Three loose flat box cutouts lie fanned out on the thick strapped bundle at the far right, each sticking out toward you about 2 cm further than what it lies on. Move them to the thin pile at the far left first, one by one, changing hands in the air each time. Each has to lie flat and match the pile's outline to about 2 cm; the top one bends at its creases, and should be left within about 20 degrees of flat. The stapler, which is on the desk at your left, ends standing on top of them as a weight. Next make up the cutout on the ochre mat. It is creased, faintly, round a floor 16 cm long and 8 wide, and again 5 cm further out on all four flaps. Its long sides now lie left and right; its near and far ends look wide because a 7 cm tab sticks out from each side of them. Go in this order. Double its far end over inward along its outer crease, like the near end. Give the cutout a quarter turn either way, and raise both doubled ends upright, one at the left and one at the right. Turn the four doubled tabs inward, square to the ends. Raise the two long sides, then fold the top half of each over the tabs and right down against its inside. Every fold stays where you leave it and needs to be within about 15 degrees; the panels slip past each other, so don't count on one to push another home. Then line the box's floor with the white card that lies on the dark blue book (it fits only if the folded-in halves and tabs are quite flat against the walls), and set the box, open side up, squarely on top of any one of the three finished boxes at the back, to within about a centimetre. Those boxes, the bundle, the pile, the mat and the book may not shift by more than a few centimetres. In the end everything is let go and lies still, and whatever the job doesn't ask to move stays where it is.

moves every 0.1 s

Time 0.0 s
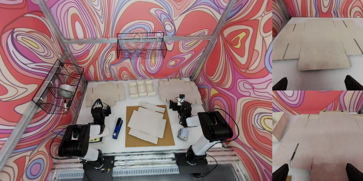C551 R579702383496536593600504503093 L423702368480542589598505520094

R504500494499501508493
R509500488499502517493
R514500481498503524488
R519497478498504528491
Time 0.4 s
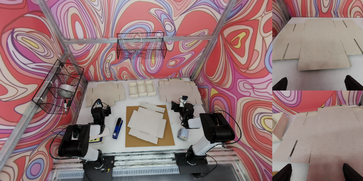C551 R582703380493538592598518500080 L423702368480542589598505520094

R519495478499504528487
R518496478499504528491
R517498478498504528488
R516499479498504528492
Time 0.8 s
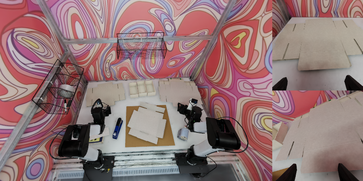C551 R591702373491537592590543492064 L423702368480542589598505520094

R513498482498505528491
R510499484498505528495
R507500486497505527493
R507501487497505527500
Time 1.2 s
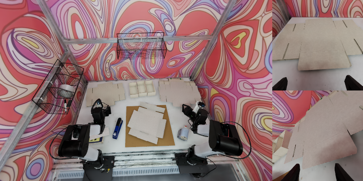C551 R596702369489536592575564484055 L423702368480542589598505520094

R506501488497505527495
R505502488497506527500
R503502489497506527500
R503501490498506527500
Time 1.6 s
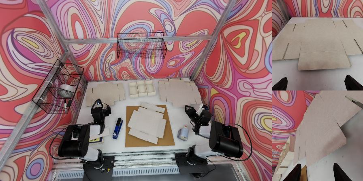C551 R599703366486536592556580477052 L423702368480542589598505520094

R503501492498506527500
R503501492498506527500
R502501493498506527495
R502502494498506527495
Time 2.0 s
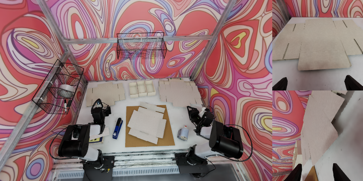C551 R600704363484535592532590471048 L423702368480542589598505520094

R502503495499506526495
R503503496499506526500
R504505498500506523500
R506506501501506520500
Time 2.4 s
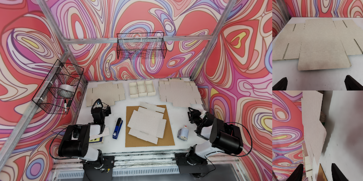C551 R602707362482535592506594466045 L423702368480542589598505520094

R506516506500504513500
R505522510500503507500
R504513510
R505502516504501499500
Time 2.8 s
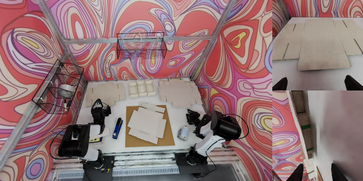C551 R602715363481537591495592461045 L423702368480542589598505520094

R505499518503501499500
R504500521
R503499521
R503499519
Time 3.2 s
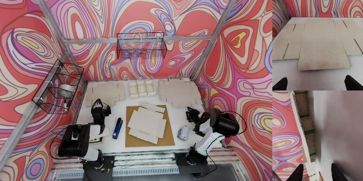C551 R603715369481535592496593464045 L423702368480542589598505520094

R502500517501501499500
R502501514
R501503510
R502501509501500500500
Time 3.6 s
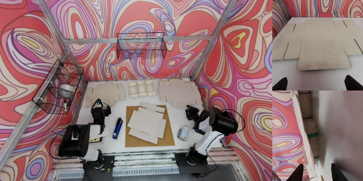C551 R603714372481534592496593464045 L423702368480542589598505520094

R502502510
R502501511
R501498512
R500499509
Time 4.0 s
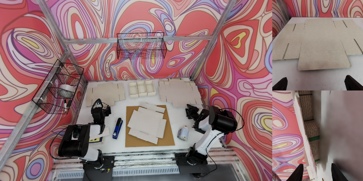C551 R604714375480533592496594465045 L423702368480542589598505520094

R500501506
R501503504
R501503503
R501503503
R500503503
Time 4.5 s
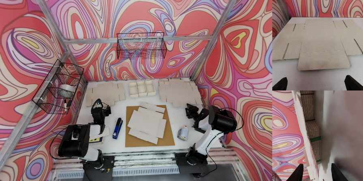C551 R604714376480533592496594466045 L423702368480542589598505520094

R500502502
hold
hold
hold
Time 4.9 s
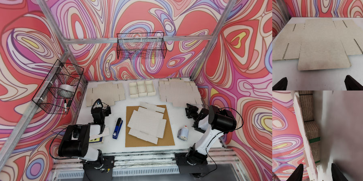C551 R604715376481534592496594465045 L423702368480542589598505520094

R500487501507500498488 L510497500503498492500
R500473502515500497488 L520493500505497485500
R500465502519500497479 L530489500508496478500
R499463499521500497485 L533484499510494475500
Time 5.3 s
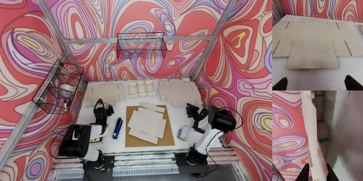C551 R604710377482525595497596474023 L430701368486541590598491519094

R500467498519500497482 L532480499511493473500
R499471496517499497489 L531478500512493473500
R499480496512499498486 L531477500513493473500
R499488496507499499492 L531476501513493473500
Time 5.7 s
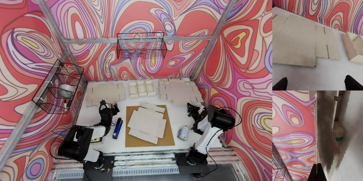C551 R604705377482514597498599485001 L443698368493537593592466520094

R499494496504499499500 L532474502514493473495
R499496496503499500500 L531473503514492473495
R499483496505499500500 L531473504514492472500
R499470497507500500499 L532473505514493472500
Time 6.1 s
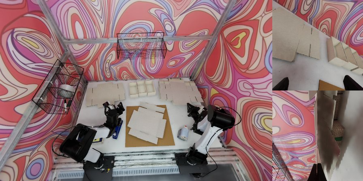C551 R604705377482514597496599485001 L455694367499529596580443518089

R499456497509500500499 L528473507513493474500
R499444499512500499499 L525473507513493476500
R500444499512500499499 L521474507512494478500
R499450499510501499499 L522476505512494479500
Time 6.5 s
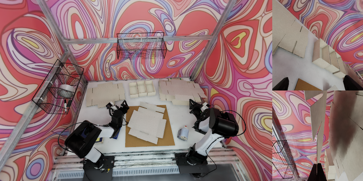C551 R604690378482503598497600496001 L465691368501521598566427515089

R498452499509501499499 L524476505511495478500
R498457500509501498499 L522477504510495481500
R490459502509502497499 L525476504511495479495
R483463504509503497499 L528477504511495477495
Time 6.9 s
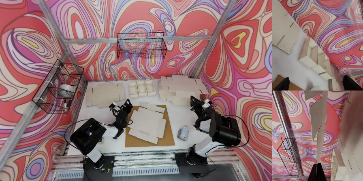C551 R601679378482496598498600504001 L474687368502513599552415510086

R470471504507503498499 L531479503511495476500
R466478503506504498499 L529478503511495476500
R472486501504505498499 L521479503510495479500
R473492499503505498499 L518480503509495480500
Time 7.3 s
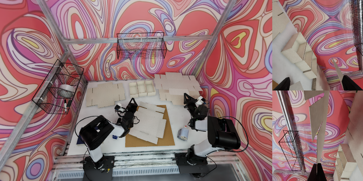C551 R587674380480493598498600507001 L485684369502504600535406503085

R473494499503506498499 L518482502508496481500
R467492499503504497499 L522483501508496481500
R481491498504505497499 L515487501506497486500
R482491498504505497499 L515488501506497486500
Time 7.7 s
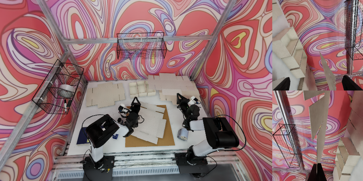C551 R575675381479494597499600506001 L492681369501498600521402498085

R478490499504504498499 L516488501506497486500
R467490500504502498499 L522488501506498485500
R477490500504502498499 L518490500505499488500
R479490503504503498499 L516491500505499489495
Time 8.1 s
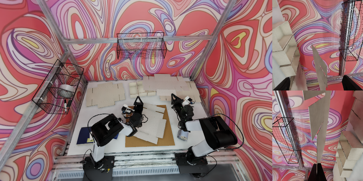C551 R564675380477494597499600506001 L497678369499493600510401493084

R476490505504503498499 L515492501504499490495
R466490505504502498499 L519493502504499490500
R475491504504502499499 L516494500503500492500
R478491504504503499499 L509496500502500495500
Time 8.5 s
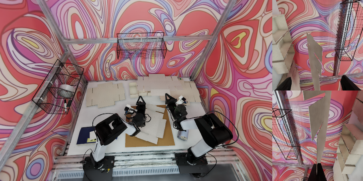C551 R552675381474494596500600506001 L502677369498490599502401490080

R476491505504503499499 L503499501501499498500
R466490505504501499499 L502500502500500500500
R473489504504501499499 L503500502
R476490504503501499499 L503500502
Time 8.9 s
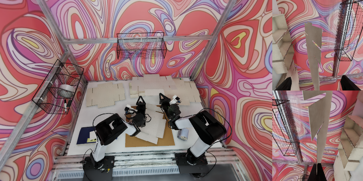C551 R541674381472494596500600507001 L502677369498489599501401489080

R474492504503502499499 L503500501
R464493504503500499499 L503500502
R472494503 L503500502
R476493503503500499499 L503500502
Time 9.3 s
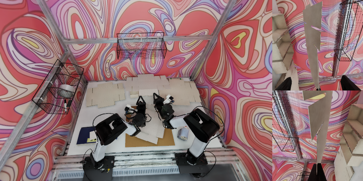C551 R529674382469493595500600507001 L503676369498489599501401489080

R477491504503500499499 L503502501
R481491503503500500499 L503504500
R488492501503499499499 L504503506499501502500
R499494501 L505501512499501503500
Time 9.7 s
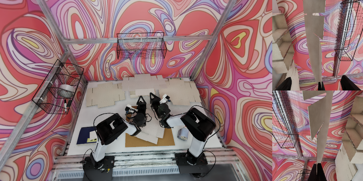C551 R523674382467493594500600508001 L504677370498490599501401490080

R503494502503501499499 L506496518499501502492
R503493502503501500499 L504495520499501501492
R503493501503501500499 L502496519
R503493501503501500499 L501498516
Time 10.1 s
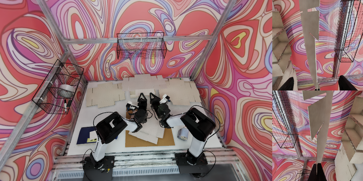C551 R523674382467493594500600508001 L505675376498490599501401490073

R502492501503501500499 L502500511
R502493501 L502500510500501501500
R501493500 L501499509
R501493500 L501498510
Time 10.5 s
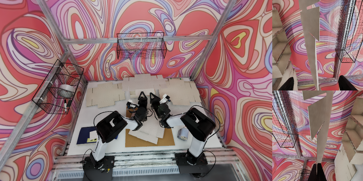C551 R523673382468492594501600509001 L506675378499490599502401490073

R501494500 L500496510501500499500
R501496500 L500496509
R500497500 L499498506
L499499504
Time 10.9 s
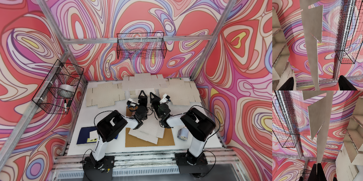C551 R523672382468491594501599510001 L506674380499489599501401489073

L499499503
L499499502
L499499502
L499499502
L499499502
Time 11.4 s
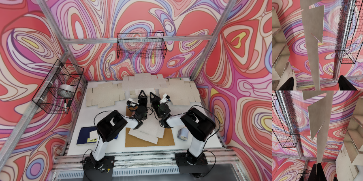C551 R523672382468490594501599510001 L506674381499489599501401489073

L499499502
hold
hold
hold
hold
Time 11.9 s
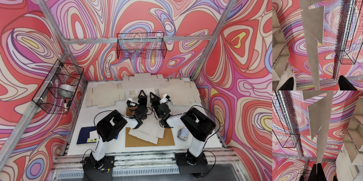C551 R523672382468490594501599510001 L506674381499489599501401489073

L500499495500499500460
L500498491500499500460
L500498492500499500460
L498498493500499500466
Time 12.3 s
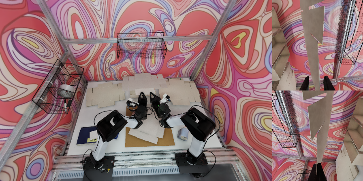C551 R523673382468491594501599510001 L506673381499489599501401489014

L498498494500499500476
L498499494
R500498500 L498500494
R500498500 L498500494
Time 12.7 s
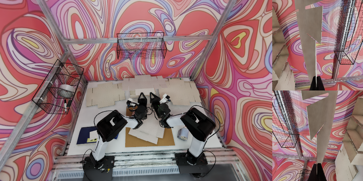C551 R523673382468491594501600510001 L506673381498489599500401489002

R501497500501500501521 L498500494
R501497500501501501521 L498500495
R503497494501501501523 L499498496
R505498489501501501509 L499492499501501499499
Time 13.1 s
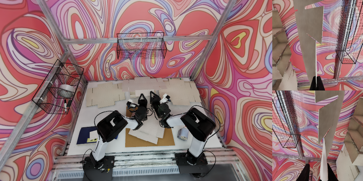C551 R523671382468490594500599511027 L506675379498490599501401490002

R513502477500500501509 L488492500502501499499
R519508466 L477494500503501498499
R515510470 L480495501503501498499
R513511481497498500500 L470494504503500497499
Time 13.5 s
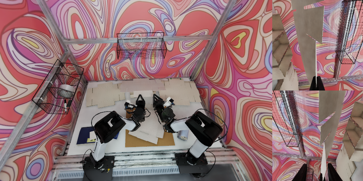C551 R529671374469489594499599511033 L501675378499490600502400490002

R514513491496497500500 L462493505504499497499
R517521493493497499500 L455493504504500497499
R525530493490497498500 L455489504506500495499
R530534492488496497500 L458487503506501495499
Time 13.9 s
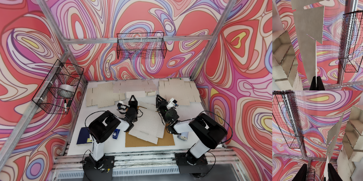C551 R536672373470490595497599510033 L486678378495492600506400492002

R534537491487496497500 L460487502507502494499
R521533492488495497500 L474486502507503494499
R519536491487495497500 L473487502507503494499
R522539491486495497500 L471488502507503494499
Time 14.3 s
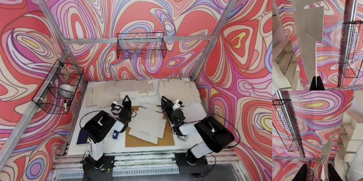C551 R546676371469494595497600505033 L475679378494492599507401492002

R533543490484496497500 L461489501506502494499
R523537491486496497500 L470487502506502494499
R520537490486495497505 L473485502507503494499
R522539489486495498505 L472486502507503494499
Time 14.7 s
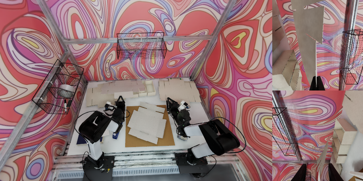C551 R556680371470500595498600499036 L463680378492492599507401492002

R532544488484496498500 L465490501507503495499
R522538488485496498500 L471488502507502495499
R518536488486494499500 L473487502507503495499
R521536487486494499500 L472487502508504495499
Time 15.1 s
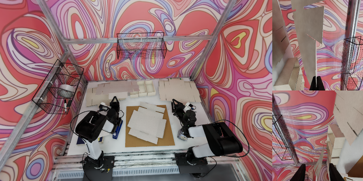C551 R567685370471506595499600493038 L451682378491493599507400493002

R530543486484496499500 L465489501507503495499
R520540486485496499500 L471488501507502495499
R517539486485494499500 L474489501507502496499
R520540486485495499500 L473490501507502496499
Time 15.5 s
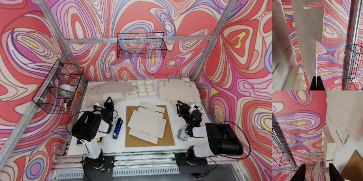C551 R578689369473513595499599486038 L440684378488495599507400495002

R530543485484496499500 L465493502506501496499
R520540487485496500500 L469492501506501496499
R518539488485495501505 L477497502505501496499
R521536490486496501505 L482503503503501496499
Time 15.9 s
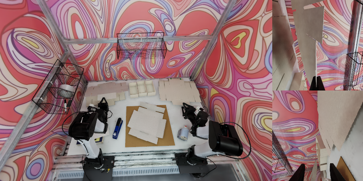C551 R589695367475520595500598479041 L429685378485496599506400497002

R530535491487498501500 L480510504501500496499
R522533491488498501500 L481511503501499496499
R513533493489497502500 L485520504497499496499
R510533495490498502500 L489527505494500495499
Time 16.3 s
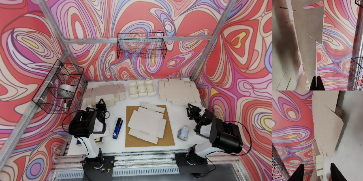C551 R599699367479525594501597474042 L423691378482501598504400502002

R516533498491500502500 L488537507490500494499
R512528497492500502500 L489531507492499495499
R507531501493499502500 L491529507488499494499
R502536506493499503500 L494527506485499494499
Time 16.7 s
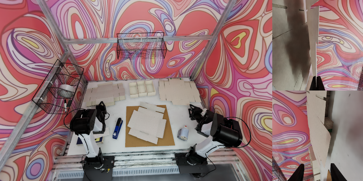C551 R605705369482530594499595470042 L421701378482514597501401515002

R500538509492499504500 L494515507491499495499
R498532511493499503500 L495498507499499496499
R497519513496499502500 L495492507503499497499
R495514515497498503500 L495489507505499497499
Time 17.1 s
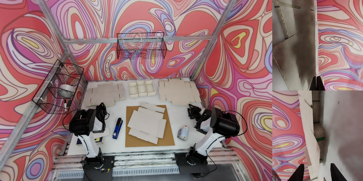C551 R606711374482532593499595467042 L421705378482522596499403522002

R494515512497498503500 L495489508505499498499
R494516509496499504500 L496489508505499498499
R494517506495499504500 L496489508505499498499
R494517502495499504500 L496488508505499497499
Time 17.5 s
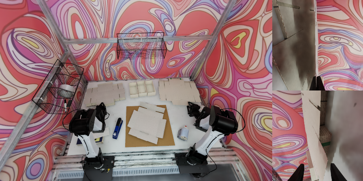C551 R606710379481530594500595470042 L420704379481521596499402522002

R494517502495499504500 L496490507505500498499
R493519502495499504500 L497493504503500498499
R493519503495498504500 L500495502
R493518504495498504500 L501496501
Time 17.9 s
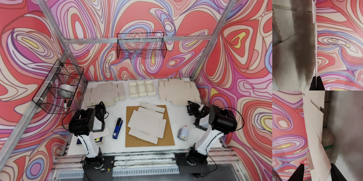C551 R607710381481529594499595470042 L419703380481520596497402520002

R494517501495499503500 L501496501
R493518499495499503500 L501497501
R493519496494499504500 L501497501
R493519496494499504500 L500497501
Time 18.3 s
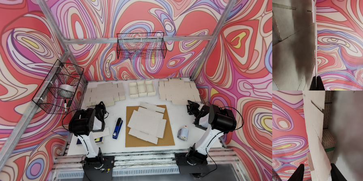C551 R607710382481529594499596471042 L419703380481519596497402519002

R493518496494498504500 L500497500
R493518496494498504500
R494516496495498503500
R495512496496499503500
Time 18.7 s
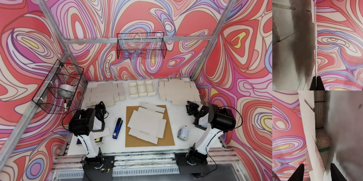C551 R606713382481531593498595468042 L419702380481519596497402519002

R496508496497499502500
R497505497
R498504497
R498503497
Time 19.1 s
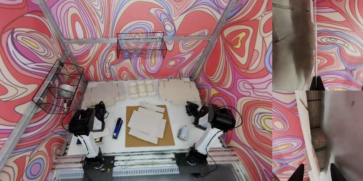C551 R605714382480532593497594467042 L419702380481518596497402518002

R498502498
R499502498
R499501498
hold
hold
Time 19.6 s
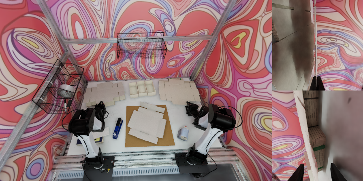C551 R605714381479533592497594466042 L419702380481518596497402518002

hold
hold
hold
R500487505507500499490 L500511501493500499499
R500475509514499498490 L500521503487499498499
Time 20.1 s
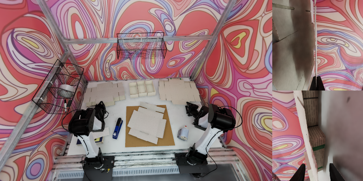C551 R605714381479532593497594467036 L419702380481520596497402520002

R500467509519499497480 L501524502482500497514
R500463507521499497485 L501525501479500496511
R500466505519499498482 L501526498476500495520
R501469504518500498489 L500530496473499494511
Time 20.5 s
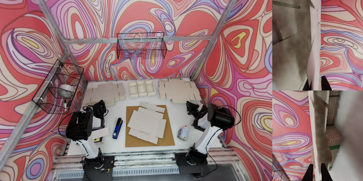C551 R605708383479519596497598480010 L420703382482532593494405532020

R501478503513500498486 L500534494471499493519
R501487502508501499492 L500535492469499493513
R502492501504501499500 L499535489469499493518
R502497501 L499532487469499493511
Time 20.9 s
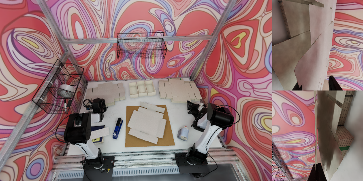C551 R604705383479513597498599486001 L420706384485552584490414551044

R501487501502501501500 L499527486471499494515
R501476501503501501499 L499523485472499494510
R500461501505502501499 L501516479478499495507
R499449502507502500499 L502511472484498496500
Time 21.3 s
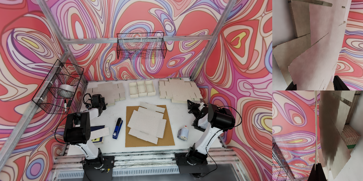C551 R604700383478511597497599488001 L420707383488565575487424564057

R499453503507502499499 L503510470487498497500
R490460503507503499499 L502500471494498499500
R483467503506505499499 L503494471499498500500
R471475503505505499499 L502488471503498501500
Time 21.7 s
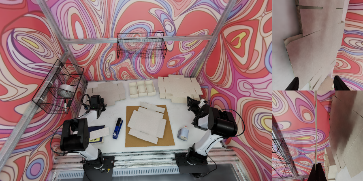C551 R598689383478506597498600493001 L421701377488564576486423563057

R467478502505505499499 L500481475507497502500
R474482502505506499499 L499483482507497503500
R475486502504506500499 L506492488506496502500
R474485503504507500499 L513501493504496501500
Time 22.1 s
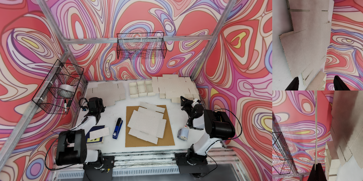C551 R585689383476507597499600493001 L422692373485554583487416552057

R469484502505506500499 L518507494503496500500
R467483502505505500499 L524505494504496500506
R469483502505506500499 L530501493507495501506
R469483503505506500499 L535498494509496501500
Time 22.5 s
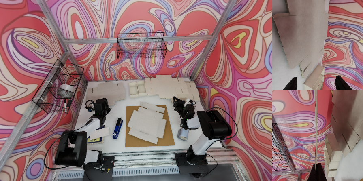C551 R569689383474508596501600492001 L433692373487547587489412546062

R483483503506506500499 L521500495507495501500
R484482504506506501499 L518500495506494500500
R479482505506506501499 L521501495507495501500
R469482506506505501499 L532503493507496501500
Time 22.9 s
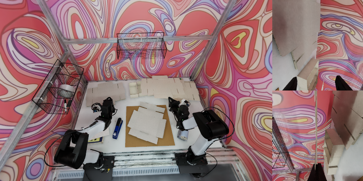C551 R559689382474508596502600492001 L444688373487537592489407536063

R475482507506504502499 L526508493504497501500
R478485508505505502499 L522510495503496502506
R477488508504505502499 L523511494504496503506
R468488507503504502499 L530512494505497503500
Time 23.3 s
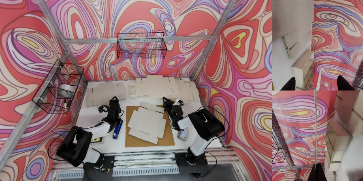C551 R548688381473507596502600493001 L456686372490528595490404527068

R474488507503503502499 L526513494503498503500
R475488507503504502499 L523510495503497503500
R474489507503504502499 L525508495505496503500
R465490507503502502499 L532507496506497503500
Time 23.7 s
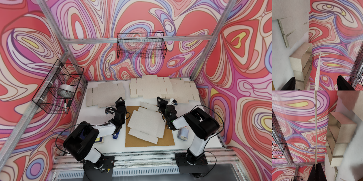C551 R537688381470507595503600494001 L468686370492522597491403521068

R472489506503502502499 L528506497504498503500
R480488506504503502499 L527500500506498503507
R484488506503503503499 L530498500507498504507
R481488506504502503499 L537502499507498506500
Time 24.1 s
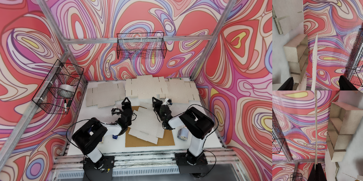C551 R528688381468507595503600494001 L479685370494513599491401513074

R484487505504502503499 L530506498504499506500
R491488505503502503499 L528505499505498506500
R498487505503503503499 L530505499505499506500
R500487506503502503499 L538508499505499507500
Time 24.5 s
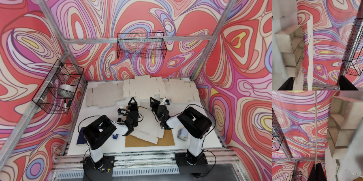C551 R524688381467507594504600494001 L491683369496505600493400505074

R500486506504502503499 L532510497503500507500
R500485505504502504499 L530512497503500507506
R500485505504502504499 L529515498502501508506
R500485505504502504499 L522516500500500508500
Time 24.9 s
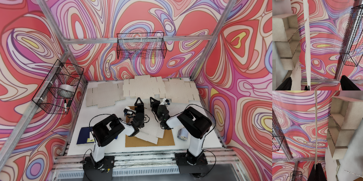C551 R524687381467506594503600494001 L502683368498499600494400499080

R500487505504502503499 L514519499498501508500
R501489503503502502499 L506521500496501508500
R502492502502501502499 L505520510495500508495
R501495501 L506519518495500508495
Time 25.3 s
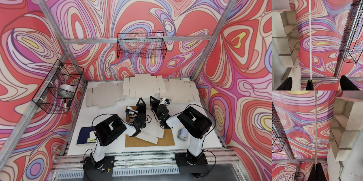C551 R524686382468504595502600496001 L504682369499497600494400497077

R501495500 L507518522495500508500
R501496500 L505522518494500509500
R501497500 L504525515493500510495
R500498500 L505526513493501510495
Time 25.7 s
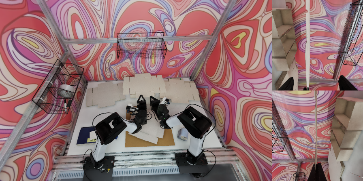C551 R524685382468503595501600497001 L505680374498496600493400496072

L505525513494501509500
L504525513494500509500
L504525513494500509500
L504524513494500509500
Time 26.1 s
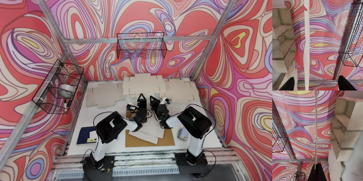C551 R524685382468503595500600497001 L505679377498496600493400496071

L504523513494501509500
L503524510494501509500
L503526507493501509500
L503527505493500509500
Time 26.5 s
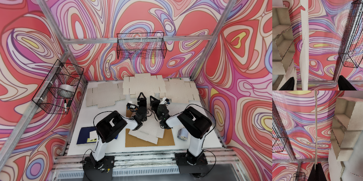C551 R524685382468503595500600497001 L505679379498496600493400496071

L504527504493500509500
L503525504494500508500
L503526504494500508500
L502523503495500507500
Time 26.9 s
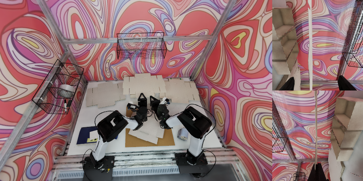C551 R524685382468503595500600497001 L506683379498500600497400499071

L501515502496500505500
L500505501
hold
L499498500
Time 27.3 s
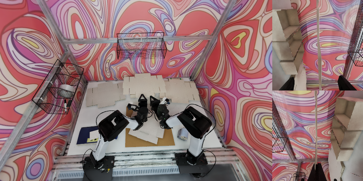C551 R524685382468503595500600497001 L506686380498503600501400503071

L500497500
L500497500
L500497500
L500498500
L499498500
L499498500
L499498500
L500498500
L500496500501500500460
L500494500500500500460
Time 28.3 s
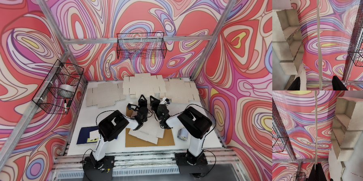C551 R524685382468503595500600497001 L506686380498502600501400503042

L500494500501500500460
L500493500501500499468
L500493500501500499478
R500497500 L499495500
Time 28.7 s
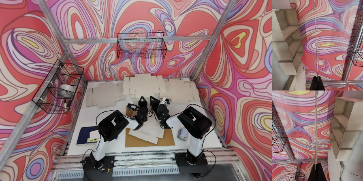C551 R524685382469504595501600496001 L506685380498502600500400502002

R500497500 L499496500
R500497500 L499496500
R500497500501500500521 L499496500
R500497500502500500521 L499496500
R502496494502500501523 L500496500
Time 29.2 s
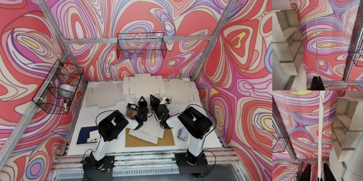C551 R524683382469502595499600498023 L506686380498503600501400503002

R504500489501501500509 L501493499501501498499
R512503476499500499509 L490493499502501497499
R518508465 L479495499503501497499
R516510470497500498500 L479498499502500497499
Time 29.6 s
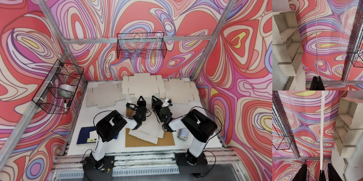C551 R528681376468499595498600500033 L503684380498502600501400502002

R515514483496500498500 L471499498503500497499
R516519493494499497500 L468498497503500497499
R519525494492499496500 L460498496504500497499
R529528494491499497500 L456497498504500497499
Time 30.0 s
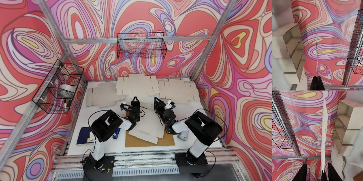C551 R532681373467499594497600500033 L491686380496503600501400503002

R534530494490499497500 L457497498504500497499
R538532494488499497500 L459497497504501497499
R525527494490498498500 L475495497504501497499
R524528493489498498500 L475496496504502497499
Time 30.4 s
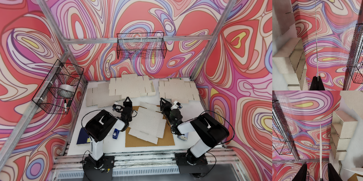C551 R543683373468503595497600496033 L477687380493503600501400503002

R528534492488498497500 L472497496504502497499
R538538492486499496500 L463499495504501498499
R528533493488499497500 L471497498504500497499
R524532492488498497505 L473495497504501497499
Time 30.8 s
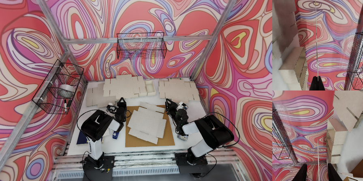C551 R554686373470507595498600492034 L465688380491503600501400503002

R526534491487497498505 L472495496505502497499
R536537490485499497500 L465497495504502498499
R527534490487499497500 L472497497504501498499
R523534489487497497500 L474496497504502498499
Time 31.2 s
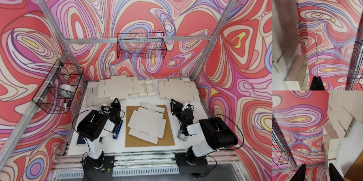C551 R565689373471511595497599487037 L453690380489504599501400504002

R525536489486497498500 L474495497505502498499
R534538489485499498500 L467497496504502499499
R525535489487499498500 L472496496504501499499
R522534488487498498500 L474497496504501499499
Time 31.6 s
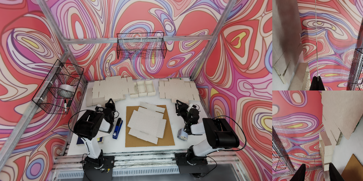C551 R576693373474516595498598482037 L441691379487505599501400505002

R525535488487498499500 L474498497504501499499
R534537488486499499500 L467500497503501499499
R526535489486499499500 L470501497
R524535492486499500505 L475510498499500499499
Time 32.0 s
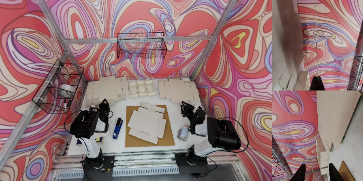C551 R587696371477521595498598478039 L429692379483505598500400505002

R527534494487499500505 L480518499495500498499
R536535495488501501500 L477527501492499498499
R534538498488503501500 L478534501486498497499
R527540501489502501500 L484536502482497495499
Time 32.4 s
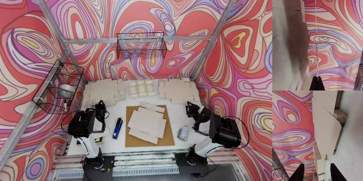C551 R600700373482526595498596474042 L420697379480513597499401513002

R515544505489501502500 L495521504488499496499
R509548507490501502500 L500503504497500497499
R502540509492500502500 L501495503502500498499
R500531511493500502500 L500496502503500498499
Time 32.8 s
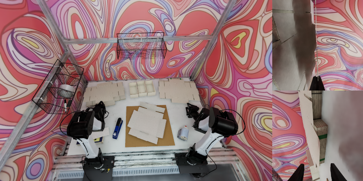C551 R603711376482532593496594467042 L420700379480521596497402521002

R501518513496500501500 L500496502503500498499
R499514515497500501500 L501496502503500498499
R499517512496500502500 L501496502503500498499
R498520509494501502500 L501497502503500498499
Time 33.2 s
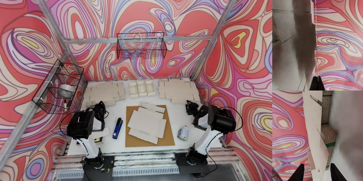C551 R604709382482529594498595470042 L420700379480521596497402521002

R498520506494501502500 L501496502503500498499
R497521502494501503500 L501496502503500498499
R497523501493501503500 L501497502
R498524502493501503500 L500499502
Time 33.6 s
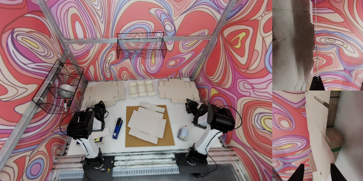C551 R604708385482527594499596472042 L420699380480519596495402518002

R498524503493501503500
R498524504493501503500 L500502501
R497524501493501504500 L500503500
R497524498492501504500 L500502499
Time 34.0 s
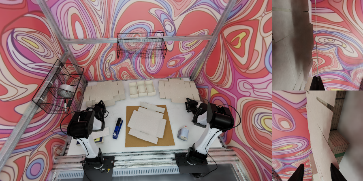C551 R605708388482527595499596473042 L420699380481518596495402517002

R497524495492501503500 L500502499
R497524495492501503500 L500502500
R497524495492501503500 L500502499
R497524495492501503500
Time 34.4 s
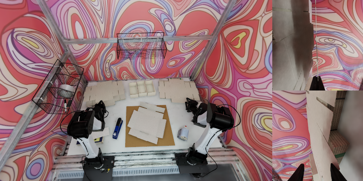C551 R605708388482526595499596473042 L420699380481518596495402518002

R497523494492501503500
R497523494492500503500
R497523493491500504500
R497522493491500504500
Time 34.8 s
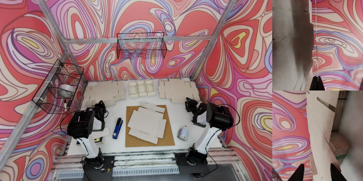C551 R605708388482526595499597474042 L420699380481518596495402518002

R497522492491500504500
R497522492491500504500
R497521492491500504500
R497522492491500504500
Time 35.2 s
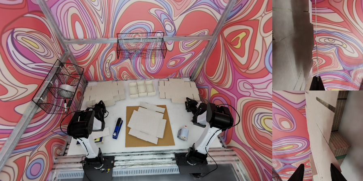C551 R605708389482526595499597474042 L420699380481518596495402518002

R497521492491500504500
R497521492491500504500
R497521492491500504500
R497522492491500504500
R500500500500500500500 L500500500
hold
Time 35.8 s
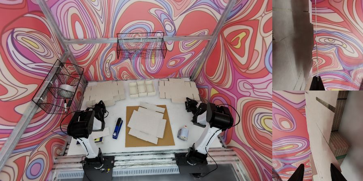C551 R605708389482525595499597474042 L420699380481518596495402518002

hold
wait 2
R499499495499500501500
R497496490498499501500
R495496480497499502500
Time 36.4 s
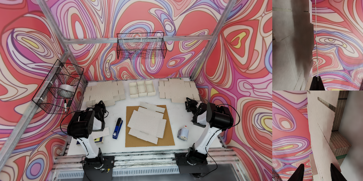C551 R604708388482526595499596474042 L420699380481518596495402518002

R494497472496499502500
R494497472497499502500
R496500478497499501500
R501491488
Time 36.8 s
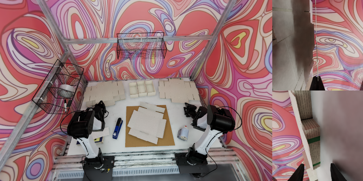C551 R601715379481537591494592461042 L420700380481519596495402518002

R504481496507499497500
R505482498508499497500
R505485500507499497500
R504488501506499497500
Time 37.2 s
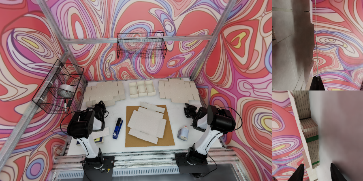C551 R601715378481537591494592461042 L420700380481519596495402518002

R504491501506499497500
R504493502505499497500
R504493501505500497500
R504493501504500497500
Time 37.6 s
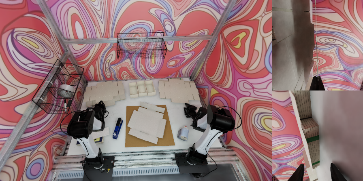C551 R601715378480536591494593463042 L420700380481519596495402518002

R504493500504499497500
R504493500504499497500
R503493500503499498500
R504493500503500498500
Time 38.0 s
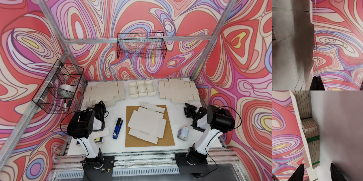C551 R601715378480535591495593463042 L420700380481519596495402518002

R504493500503500498500
R503493500503500498500
R502494500503500498500
R501494501503500498500
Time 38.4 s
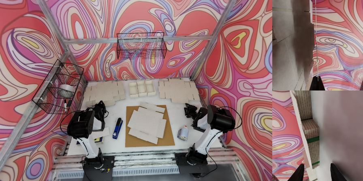C551 R602715378480535592495593463042 L420700380481519596495402518002

R501493501503500499500
R501494502
R501494502
R501494503
R501494503
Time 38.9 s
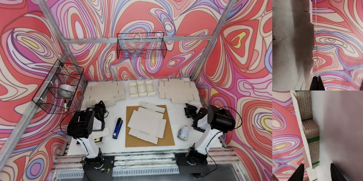C551 R602715377481535592496593464042 L420699380481519596495402518002

R501494503
R500495502
R500496502
R500497501
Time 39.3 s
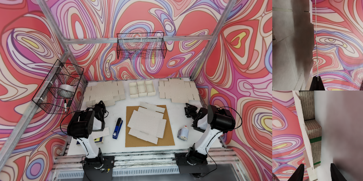C551 R602714378481534592496594465042 L420699380481519596495402518002

R500498501
R499498501
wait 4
R501500506
R502501512499500500500
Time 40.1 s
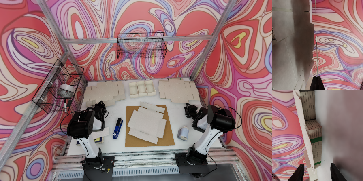C551 R602714378481533593496594466042 L420699380481519596495402518002

R503500517
R502503516
R498509512497500501500
R497514506495499502500
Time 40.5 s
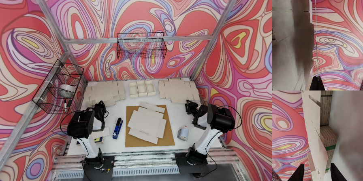C551 R604710384482529594497595470042 L420699380481519596495402518002

R497515505495499502500
R498514506495500501500
R498513508496499501500
R497513509496499501500
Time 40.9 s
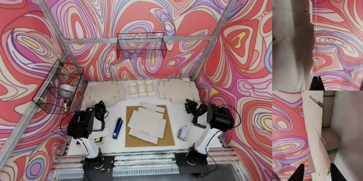C551 R604710386482529594498595470042 L420699380481519596495402518002

R498514506495499502500
R497514503495500502500
R497514501495500502500
R497514500495500501500
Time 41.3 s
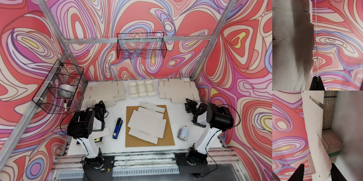C551 R604710387482529594498595470042 L420699380481519596495402518002

R497513500496500501500
R497514500496499501500
R497512500496499501500
R498507500
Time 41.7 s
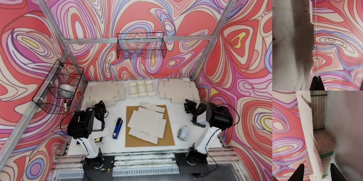C551 R604714387481532593496594466042 L420699380481519596495402518002

R499502500
hold
hold
hold
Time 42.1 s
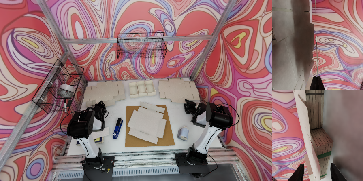C551 R603714387481533592496594465042 L420699380481519596495402518002

hold
R501487503508500498490 L501510497494500499499
R501475505514500498490 L502520494488499498499
R501468505519500497480 L502524493483500497514
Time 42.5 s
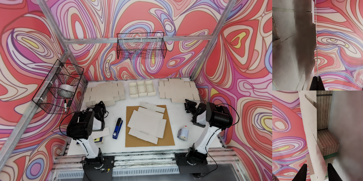C551 R604711388481528594498596471029 L420701379481523595495403522003

R500466503520500498485 L502526494480500496511
R500472500518500499482 L501527496477500494520
R499476498516500500489 L501528496475500493511
R499484497511500500487 L501530495473499493519
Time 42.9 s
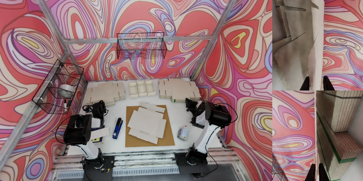C551 R604706390482515597500599485004 L420702380482538591492407537026

R499492496506500501493 L500532492471499493513
R499496495 L500532490470499492518
R499499495501500502500 L500530488470499492511
R498488495 L500526487472498492515
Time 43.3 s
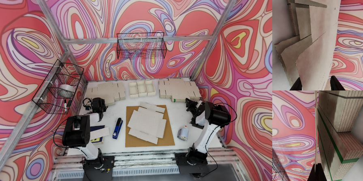C551 R604705390482513598499599487001 L420705381485557581488418556049

R498477496502500502499 L500522486474498493510
R497462496504500502499 L501516479480498494507
R496450497507501501499 L502512472485497495500
R496455497507501501499 L502510471489497496500
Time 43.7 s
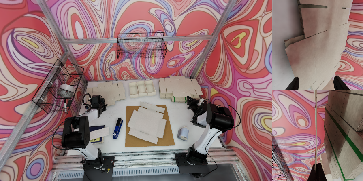C551 R603694390482509598500600491001 L421704379487567573486425565057

R486463496506501501499 L502499472496497498500
R479470496505502501499 L503494472500498499500
R468478495503502501499 L502488472504497500500
R463481494504503501499 L500481476508496501500
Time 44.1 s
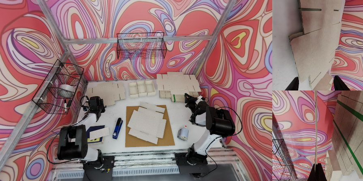C551 R594687389480505598501600495001 L421697373486562577486421560057

R470487494503504501499 L499484481507496501500
R471492494502504502499 L506493489506496501500
R472490495503505502499 L513501494505496500500
R467489494503504502499 L518507496504495499500
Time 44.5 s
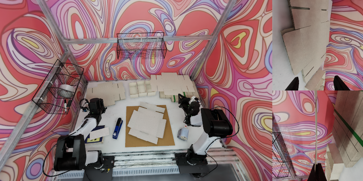C551 R581687388479506598501600494001 L425691371484553583487415552057

R465488494504503502499 L525505495506495499506
R466487494504503502499 L530500496509495499506
R467488494504504502499 L535497496511496499500
R481487495504505502499 L521499497508495499500
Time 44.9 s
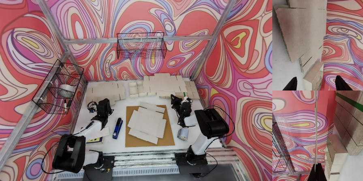C551 R565687387476507597502600494001 L438689370486545588489411544063

R482487495504504502499 L519499497508494499500
R480488496504504503499 L523501497508495500500
R471488496503503503499 L533504495508497500500
R475488497503502503499 L526509496505497500500
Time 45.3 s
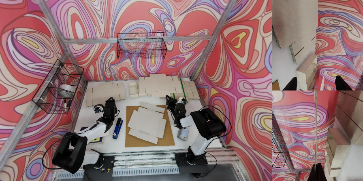C551 R555687385475507597503600494001 L449685370488535593490406534063

R476488499503503503499 L522510496505496500506
R475489501503503503499 L524509496506496501506
R468491500503502503499 L532510495507497501500
R474494500502502503499 L526511496505498501500
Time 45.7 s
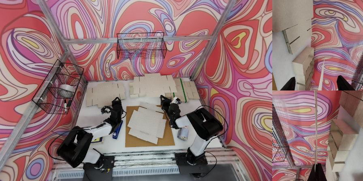C551 R544685384473505596503600496001 L461685370490527596492404526068

R476496500501502502499 L523509497505497501500
R475496501501502503499 L525505497506497501500
R466495500501501503499 L533505497507498502500
R473496500501501503499 L529503499506499502500
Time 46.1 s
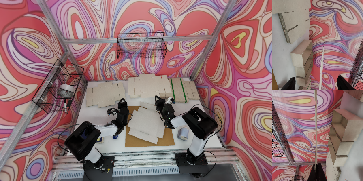C551 R532685383470505595503600496001 L472686368492521597493402520068

R480496500501501503499 L528500501507498502507
R485496501501502503499 L531498501508498502507
R483495501501501503499 L537501500508499503500
R485495500501500503499 L530503499506500503500
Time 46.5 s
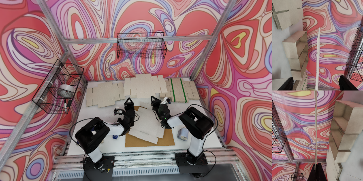C551 R525685382468504595503600496001 L484684369495512599494401512074

R493495501501500503499 L528504499506499504500
R500496502501501503499 L531504499506499504500
R501496502501501503499 L539507499507500505500
R501496502501501503499 L531509497504501504500
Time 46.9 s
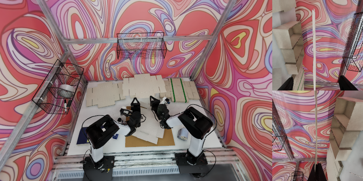C551 R524685382468504595503600497001 L495683368497504600495400504074

R501495502501501503499 L528511498503501505506
R501495502501501503499 L528513499503501505506
R501496502501501503499 L524517501500501505500
R501496501501501503499 L516522499497502506500
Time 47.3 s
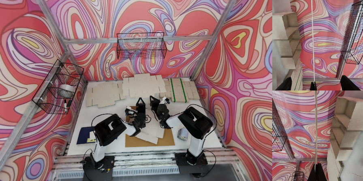C551 R524685382468504595502600496001 L503683368499499600496400499080

R501497501 L507518508496501506495
R501497501 L505515517497500506495
R501496500 L506514522496500506500
R501496500 L504520517495501507500
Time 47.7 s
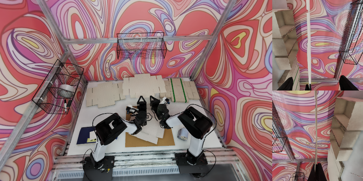C551 R524685382468504595501600496001 L505680372498497600494400497076

R501496500 L504523513494501508495
R500497500 L505524512494501507495
R500498500 L505523513495501507500
L504522513495501506500
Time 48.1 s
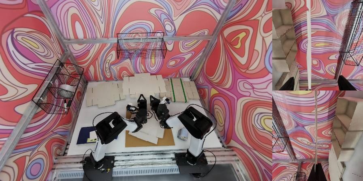C551 R524684383468503595500600497001 L505680376498497600495400497071

L503523512495501507500
L503523512495501506500
L504522512495501506500
L504523509495501506500
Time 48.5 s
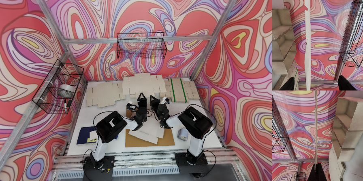C551 R524684383468503595500600497001 L505679378498497600495400497071

L503523506495501506500
L503524504495501506500
L503525504494501507500
L502525504495501507500
L502524503495501506500
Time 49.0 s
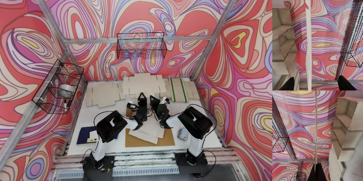C551 R524684383468503595500600497001 L506681379499498600496400498071

L502521503495500505500
L501512501497500503500
L501504501
hold
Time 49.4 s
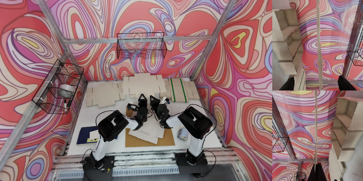C551 R524684383468503595500600497001 L506685380499502600501400502071

hold
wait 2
L499497500500500500460
L499495500500500500460
L499495500500500500460
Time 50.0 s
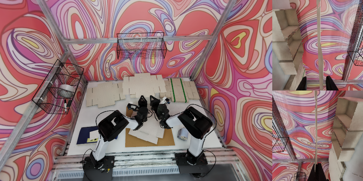C551 R524684383468503595500600497001 L506686380499502600501400502027

L499494499500500499468
L499493499501500499478
R500496500 L499495499
R500496500 L499495499
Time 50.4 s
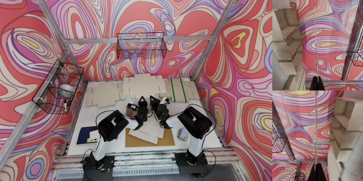C551 R524685383469504595501600496001 L506685380499502600500400502002

R500496499 L499495499
R500495500502500501521 L499495499
R500495500502500501521 L499495499
R502494494502500501523 L499494499
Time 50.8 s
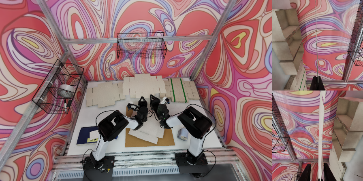C551 R524683383469501595500600498023 L506686380499503600501400503002

R504498488500500500509 L500492499502501498499
R511500475500499499508 L489491499502501497499
R517502463499498497500 L478491499503501496499
R515502470499498497500 L478492499503500496499
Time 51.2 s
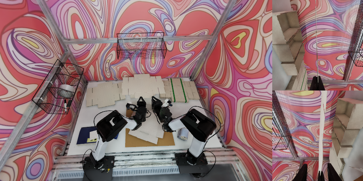C551 R528683376468501595500600499032 L503686380499503600502400503002

R507502483501495494505 L471492500504499496499
R500505494502492490505 L468492499504500496499
R498511495502489486500 L460494497504500496499
R500513496502488484500 L456492499505500495499
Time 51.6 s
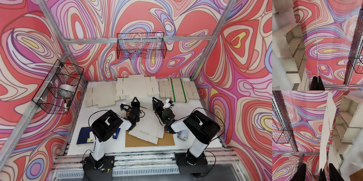C551 R528681374461499592505600503037 L490687380497504600502400504002

R500513496502487484500 L458491499506500495499
R498514495502487484500 L460492498505501496499
R498513494501489487500 L475490498505502496499
R497513494501489487508 L475489498505502496499
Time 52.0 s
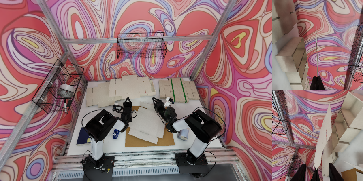C551 R528682374451500587516598509038 L477688380495504600502400504002

R499513495501489486508 L472490498506502496499
R500514495501488485500 L462494498505501497499
R500514495499491487500 L471493499505500497499
R499515495499490487500 L473491499506501497499
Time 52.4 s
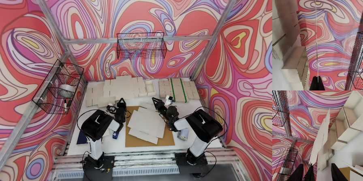C551 R528683374444501583525596515044 L465690380492504600501400504002

R499514495500489486500 L473490498506502497499
R500514497500488485500 L466491497506502498499
R499512497499491488500 L472490498506501498499
R497510496500490488508 L474490498506501498499
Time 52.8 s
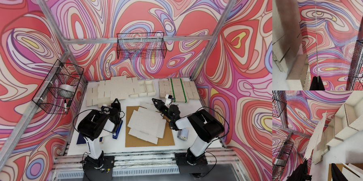C551 R528684373437505577533592521046 L453691379490504599501400505002

R497509496501489488508 L474490498506502498499
R500510498501488486500 L466492497505501498499
R500509498500490488500 L469491498505500498499
R499509497500490488500 L472492498505501498499
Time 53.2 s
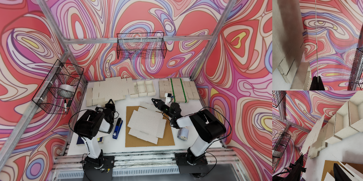C551 R528685373430509571539588528052 L441693379488506599501400506002

R498511496500489488500 L473493499505502498499
R499512497500489487500 L467495499505501498499
R500511497499490488500 L471495499504500499499
R500511496499489488508 L476504500501500498499
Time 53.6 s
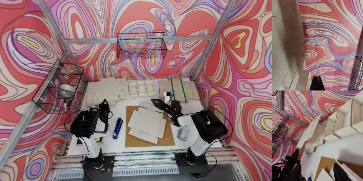C551 R527686374425513565545582535053 L429693379484506599500400506002

R500511495500488487508 L479514501497501498499
R500512495500488486500 L478521502494500498499
R500511494499491489500 L482522502493499498499
R500512494499488487500 L489524503489499496499
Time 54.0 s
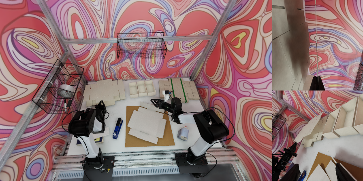C551 R527686374421518558550575543059 L421698378482512598499401512002

R501513494500486485500 L494522504487499496499
R502511495499488486500 L495517505489499496499
R501513492500486485508 L496501505497499497499
R501515489499485484508 L497494504502499498499
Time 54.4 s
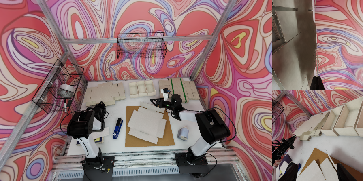C551 R527686375418526551553566553064 L420701379483521596497402521002

R502515491498487486500 L498493503503499498499
R502515490498486484500 L498493503503499498499
R502517488498484482500 L498494503503499498499
R503517488499482480508 L498494503503499498499
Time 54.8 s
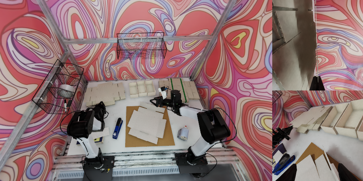C551 R526686376416535542555553564068 L420701379483521596497402521002

R504519487499481479508 L498494503503499498499
R504524485497480479508 L499494503503499498499
R504528483495480478500 L499494503503499498499
R505531482494480478506 L498494503503499498499
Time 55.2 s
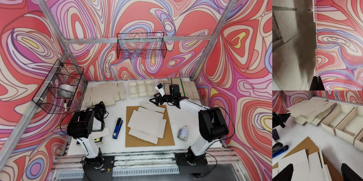C551 R526684378418547533551535578078 L420701379483521596496402521002

R506531479494480478500 L499494502503499499499
R507531478494480477506 L499496501
R507531476494480476500 L500496501
R507529478494481476506 L501496501
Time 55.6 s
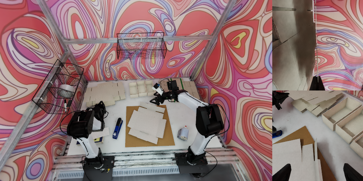C551 R526686379424560524542519589085 L420701380482520596495402520002

R505526478494482477500 L500497501
R504524476492487483500 L500498501
R505523475489492488500
R506522475487496493500
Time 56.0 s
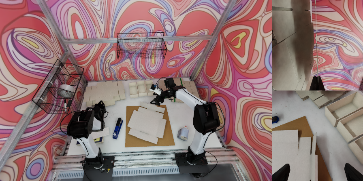C551 R526688379431570518534509594088 L420699380482518597495402518002

R505519478488497495500
R503516481488498496500 L501502500
R503516482488499497500 L501503500
R502514484489500497500 L500503500
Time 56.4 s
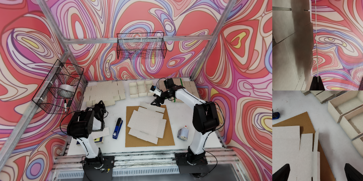C551 R527691377432572514533512594088 L420699380482518597496402517002

R502510486491500498500 L500503500
R501506489494500499500 L500503500
R501503492496500500500 L501502500
R501502496 L501501500
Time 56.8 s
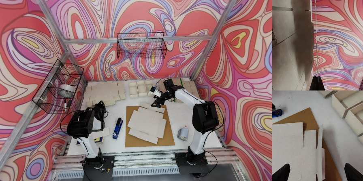C551 R527692374433574510533516593088 L420700380482518597495402518002

R500501497
R500501498
hold
hold
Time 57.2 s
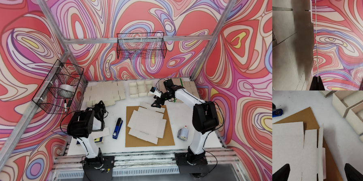C551 R528693374434574510533517593088 L420700380482518597495402518002

L500510497493500499499
L501519495488500498499
L502522495482500497514
R499498501 L502520494480500496511
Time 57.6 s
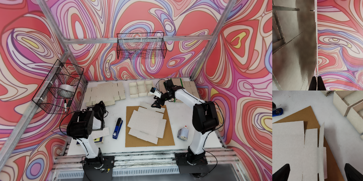C551 R528693373434574509533518593088 L420702380482526595494403525009

R499498501 L502523493476500495520
R499498501 L501524492474500494511
R500498501 L502523492473500494519
R500498501 L503523490473501494513
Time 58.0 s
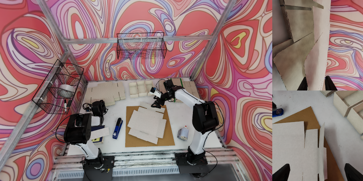C551 R527693373433574509532518593088 L420705382483544588490410543033

R500498501 L502523488472501493518
L502522486472500493511
L501517485473500493515
L501512484475500493510
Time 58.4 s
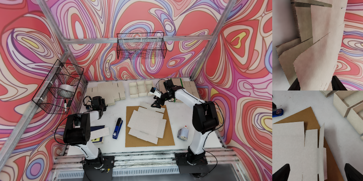C551 R527693373433574509532518593088 L420707383486562577487421560053

L503506475481500494507
L504502467486499496500
L505491463494499498500
L505481465501499499500
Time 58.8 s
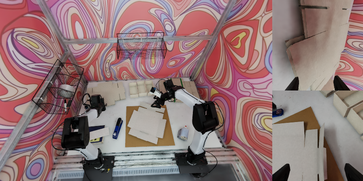C551 R527693373433574509533518593088 L420703378487567574485425565057

L506476465505500501500
L505475465507500503500
L513484467501506506500
L521493470495512510500
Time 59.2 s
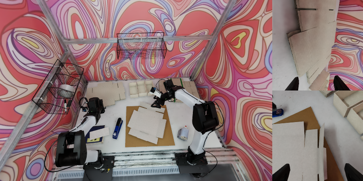C551 R527693373433574509533518593088 L423693371487559580488419557057

L526501472489517514500
L527509468485519516500
L525510466483520517505
L523508466484520518505
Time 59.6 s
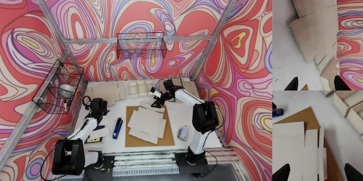C551 R527693373433574509533518593088 L432692365494564577510424564060

L522506466484521518505
L521504467485522519500
L518504468486522519500
L517504468487522518500
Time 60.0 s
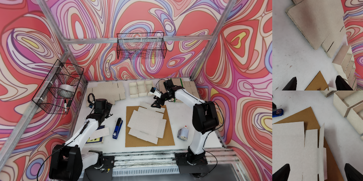C551 R527693373433574509533518593088 L440691359500570571536434566064

L515505468487522518500
L515504469488522517500
L513504470489522517505
L512505470489523517505
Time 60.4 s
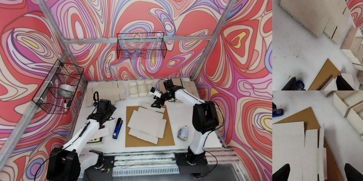C551 R527693373433574509533518593088 L446691353504576565559445560067

L511506470489523517500
L510506470490523517500
L509507470490523516500
L507507469491523516500
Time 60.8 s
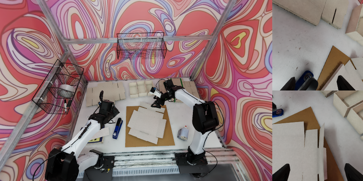C551 R527693373433574509533518593088 L451692348508581559577458548068

L505508470491524516505
L505508470491524516505
L504510470491525515500
L504510470491525515500
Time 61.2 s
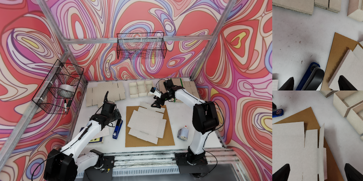C551 R527693373433574509533518593088 L454694343509585553591471530073

L503511470491525514500
L502512469491526514500
L501514468491526514505
L499516467490526514505
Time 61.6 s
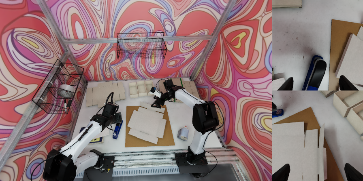C551 R527693373433574509533518593088 L456695339511587548598483509076

L498516471491519511500
L496518471490517510500
L495519470490515509500
L494520470490514508500
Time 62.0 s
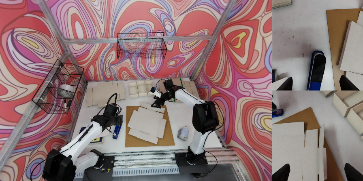C551 R527693373433574509533518593088 L457696336511589544599491493077

L494518472491511507500
L494516474491510506500
L495516474491510506500
L495517473491510507500
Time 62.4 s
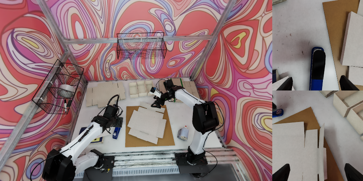C551 R527693373433574509533518593088 L457698334512590541599494485077

L495518472491511507500
L494516474491509507500
L492514477492506505500
L492512479492504504500
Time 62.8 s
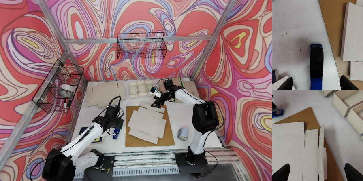C551 R527693373433574509533518593088 L458699333511591539598497478077

L492512479493503504500
L493511479493502503500
L492511480493501503500
L494509483493501503500
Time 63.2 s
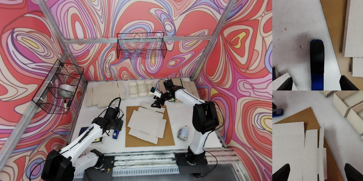C551 R527693373433574509533518593088 L457701330510593536597498477077

L496506488495501502500
L498504493497501501500
L499502496
hold
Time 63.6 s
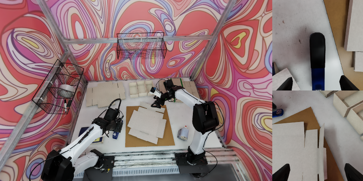C551 R527693373433574509533518593088 L456702327509594533597498476077

hold
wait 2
L503508506503500499500
L506517510505500498500
L505527508503500498500
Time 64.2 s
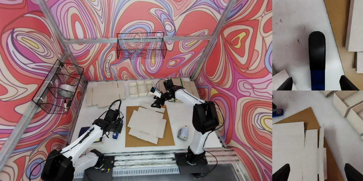C551 R527693373433574509533518593088 L456706327510594533597498476077

L504530507502499499500
L502521505501499500480
L501510504501499500480
L502501506502499499469
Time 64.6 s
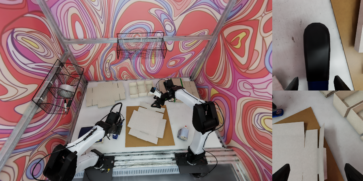C551 R527693373433574509533518593088 L456713326509594532597499476053

L502500506502499499480
L501500505501499500489
L501501504
L501501504
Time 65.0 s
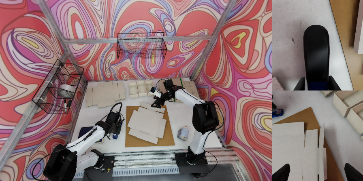C551 R527693373433574509533518593088 L456712326510594532597498476038

L501501504
L501500504501499500480
L501499503501499500480
L500498503501499500490
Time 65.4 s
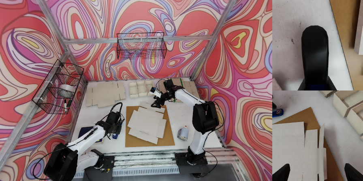C551 R527693373433574509533518593088 L456713327509594532597499476028

L500499503501499500491
L500499503501499500491
L500499503501499500491
L499499500
L498500498499500501490
L497490499498501501490
L496479500496501502490
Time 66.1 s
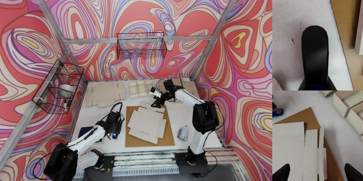C551 R527693373433574510533518593088 L456712327509595531597499476028

L496463508497502501490
L498450517
L496453527501503499490
L494462531501503499490
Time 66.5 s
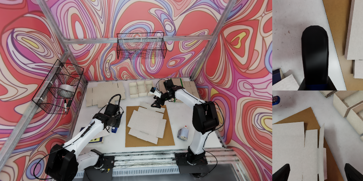C551 R527693373433574510533518593088 L456698335509594533597499478028

L488479532
L485488533499503500490
L486491533500503499490
L486491535501502498490
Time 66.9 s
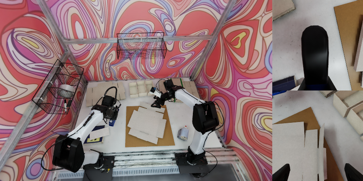C551 R527693373433574510533518593088 L449696346506595531598500480028

L486490539502502498490
L484490542503501498490
L489490532503502498490
L489490532503502498490
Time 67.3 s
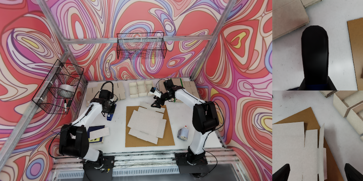C551 R527693373433574510533518593088 L443696357505595531599500483028

L488489535503501498490
L484490542502500498490
L488491530
L488492528501501498490
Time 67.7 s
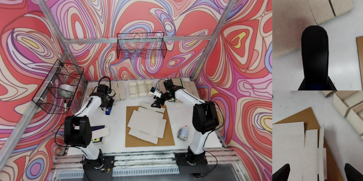C551 R527693373433574510533518593088 L438696368504595531599501486028

L488492528500501498490
L483491537500500498490
L487492527
L487492525500500498490
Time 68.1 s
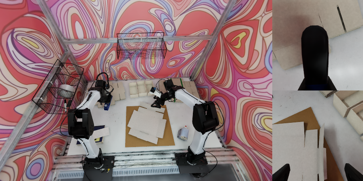C551 R527693373433574510533518593088 L433696379503595531599501489028

L487492526499500498490
L484492536499499497490
L480493539
L479494535499499498490
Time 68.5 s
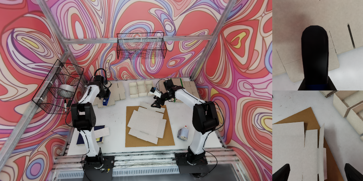C551 R527693373433574510533518593088 L427696391502595531600500493028

L483494528499500498490
L485493529500500498490
L486492530500500498490
L489492525
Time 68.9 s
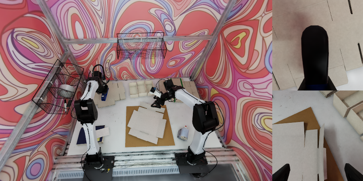C551 R527693373433574510533518593088 L421696404501595532600501496028

L490498520501501498490
L492503513501501498490
L494504513
L495502512502501498490
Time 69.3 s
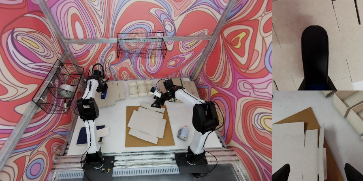C551 R527693373433574510533518593088 L419700409500595532600501497028

L497501507502502498490
L498500502502502498490
L498501502502502498490
L498503501502502498490
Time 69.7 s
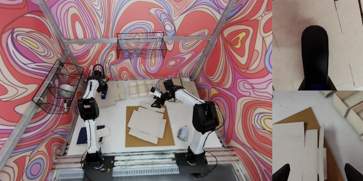C551 R527693373433574510533518593088 L418702410500595532600501497028

L499503500502502498490
L499503501502502498490
L499500501503502498490
L499495503504502498490
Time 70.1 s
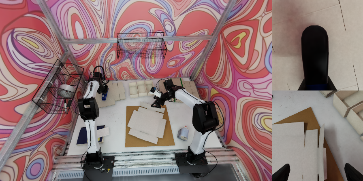C551 R527693373433574510533518593088 L418707409500595530600501497028

L499493502503502498490
L499488503504502498490
L499487503504502498490
L499487503504502498490
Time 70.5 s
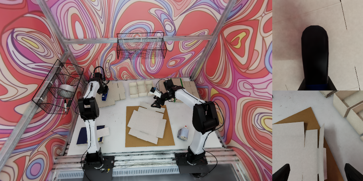C551 R527693374433574510533518593088 L418707409501595531600500497028

L499487502503502498490
L499488501503502498490
L499488501503501499490
L500488501
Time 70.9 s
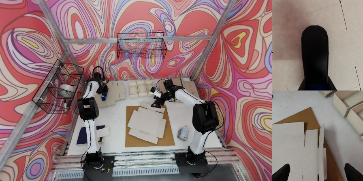C551 R527693374433574510533518593088 L418707410502595531600499496028

L501489501
L502489501
L501492501
L501496500
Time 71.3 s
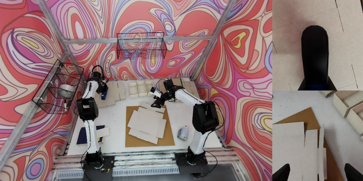C551 R527693374433574510533518593088 L418704410503594534600499496028

hold
L501503499
L501502500
hold
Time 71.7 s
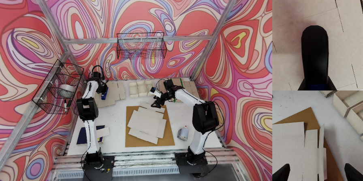C551 R527693374433574510533518593088 L418704410503594533600499496028

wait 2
L499505503
L499510505502500500490
L499515504
L500521501500500500490
L501514499
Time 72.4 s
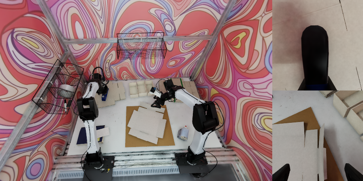C551 R527693374433574510533518593088 L418708410503594533600499496028

L500506501500500500490
L500504501
L500504501
L500504501500500500514
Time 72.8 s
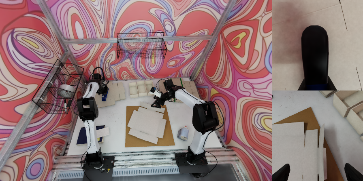C551 R527693374433574510533518593088 L418709410503594534600499496029

L500504501500500500506
L500504500
L500506497
L500506495497500500500
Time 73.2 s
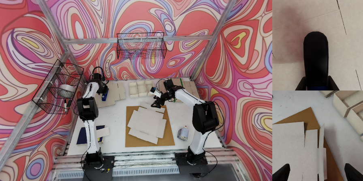C551 R527693374433574510533518593088 L418708411502593536600499496034

L500506495497500500500
L501506495497500500500
L500506495497500500515
L500506495497500500515
L500505496497500500509
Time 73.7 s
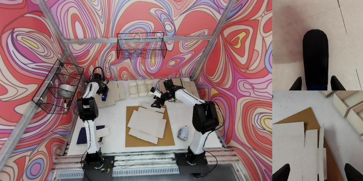C551 R527693374433574510533518593088 L418708410503594535600499496048

L500504497
L500504498
L500503500
L500503500499500500516
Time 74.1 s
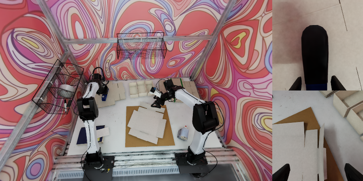C551 R527693374433574510533518593088 L418709410503594533600499496052

L500503499499500500516
L500493493498500500508
L500482489
L501468487
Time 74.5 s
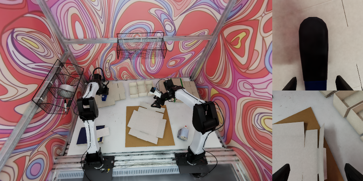C551 R527693374433574510533518593088 L418709407503595530600498496064

L502452489503501500500
L502448493506501500500
L510449494511503500500
L519458492513505500500
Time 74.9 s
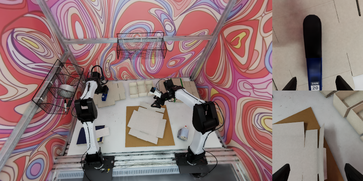C551 R527693373433574510533518593088 L419699403503595532600498496064

L529473483511508499490
L536483482511509498490
L535487486511509498494
L533488486511509498492
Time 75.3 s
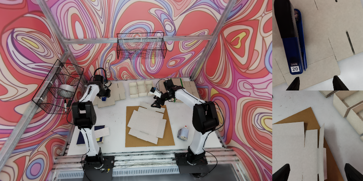C551 R527693373433574510533518593088 L429698393507594534599498487053

L531486487511508498492
L533486483511508498500
L526485490510507498500
L527486489510507497492
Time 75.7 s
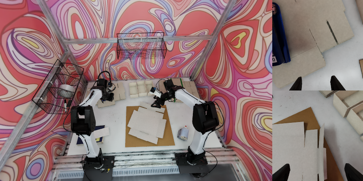C551 R527693373433574510533518593088 L438697386510592537598497479045

L528488487510507497492
L532492479509507497500
L526490487508506498500
L528488488509505497493
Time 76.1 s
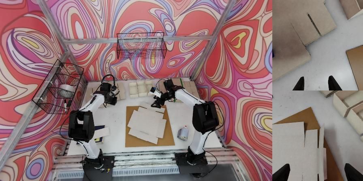C551 R527693374433574510533518593088 L447698378514591539596497471038

L528490487509505497493
L531493478508505497500
L525491486507504497500
L525490488508504497492
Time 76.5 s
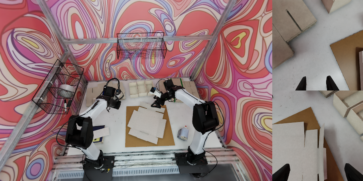C551 R527693374433574510533518593088 L456698370518590540593497464032

L526491487508503497492
L530495478508504497500
L524493485507503497500
L524492487507502496492
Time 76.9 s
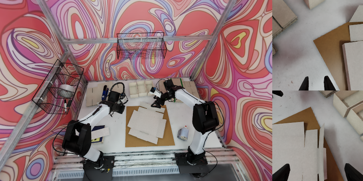C551 R527693374433574510533518593088 L465698362522588541590497457024

L525492487508502496492
L530494480508503496500
L525493486507503497500
L524492488507502496493
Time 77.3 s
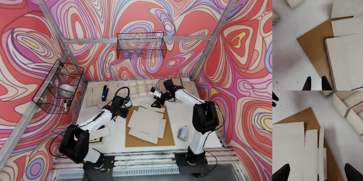C551 R527693374433574510533518593088 L473699355527587542587497451017

L525493487508502496493
L529495480508503496500
L524494486506502496500
R500500501 L524492489507501495495
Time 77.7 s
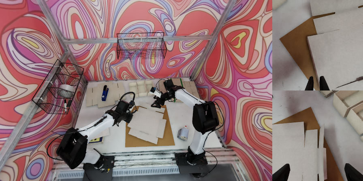C551 R527693374433574510533518593088 L482699347530585543584498445010

R500499502 L526493488508501495495
R499499503501500500500 L532494481508502495500
R499499503 L526493487507502495500
R498506503 L525495492507499494496
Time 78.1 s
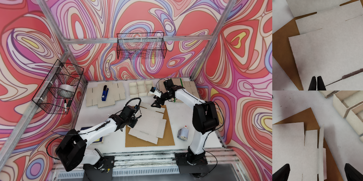C551 R527692374433574510533517593088 L490700340534583543580498440002

R498512504502500500500 L527499492507498494500
R497516506 L532503488507499494500
R497525504502500500490 L535511486505500494500
R496532501501500500490 L532519490504498495500
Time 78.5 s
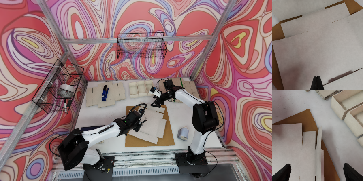C551 R527694375432573512532515593082 L500702334538581545577499436000

R497536499500500500494 L529523492502496496500
R496530500 L521515498503496496500
R496531499499500499491 L515511501503496496500
R496532497498500499491 L511510502503497497500
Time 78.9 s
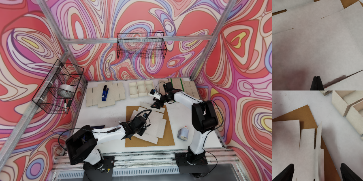C551 R527699374432572513532514594073 L506709330538581544577499436000

R497535494497500499495 L510514499502498498500
R497533494497500499500 L509515498501499499500
R497529495497500499493 L506513499
R497525496498500499493 L504510502
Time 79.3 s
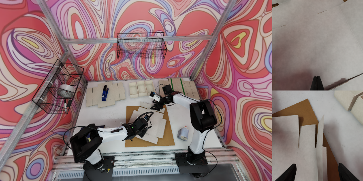C551 R527705373432573512532515593066 L507713329538582543576499435000

R497524496 L502509503501498498500
R498525495497500499500 L503509503
R498526494497500498500 L503510503
R498526494496500498500 L502511502501498499500
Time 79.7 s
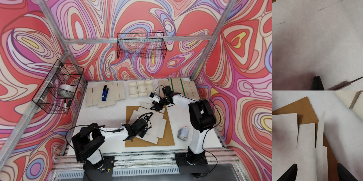C551 R526708373432573511532515593064 L507716329538582543576499435000

R498523494496500498500 L502508502
R499520495497500499500 L502505502
R499518495 L503502502502498498500
R499517495 L502502502
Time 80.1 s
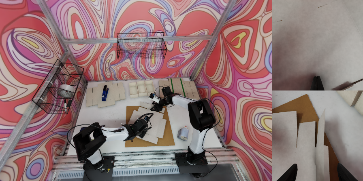C551 R526709372433573511532516593064 L507717328537582543576499435000

R499516496 L502502502
R499515496 L501502503
R499514496497500499500 L501502502
R499509497 L501501502
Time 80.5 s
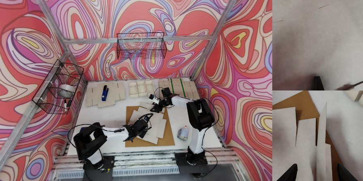C551 R526713371433574509533518593064 L507718329538581545577499437000

R500504499
hold
hold
hold
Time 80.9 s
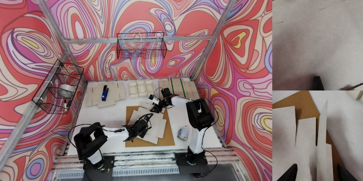C551 R526713371433574509533518593064 L508717329538581545578499437000

hold
L498507498499501501500
L497514497498501502500
R500499500 L496514497
L495513496497501503500
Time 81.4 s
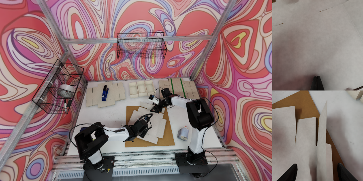C551 R526713371433574509533518593064 L508718330539580546578499437000

R500500497500500500483 L493513495497501504500
R500500494500500500483 L493513494496501504500
R498495490500500500487 L493513494496501504500
R496486489500501500500 L492513494496501504500
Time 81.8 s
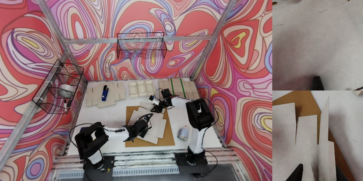C551 R526715370434574509533518593045 L509718330539579547578499437000

R492480484 L492513494496501505500
R490478480501501501500 L493513493496501504500
R489482478503501501500 L493513493496501504500
R489486479504501502500 L492513493496501504500
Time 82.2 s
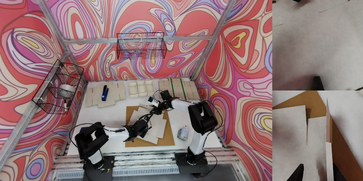C551 R524712364434575510534517593044 L509718330539579547578499437000

R488495480503500502500 L492513494496501505500
R488502482502499502500 L492513494496501505500
R490508486 L492513493496501505500
R493511489501499502500 L492513493496501505500
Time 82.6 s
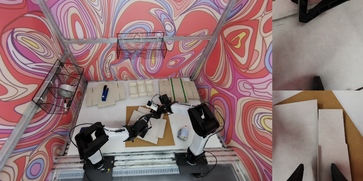C551 R522715357434575509533518593044 L509718330539579547578499437000

R497507493500500501500 L492513494496501505500
R499503495499500500500 L492513494496501505500
R500491497498500500500 L492513494496501505500
R501481496497499499500 L492513493496501504500
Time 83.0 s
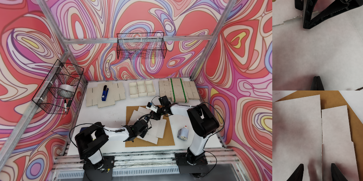C551 R522717355434575508533519593044 L509718330539579547578499437000

R503472501498499500511 L492513493496501504500
R504462507500498501511 L492513493496501505500
R506463515502498503524 L492513493496501505500
R509469519503498504518 L492513494496501505500
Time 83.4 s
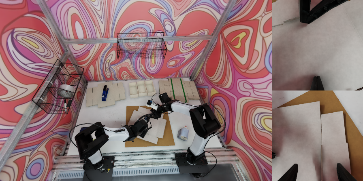C551 R523710357435576506533521592067 L509718330539579547578498437000

R510482518502499504526 L492513494496501505500
R509492516502499504517 L492513494496501505500
R504503510501498504510 L492513493496501505500
R501510505501498503500 L492513493496501505500
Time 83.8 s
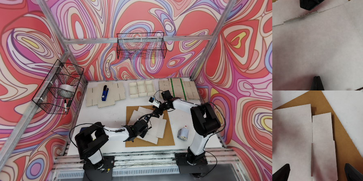C551 R526710361434575507534521592088 L509718330539579547578498437000

R498509504502498503500 L492513494496501505500
R497505503502498503500 L492513494496501505500
R498504501502498503500 L492513494496501505500
R498505500501498503500 L492513493496501505500
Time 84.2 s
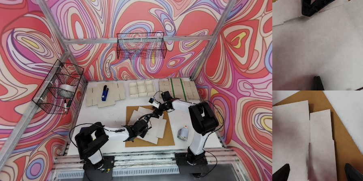C551 R526713362434575508534521592089 L509718330539579547578498437000

R498506499501498503500 L492513493496501505500
R498507499501498503500 L492513493496501505500
R498506499501498502500 L492513494496501505500
R497505499501498502500 L492513494496501505500
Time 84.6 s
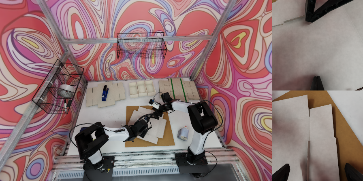C551 R526716361434575507534521592089 L509718330539579547578498437000

R497502500501498503500 L492513494496501505500
R498500500501499503500 L492513493496501505500
L492513493496501505500
L492513494496501505500
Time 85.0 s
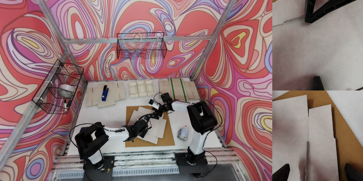C551 R526717361434574508534520592089 L509718330539579547578498437000

L492513494496501505500
L492513494496501505500
L492513493496501505500
L492513493496501505500
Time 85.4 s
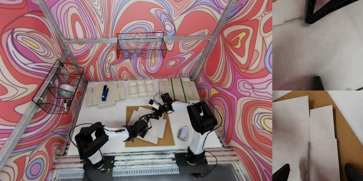C551 R525716361433574507533521592089 L509718330539579547578498437000

L492513493496501505500
L492513494496501505500
L492513494496501505500
L492513494496501505500
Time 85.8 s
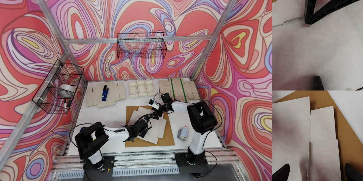C551 R525716361432573507532521592089 L509718330539579547578498437000

L492513493496501505500
R501502501 L492513493496501505500
R500503501 L492513494496501505500
R500503501 L492513494496501505500
R501503500 L492513494496501505500
R501503499 L492513493496501505500
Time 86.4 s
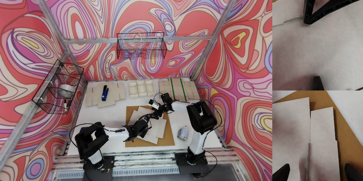C551 R525716361432573507532521593089 L509718330539579547578498437000

R502503499 L492513493496501505500
R502503498498500499468 L492513494496501505500
R502503496497500499468 L492513494496501505500
R501500492493500500481 L492513494496501505500
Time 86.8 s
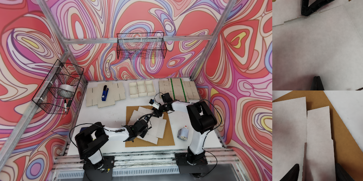C551 R526717363432573509533520592057 L509718330539579547578498437000

R499497484488499502500 L492513493496501505500
R497491481483498504494 L492513493496501505500
R496485479478498506495 L492513493496501505500
R495481478476498508487 L491513494496501505500
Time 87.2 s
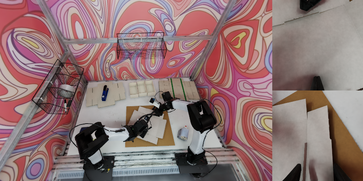C551 R526715363431572504533527591050 L509718330540579547578498437000

R494480478476498508490 L492513494496501505500
R494484479477498508480 L492513493496501505500
R494488481478498507485 L492513493496501505500
R496494486483498506478 L492513493496501505500
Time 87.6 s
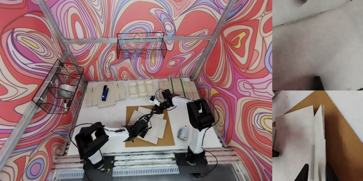C551 R525712361427568492530542586025 L509718330540579547578498437000

R498496492488499504485 L492513493496501505500
R499496497493499503492 L492513493496501505500
R500496501496499502485 L492513494496501505500
R501497504498500501486 L492513494496501505500
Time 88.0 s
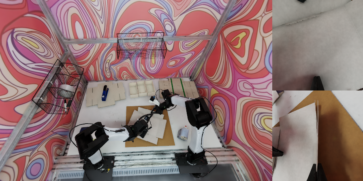C551 R525713360426566487529549583002 L509718330540579547578498437000

R501498504 L492513493496501505500
R501497503 L492513493496501505500
R501497503 L492513493496501505500
R501497503 L492513494496501505500
R501497503 L492513493496501505500
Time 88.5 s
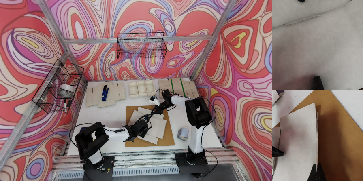C551 R525713360425565487529550582001 L509718330540579547578498437000

R501497503 L492512493496501505500
R501497503 L492513493496501505500
R501497503 L492513494496501505500
R500497502 L491513493496501505500
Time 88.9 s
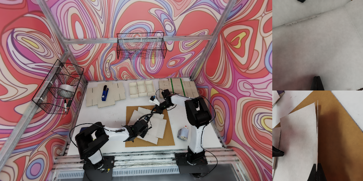C551 R525713361425565486528550582001 L509718330540579547578498437000

R500497502 L491513493496501505500
R500497502 L491513492496501505500
R500497502 L491513492496501505500
R499498501 L491513492495501505500
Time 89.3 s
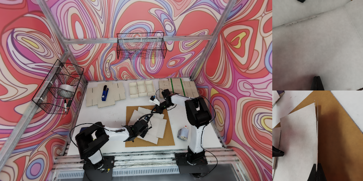C551 R525713361425565486528550582001 L509718330540578547578498437000

R499498501 L490513492495501505500
R499498501 L490513492496501505500
R499498501 L491513492496501506500
R499498501 L491513492496501506500
L490513492496501505500
L490513492495501505500
L490513492495501505500
L491513492496501505500
R499498503 L488507490495501507500
R499498506501502500499 L484502488494501509500
R502494506501510500499 L485487489493501509500
R505490505502518500499 L486472489493501508500
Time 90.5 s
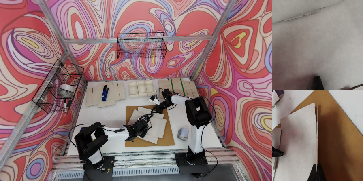C551 R525712361425565488531551580001 L507718329536582544578500437000

R506491504502517500499 L490474491494501506500
R509487501501520500499 L495466498495497501514
R511489498500524500499 L499460505495494497509
R515492487497528499499 L495460509492490496517
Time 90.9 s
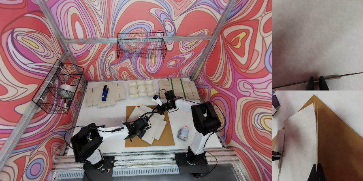C551 R528707359424565504546550574001 L503714326528589537579501438012

R515489485498529499499 L491463512491487496509
R512487488499530500499 L487471511489486497518
R511488488499530500499 L484477508488486498513
R507490485499530500499 L483480508487486499519
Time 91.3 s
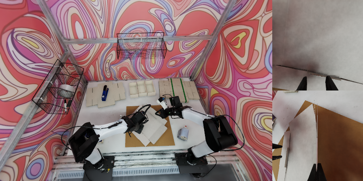C551 R533702352428565523564551558001 L497710329522593529587495451034

R506491485499530499499 L484482508487487499513
R505491485500531499499 L484484508487487500518
R505491486500531499499 L483487506486487501512
R504492487501532500499 L482487506486487501519
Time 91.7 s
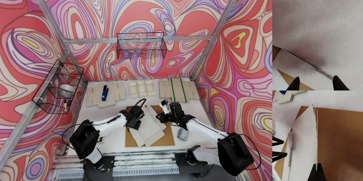C551 R532697344436566539577550541001 L490709331515597517593492465058

R505493488501533500499 L482487507486486501513
R503494488501532500499 L483487508487486501519
R503494488500532500499 L484488509487486501513
R505497489500534500499 L489493510489488500516
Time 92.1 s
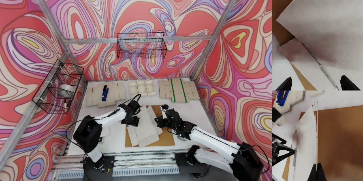C551 R529693336445565552583551524001 L484709335509599505598492480081

R508499490500537499499 L493497511492489499509
R510499495501535499499 L501502508495492498506
R511496501503532500499 L506503507498495497500
R511494506504528500499 L510501507501497497500
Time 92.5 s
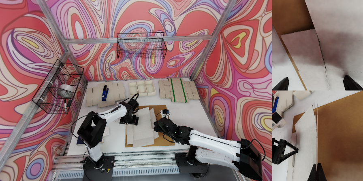C551 R528693330460568561587549503001 L482713335507600497599492488089

R510495506504522500499 L510497508503498497500
R508494508505516500499 L509497507503498497500
R507494509505511500499 L508498506502498497500
R505494509505508500499 L507500503
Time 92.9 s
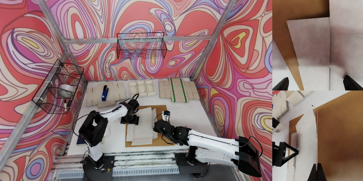C551 R529693329466569564587549493001 L483715337509600498599491489089

R502494508505506500499 L507501502
R501494508506504500499 L507502501
R500494508506504500499 L506501500
R500494508506504500499 L505498500
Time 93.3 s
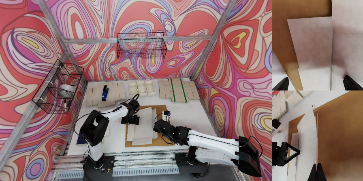C551 R529693330467569565587549492001 L484716337509600498599491490089

R500494508506504500499 L504498500
R500494508505504500499 L504498500
R500494508506504500499 L504498500
R500494508505504501499 L504498500
R500493508505504502499 L504498500
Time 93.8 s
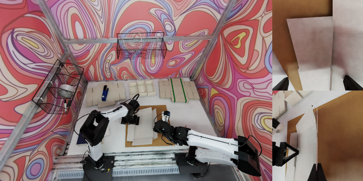C551 R529694329468569565588547493001 L484716337509600498599491490089

R500492508505504502499 L504497501
R499492507505504503499 L504497501
R499493507504503503499 L504498500
R499493506503503503499 L503498499
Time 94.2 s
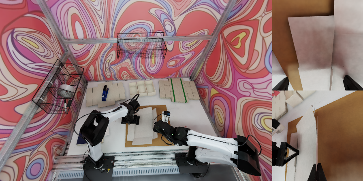C551 R529693330469568567588547493001 L484716338509600500599491491089

R499494505502502503499 L503498498
R499495504502502503499 L502498497
R499495504502502503499 L502498497
R499496504502502503499 L502498496
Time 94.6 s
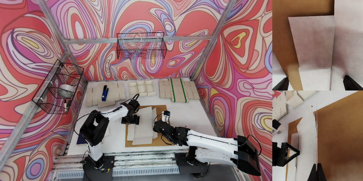C551 R529693330469567567588547493001 L484716338509600501599491491089

R499496503501502502499 L502498496
R499497503 L502498496
R500498502 L502499496
L501499497
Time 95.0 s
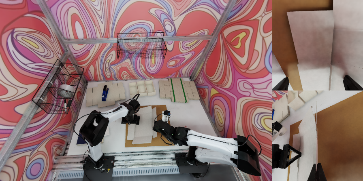C551 R529692331469566569587549493001 L484716338510600501599491491089

L501499498
L501499498
L501499498
L501499498
L501500498
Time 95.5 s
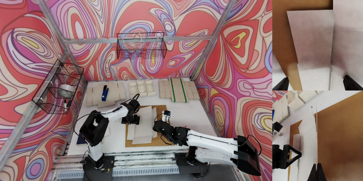C551 R529692331469566569587549492001 L484716338510600501599490491089

hold
hold
hold
R499507502501499502499
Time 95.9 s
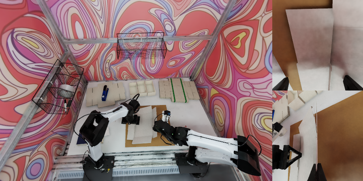C551 R529692331469565569587549492001 L485716337510599500599490491089

R497513504503499505499
R500527503503499505499
R502540500502497504499
R504546495499496501499 L500501502501501501500
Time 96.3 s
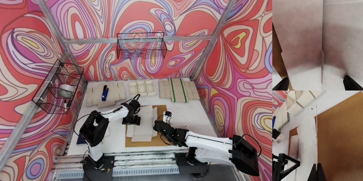C551 R530698334469560574583554490001 L486716336513599498599487489089

R507549489497494498499 L499500506502500500500
R507543486495493495499 L502498504501498493493
R508536485494493493499 L506496500501497485493
R508529485493493489499 L505495499500496481483
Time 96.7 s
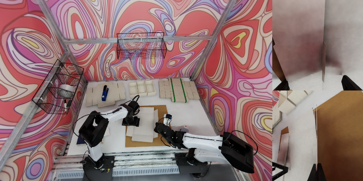C551 R533706335471560574584554489001 L485717333516599496598483489081

R510527483491494485499 L507491505501496478487
R510525482490494479499 L509491508501496483483
R509522482490494473499 L510492508501497488489
R505518482489494470499 L508491508502496496482
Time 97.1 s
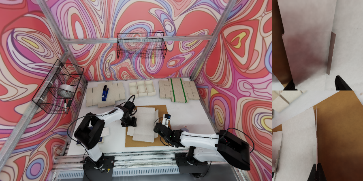C551 R534708335481565574590541487001 L485717332527596494596473491059

R502515482489494470499 L508490507502496500488
R499513483489494473499 L509487507503496504481
R497511484490494477499 L511484507504496508487
R495510484491494482499 L512483508504496509480
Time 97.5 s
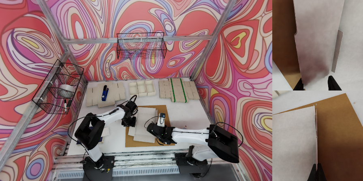C551 R533709335497570572597518487001 L486714331520598495597480490035

R493509485491495487499 L512485509504496508487
R496510484491494490499 L506491511504495507493
R505516480490494488499 L496494515504494509487
R510520478490493488499 L493495517505494510487
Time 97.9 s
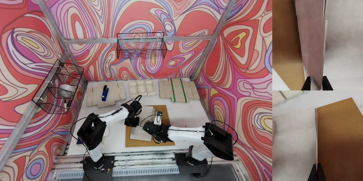C551 R528706337497568573597520486001 L490711330516599493598483489017

R510520477489493488499 L497495519506495508488
R510520477489492488499 L501496519507495506494
R509520477489492489514 L502497519507496503500
R508519478489492489507 L504496519507496501500
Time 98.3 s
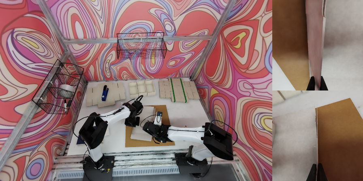C551 R528706337498568573597519485007 L489711329510599493599489489008

R508520478489492489500 L504496519507496500500
R509520477489492489500 L502496520507495500500
R510520478489492489500 L502496521507495500500
R511519481489494489500 L502496521507495501500
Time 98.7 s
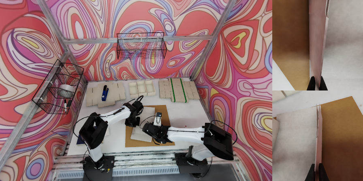C551 R528707335497569572598517488007 L489711330510599494599489489008

R511517484490495491500 L502496520507496500500
R510515487492496493500 L501497517506497500500
R507510490494497495500 L500499512505498500500
R504506493497497496500 L501499510504498500500
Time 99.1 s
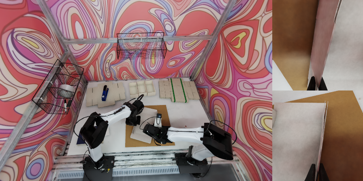C551 R530710332499574567599511489007 L490710332510599496599489490007

R503503496498498497500 L500500508503499500500
R502502498 L499500506
L499500505
L499501503
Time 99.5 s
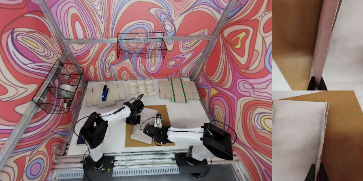C551 R530711331500575566599509491007 L490710333510599499599489491007

hold
hold
hold
L500501499500500500523
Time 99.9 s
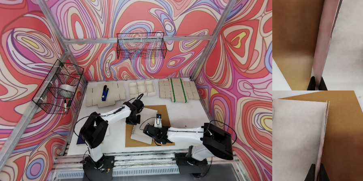C551 R530711331499575566599508491007 L491710334511599500599489491012

L500501499500499500523
R501500500500501500493 L498501496498497501514
R503500500500501500493 L495501491496496502500
R503502498492498499500 L494501490496494502500
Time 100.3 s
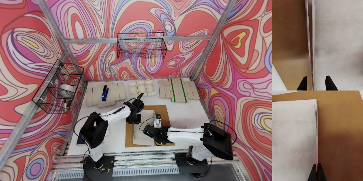C551 R530712330498577564599508494001 L492709336512599503599488493031

R504503497484496499500 L494501490496494502500
R503503496477494500500 L494500489496494502500
R503503495472494501499 L494500489496494502500
R504506492470494501499 L494500489496496502500
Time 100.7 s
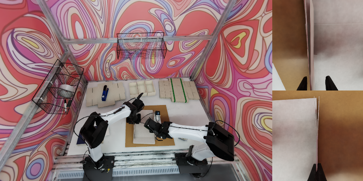C551 R529709332494585553600509497001 L492709336512599503599488499031

R505509489468493500499 L494500489496498502500
R507512486467493499499 L494500489496499502500
R508515485466493499499 L494500489496500502500
R509516484465494499499 L494500489497500502494
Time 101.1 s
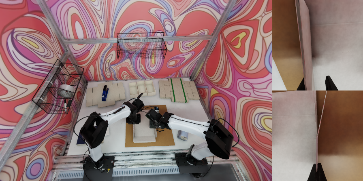C551 R528707334489594532599511502001 L491710335511599502599489500030

R510515484465495498499 L494500491497500501494
R510514487471497498499 L495500493498501500486
R510513490477499498499 L496499495499501500489
R510512494482501498499 L498498497500501499494
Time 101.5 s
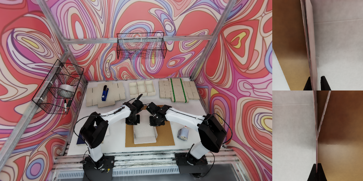C551 R528708333488599509599512506002 L489710334508600500600492501015

R509509498485502498499 L499497498
R509508500489503497499 L498497498500501498493
R508508502493504497499 L497497499500500498493
R508508502495505497499 L498497499
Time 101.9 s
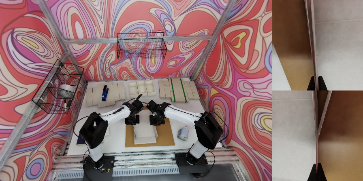C551 R528709333488599502599512506001 L488711334508600500600492501007

R508507502496505498499 L500496499
R508507502496505497499 L500496499
R508507503497505497499 L500496499
R508507503497505497499 L500496499
R507507502497505498499 L500497499
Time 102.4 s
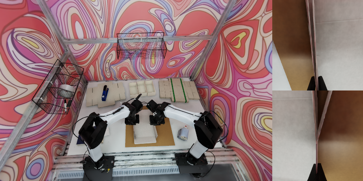C551 R528709333487599500599513506001 L488710334509600501600491502007

R507507502498504497499 L500498498
R507506502498504497499 L500500498
R507506502499504497499 L500501498
R506505503499504497499
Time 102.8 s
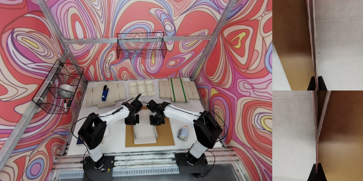C551 R529709333488599499599512505001 L488710333511599500599489501007

R506505503499504498499
R505504503500503498499
R504503502
R503501501
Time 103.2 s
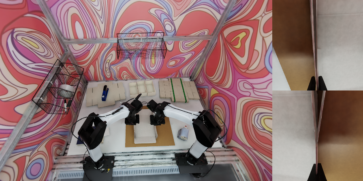C551 R529710333489599498599511502001 L489710334511599500599489501007

R502501501
R502501501
R502501501
hold
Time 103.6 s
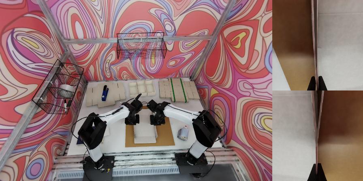C551 R530710333489599498599511502001 L489710334511599500599489501007

hold
hold
hold
hold
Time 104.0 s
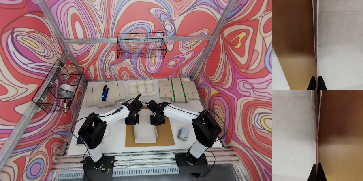C551 R530711333490599499599510502001 L489710334511599500599489501007

hold
hold
R501496497499500499533
R503493495498500499533
R504480493497499499522 L500500500500500501494
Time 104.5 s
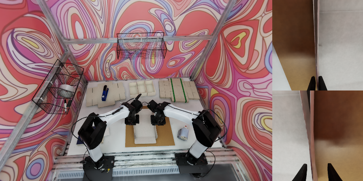C551 R532711333492600498600508500033 L488710333511599500599489501005

R502467492497498501500 L501500501501500500494
R493458499499496507500
R484452508502494514500
R486464520504492522492
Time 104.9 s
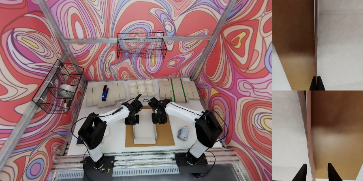C551 R533705335491599496600509499032 L488710333511599500599489501002

R491478529504490526492
R492486523504490523495
R492487526505490522491
R492486529506490523491
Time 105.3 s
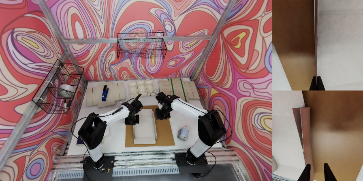C551 R537704343476597497597524499020 L488710333511599500599489501002

R493485532506490523495
R499497531501492518491
R498506527496492514491
R492504520497492512500
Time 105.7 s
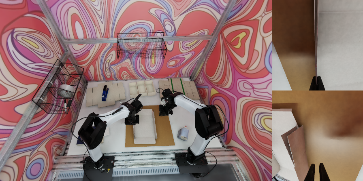C551 R543709352466594492594534496008 L488710333511599500599489501002

R487507520497492508500
R482510520498492504500
R480510523498492503500
R474508520500494503492
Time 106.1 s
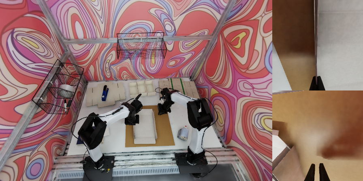C551 R542717358467593486594533496004 L488710333511599500599489501002

R469501518502495504492
R473492511503495505500
R478487506504495505500
R484487502503496505500
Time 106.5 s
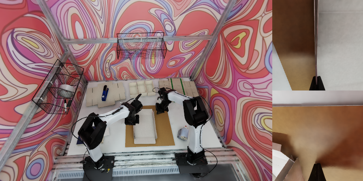C551 R539719361467593485595533498000 L488710333511599500599489501002

R486487502503496505500
R483485502502497506500
R481483503502497507500
R472480501500497510500
R463477500499497512500
R452474498498496515500
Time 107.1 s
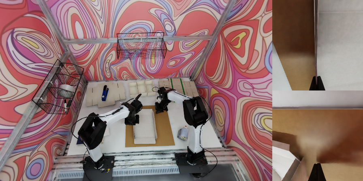C551 R536718362465592485593535497000 L488710333511599500599489501002

R446473495498495516500
R449477483494495514500
R454481472491495511500
R461485464489495506500
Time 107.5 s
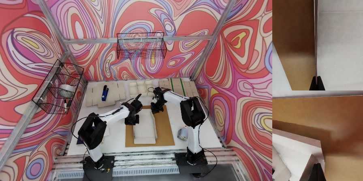C551 R526715358460589480591541497000 L488710333511599500599489501002

R466486460488494503500
R470487462491493503500
R474488466493493504500
R479488477496495505500
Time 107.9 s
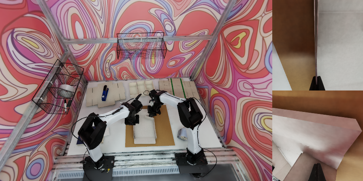C551 R521716350463589473592538499000 L488710333510599500599490501002

R483486487498496506500
R485484495500497507500
R485483499502496508500
R492484512507497507500
R499485524512497507500
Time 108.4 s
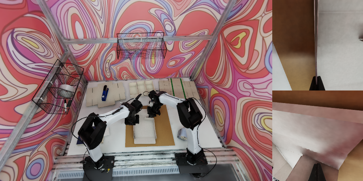C551 R520716350463589473593538499000 L488710333510599500599490501002

R512485528516498506500
R523484529518499504500
R517482519516498504500
R517476517517498504500
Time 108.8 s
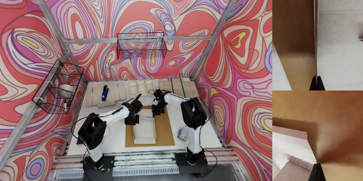C551 R530718356464592483593536498000 L488710333510599500599490501002

R519475516518498504500
R523476514518498503500
R521478508518500503500
R513479499519501503500
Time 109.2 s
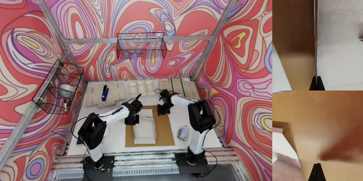C551 R541717356466594494594534497000 L488710333510599500599490501002

R501481484518501503500
R493481477517502503500
R487481481516503504500
R483482479515502504500
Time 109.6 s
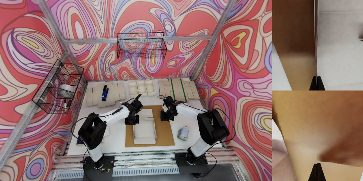C551 R546717344469595504595531496000 L488710333510599500599490501002

R484484477514503504500
R485486472513503504500
R485485484511502505500
R485486484511502505500
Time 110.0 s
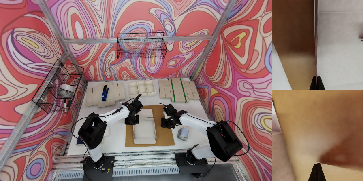C551 R546717332471595511595530494000 L488710333510599500599490501002

R485487481511502504500
R485489469511502504500
R486487480510502505500
R482487482510501506500
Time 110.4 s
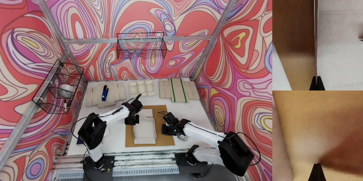C551 R546718321473595517596528494000 L488710333510599500599490501002

R477489479510501506500
R476489481508499506500
R471489487506498507500
R465490494504497506500
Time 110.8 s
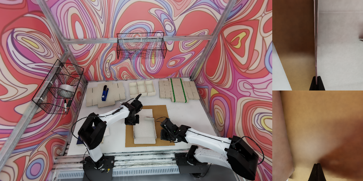C551 R542719314473594520596528496000 L488710333510599500599490501002

R469491492501494506500
R476489494500494507500
R482487497500495507500
R482487498500495507500
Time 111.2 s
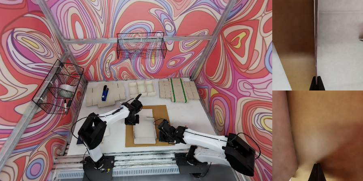C551 R540719312473594519596527498000 L488710333510599500599490501002

R480486499501496508500
R478485501501496509500
R468480502503497512500
R458475504504497516500
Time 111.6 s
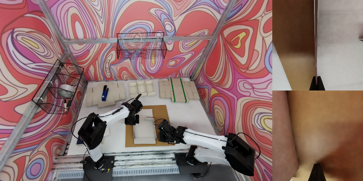C551 R539719311472594519596529497000 L488710333510599500599490501002

R446469507506496520500
R438464511506496523500
R436466516506495524500
R439469518506494523500
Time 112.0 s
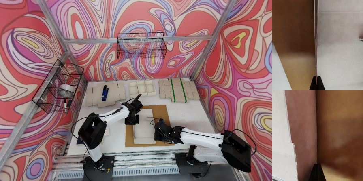C551 R529717313463591521592538497000 L488710333510599500599490501002

R449472515505494520500
R454471518506494518500
R458471520506495517500
R461472522506495516500
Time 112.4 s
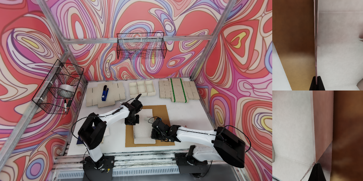C551 R523717316458589520590543497000 L488710333510599500599490501002

R464472520507495514500
R469473518507495513500
R473474517507495511500
R476475517507495510500
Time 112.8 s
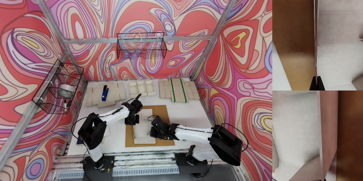C551 R522717319457588521589545496000 L488710333510599500599490501002

R477477517507496510500
R478477516508496509500
R478477515507496509500
R478477513507495509500
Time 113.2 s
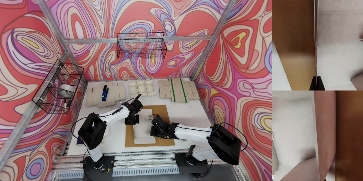C551 R523718321457588522589545495000 L488710333510599500599490502002

R478476513507495509500
R477476512507495509500
R476476511507495510500
R476476511507495510500
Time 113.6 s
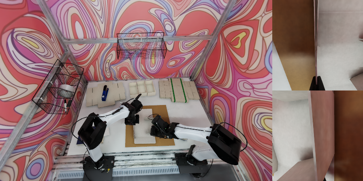C551 R523718321457588522589545495000 L488710333510599500599490502002

R476476511507495510500
R478477510507496509500
R482481508506497507500
R489488504504498505500
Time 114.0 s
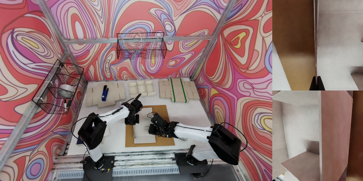C551 R518714323452584524587550499000 L488710334511599501599489502002

R494493502502498503500
R497495501 L499500498
R498496500 L499500497
R499498499 L499500497
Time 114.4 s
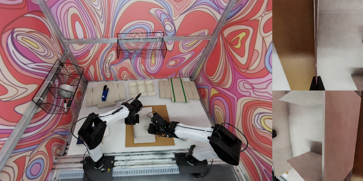C551 R517712324449583524585552502000 L488710334511599502599489502002

L499500497
L499500497
L498500497
R500505500500500500500 L498500497
R500509501 L498500498
R499510501501500501500
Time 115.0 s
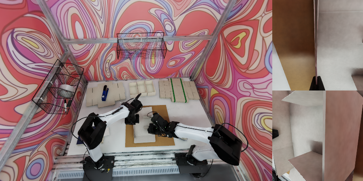C551 R516712324448582525585553502000 L488710334511599502599489502002

R501514500 L499500498
R503517498 L499500498
R505520497499500498500 L499500498
R506521497498500497500 L500500498
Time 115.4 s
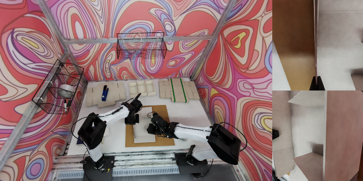C551 R515713324446580526584555503000 L488710335511599502599489502002

R507520496498500497500 L500500498
R507518496498500496500 L500500498
R508517496498500496500 L500500498
R508517496498500496500 L499500498
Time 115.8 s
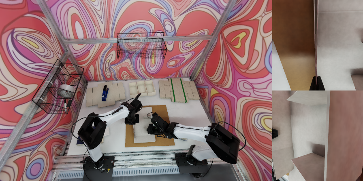C551 R515714324446580525583555504000 L488710335511599502599489502002

R508516496498500496500 L500500498
R508516496498501496500 L500500498
R508514496498501496500 L500500498
R507510497498501497500 L500500498
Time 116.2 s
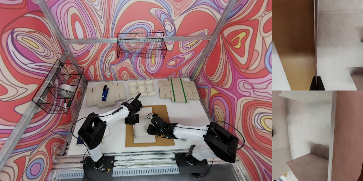C551 R515716324446581525584555504000 L488710335511599502599489502002

R506508497498501497500
R506507497498501497500 L500500498
R506506497498501497500
R506505497498501497500
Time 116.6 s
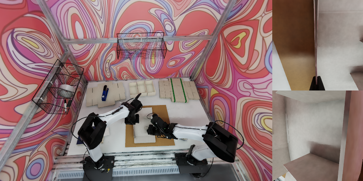C551 R515717324447581525584554504000 L488710335511599502599489502002

R506505497498501497500
R505504497
R504503498
R502501499
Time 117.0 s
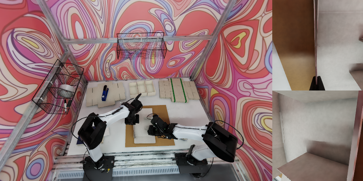C551 R517718323449583524585552502000 L488710334510599502599490501002

hold
R498497502
R497496503
R497496503
R497496503
R497496503
R497496503
R503492493499501497514
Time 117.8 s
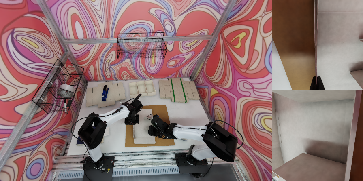C551 R518719323450584523586551502001 L488710334510600501600490501002

R510487484496502492505
R511473483496501492509
R510463483495499493505 L501500503
R508464485495498495507 L501500504
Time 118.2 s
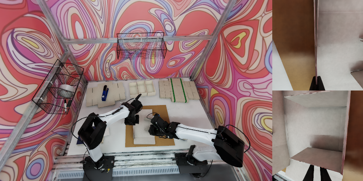C551 R519709321454585525588547500011 L488710333510600500600490500002

R511467488495497493512 L501500504
R515471491495495489512 L501500504
R521479501494494483516 L499497502500499501533
R527485511494494479511 L497494499499499502533
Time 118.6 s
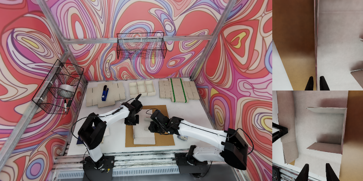C551 R521698323461589524591540501030 L488710333509600499600491500023

R533497518493495474516 L495482497498499501521
R536504518491495472511 L496470498
R530506519492495475514 L502464504501501495500
R524506521494496478509 L507462509502503490500
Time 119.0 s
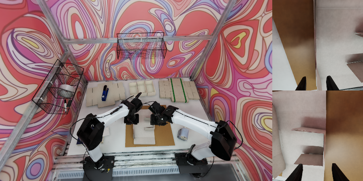C551 R528698334482596521598518500049 L488703332511599497599489500033

R512518516496497485500 L502477522503504483493
R502529512497497490500 L496492533503505479493
R500524504497497494500 L495499528503504483495
R498523501497498497500 L494500530504505483491
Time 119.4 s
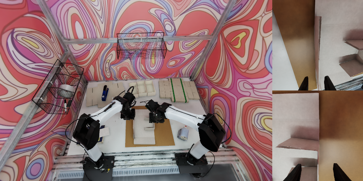C551 R528704340492598520600508501051 L485700340526596498597474500025

R498522498497498498500 L494499532505505483491
R499524496496498497500 L494499533505505483495
R502520492495498497488 L486513531498503488491
R503513490495498497488 L486526524491503493491
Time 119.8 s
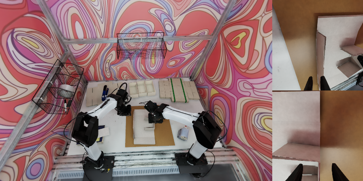C551 R528709341494598520600506501043 L480701348539592498592461499012

R504507489495498498493 L491525517491503496495
R503506490495498498490 L498526518492503499500
R503506490495498498490 L504526520494504502500
R503506489495498498494 L506526523495503503500
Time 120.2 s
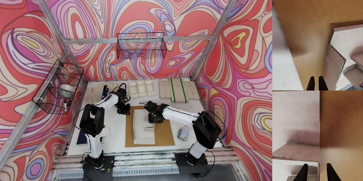C551 R528710341494598520600506501030 L478710355538592489592462502009

R503506489495498498489 L513524521498502503491
R503506490495498498489 L518519519500500502491
R504506490495498498484 L513510513
R504505491496499499490 L506505508502500501500
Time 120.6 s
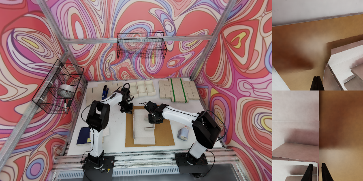C551 R528710340495598518600505501012 L483715359537592487593462500000

R502503492497499499485 L499503505
R501501495498500500490 L497503505
R499499498 L497503505
R499499498 L497503505
L497503505
L499502505500498500500
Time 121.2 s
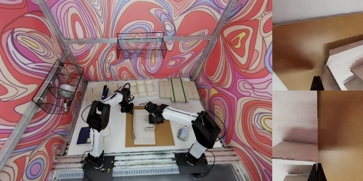C551 R529711339496598517600504501001 L483715359537592487593463499000

L502499505500498499500
L511496502498499496500
L519494500495499494500
L530491498495499491500
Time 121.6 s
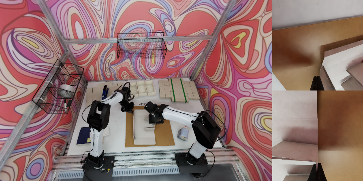C551 R529711339496598517600504501001 L485713361539591487592460501000

L537489496495500489500
L536493484493501491500
L532496478491501494500
L524500476490501496500
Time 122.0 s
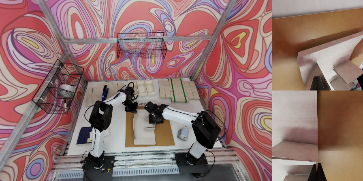C551 R529711339496598517600504501001 L494711358544588484589455500000

L518501477490501498500
L513502478491501500500
L510503480492501501500
L509503481492501502500
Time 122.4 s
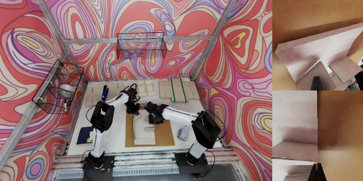C551 R529711339496599517600504501001 L498711353544588479590456501000

L508503483493501502500
L507503485494502501500
L507503486495502500500
L508503487496502500500
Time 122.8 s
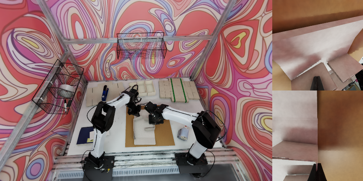C551 R529711339496599517600504501001 L499711350542588476590457501000

L507503489496502500500
L505503490496501500500
L503503492496500500500
L503503493497500500500
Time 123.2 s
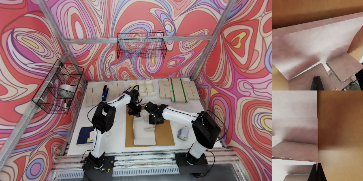C551 R529711339496599516600504501001 L500711349542588475590457500000

L503503493497500500500
L503503493497500500500
L502503494497500500500
L501503495
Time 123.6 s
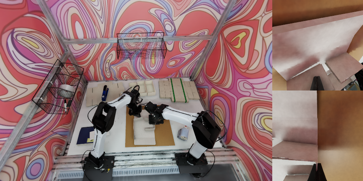C551 R529711339496599516600504501001 L501711348542587475590457500000

L500503496
L500502497
L500502497
L499501498
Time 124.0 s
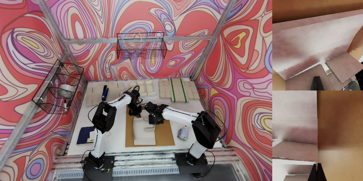C551 R529711339496599516600504501001 L501711348542587473590457501000

L499501498
hold
hold
hold
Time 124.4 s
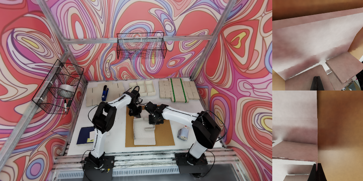C551 R529711339496599516600504501001 L501712347542587473590457501000

hold
L491500514507499500500
L483501527515498499500
L482500529516498499500
L471494532519497500500
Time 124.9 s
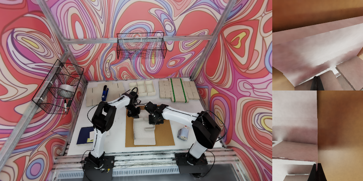C551 R529711338496599516600504501001 L497717348541588475591458502000

L466484533523497500500
L459480531524497501500
L468480528521498501500
L468483523521496502500
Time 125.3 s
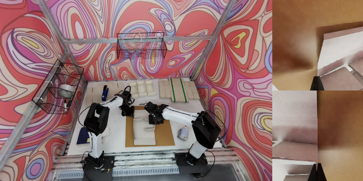C551 R529711338496599516600504501001 L485715352540591488592460502000

L467486517521495503500
L473488498518495502500
L483487489516496501500
L493487483514497500500
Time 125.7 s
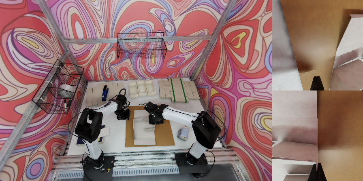C551 R529711338496599516600504501001 L477715344538593496593462503000

L498488494512497500500
L501490492513497500500
L501491488514496500500
L500493476514496501500
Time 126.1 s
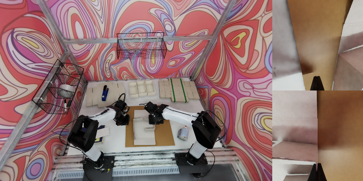C551 R529711338496599516600504501001 L476716333536593500593464503000

L501490486514496500500
L502490490516493500500
L501492488518490501500
L499493482518488502500
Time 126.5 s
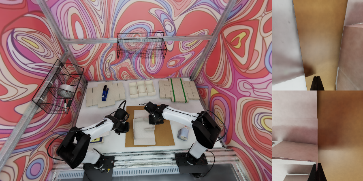C551 R529711338496599516600504501001 L476716321533594507594466502000

L504492481518489500500
L508491485518488498500
L509492493515489497500
L517493499511492497500
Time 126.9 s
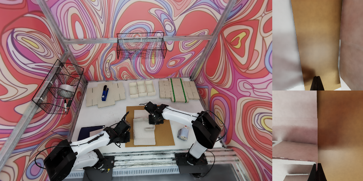C551 R529711338495599516600504501001 L478717308531594516595468501000

L527494504509495497500
L522493505506498497500
L516491505504500496500
L510488510504498495500
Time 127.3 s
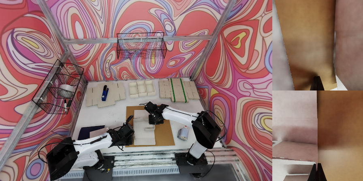C551 R529711338495599516600504501001 L481719305530594515595469500000

L509488512505498495500
L511487514506498495500
L514486515507497493500
L524481516508497490500
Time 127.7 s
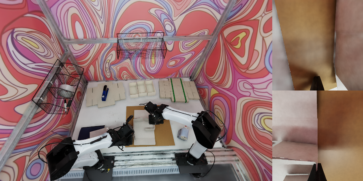C551 R529711338495599516600504501001 L482719304531594515595469501000

L534476518509496487500
L545471520509497483500
L553467523510497480500
L555468529510498479500
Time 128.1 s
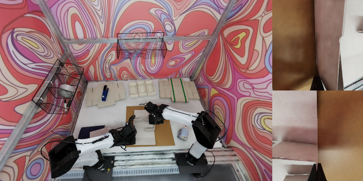C551 R529711338496599516600503502001 L488717305537592516593463501000

L552471531509499479500
R498500501 L549469533510499480500
R495500500499500503499 L548466537512499479500
R493500500499500504499 L548464540513499479500
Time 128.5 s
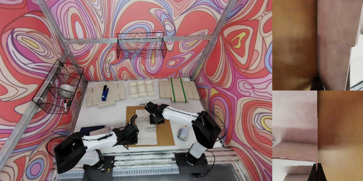C551 R532711339501599517600499501001 L492719306537592514592462503000

R491500500499500505499 L548464543513499479500
R489500499499499505499 L547465542514499480500
R488500497499499505499 L544466543516499480500
R487500497499499505499 L541467543517499481500
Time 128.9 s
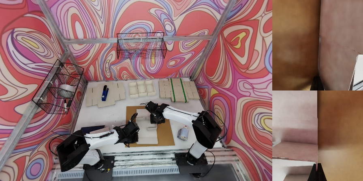C551 R533711340502598518600498501001 L493719308538592511592461506000

R486501496498499506499 L539468545518498482500
R486501496498499506499 L538469547519498482500
R486501496498499506499 L536470549519497483500
R486501496498499506499 L536470549520497484500
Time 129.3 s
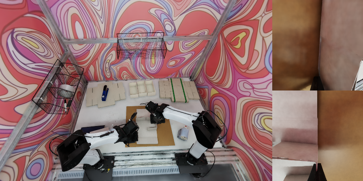C551 R533711340502598518600498501001 L493719308539591509591460507000

R486501496498499506499 L536470549521497484500
R486501495498499506499 L536470548521497485500
R485501495498499506499 L536470548521497484500
R485501495498499506499 L535470548521497484500
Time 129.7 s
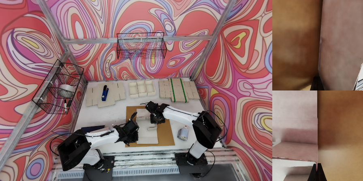C551 R533711340502598519600498501001 L493719308539591509591460507000

R485502495497499506499 L535470547522497484500
R485502495497499506499 L535470547522497485500
R485502495497499506499 L535470547522497485500
R485502495497499506499 L535470547522497485500
R485501495497499506499 L535470547522497485500
R485501495497499506499 L535470547522497485500
R485502495497499506499 L535470547522497485500
R485502495497499506499 L535470547522497485500
R485502495497499506499 L535470547522497485500
R485502495497499506499 L500500500500500500500
R485502495497499506499
R485502495497499506499 L501499502
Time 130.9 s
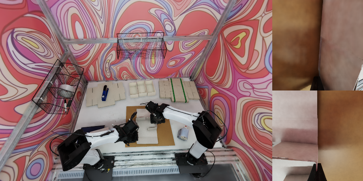C551 R533711340502598518600498501001 L493719308539592508591460507000

R486501495498499506499 L501499504
R487501496498499506499 L501499505
R488501496498499505499 L502499506
R489501497498499505499 L502499507
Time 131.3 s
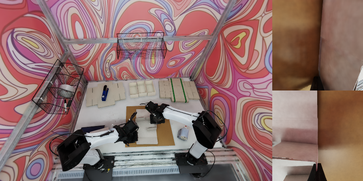C551 R532711340501598518600499501001 L492719307539592507592461508000

R489501497499500505499 L503499507503499499500
R489501497499500505499 L503499507503499499500
R489501498499500505499 L495495507503499500500
R489501498499500505499 L488492506503500502500
R491501498499500504499 L489492506504500502500
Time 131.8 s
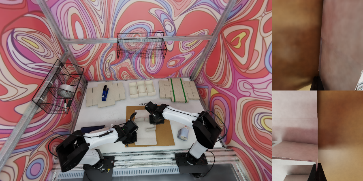C551 R530711338496599516600503502001 L489719306536593505593464509000

R496501501 L489488511509500501500
R503501503 L491484516515501499500
R507501505502501497499 L493483518517501498500
R512501506503501494499 L496482519517501497500
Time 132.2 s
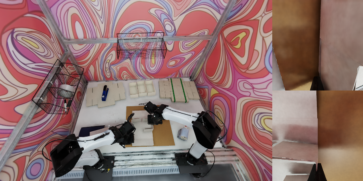C551 R525710337489598514599511502001 L484718305532594509594467506000

R516502505503500492499 L499484518516501498500
R517502504502500492499 L498485517515501498500
R517502504502500492499 L499487515512500499500
R515502503502500492499 L500490514510500499500
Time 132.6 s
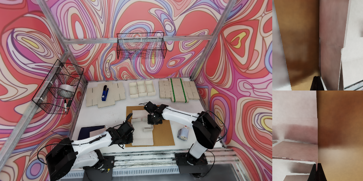C551 R526710338490598515600510501001 L483716306533593515594467504000

R513502501501499493499 L502491513509500499500
R510502500500499495499 L503491512508500498500
R507501500500499497499 L504491512508501498500
R504501500 L504491511507501498500
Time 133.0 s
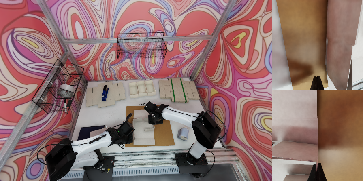C551 R528711338494599516600505502001 L482715307532593517594467503000

R502501500 L504492510507500498500
L504493509505500498500
L504495507504500498500
L503497504
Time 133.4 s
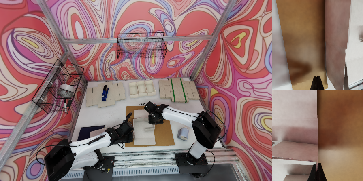C551 R528711339495599516600505503001 L483714309533592521594466501000

L503498502
L502499501
hold
hold
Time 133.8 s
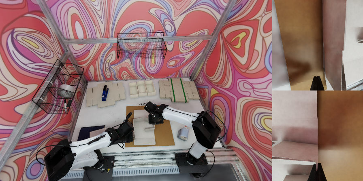C551 R528711339495599516600505503001 L483714309533592522594466501000

hold
L510496500500498496500
L519492500500497493500
L529489499500497490500
L535487500500497488500
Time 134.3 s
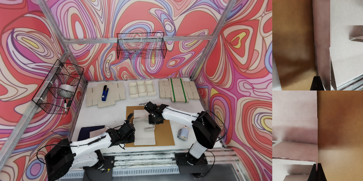C551 R528711339495599516600504503001 L488712308538590523592461500000

L539487506501497486500
L541487512501498485500
L539488518501499486500
L538488521502500487500
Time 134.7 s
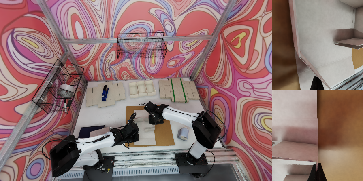C551 R529711338495599516600504502001 L496712311545586524589454500000

L530488518502500489500
L524490519501500490500
L519492519501499492500
L516494519501500494500
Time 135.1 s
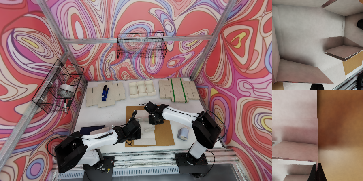C551 R529711338496599516600504502001 L501711315550583525586448501000

L514494516501500495500
L510495513501500496500
L506497512
L503499512501499498500
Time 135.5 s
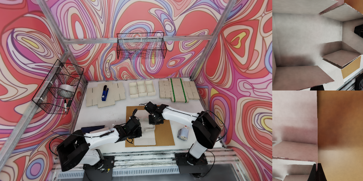C551 R529711338495599516600504502001 L502711318551582525585447501000

L501500512501499499500
L500501511501498500500
L501500509
L502500507
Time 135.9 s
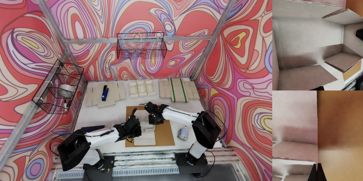C551 R529711338495599516600504502001 L501712319550582526585447502000

L503499507
L503499507
L503499507
L503499507
L503498506
L502498505
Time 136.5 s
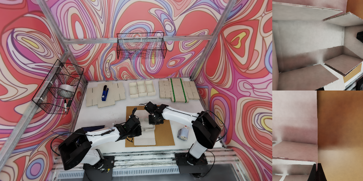C551 R529711338495599516600504502001 L501712320550582526585448503000

L502498503
L502498502
L502498501
L501498501
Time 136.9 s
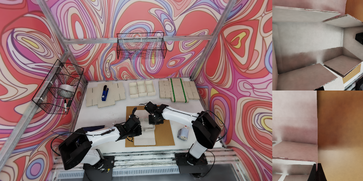C551 R529711338495599516600505502001 L502712320550582527585447503000

hold
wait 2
L495497491500501503514
L489494482500502506505
L490490479506508509505
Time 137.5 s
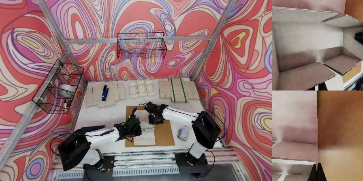C551 R528711338495599516600505502001 L501710319549582528586449501005

L493487479510513511500
L495489482513516513508
L495492486515517514506
L494493487516517515508
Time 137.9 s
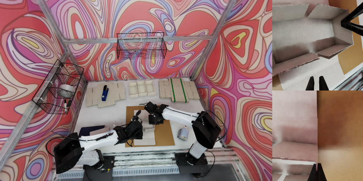C551 R528711338495599516600505502001 L503706315547582532588457480012

L494492488517517515505
R501500499 L494491490517517514508
R502500499499500499499 L494490491518518514506
R502500498497500499499 L494490491518518514509
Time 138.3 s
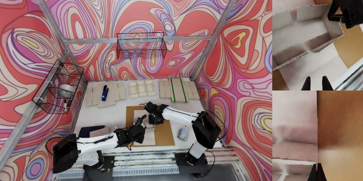C551 R528711338495599516600505502001 L504703312544581538587473458022

R502499498495500499499 L495489490518518514506
R501499499494500499499 L495489491518518514508
R501499500493499499499 L495489492519517514506
R501499501493500500499 L495490492519517514509
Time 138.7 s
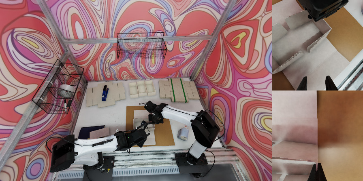C551 R528711338495599512600505502001 L505699310543579544579491439032

R500498502494500500499 L495491492519518514506
R500498502496500500499 L496492493519517514508
R500499503 L497493493520517513506
R500499502 L498495492520517513508
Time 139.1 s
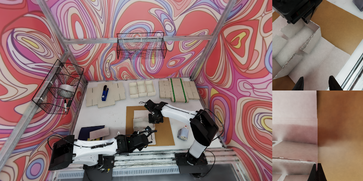C551 R528711339495599509600505502001 L506697307543576550566512425042

R500499502 L499497492520517512506
R500499502 L499500493520517512508
R500499502 L498504493520517512506
R500499502 L497509492520517513508
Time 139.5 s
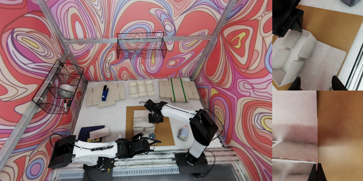C551 R529711339495600508600505502001 L509695304546570555549532419053

R499499502 L497512492520517513506
L498513491520518513509
L498514492520517513506
L500513491520518512508
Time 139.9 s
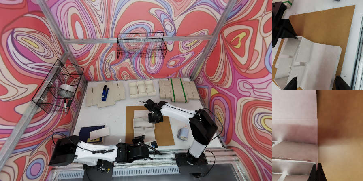C551 R528711339496600507600504502001 L511697301550564558529551419063

L502511491520518512506
L505510492521518510509
L507510492521518508506
L504518498515514506500
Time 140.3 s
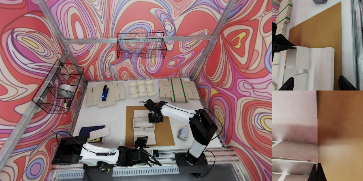C551 R528711339496600507600504502001 L514700299555558560508568427073

L501523503510509504500
L499519504505505502500
L496516506502503501500
L495513506500501501500
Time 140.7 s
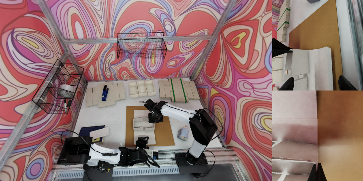C551 R528711339495600507600504502001 L514704301557555561502573432073

L493515506
L491517504498501503500
L490516504498501503500
L491514504498501503500
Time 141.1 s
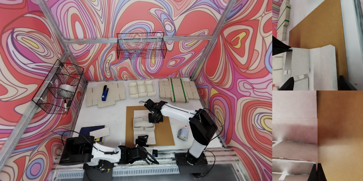C551 R528711339495600507600504502001 L514706304556556562502573432073

L492513504498501503500
L491514504498500503500
L491514503498500503500
L491513500498501502500
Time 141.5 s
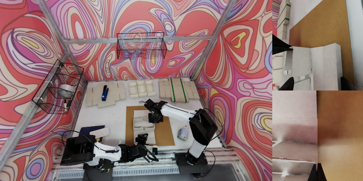C551 R528711339495600507600504502001 L514707306555556562503573432073

L492512497498501502500
L492511496498501502500
L493510496498501502500
L493511496498501502500
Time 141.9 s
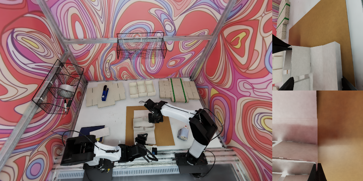C551 R528711339495600507600504502001 L513708306555556562502573432073

L493509496
L496506497
L499502498
hold
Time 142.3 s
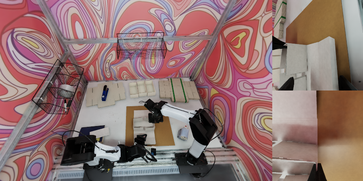C551 R528711339495600507600504502001 L511709306554558561500573431073

hold
L499501501499500501474
L497501502499501503474
L497493504499503503486
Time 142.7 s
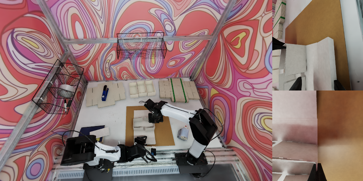C551 R528711339495600507600504502001 L511710305554559560499572430048

L496485507499504503500
L498473514500507500500
L502466518501509497500
R501500500 L502464524502511495500
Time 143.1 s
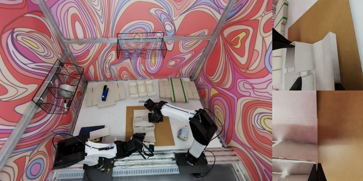C551 R528710340495600508600505501001 L509704310558559557498570429047

R501500500500500500499 L501464525503512493500
R501501500502500500499 L500470529503512492500
R500501499504500500499 L499475532504511492500
R501501498505500500499 L498484532504508494500
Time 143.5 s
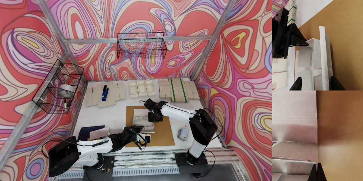C551 R528710341494599511600506500001 L506698321564555553500570428047

R503502495505500499499 L498488530505506495500
R503500492504499499499 L500491520504504497500
R503500491504499499499 L500493512504502499500
R503500490 L503494503502503500500
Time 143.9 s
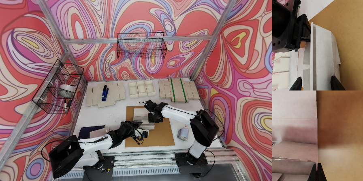C551 R528711341495599516600505500001 L504698327566554552500570428047

R503500491 L503496500501503500500
R502500492 L498488497495505497500
R502500492 L493481495491507494500
R502500492 L488469493486509491500
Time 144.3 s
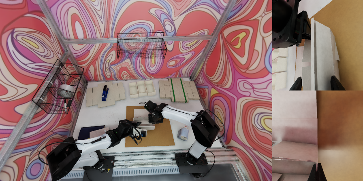C551 R528711340495599516600505500001 L501697327568555548500566425047

R502500492 L489459490483511487500
R502500493 L492462492479512488500
R501500494 L494470492475512489500
R501499497 L497484499472510493500
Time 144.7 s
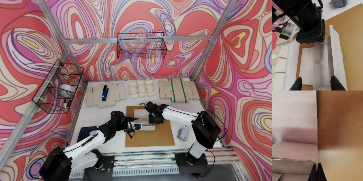C551 R529711339495599516600505501001 L497686330577553536504552415047

L500492504470509496500
L502498509469507498500
L502497510469506498500
L501495511470505497506
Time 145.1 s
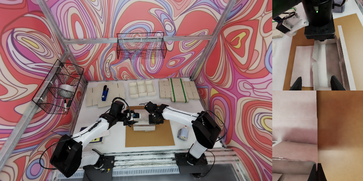C551 R529711339495599516600505501001 L496687337578560518503525403048

L500494511469505497506
L499494511469504497506
L499494511469504497500
L499493510469504497500
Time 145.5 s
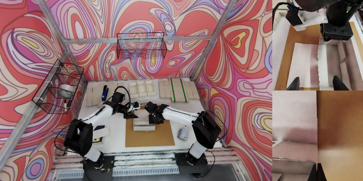C551 R529711339495599516600505501001 L496688347579562502504498400055

L499493511470504497500
L499494510470504497500
L500494509469504496500
L504498508468503496508
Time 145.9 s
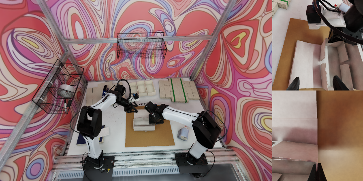C551 R529711339495599516600505501001 L496689357579560486504473404057

L508501507466503496508
L515507504467502496510
L521512503468501496506
L520509497473500496500
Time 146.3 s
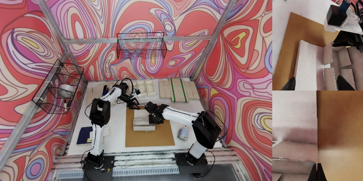C551 R529711339495599516600505501001 L500697365579554472504450413068

L522509499477500496506
L525509502480500496506
L525509506483500495500
L519514500487500495500
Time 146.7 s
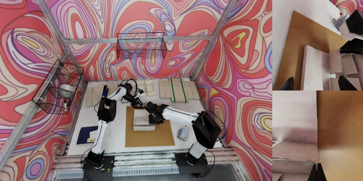C551 R529711339495599516600505501001 L507704370580550466503440420073

L512514492490500496500
L508507491493500496500
L506506487493500496500
L504505485493501496500
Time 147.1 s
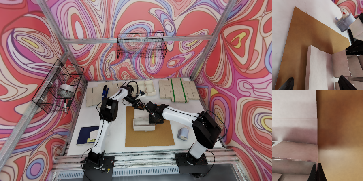C551 R529711339495599516600505501001 L509709369580549465503438422073

L502506482492501497500
L503500485494501497500
L503497485494500496500
L503494485495500496500
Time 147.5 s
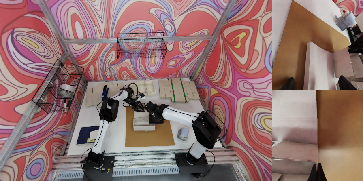C551 R529711339495599516600505501001 L509712367581546464501436423073

L501496483495501499500
L500498483495501501500
L500499483494501502500
L500498483494501502500
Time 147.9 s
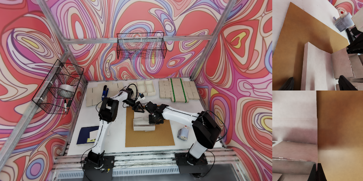C551 R529711339495599516600505501001 L509713366583543465500437423073

L499498484494502503500
L499498485494502503500
L499498485493502504500
L499498485493502504500
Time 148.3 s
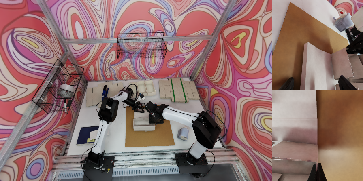C551 R529711339495599516600505501001 L510712365583543464500437423073

L499498485493502504500
L499498487494502503500
L498499490496501503500
L497499494497500502500
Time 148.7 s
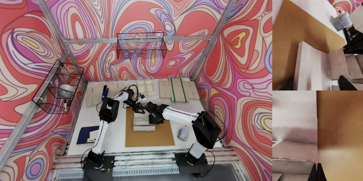C551 R529711339495599516600505501001 L510712363582543462500434425073

L497499496
L497499497
L498499498
L498500499
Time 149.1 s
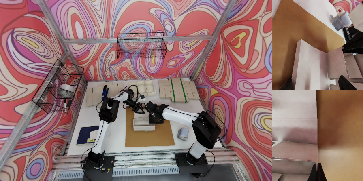C551 R529711339495599516600505501001 L510712362581543461501432426073

hold
hold
hold
hold
L499500500500500500485
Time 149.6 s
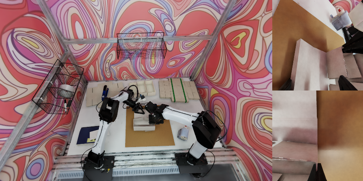C551 R529711339495599516600505501001 L509712361581544460501432427070

L499499500500500500484
L501488498500500499491
L503476496
L502465489501500497500
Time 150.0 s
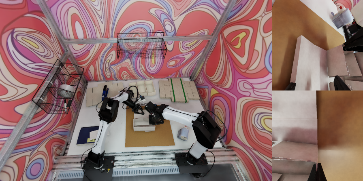C551 R529711338495599515600505502001 L508712360580545460502431428058

L502456484502500497500
R501500502 L500455477503500496500
R501500502 L499461473503500496500
R501500502 L496472470502500496500
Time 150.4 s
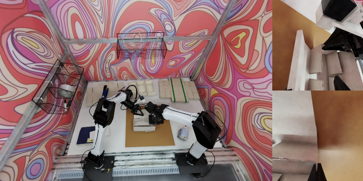C551 R529711338495599515600505502001 L506702351580545460502432427058

R501500502 L496480471503500496500
R500500502 L496486472502500496500
L498488473502500496500
L501490485503500496500
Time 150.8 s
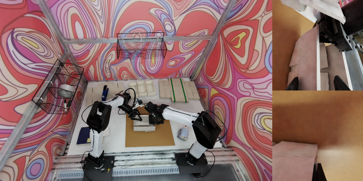C551 R529711338495599515600504502001 L503699340579546460502432427058

L504491495502500496500
R501500503 L505491498500500497500
R501500503 L504491496499501497500
R501500503 L498484501500501497500
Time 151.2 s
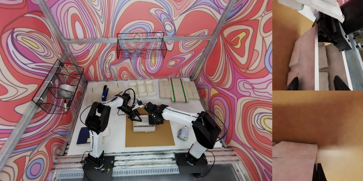C551 R528711337495599515600504502001 L503699339579546460502432426058

R501500503 L491476507501502497500
R501500503500500500515 L490475521503501497500
R501500502500500500515 L492476534505500497500
R501501497498499500529 L498491543507500498490
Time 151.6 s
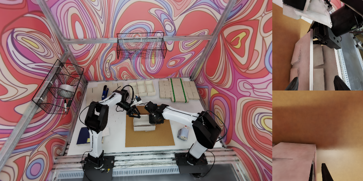C551 R529711339496598517600504501019 L500692345579548462502436423056

R500502493497498499519 L502507545507501499490
R500502492496498499510 L504513537506501500494
R504490488495498498500 L507520525508504505484
R507479483493498496500 L509523516510506509485
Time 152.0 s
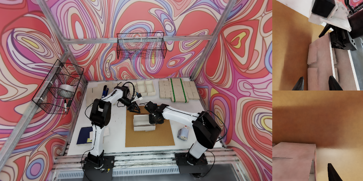C551 R530710339497598517600503501033 L500696355576553463504440420037

R507466483494498497500 L513525509512508511474
R507458483495498497500 L516526503511509511481
R507456482495498497500 L517527501511508511490
R503460484497494497500 L519527500510507510490
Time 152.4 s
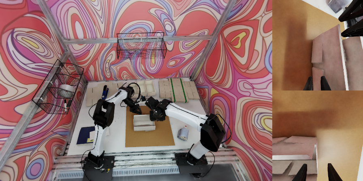C551 R530695340496598519600504500033 L504702352564566461503447415012

R499464485499491498500 L521527498510507509490
R495477482501483496496 L517522491507505505491
R491486480504477495500 L513518484503502502500
R490496478505472493493 L506511489
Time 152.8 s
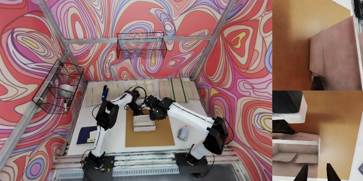C551 R527687337494597524599503512029 L508711345554573457502449414000

R490500480506471493495 L506497500503499497500
R491504480506471492494 L508487511506499494500
R490505481506471492500 L509485512506499494500
R489505482506471493494 L509487511505499494500
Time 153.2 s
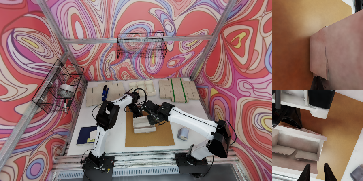C551 R524686332493595530593495537021 L507712344553573457502448414000

R489505482507471493500 L508487511505499494500
R489505482507471493494 L508487511505499494500
R488504482507470493500 L508488510504499495500
R487504482507470494495 L507490508503499496500
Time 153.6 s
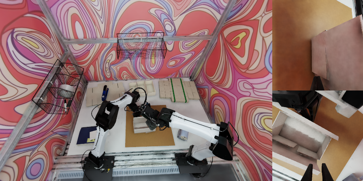C551 R521686328489593535580487559014 L508710345555573460501451413000

R488505483508471494500 L505492505502499496500
R487505482508471494495 L503495502
R486504482508471493500 L502497500
R485504483508470494500
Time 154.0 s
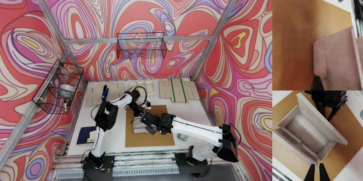C551 R517686323484590540562478575009 L509709347557573462501453412000

R486505484508470494500 L499502499
R486507484509470494500 L499502499
R484507485509470494500 L499502499
R481510487509470495491 L499502498
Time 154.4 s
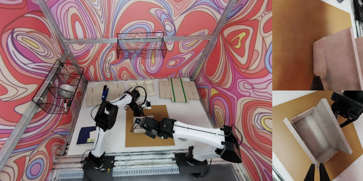C551 R514687320477587543539468586004 L509708347558572462501453412000

R480511489509470495491 L499502498
R483516492508472496500 L499503498
R485517493507475496500 L499502498
R487517494505479497500 L499502498
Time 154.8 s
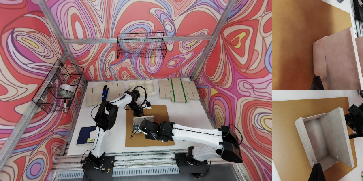C551 R511691319472585544518459589000 L509708347558572462501453412000

R488514494504483498500 L499502498
R489514494502485498500 L499502499
R491515493501487498500
R492516493500488497500
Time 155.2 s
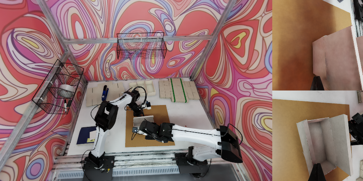C551 R509693320469583546509455589000 L509709346557572461501452412000

R493518493499488497500
R493518492499489497500
R494517491498490497500
R495515491497492498500
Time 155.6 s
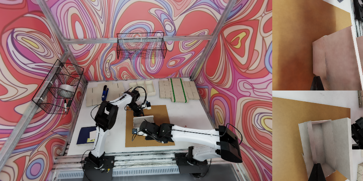C551 R509694320467583546504453588000 L509709346557572461501452412000

R496514491497493498500
R497514491496494498500
R497514491496495498500
R497514491496495498500
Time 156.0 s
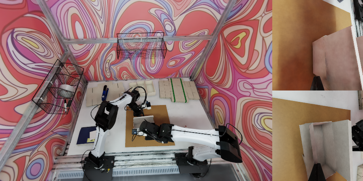C551 R508694319466583545502453588000 L509709346557572461501452412000

R498513491496496498500
R499510493497497498500
R498502497
R498498499
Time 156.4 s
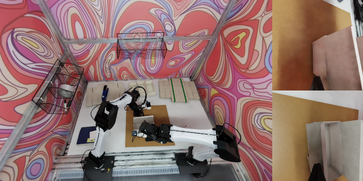C551 R508698318467585541498456590000 L509709346557572461501452412000

R499498500
R500498500
R500498501
R500498501
R500498501
R500498501
R500498500
R500498501
hold
R495498504500496500500 L501500499500496500500
R491498508498491500500 L502500498501492499500
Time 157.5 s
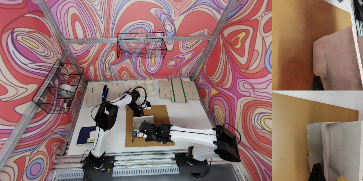C551 R508698318466585540496456590000 L509710346558572462502452412000

R488496519499489501500 L499500491501490500500
R486494530500489502500 L498494488501490499500
R488500533500492502500 L501489493503493498500
R491506533500494502500 L502490496502496499500
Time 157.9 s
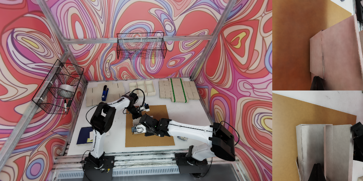C551 R506698326464586537490457590000 L507710342560572465509451413000

R495516528501497501500 L503493499
R498522525502499501500 L502496499
R498529517502500500500 L502496498
R500535511 L502496498
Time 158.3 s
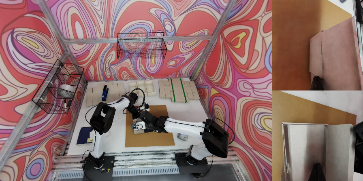C551 R505704332463585538489456589000 L507710342560572466509452413000

R501531505501501499500 L502496498
R503525502 L502496498
R508515498498501497500 L502496498
R512510493496501495500 L502496498
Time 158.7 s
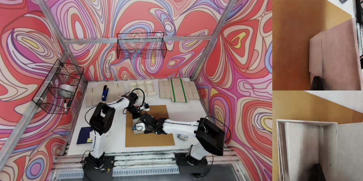C551 R505710333463585538489455589000 L507709342561572467510451413000

R512497488494500496500 L501497498
R510484482493498498500 L499499497499501501500
R512472479494499500500 L497498503499501501514
R512463479496500502500 L496494510498501501511
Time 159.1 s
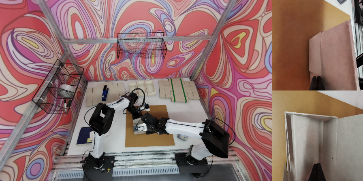C551 R509705329464586536488457590000 L507708341560572466510451414007

R503464479502501508500 L496490517499501501523
R496469481506502513500 L497489523500501500514
R493484471504500514500 L495496520499501501524
R495496465501498513500 L494502514498501502516
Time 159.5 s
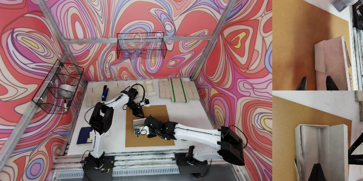C551 R508696321453580538489452587000 L508701347562572469510454412037

R494500468500498512500 L495505509497501502509
R491507478499495513500 L496503510499501502515
R489514487498492514500 L496501514500501501515
R493521497498493512500 L496504513500501501508
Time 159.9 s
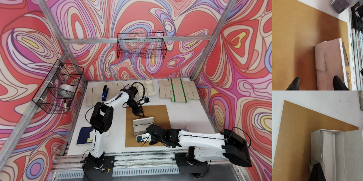C551 R508702312444576533487453587000 L508698350562572469509454412055

R495518502498494510500 L496508510
R495513508499496508500 L497512506
R495511508499497507500 L497513506
R495507505500497505500 L498512506
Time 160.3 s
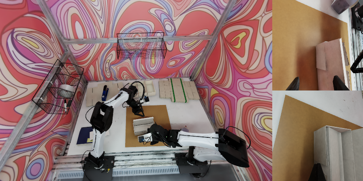C551 R509707314440574531487454588000 L507698350562572469509454412055

R497504506500498503500 L498511507
R497500508500499502500 L498511506
R499501511500501501500 L497510505
R500501511 L497507503
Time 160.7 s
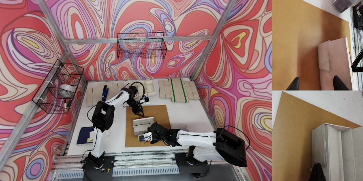C551 R509708316440574531487453588000 L507700351561572467509453412055

R498500511500501501500 L498502502
R498499512500502501500
R497498510
R495496508
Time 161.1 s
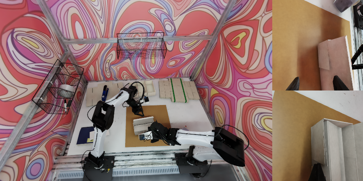C551 R510710318442575531488454588000 L507700352561573467509453412055

R494494507
R494494506
R494494506
R494494506
R495495505
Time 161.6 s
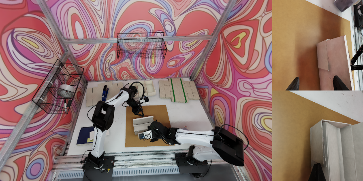C551 R509709319441574532489454588000 L507700352560573468509453412055

R496496503
R498498500
R499499500
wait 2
R501501503500494500500 L503500499504498500500
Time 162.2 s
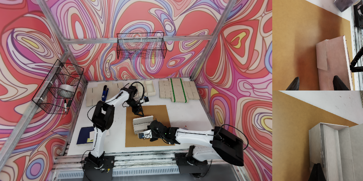C551 R509708319440573532489453588000 L507701352560573468509453412055

R501501506500489500500 L506500499507496499500
R502501507500491499500 L505501491509494500500
R500500503501495499500 L505494487511493500500
R499500498500497499500 L508489484514493498507
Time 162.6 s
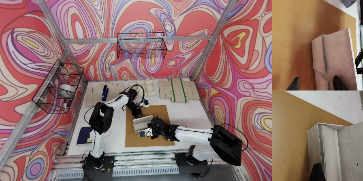C551 R509708322438573528484453587000 L506705347559576473515457411057

R501501498 L509489483515493497507
R501502498 L509498486516495498512
R501501499 L509506488517497499509
L508515493517499500511
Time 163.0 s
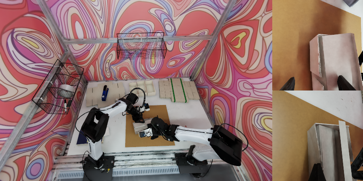C551 R509708322437573527483454587000 L507705342560579486518470406071

R502501501 L506519497517499501507
R502501500 L504517505518498501500
R502501500 L503512509519497501500
L503504510516498500500
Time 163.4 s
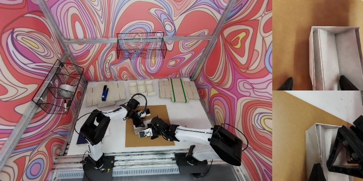C551 R509708322437573527483454587000 L507713340557582495518481403076

L506501506514498500489
R501501499 L507499502512498500489
R501501499 L508498499511499500494
R501501499 L508494499509499499490
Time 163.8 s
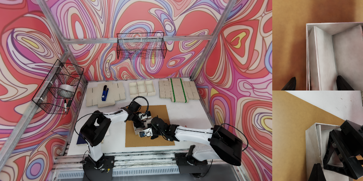C551 R509708322438573527483453587000 L508716339555584501518489402064

L509492499507499498490
L509491498506499497494
L509490498506500497500
L507490498505500497500
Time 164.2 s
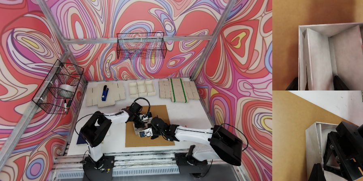C551 R509708322439574528483453587000 L509716338554584502517492402056

L506489499504500496500
L506489500504499496500
L506489500504499496500
L506489500504499496500
L505489500504499496500
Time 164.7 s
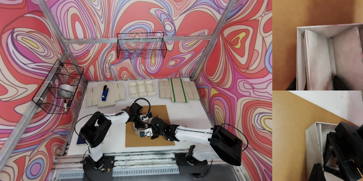C551 R509708322439574528483453587000 L510716337554584504518493402056

L505490501503500496500
L504493502502500497500
L502497502
hold
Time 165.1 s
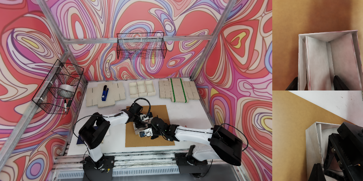C551 R509708322439574528483453587000 L511713338556582506518495402056

hold
hold
hold
R511501490499498499514 L500500503500503500481
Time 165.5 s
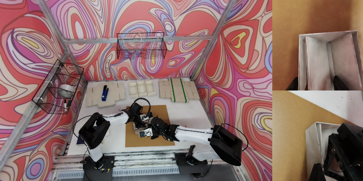C551 R509708322439574528483453587001 L511713338556582506518495402052

R522502481498495497508 L500501505501505500481
R533501473496494497511 L500501507501506500472
R540504469495494496500 L500502509501507501481
R540507470494495495500 L500503510501506501489
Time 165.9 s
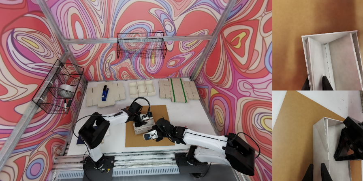C551 R517704317436573526480452586013 L511712339558582505514497401020

R540506475492498497507 L500505510501506502480
R541505481490501499507 L498508509502505502481
R542503494487507502509 L498508507500503502494
R539502501485510504505 L498509504
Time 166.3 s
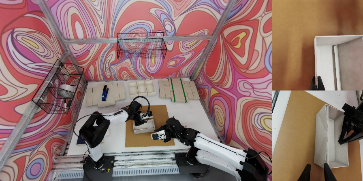C551 R529700316435571527488455589023 L511712341558581506511499401002

R535503508483513504506 L498509504
R531502510483513505500 L498508504
R528498513484514506506 L498508504499501502514
R525492516485514508505 L498509504499501502513
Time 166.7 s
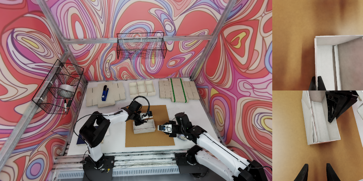C551 R541699324437571531509467594030 L511713341558582505511499401009

R524491517485514509506 L497505502498501503524
R524492517484515509500 L497498499498501503514
R524493517484515509506 L497485495498501503509
R524493517485515509505 L494477492496500503500
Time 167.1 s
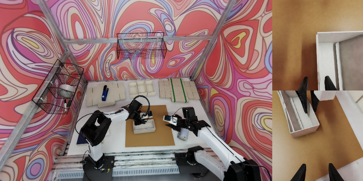C551 R551696333440572535530480593037 L510713341555583502510496401029

R522493515485515509506 L495464493497500502505
R519494513486514509500 L497451494
R515495509487512509500 L498448496
R515496510488512508500 L499458495503498499506
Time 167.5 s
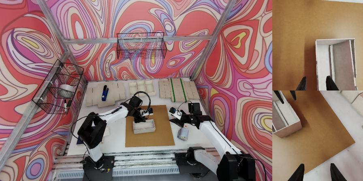C551 R558694341442572538546490588042 L510701342555584502510496401034

R517496512488512508500 L498471492504496500506
R511497508491508507500 L502483480505495499520
R504499502493504505500 L506489471506495497517
R497501495495501505500 L508496461505497497523
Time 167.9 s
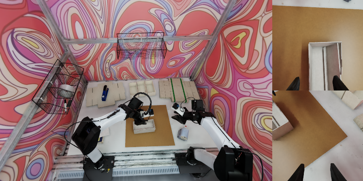C551 R563692345444572540553495584042 L511697335556583505510500400058

R496502494495500504500 L509499462504497496515
R496502494496500504500 L508511477503497496509
R496502494496500504500 L506520488501498496500
R496502495496500504500 L505518498501498497500
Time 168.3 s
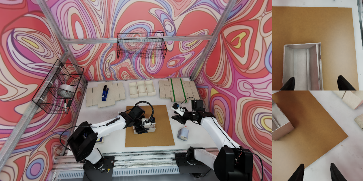C551 R562692344443572540553496584042 L513702325557582504508500400069

R497502495496500503500 L503519501501498498500
R498502496497500502500 L502519500
R499502497 L499521498499498499500
L499519498
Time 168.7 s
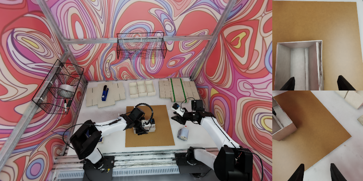C551 R562692343441572538553499585042 L513707325557582505508500400069

L500514499
L500511499499498499500
L500510499
L499512498498498500500
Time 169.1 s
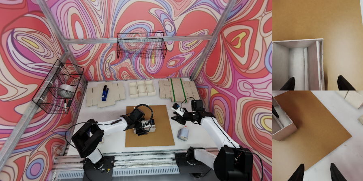C551 R562692343441572537553500585042 L513710325558582505508500400069

L497513497498498501500
L497514497498498501500
L497510497
L498507498
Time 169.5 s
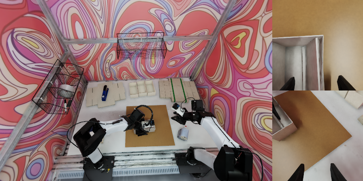C551 R562692343441572537553500585042 L513713325557582504508500400069

L498505498
L498504498
L498505498
L497505497
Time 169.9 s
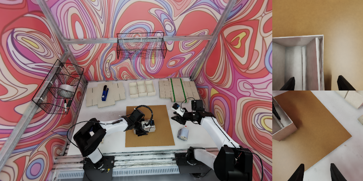C551 R562692343441572537553500585042 L513713325557582504508499400069

L498504498
L499502499
hold
hold
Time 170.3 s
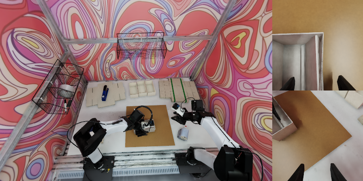C551 R562692343441572537553500585042 L512714325557582504510499400069

hold
hold
L500500498500499501480
L501500497500499501480
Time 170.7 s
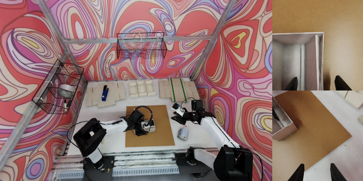C551 R562692343441572537553500585042 L512714325557582504510498401056

L501500496500499501472
L502500496501499501483
L502500495501499500475
L502499495501499500483
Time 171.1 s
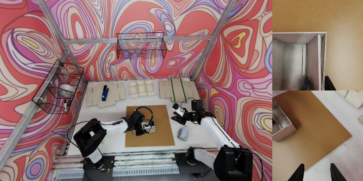C551 R562693343441572537553500585042 L513715324556582505511498401022

L501498494501500500474
L502496495501500500482
L501496497501500500495
L500497497
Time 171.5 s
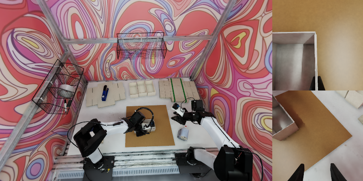C551 R562693343441572537553500585042 L513715323557582505512498401002

L499497497
L499497497
L499497497500500500514
L499497497500500500513
L500497497500500500510
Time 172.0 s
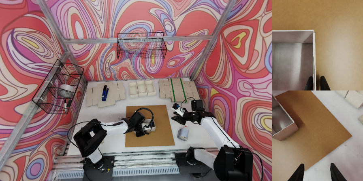C551 R562693343441572537553500585042 L513715322556583505512497401014

L501495499
L501495500
L500497501
L498497499500500501514
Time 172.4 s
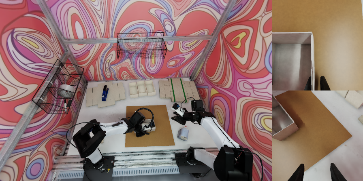C551 R562693343441572537553500585042 L513714322557582505512498401017

L496497497499501503514
L491487495498501504508
L487478494497501504500
L485457496498501503500
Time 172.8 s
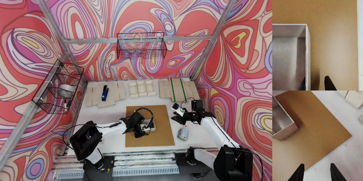C551 R562693343441572537553500585042 L510711319553585502512495401028

L484442498
L478446500500502503505
L471459500499502505505
L461486497496502510510
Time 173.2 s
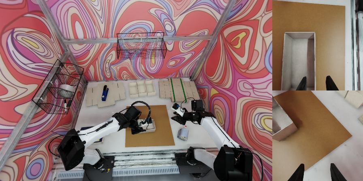C551 R562693343441572537553500585042 L504693320553584505513498401034

L454502496495501513508
L451508496495501514505
L463506496497502511500
L462505497497502511509
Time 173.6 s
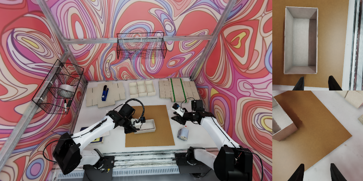C551 R562693343441572537553500585042 L492693320544590503515495401042

L458506498497501512508
L451506500497500514500
L461505499497501511500
L461505498496502511509
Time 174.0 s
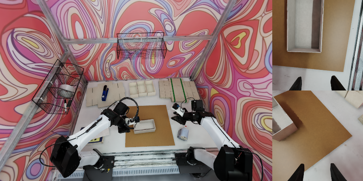C551 R562693343441572537553500585042 L480694321535594502518495402050

L458506498495502512509
L452505500495501513505
L450503500495501513509
L450502499495501513508
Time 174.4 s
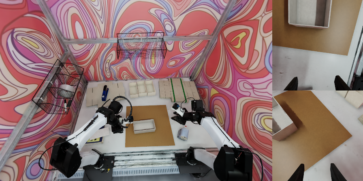C551 R562693343441572537553500585042 L466696322524597499523493403062

L450500500495502513500
L452502502496502512509
L453504506497502511509
L456506507498502510505
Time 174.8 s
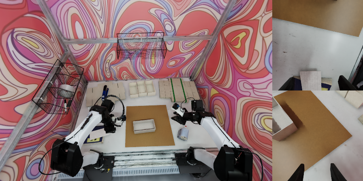C551 R562693343441572537553500585042 L451696324514599499527495404072

L462513506498502507508
L470518504498502505508
L477521502497501503500
L482521501497501502500
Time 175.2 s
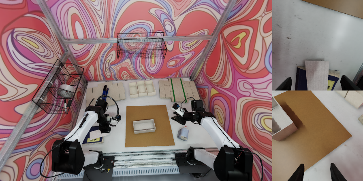C551 R562693343441572537553500585042 L442700325510600500530497405080

L486518502497501501500
L490514500497502501500
L493513497496502500500
L494513494495502500500
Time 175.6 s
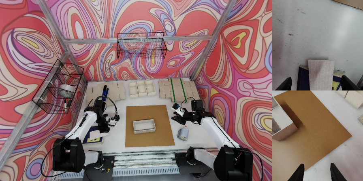C551 R562693343441572537553500585042 L440702327509600501530498405080

L494514492494501499500
L494514490494501499500
L494514490494500498500
L496513491494501498500
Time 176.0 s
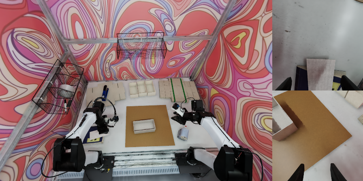C551 R562693343441572537553500585042 L438705326509600500531498405080

L498510493495501498500
L500508494495501498500
L501507493495501498500
L501507493494501498500
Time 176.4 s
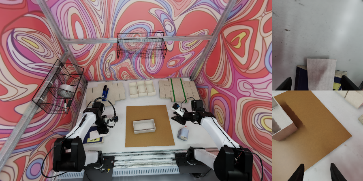C551 R562693343441572537553500585042 L437705326509600501531498405080

L501507493494501498500
L501507493494501498500
L501505493495501498500
L501503494497501498500
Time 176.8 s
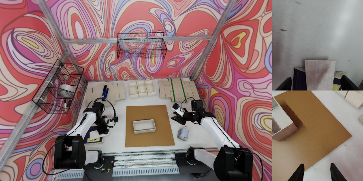C551 R562693343441572537553500585042 L437707325510599498530495405080

L501501495
L501501497
hold
hold
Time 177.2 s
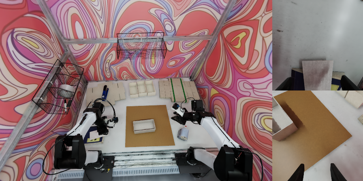C551 R562693343441572537553500585042 L437707324512599496530493405080

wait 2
L499507502501500502507
L499514504502500502507
L499517506503500503500
L499516507503500503500
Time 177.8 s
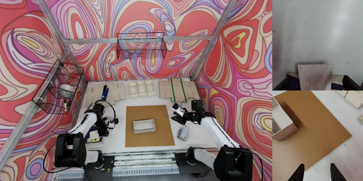C551 R562693343441572537553500585042 L437711323512599494530491405086

L498512508503500503500
L499510507503500503500
L499509505502500503500
L498506504502500503500
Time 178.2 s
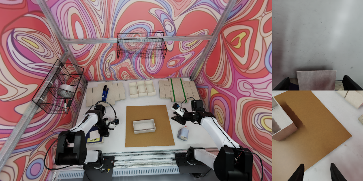C551 R562693343441572537553500585042 L438714323511599494529491405086

L499506503501499503506
L499506501501499503506
L499506501501499503500
L499505501501499503500
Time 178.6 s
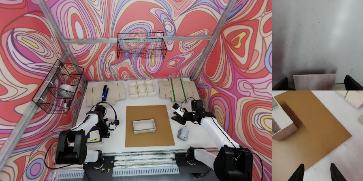C551 R562693343441572537553500585042 L438716322511599494529491405092

L498503504501499503500
L498501504502499503500
L498501504502499503500
L498500504502499503500
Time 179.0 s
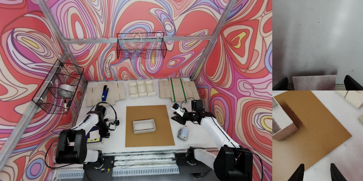C551 R562693343441572537553500585042 L438716322511599493529491405092

L498500504502499503500
L498500503
L498500503
hold
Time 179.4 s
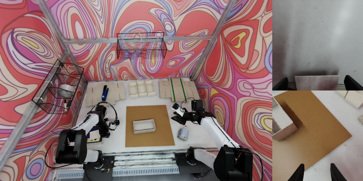C551 R562693343441572537553500584042 L438716323509599495530492405092

hold
hold
hold
hold
L501499500500500500483
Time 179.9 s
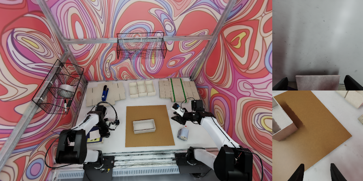C551 R562693343441572537553500584042 L437716323508600495530493405088

L501499500500500500483
L501500500500500500491
L500500500
hold
hold
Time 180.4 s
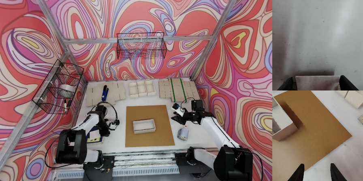C551 R562693343441572537553500584042 L438716323508600495530493405076

L500500500500500500483
L500500500500500500483
L500500500500500500490
L500500500500500500495
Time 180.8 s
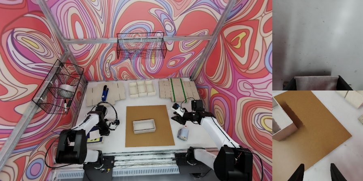C551 R562693343441572537553500584042 L438716323508600495530493405063

L500500500500500500495
L500500500500500500495
L500500500500500500505
hold
L500499497498500500500
L499499494
L500488491495500500500
L501476489494500500500
L508461496496499498500
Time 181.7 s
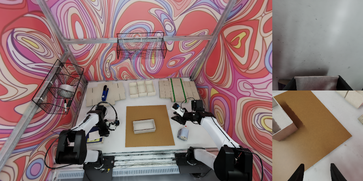C551 R562693343441572537553500584042 L438714321508599491530489405063

L515451505500499497500
L527457508502499494500
L536468505502499492500
L536479502501498491500
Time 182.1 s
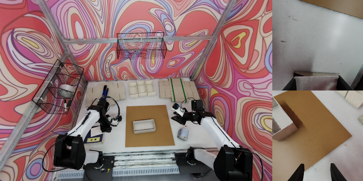C551 R562693343441572537553500584042 L445702325511599495528492404063

L539482503502498490500
L542481507503498489500
L547480509505500488500
L537483510505499490500
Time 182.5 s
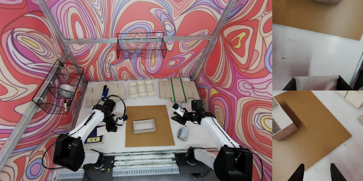C551 R562693343441572537553500584042 L457699325518598496525491404063

L538484510505499490500
L541483511505500489500
L548481513506501488500
L539484512505501490500
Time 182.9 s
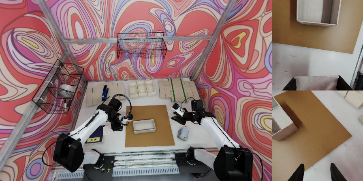C551 R562693343441572537553500584042 L468695325524597499522493403063

L539485513504500490500
L542485512504501489500
L549482513505502488500
L541484512504501489500
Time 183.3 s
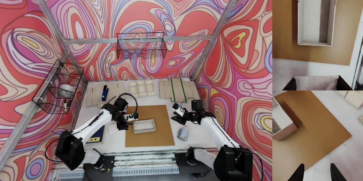C551 R562693343441572537553500584042 L479693327530595501519495402063

L541484513504501489500
L544484513505501488500
L551481514506502487500
L544483512505502488500
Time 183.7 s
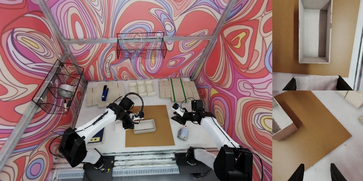C551 R562693343441572537553500584042 L489690328536593502516496401063

L544484514505501488500
L547486514504500487500
L554486515505500486500
L546485513504501487500
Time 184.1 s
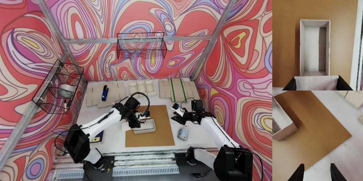C551 R562693343441572537553500584042 L500690329542591504514497401063

L545487513504501488500
L542489512503501489500
L543491511503501489500
L540492509503501490500
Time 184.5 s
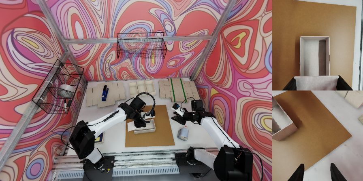C551 R562693343441572537553500584042 L510690330546589504514497401063

L534490509503501490500
L530488510503501491500
L528488510503501491500
L526489509503501492500
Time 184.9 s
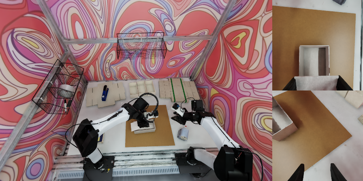C551 R562693343441572537553500584042 L515691331548587504513497401063

L525490508503501492500
L524490508503501492500
L524490508503501492500
L523489509503501492500
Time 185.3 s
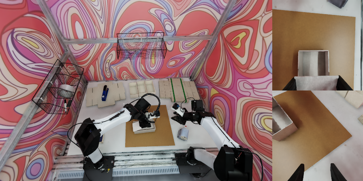C551 R562693343441572537553500584042 L518692331550587504513497401063

L521489509503502493500
L518488509503502493500
L516488508503501493500
L515488507503501493500
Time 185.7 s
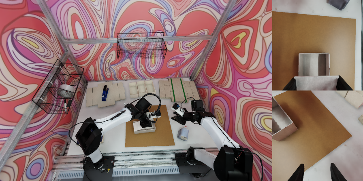C551 R562693343441572537553500584042 L519692331550586504513497401063

L514488507503501493500
L514489506503502494500
L512490505502502495500
L509492504502501496500
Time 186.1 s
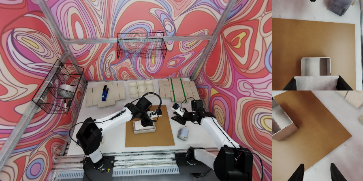C551 R562693343441572537553500584042 L522689333554584505513498401063

L505497502
hold
hold
L499502499
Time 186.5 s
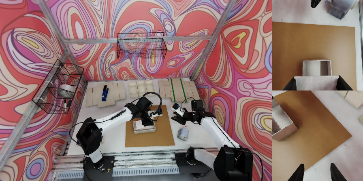C551 R562693343441572537553500584042 L523689333555583506512499401063

L499502500
L499502499
L499502500
hold
L499501500
L499501500
hold
L501505503
L504509506502499499500
L503513506
L502514506502500498500
L498518503
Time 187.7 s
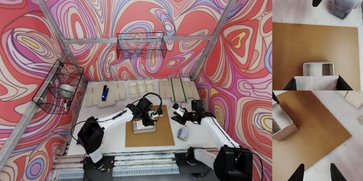C551 R562693343441572537553500584042 L524692334556582507512500401063

L497521503
L496523500
L496521500
L495518500
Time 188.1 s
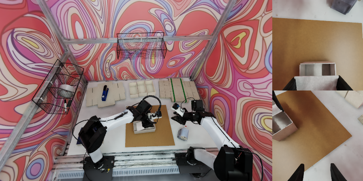C551 R562693343441572537553500584042 L523698333556583506512499401063

L496512501501500500500
L496510501
L496510501500500501500
L494512499
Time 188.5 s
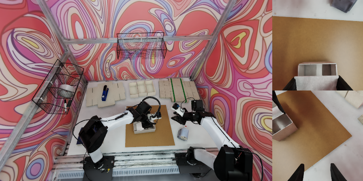C551 R562693343441572537553500584042 L523700333556582507512500401063

L493513498
L493513497499500502500
L494510499
L495507500
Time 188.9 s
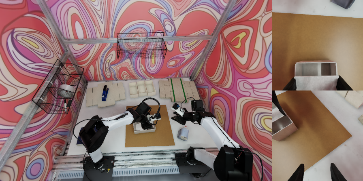C551 R562693343441572537553500584042 L522702332555583506512499401063

L496506500
L495506500
L495506500
L495506500
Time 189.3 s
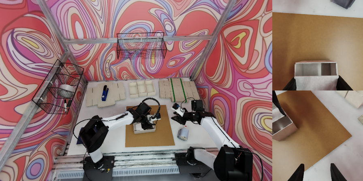C551 R562693343441572537553500584042 L522703332555583506512499401063

L496504500
L497502501
L498501501
hold
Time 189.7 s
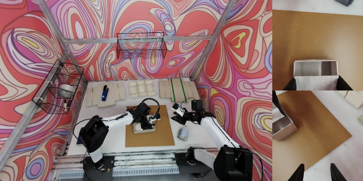C551 R562693343441572537553500584042 L521704332555583506512499401063

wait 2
L497500500
L494500501
L494500501
L494500501
L495499500
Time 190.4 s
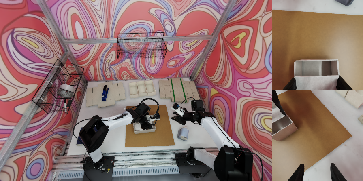C551 R562693343441572537553500584042 L521704333555583505512499401063

L495499500
L495499500
L496499499
L497499499
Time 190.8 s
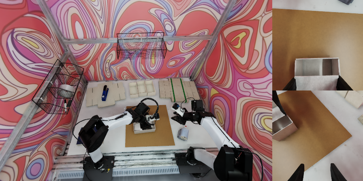C551 R562693343441572537553500584042 L520704333555583506512499401063

L498498499
L499498499
L500498499
L501498499
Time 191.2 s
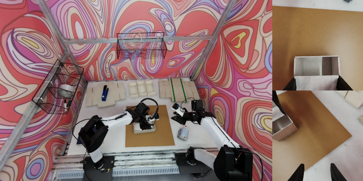C551 R562693343441572537553500584042 L519705333554584505512499401063

L502497500
L502497500
L503496500
L503497500
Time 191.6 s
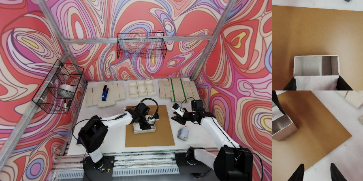C551 R562693343441572537553500584042 L519704332554584505512499401063

L503497500
L503498500
L502498501
L502499501500500499514
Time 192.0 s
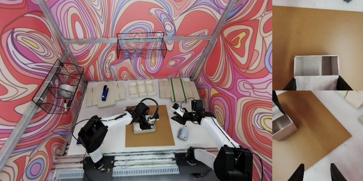C551 R562693343441572537553500584042 L519704332554584505512499401065

L502499501500500499511
L502498501500500499507
L502499501
L502499501
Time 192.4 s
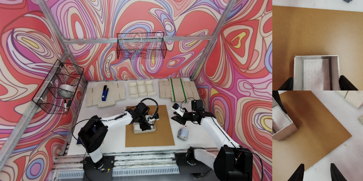C551 R562693343441572537553500584042 L519704332554584505512498401075

L502499501
L500500499500500500500
L499501498499501501500
L496491497
L493480497498500502500
L489469501501497498494
L487461508503494495494
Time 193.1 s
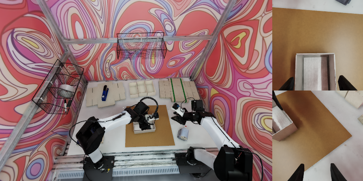C551 R562693343441572537553500584042 L518698332555583507513499401071

R500500501 L475469513505488492490
R500500502 L464483516505483491493
L469499510502486494500
R489500502501497500500 L469503511502485494494
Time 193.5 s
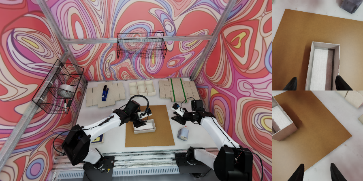C551 R562693343441572537553500585042 L508691335560578519527502404062

R478500503501493500500 L469500514504484493494
R477500503501492500500 L470500513504486494500
R471501503501489500500 L470497514505486494494
R466500505502487500500 L471496515505486493494
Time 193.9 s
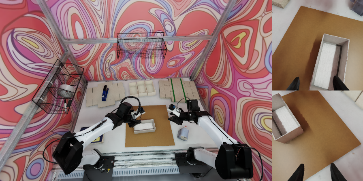C551 R554694342438572530544501590042 L498691337562573530541503409053

R461498505503486500500 L469500513504486494500
R459496506503485500500 L467500513504485493494
R458495506503485501500 L468499513504485493494
R460496506503486501500 L470500512504486493500
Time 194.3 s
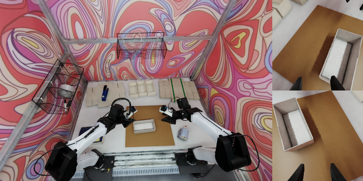C551 R541695341433572518527501596042 L486691340560568542555503417047

R459497504503485501500 L469499512504486493493
R457497503502483501500 L468498512505486492493
R458497503502484501500 L470498511504487492500
R456497503503483501500 L470498510504487492494
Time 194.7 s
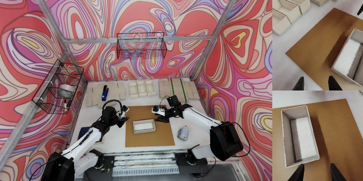C551 R528697341432573506511502599042 L475691342556562555569502427039

R455497501503482502500 L470498511505487492494
R457496501503483502500 L472499510504488493500
R459501502503484503500 L470499509504488493495
R461505502504486504500 L470499509504488494495
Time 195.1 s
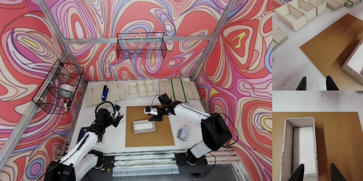C551 R516698342432573497495500600042 L464691344551556565579500439032

R471505502503490504500 L479500507503492495500
R479510501502493503500 L491501504502497497500
R486512501502496503500 L499502502
R487514500502497503500 L500504501500501500500
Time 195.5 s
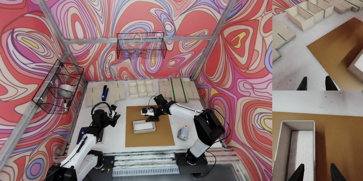C551 R511702342431573494490499599042 L460690345549553569582499443030

R489513498501497503500 L499505501
R492514495499498502500 L500504501
R493513495 L500504501
R493513494 L500504501
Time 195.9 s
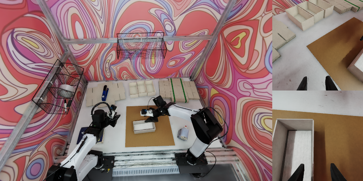C551 R510706342431572494489497599042 L460690345549553569582499443030

R493513493498498501500 L500504501
R494512493498498500500 L500504501
R494512493497498500500 L500503501
R495512493497499500500
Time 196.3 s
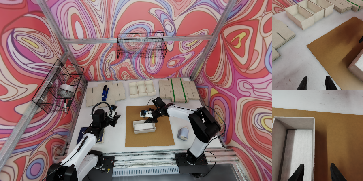C551 R509708342431572494488498599042 L460691346549554569582498443030

R496510493
R497507493
R496505495
R496504495
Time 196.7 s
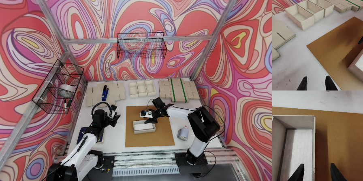C551 R509710342431572493489498599042 L460691346549554569582498443030

R496504495
R497504494
R497504495
R498503496
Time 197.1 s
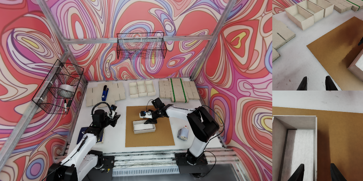C551 R509711341431572492488499599042 L460691346549554569582499443030

R499501498
hold
hold
hold
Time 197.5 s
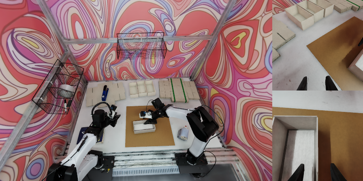C551 R508711340431572492488500599042 L460691346549554569582499443030

hold
R500500500500500500477
R500500500500500500477
R500500500500500500488
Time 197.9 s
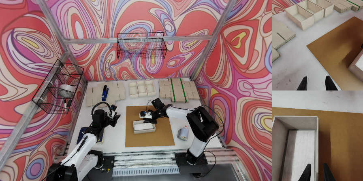C551 R508711340431572491488500599020 L460691346549554569582499443030

hold
hold
hold
R500500500500500500480
R500500500500500500480
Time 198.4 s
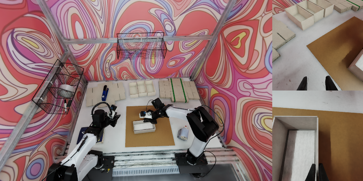C551 R508711340431572491488500599004 L460691346549554569582499443030

R500500500500500500494
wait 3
R501501498
R502501497498500499498
R504490495497500498498
R505479494496501497498
R506463502497505498498
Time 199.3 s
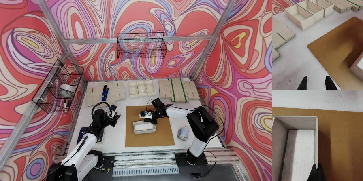C551 R509710339432573489488503599002 L460691346549554569582499443030

R505448512500509500498
R507446529504516501498
R512455538504522501498
R514473532502519499498
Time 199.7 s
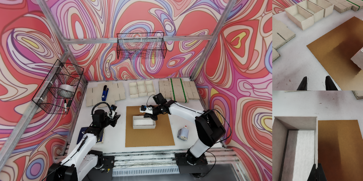C551 R510697345430571498500503600002 L460691346549554569582499443030

R517481535501522499498
R517480539503524499498
R519476547505528500498
R520472553507530500498
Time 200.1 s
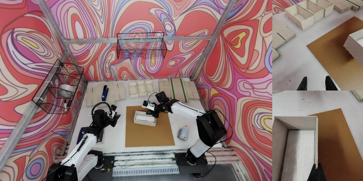C551 R514698352433574509521507598002 L460691346549554569582499443030

R520469555508531501498
R520467556508532501498
R521467556508532501498
R521467556508532501498
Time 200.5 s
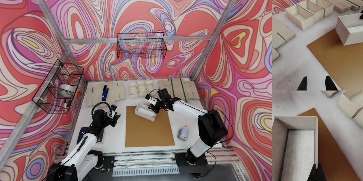C551 R519694364440575527547506588002 L460691346549554569582499443030

R522468556508532501498
R523471556507532500498
R523474556507532500498
R524477555506532500498
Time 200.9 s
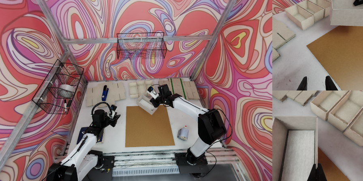C551 R523690376450575543568504573002 L460691346549554569582499443030

R526478555506532500498
R527477556506533500498
R529478558506532499498
R529481557504531498498
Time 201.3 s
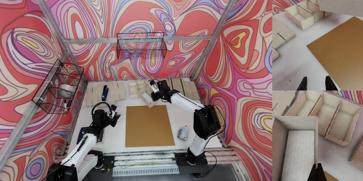C551 R527687390463575555585503553002 L460691346549554569582499443030

R528485549504526498498
R527488547503523498498
R526490547502521497498
R525489553503520497498
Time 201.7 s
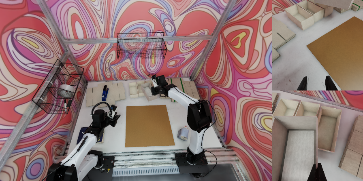C551 R531687404475576560593503536002 L460691346549554569582499443030

R523489554504519498498
R523489551504517498498
R522488549505516498498
R519492544506513498498
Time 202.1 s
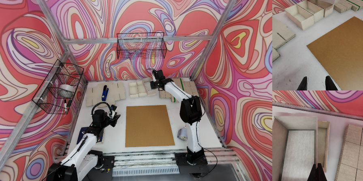C551 R533688419482575563597503524002 L460691346549554569582499443030

R517497537506511498498
R516500530506509498499
R515497525506508498498
R514494520506507499498
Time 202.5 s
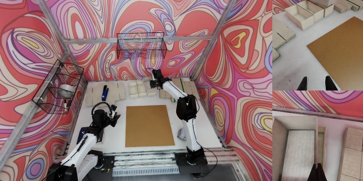C551 R533694425485576563598502520002 L460691346549554569582499443030

R514491518507506499499
R514490516507506499499
R513491517507505499499
R512494517507505499499
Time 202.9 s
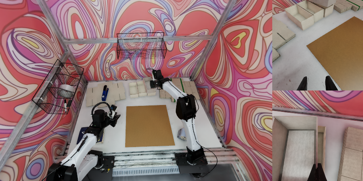C551 R534695425486576563598502520002 L460691346549554569582499443030

R512496517507505498499
R512496516507505499499
R512493515507505499499
R512491515507505499499
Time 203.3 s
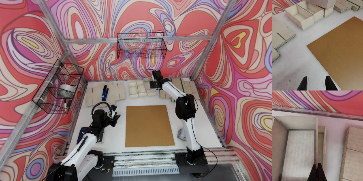C551 R533697426486576564598502520002 L460691346549554569582499443030

R513491514507505498499
R513491513506505498499
R513491513506505498499
R513491513506505498499
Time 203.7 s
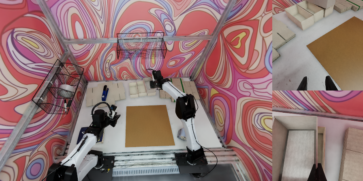C551 R534697427486575565598502519002 L460691346549554569582499443030

R511492512506504499499
R508492509505503499499
R503493505503501500499
R500496501
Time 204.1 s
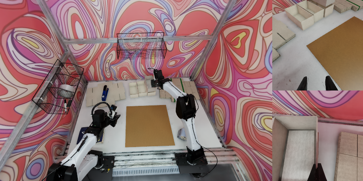C551 R537696430489572568599500515002 L460691346549554569582499443030

R498498500
R498498500
R499498499
R499498499
R499498499
R499498499
R498498499
R499498499
R499498499
R499498500
R499500500
R500502501501500500499
R502505501
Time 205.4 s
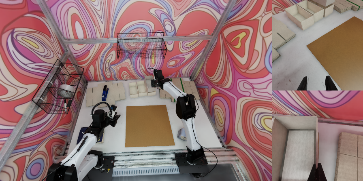C551 R537696430489572568599501516002 L460691346549554569582499443030

R503508500500501499499
R503507499
R504507500
R505509500
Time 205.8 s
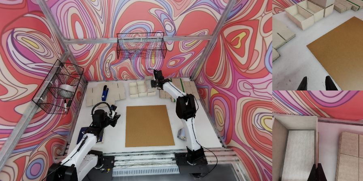C551 R537697430489572568599500516002 L460691346549554569582499443030

R505509500
R504507500
R504503501
R504503501
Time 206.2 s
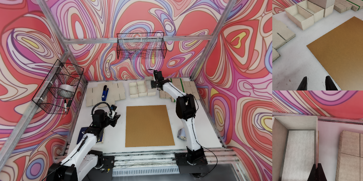C551 R537698430489572568599500516002 L460691346549554569582499443030

R504504500
R504504500
R504503500
R504501501
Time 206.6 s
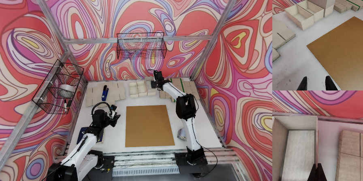C551 R537699430489572568599500515002 L460691346549554569582499443030

R503501500
hold
hold
hold
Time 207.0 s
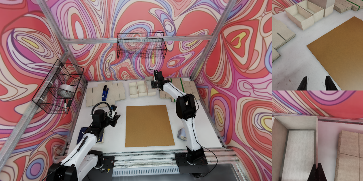C551 R538699430490572569599500515002 L460691346549554569582499443030

hold
R500500499499500500517
R500500499499500500517
R500500499499500500512
hold
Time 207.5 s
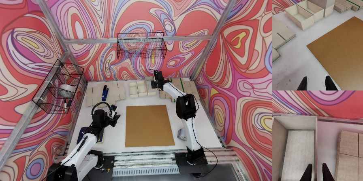C551 R538699430490572569599500515017 L460691346549554569582499443030

hold
hold
R500500499499500500518
R499499500500500500518
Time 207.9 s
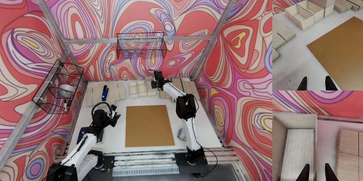C551 R538699430490573568599500515030 L460691346549554569582499443030

R499498501500500500510
R499498501
R499498502
hold
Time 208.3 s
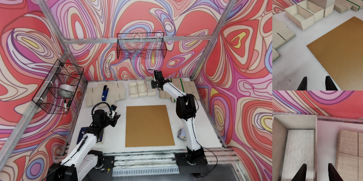C551 R538698430490573568599500515035 L460691346549554569582499443030

R500502499
R501505497498500500500
R502498494496500499500
R503489491495500498500
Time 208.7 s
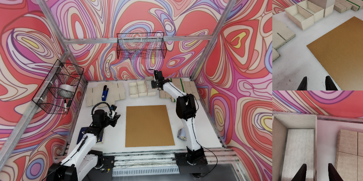C551 R538698429491574567599499515035 L460691346549554569582499443030

R501469494497500499500
R501454496499500500500
R504454496502499501500
R507465492503499501500
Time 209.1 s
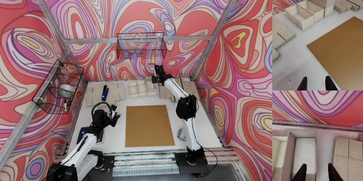C551 R538684430490571569599500515035 L460691346549554569582499443030

R519483479501498500500
R528483471
R523477477504498502500
R521470483507498503500
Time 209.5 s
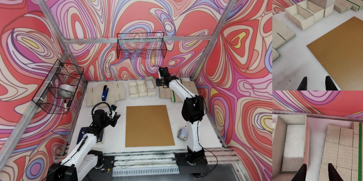C551 R547684422492575566599499514035 L460691346549554569582499443030

R517474484507498503500
R516484480504498502500
R516487482503498502500
R512486487504498502500
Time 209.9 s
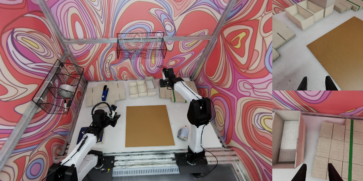C551 R553682416492575566599499514035 L460691346549554569582499443030

R509486489504498502500
R507486490504499502500
R505488491504499502500
R505488492504499502500
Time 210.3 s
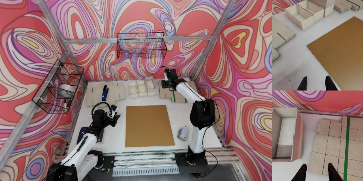C551 R556681413492575566599499514035 L460691346549554569582499443030

R505489493504499502500
R505489493503498501500
R505489493503498501500
R503489494503498502500
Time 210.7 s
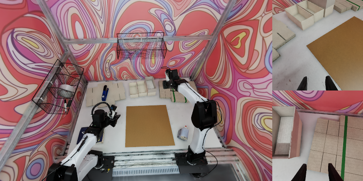C551 R558681411492575566599499513035 L460691346549554569582499443030

R501490495503499502500
R500491497503499502500
R499491497503499502500
R499491497503499502500
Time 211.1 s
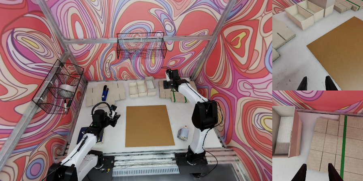C551 R559680411492574566599499514035 L460691346549554569582499443030

R499491497503499502500
R499491499503499501500
R499493501503499501500
R500497501
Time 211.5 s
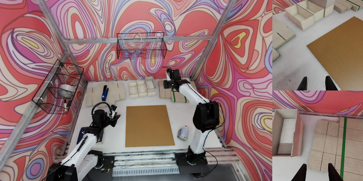C551 R558678410490572568599500514035 L460691346549554569582499443030

hold
R500502500
hold
hold
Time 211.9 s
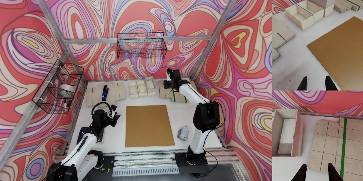C551 R559678410490572568599500515035 L460691346549554569582499443030

hold
hold
hold
hold
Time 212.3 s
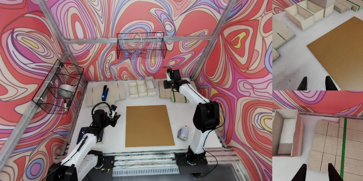C551 R559678410490572568599500515035 L460691346549554569582499443030

hold
hold
hold
hold
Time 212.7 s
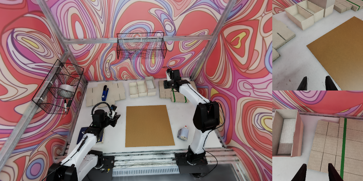C551 R559678410490572568599500515035 L460691346549554569582499443030

hold
hold
hold
hold
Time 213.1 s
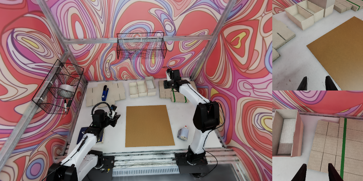C551 R559678410490572568599500515035 L460691346549554569582499443030

done
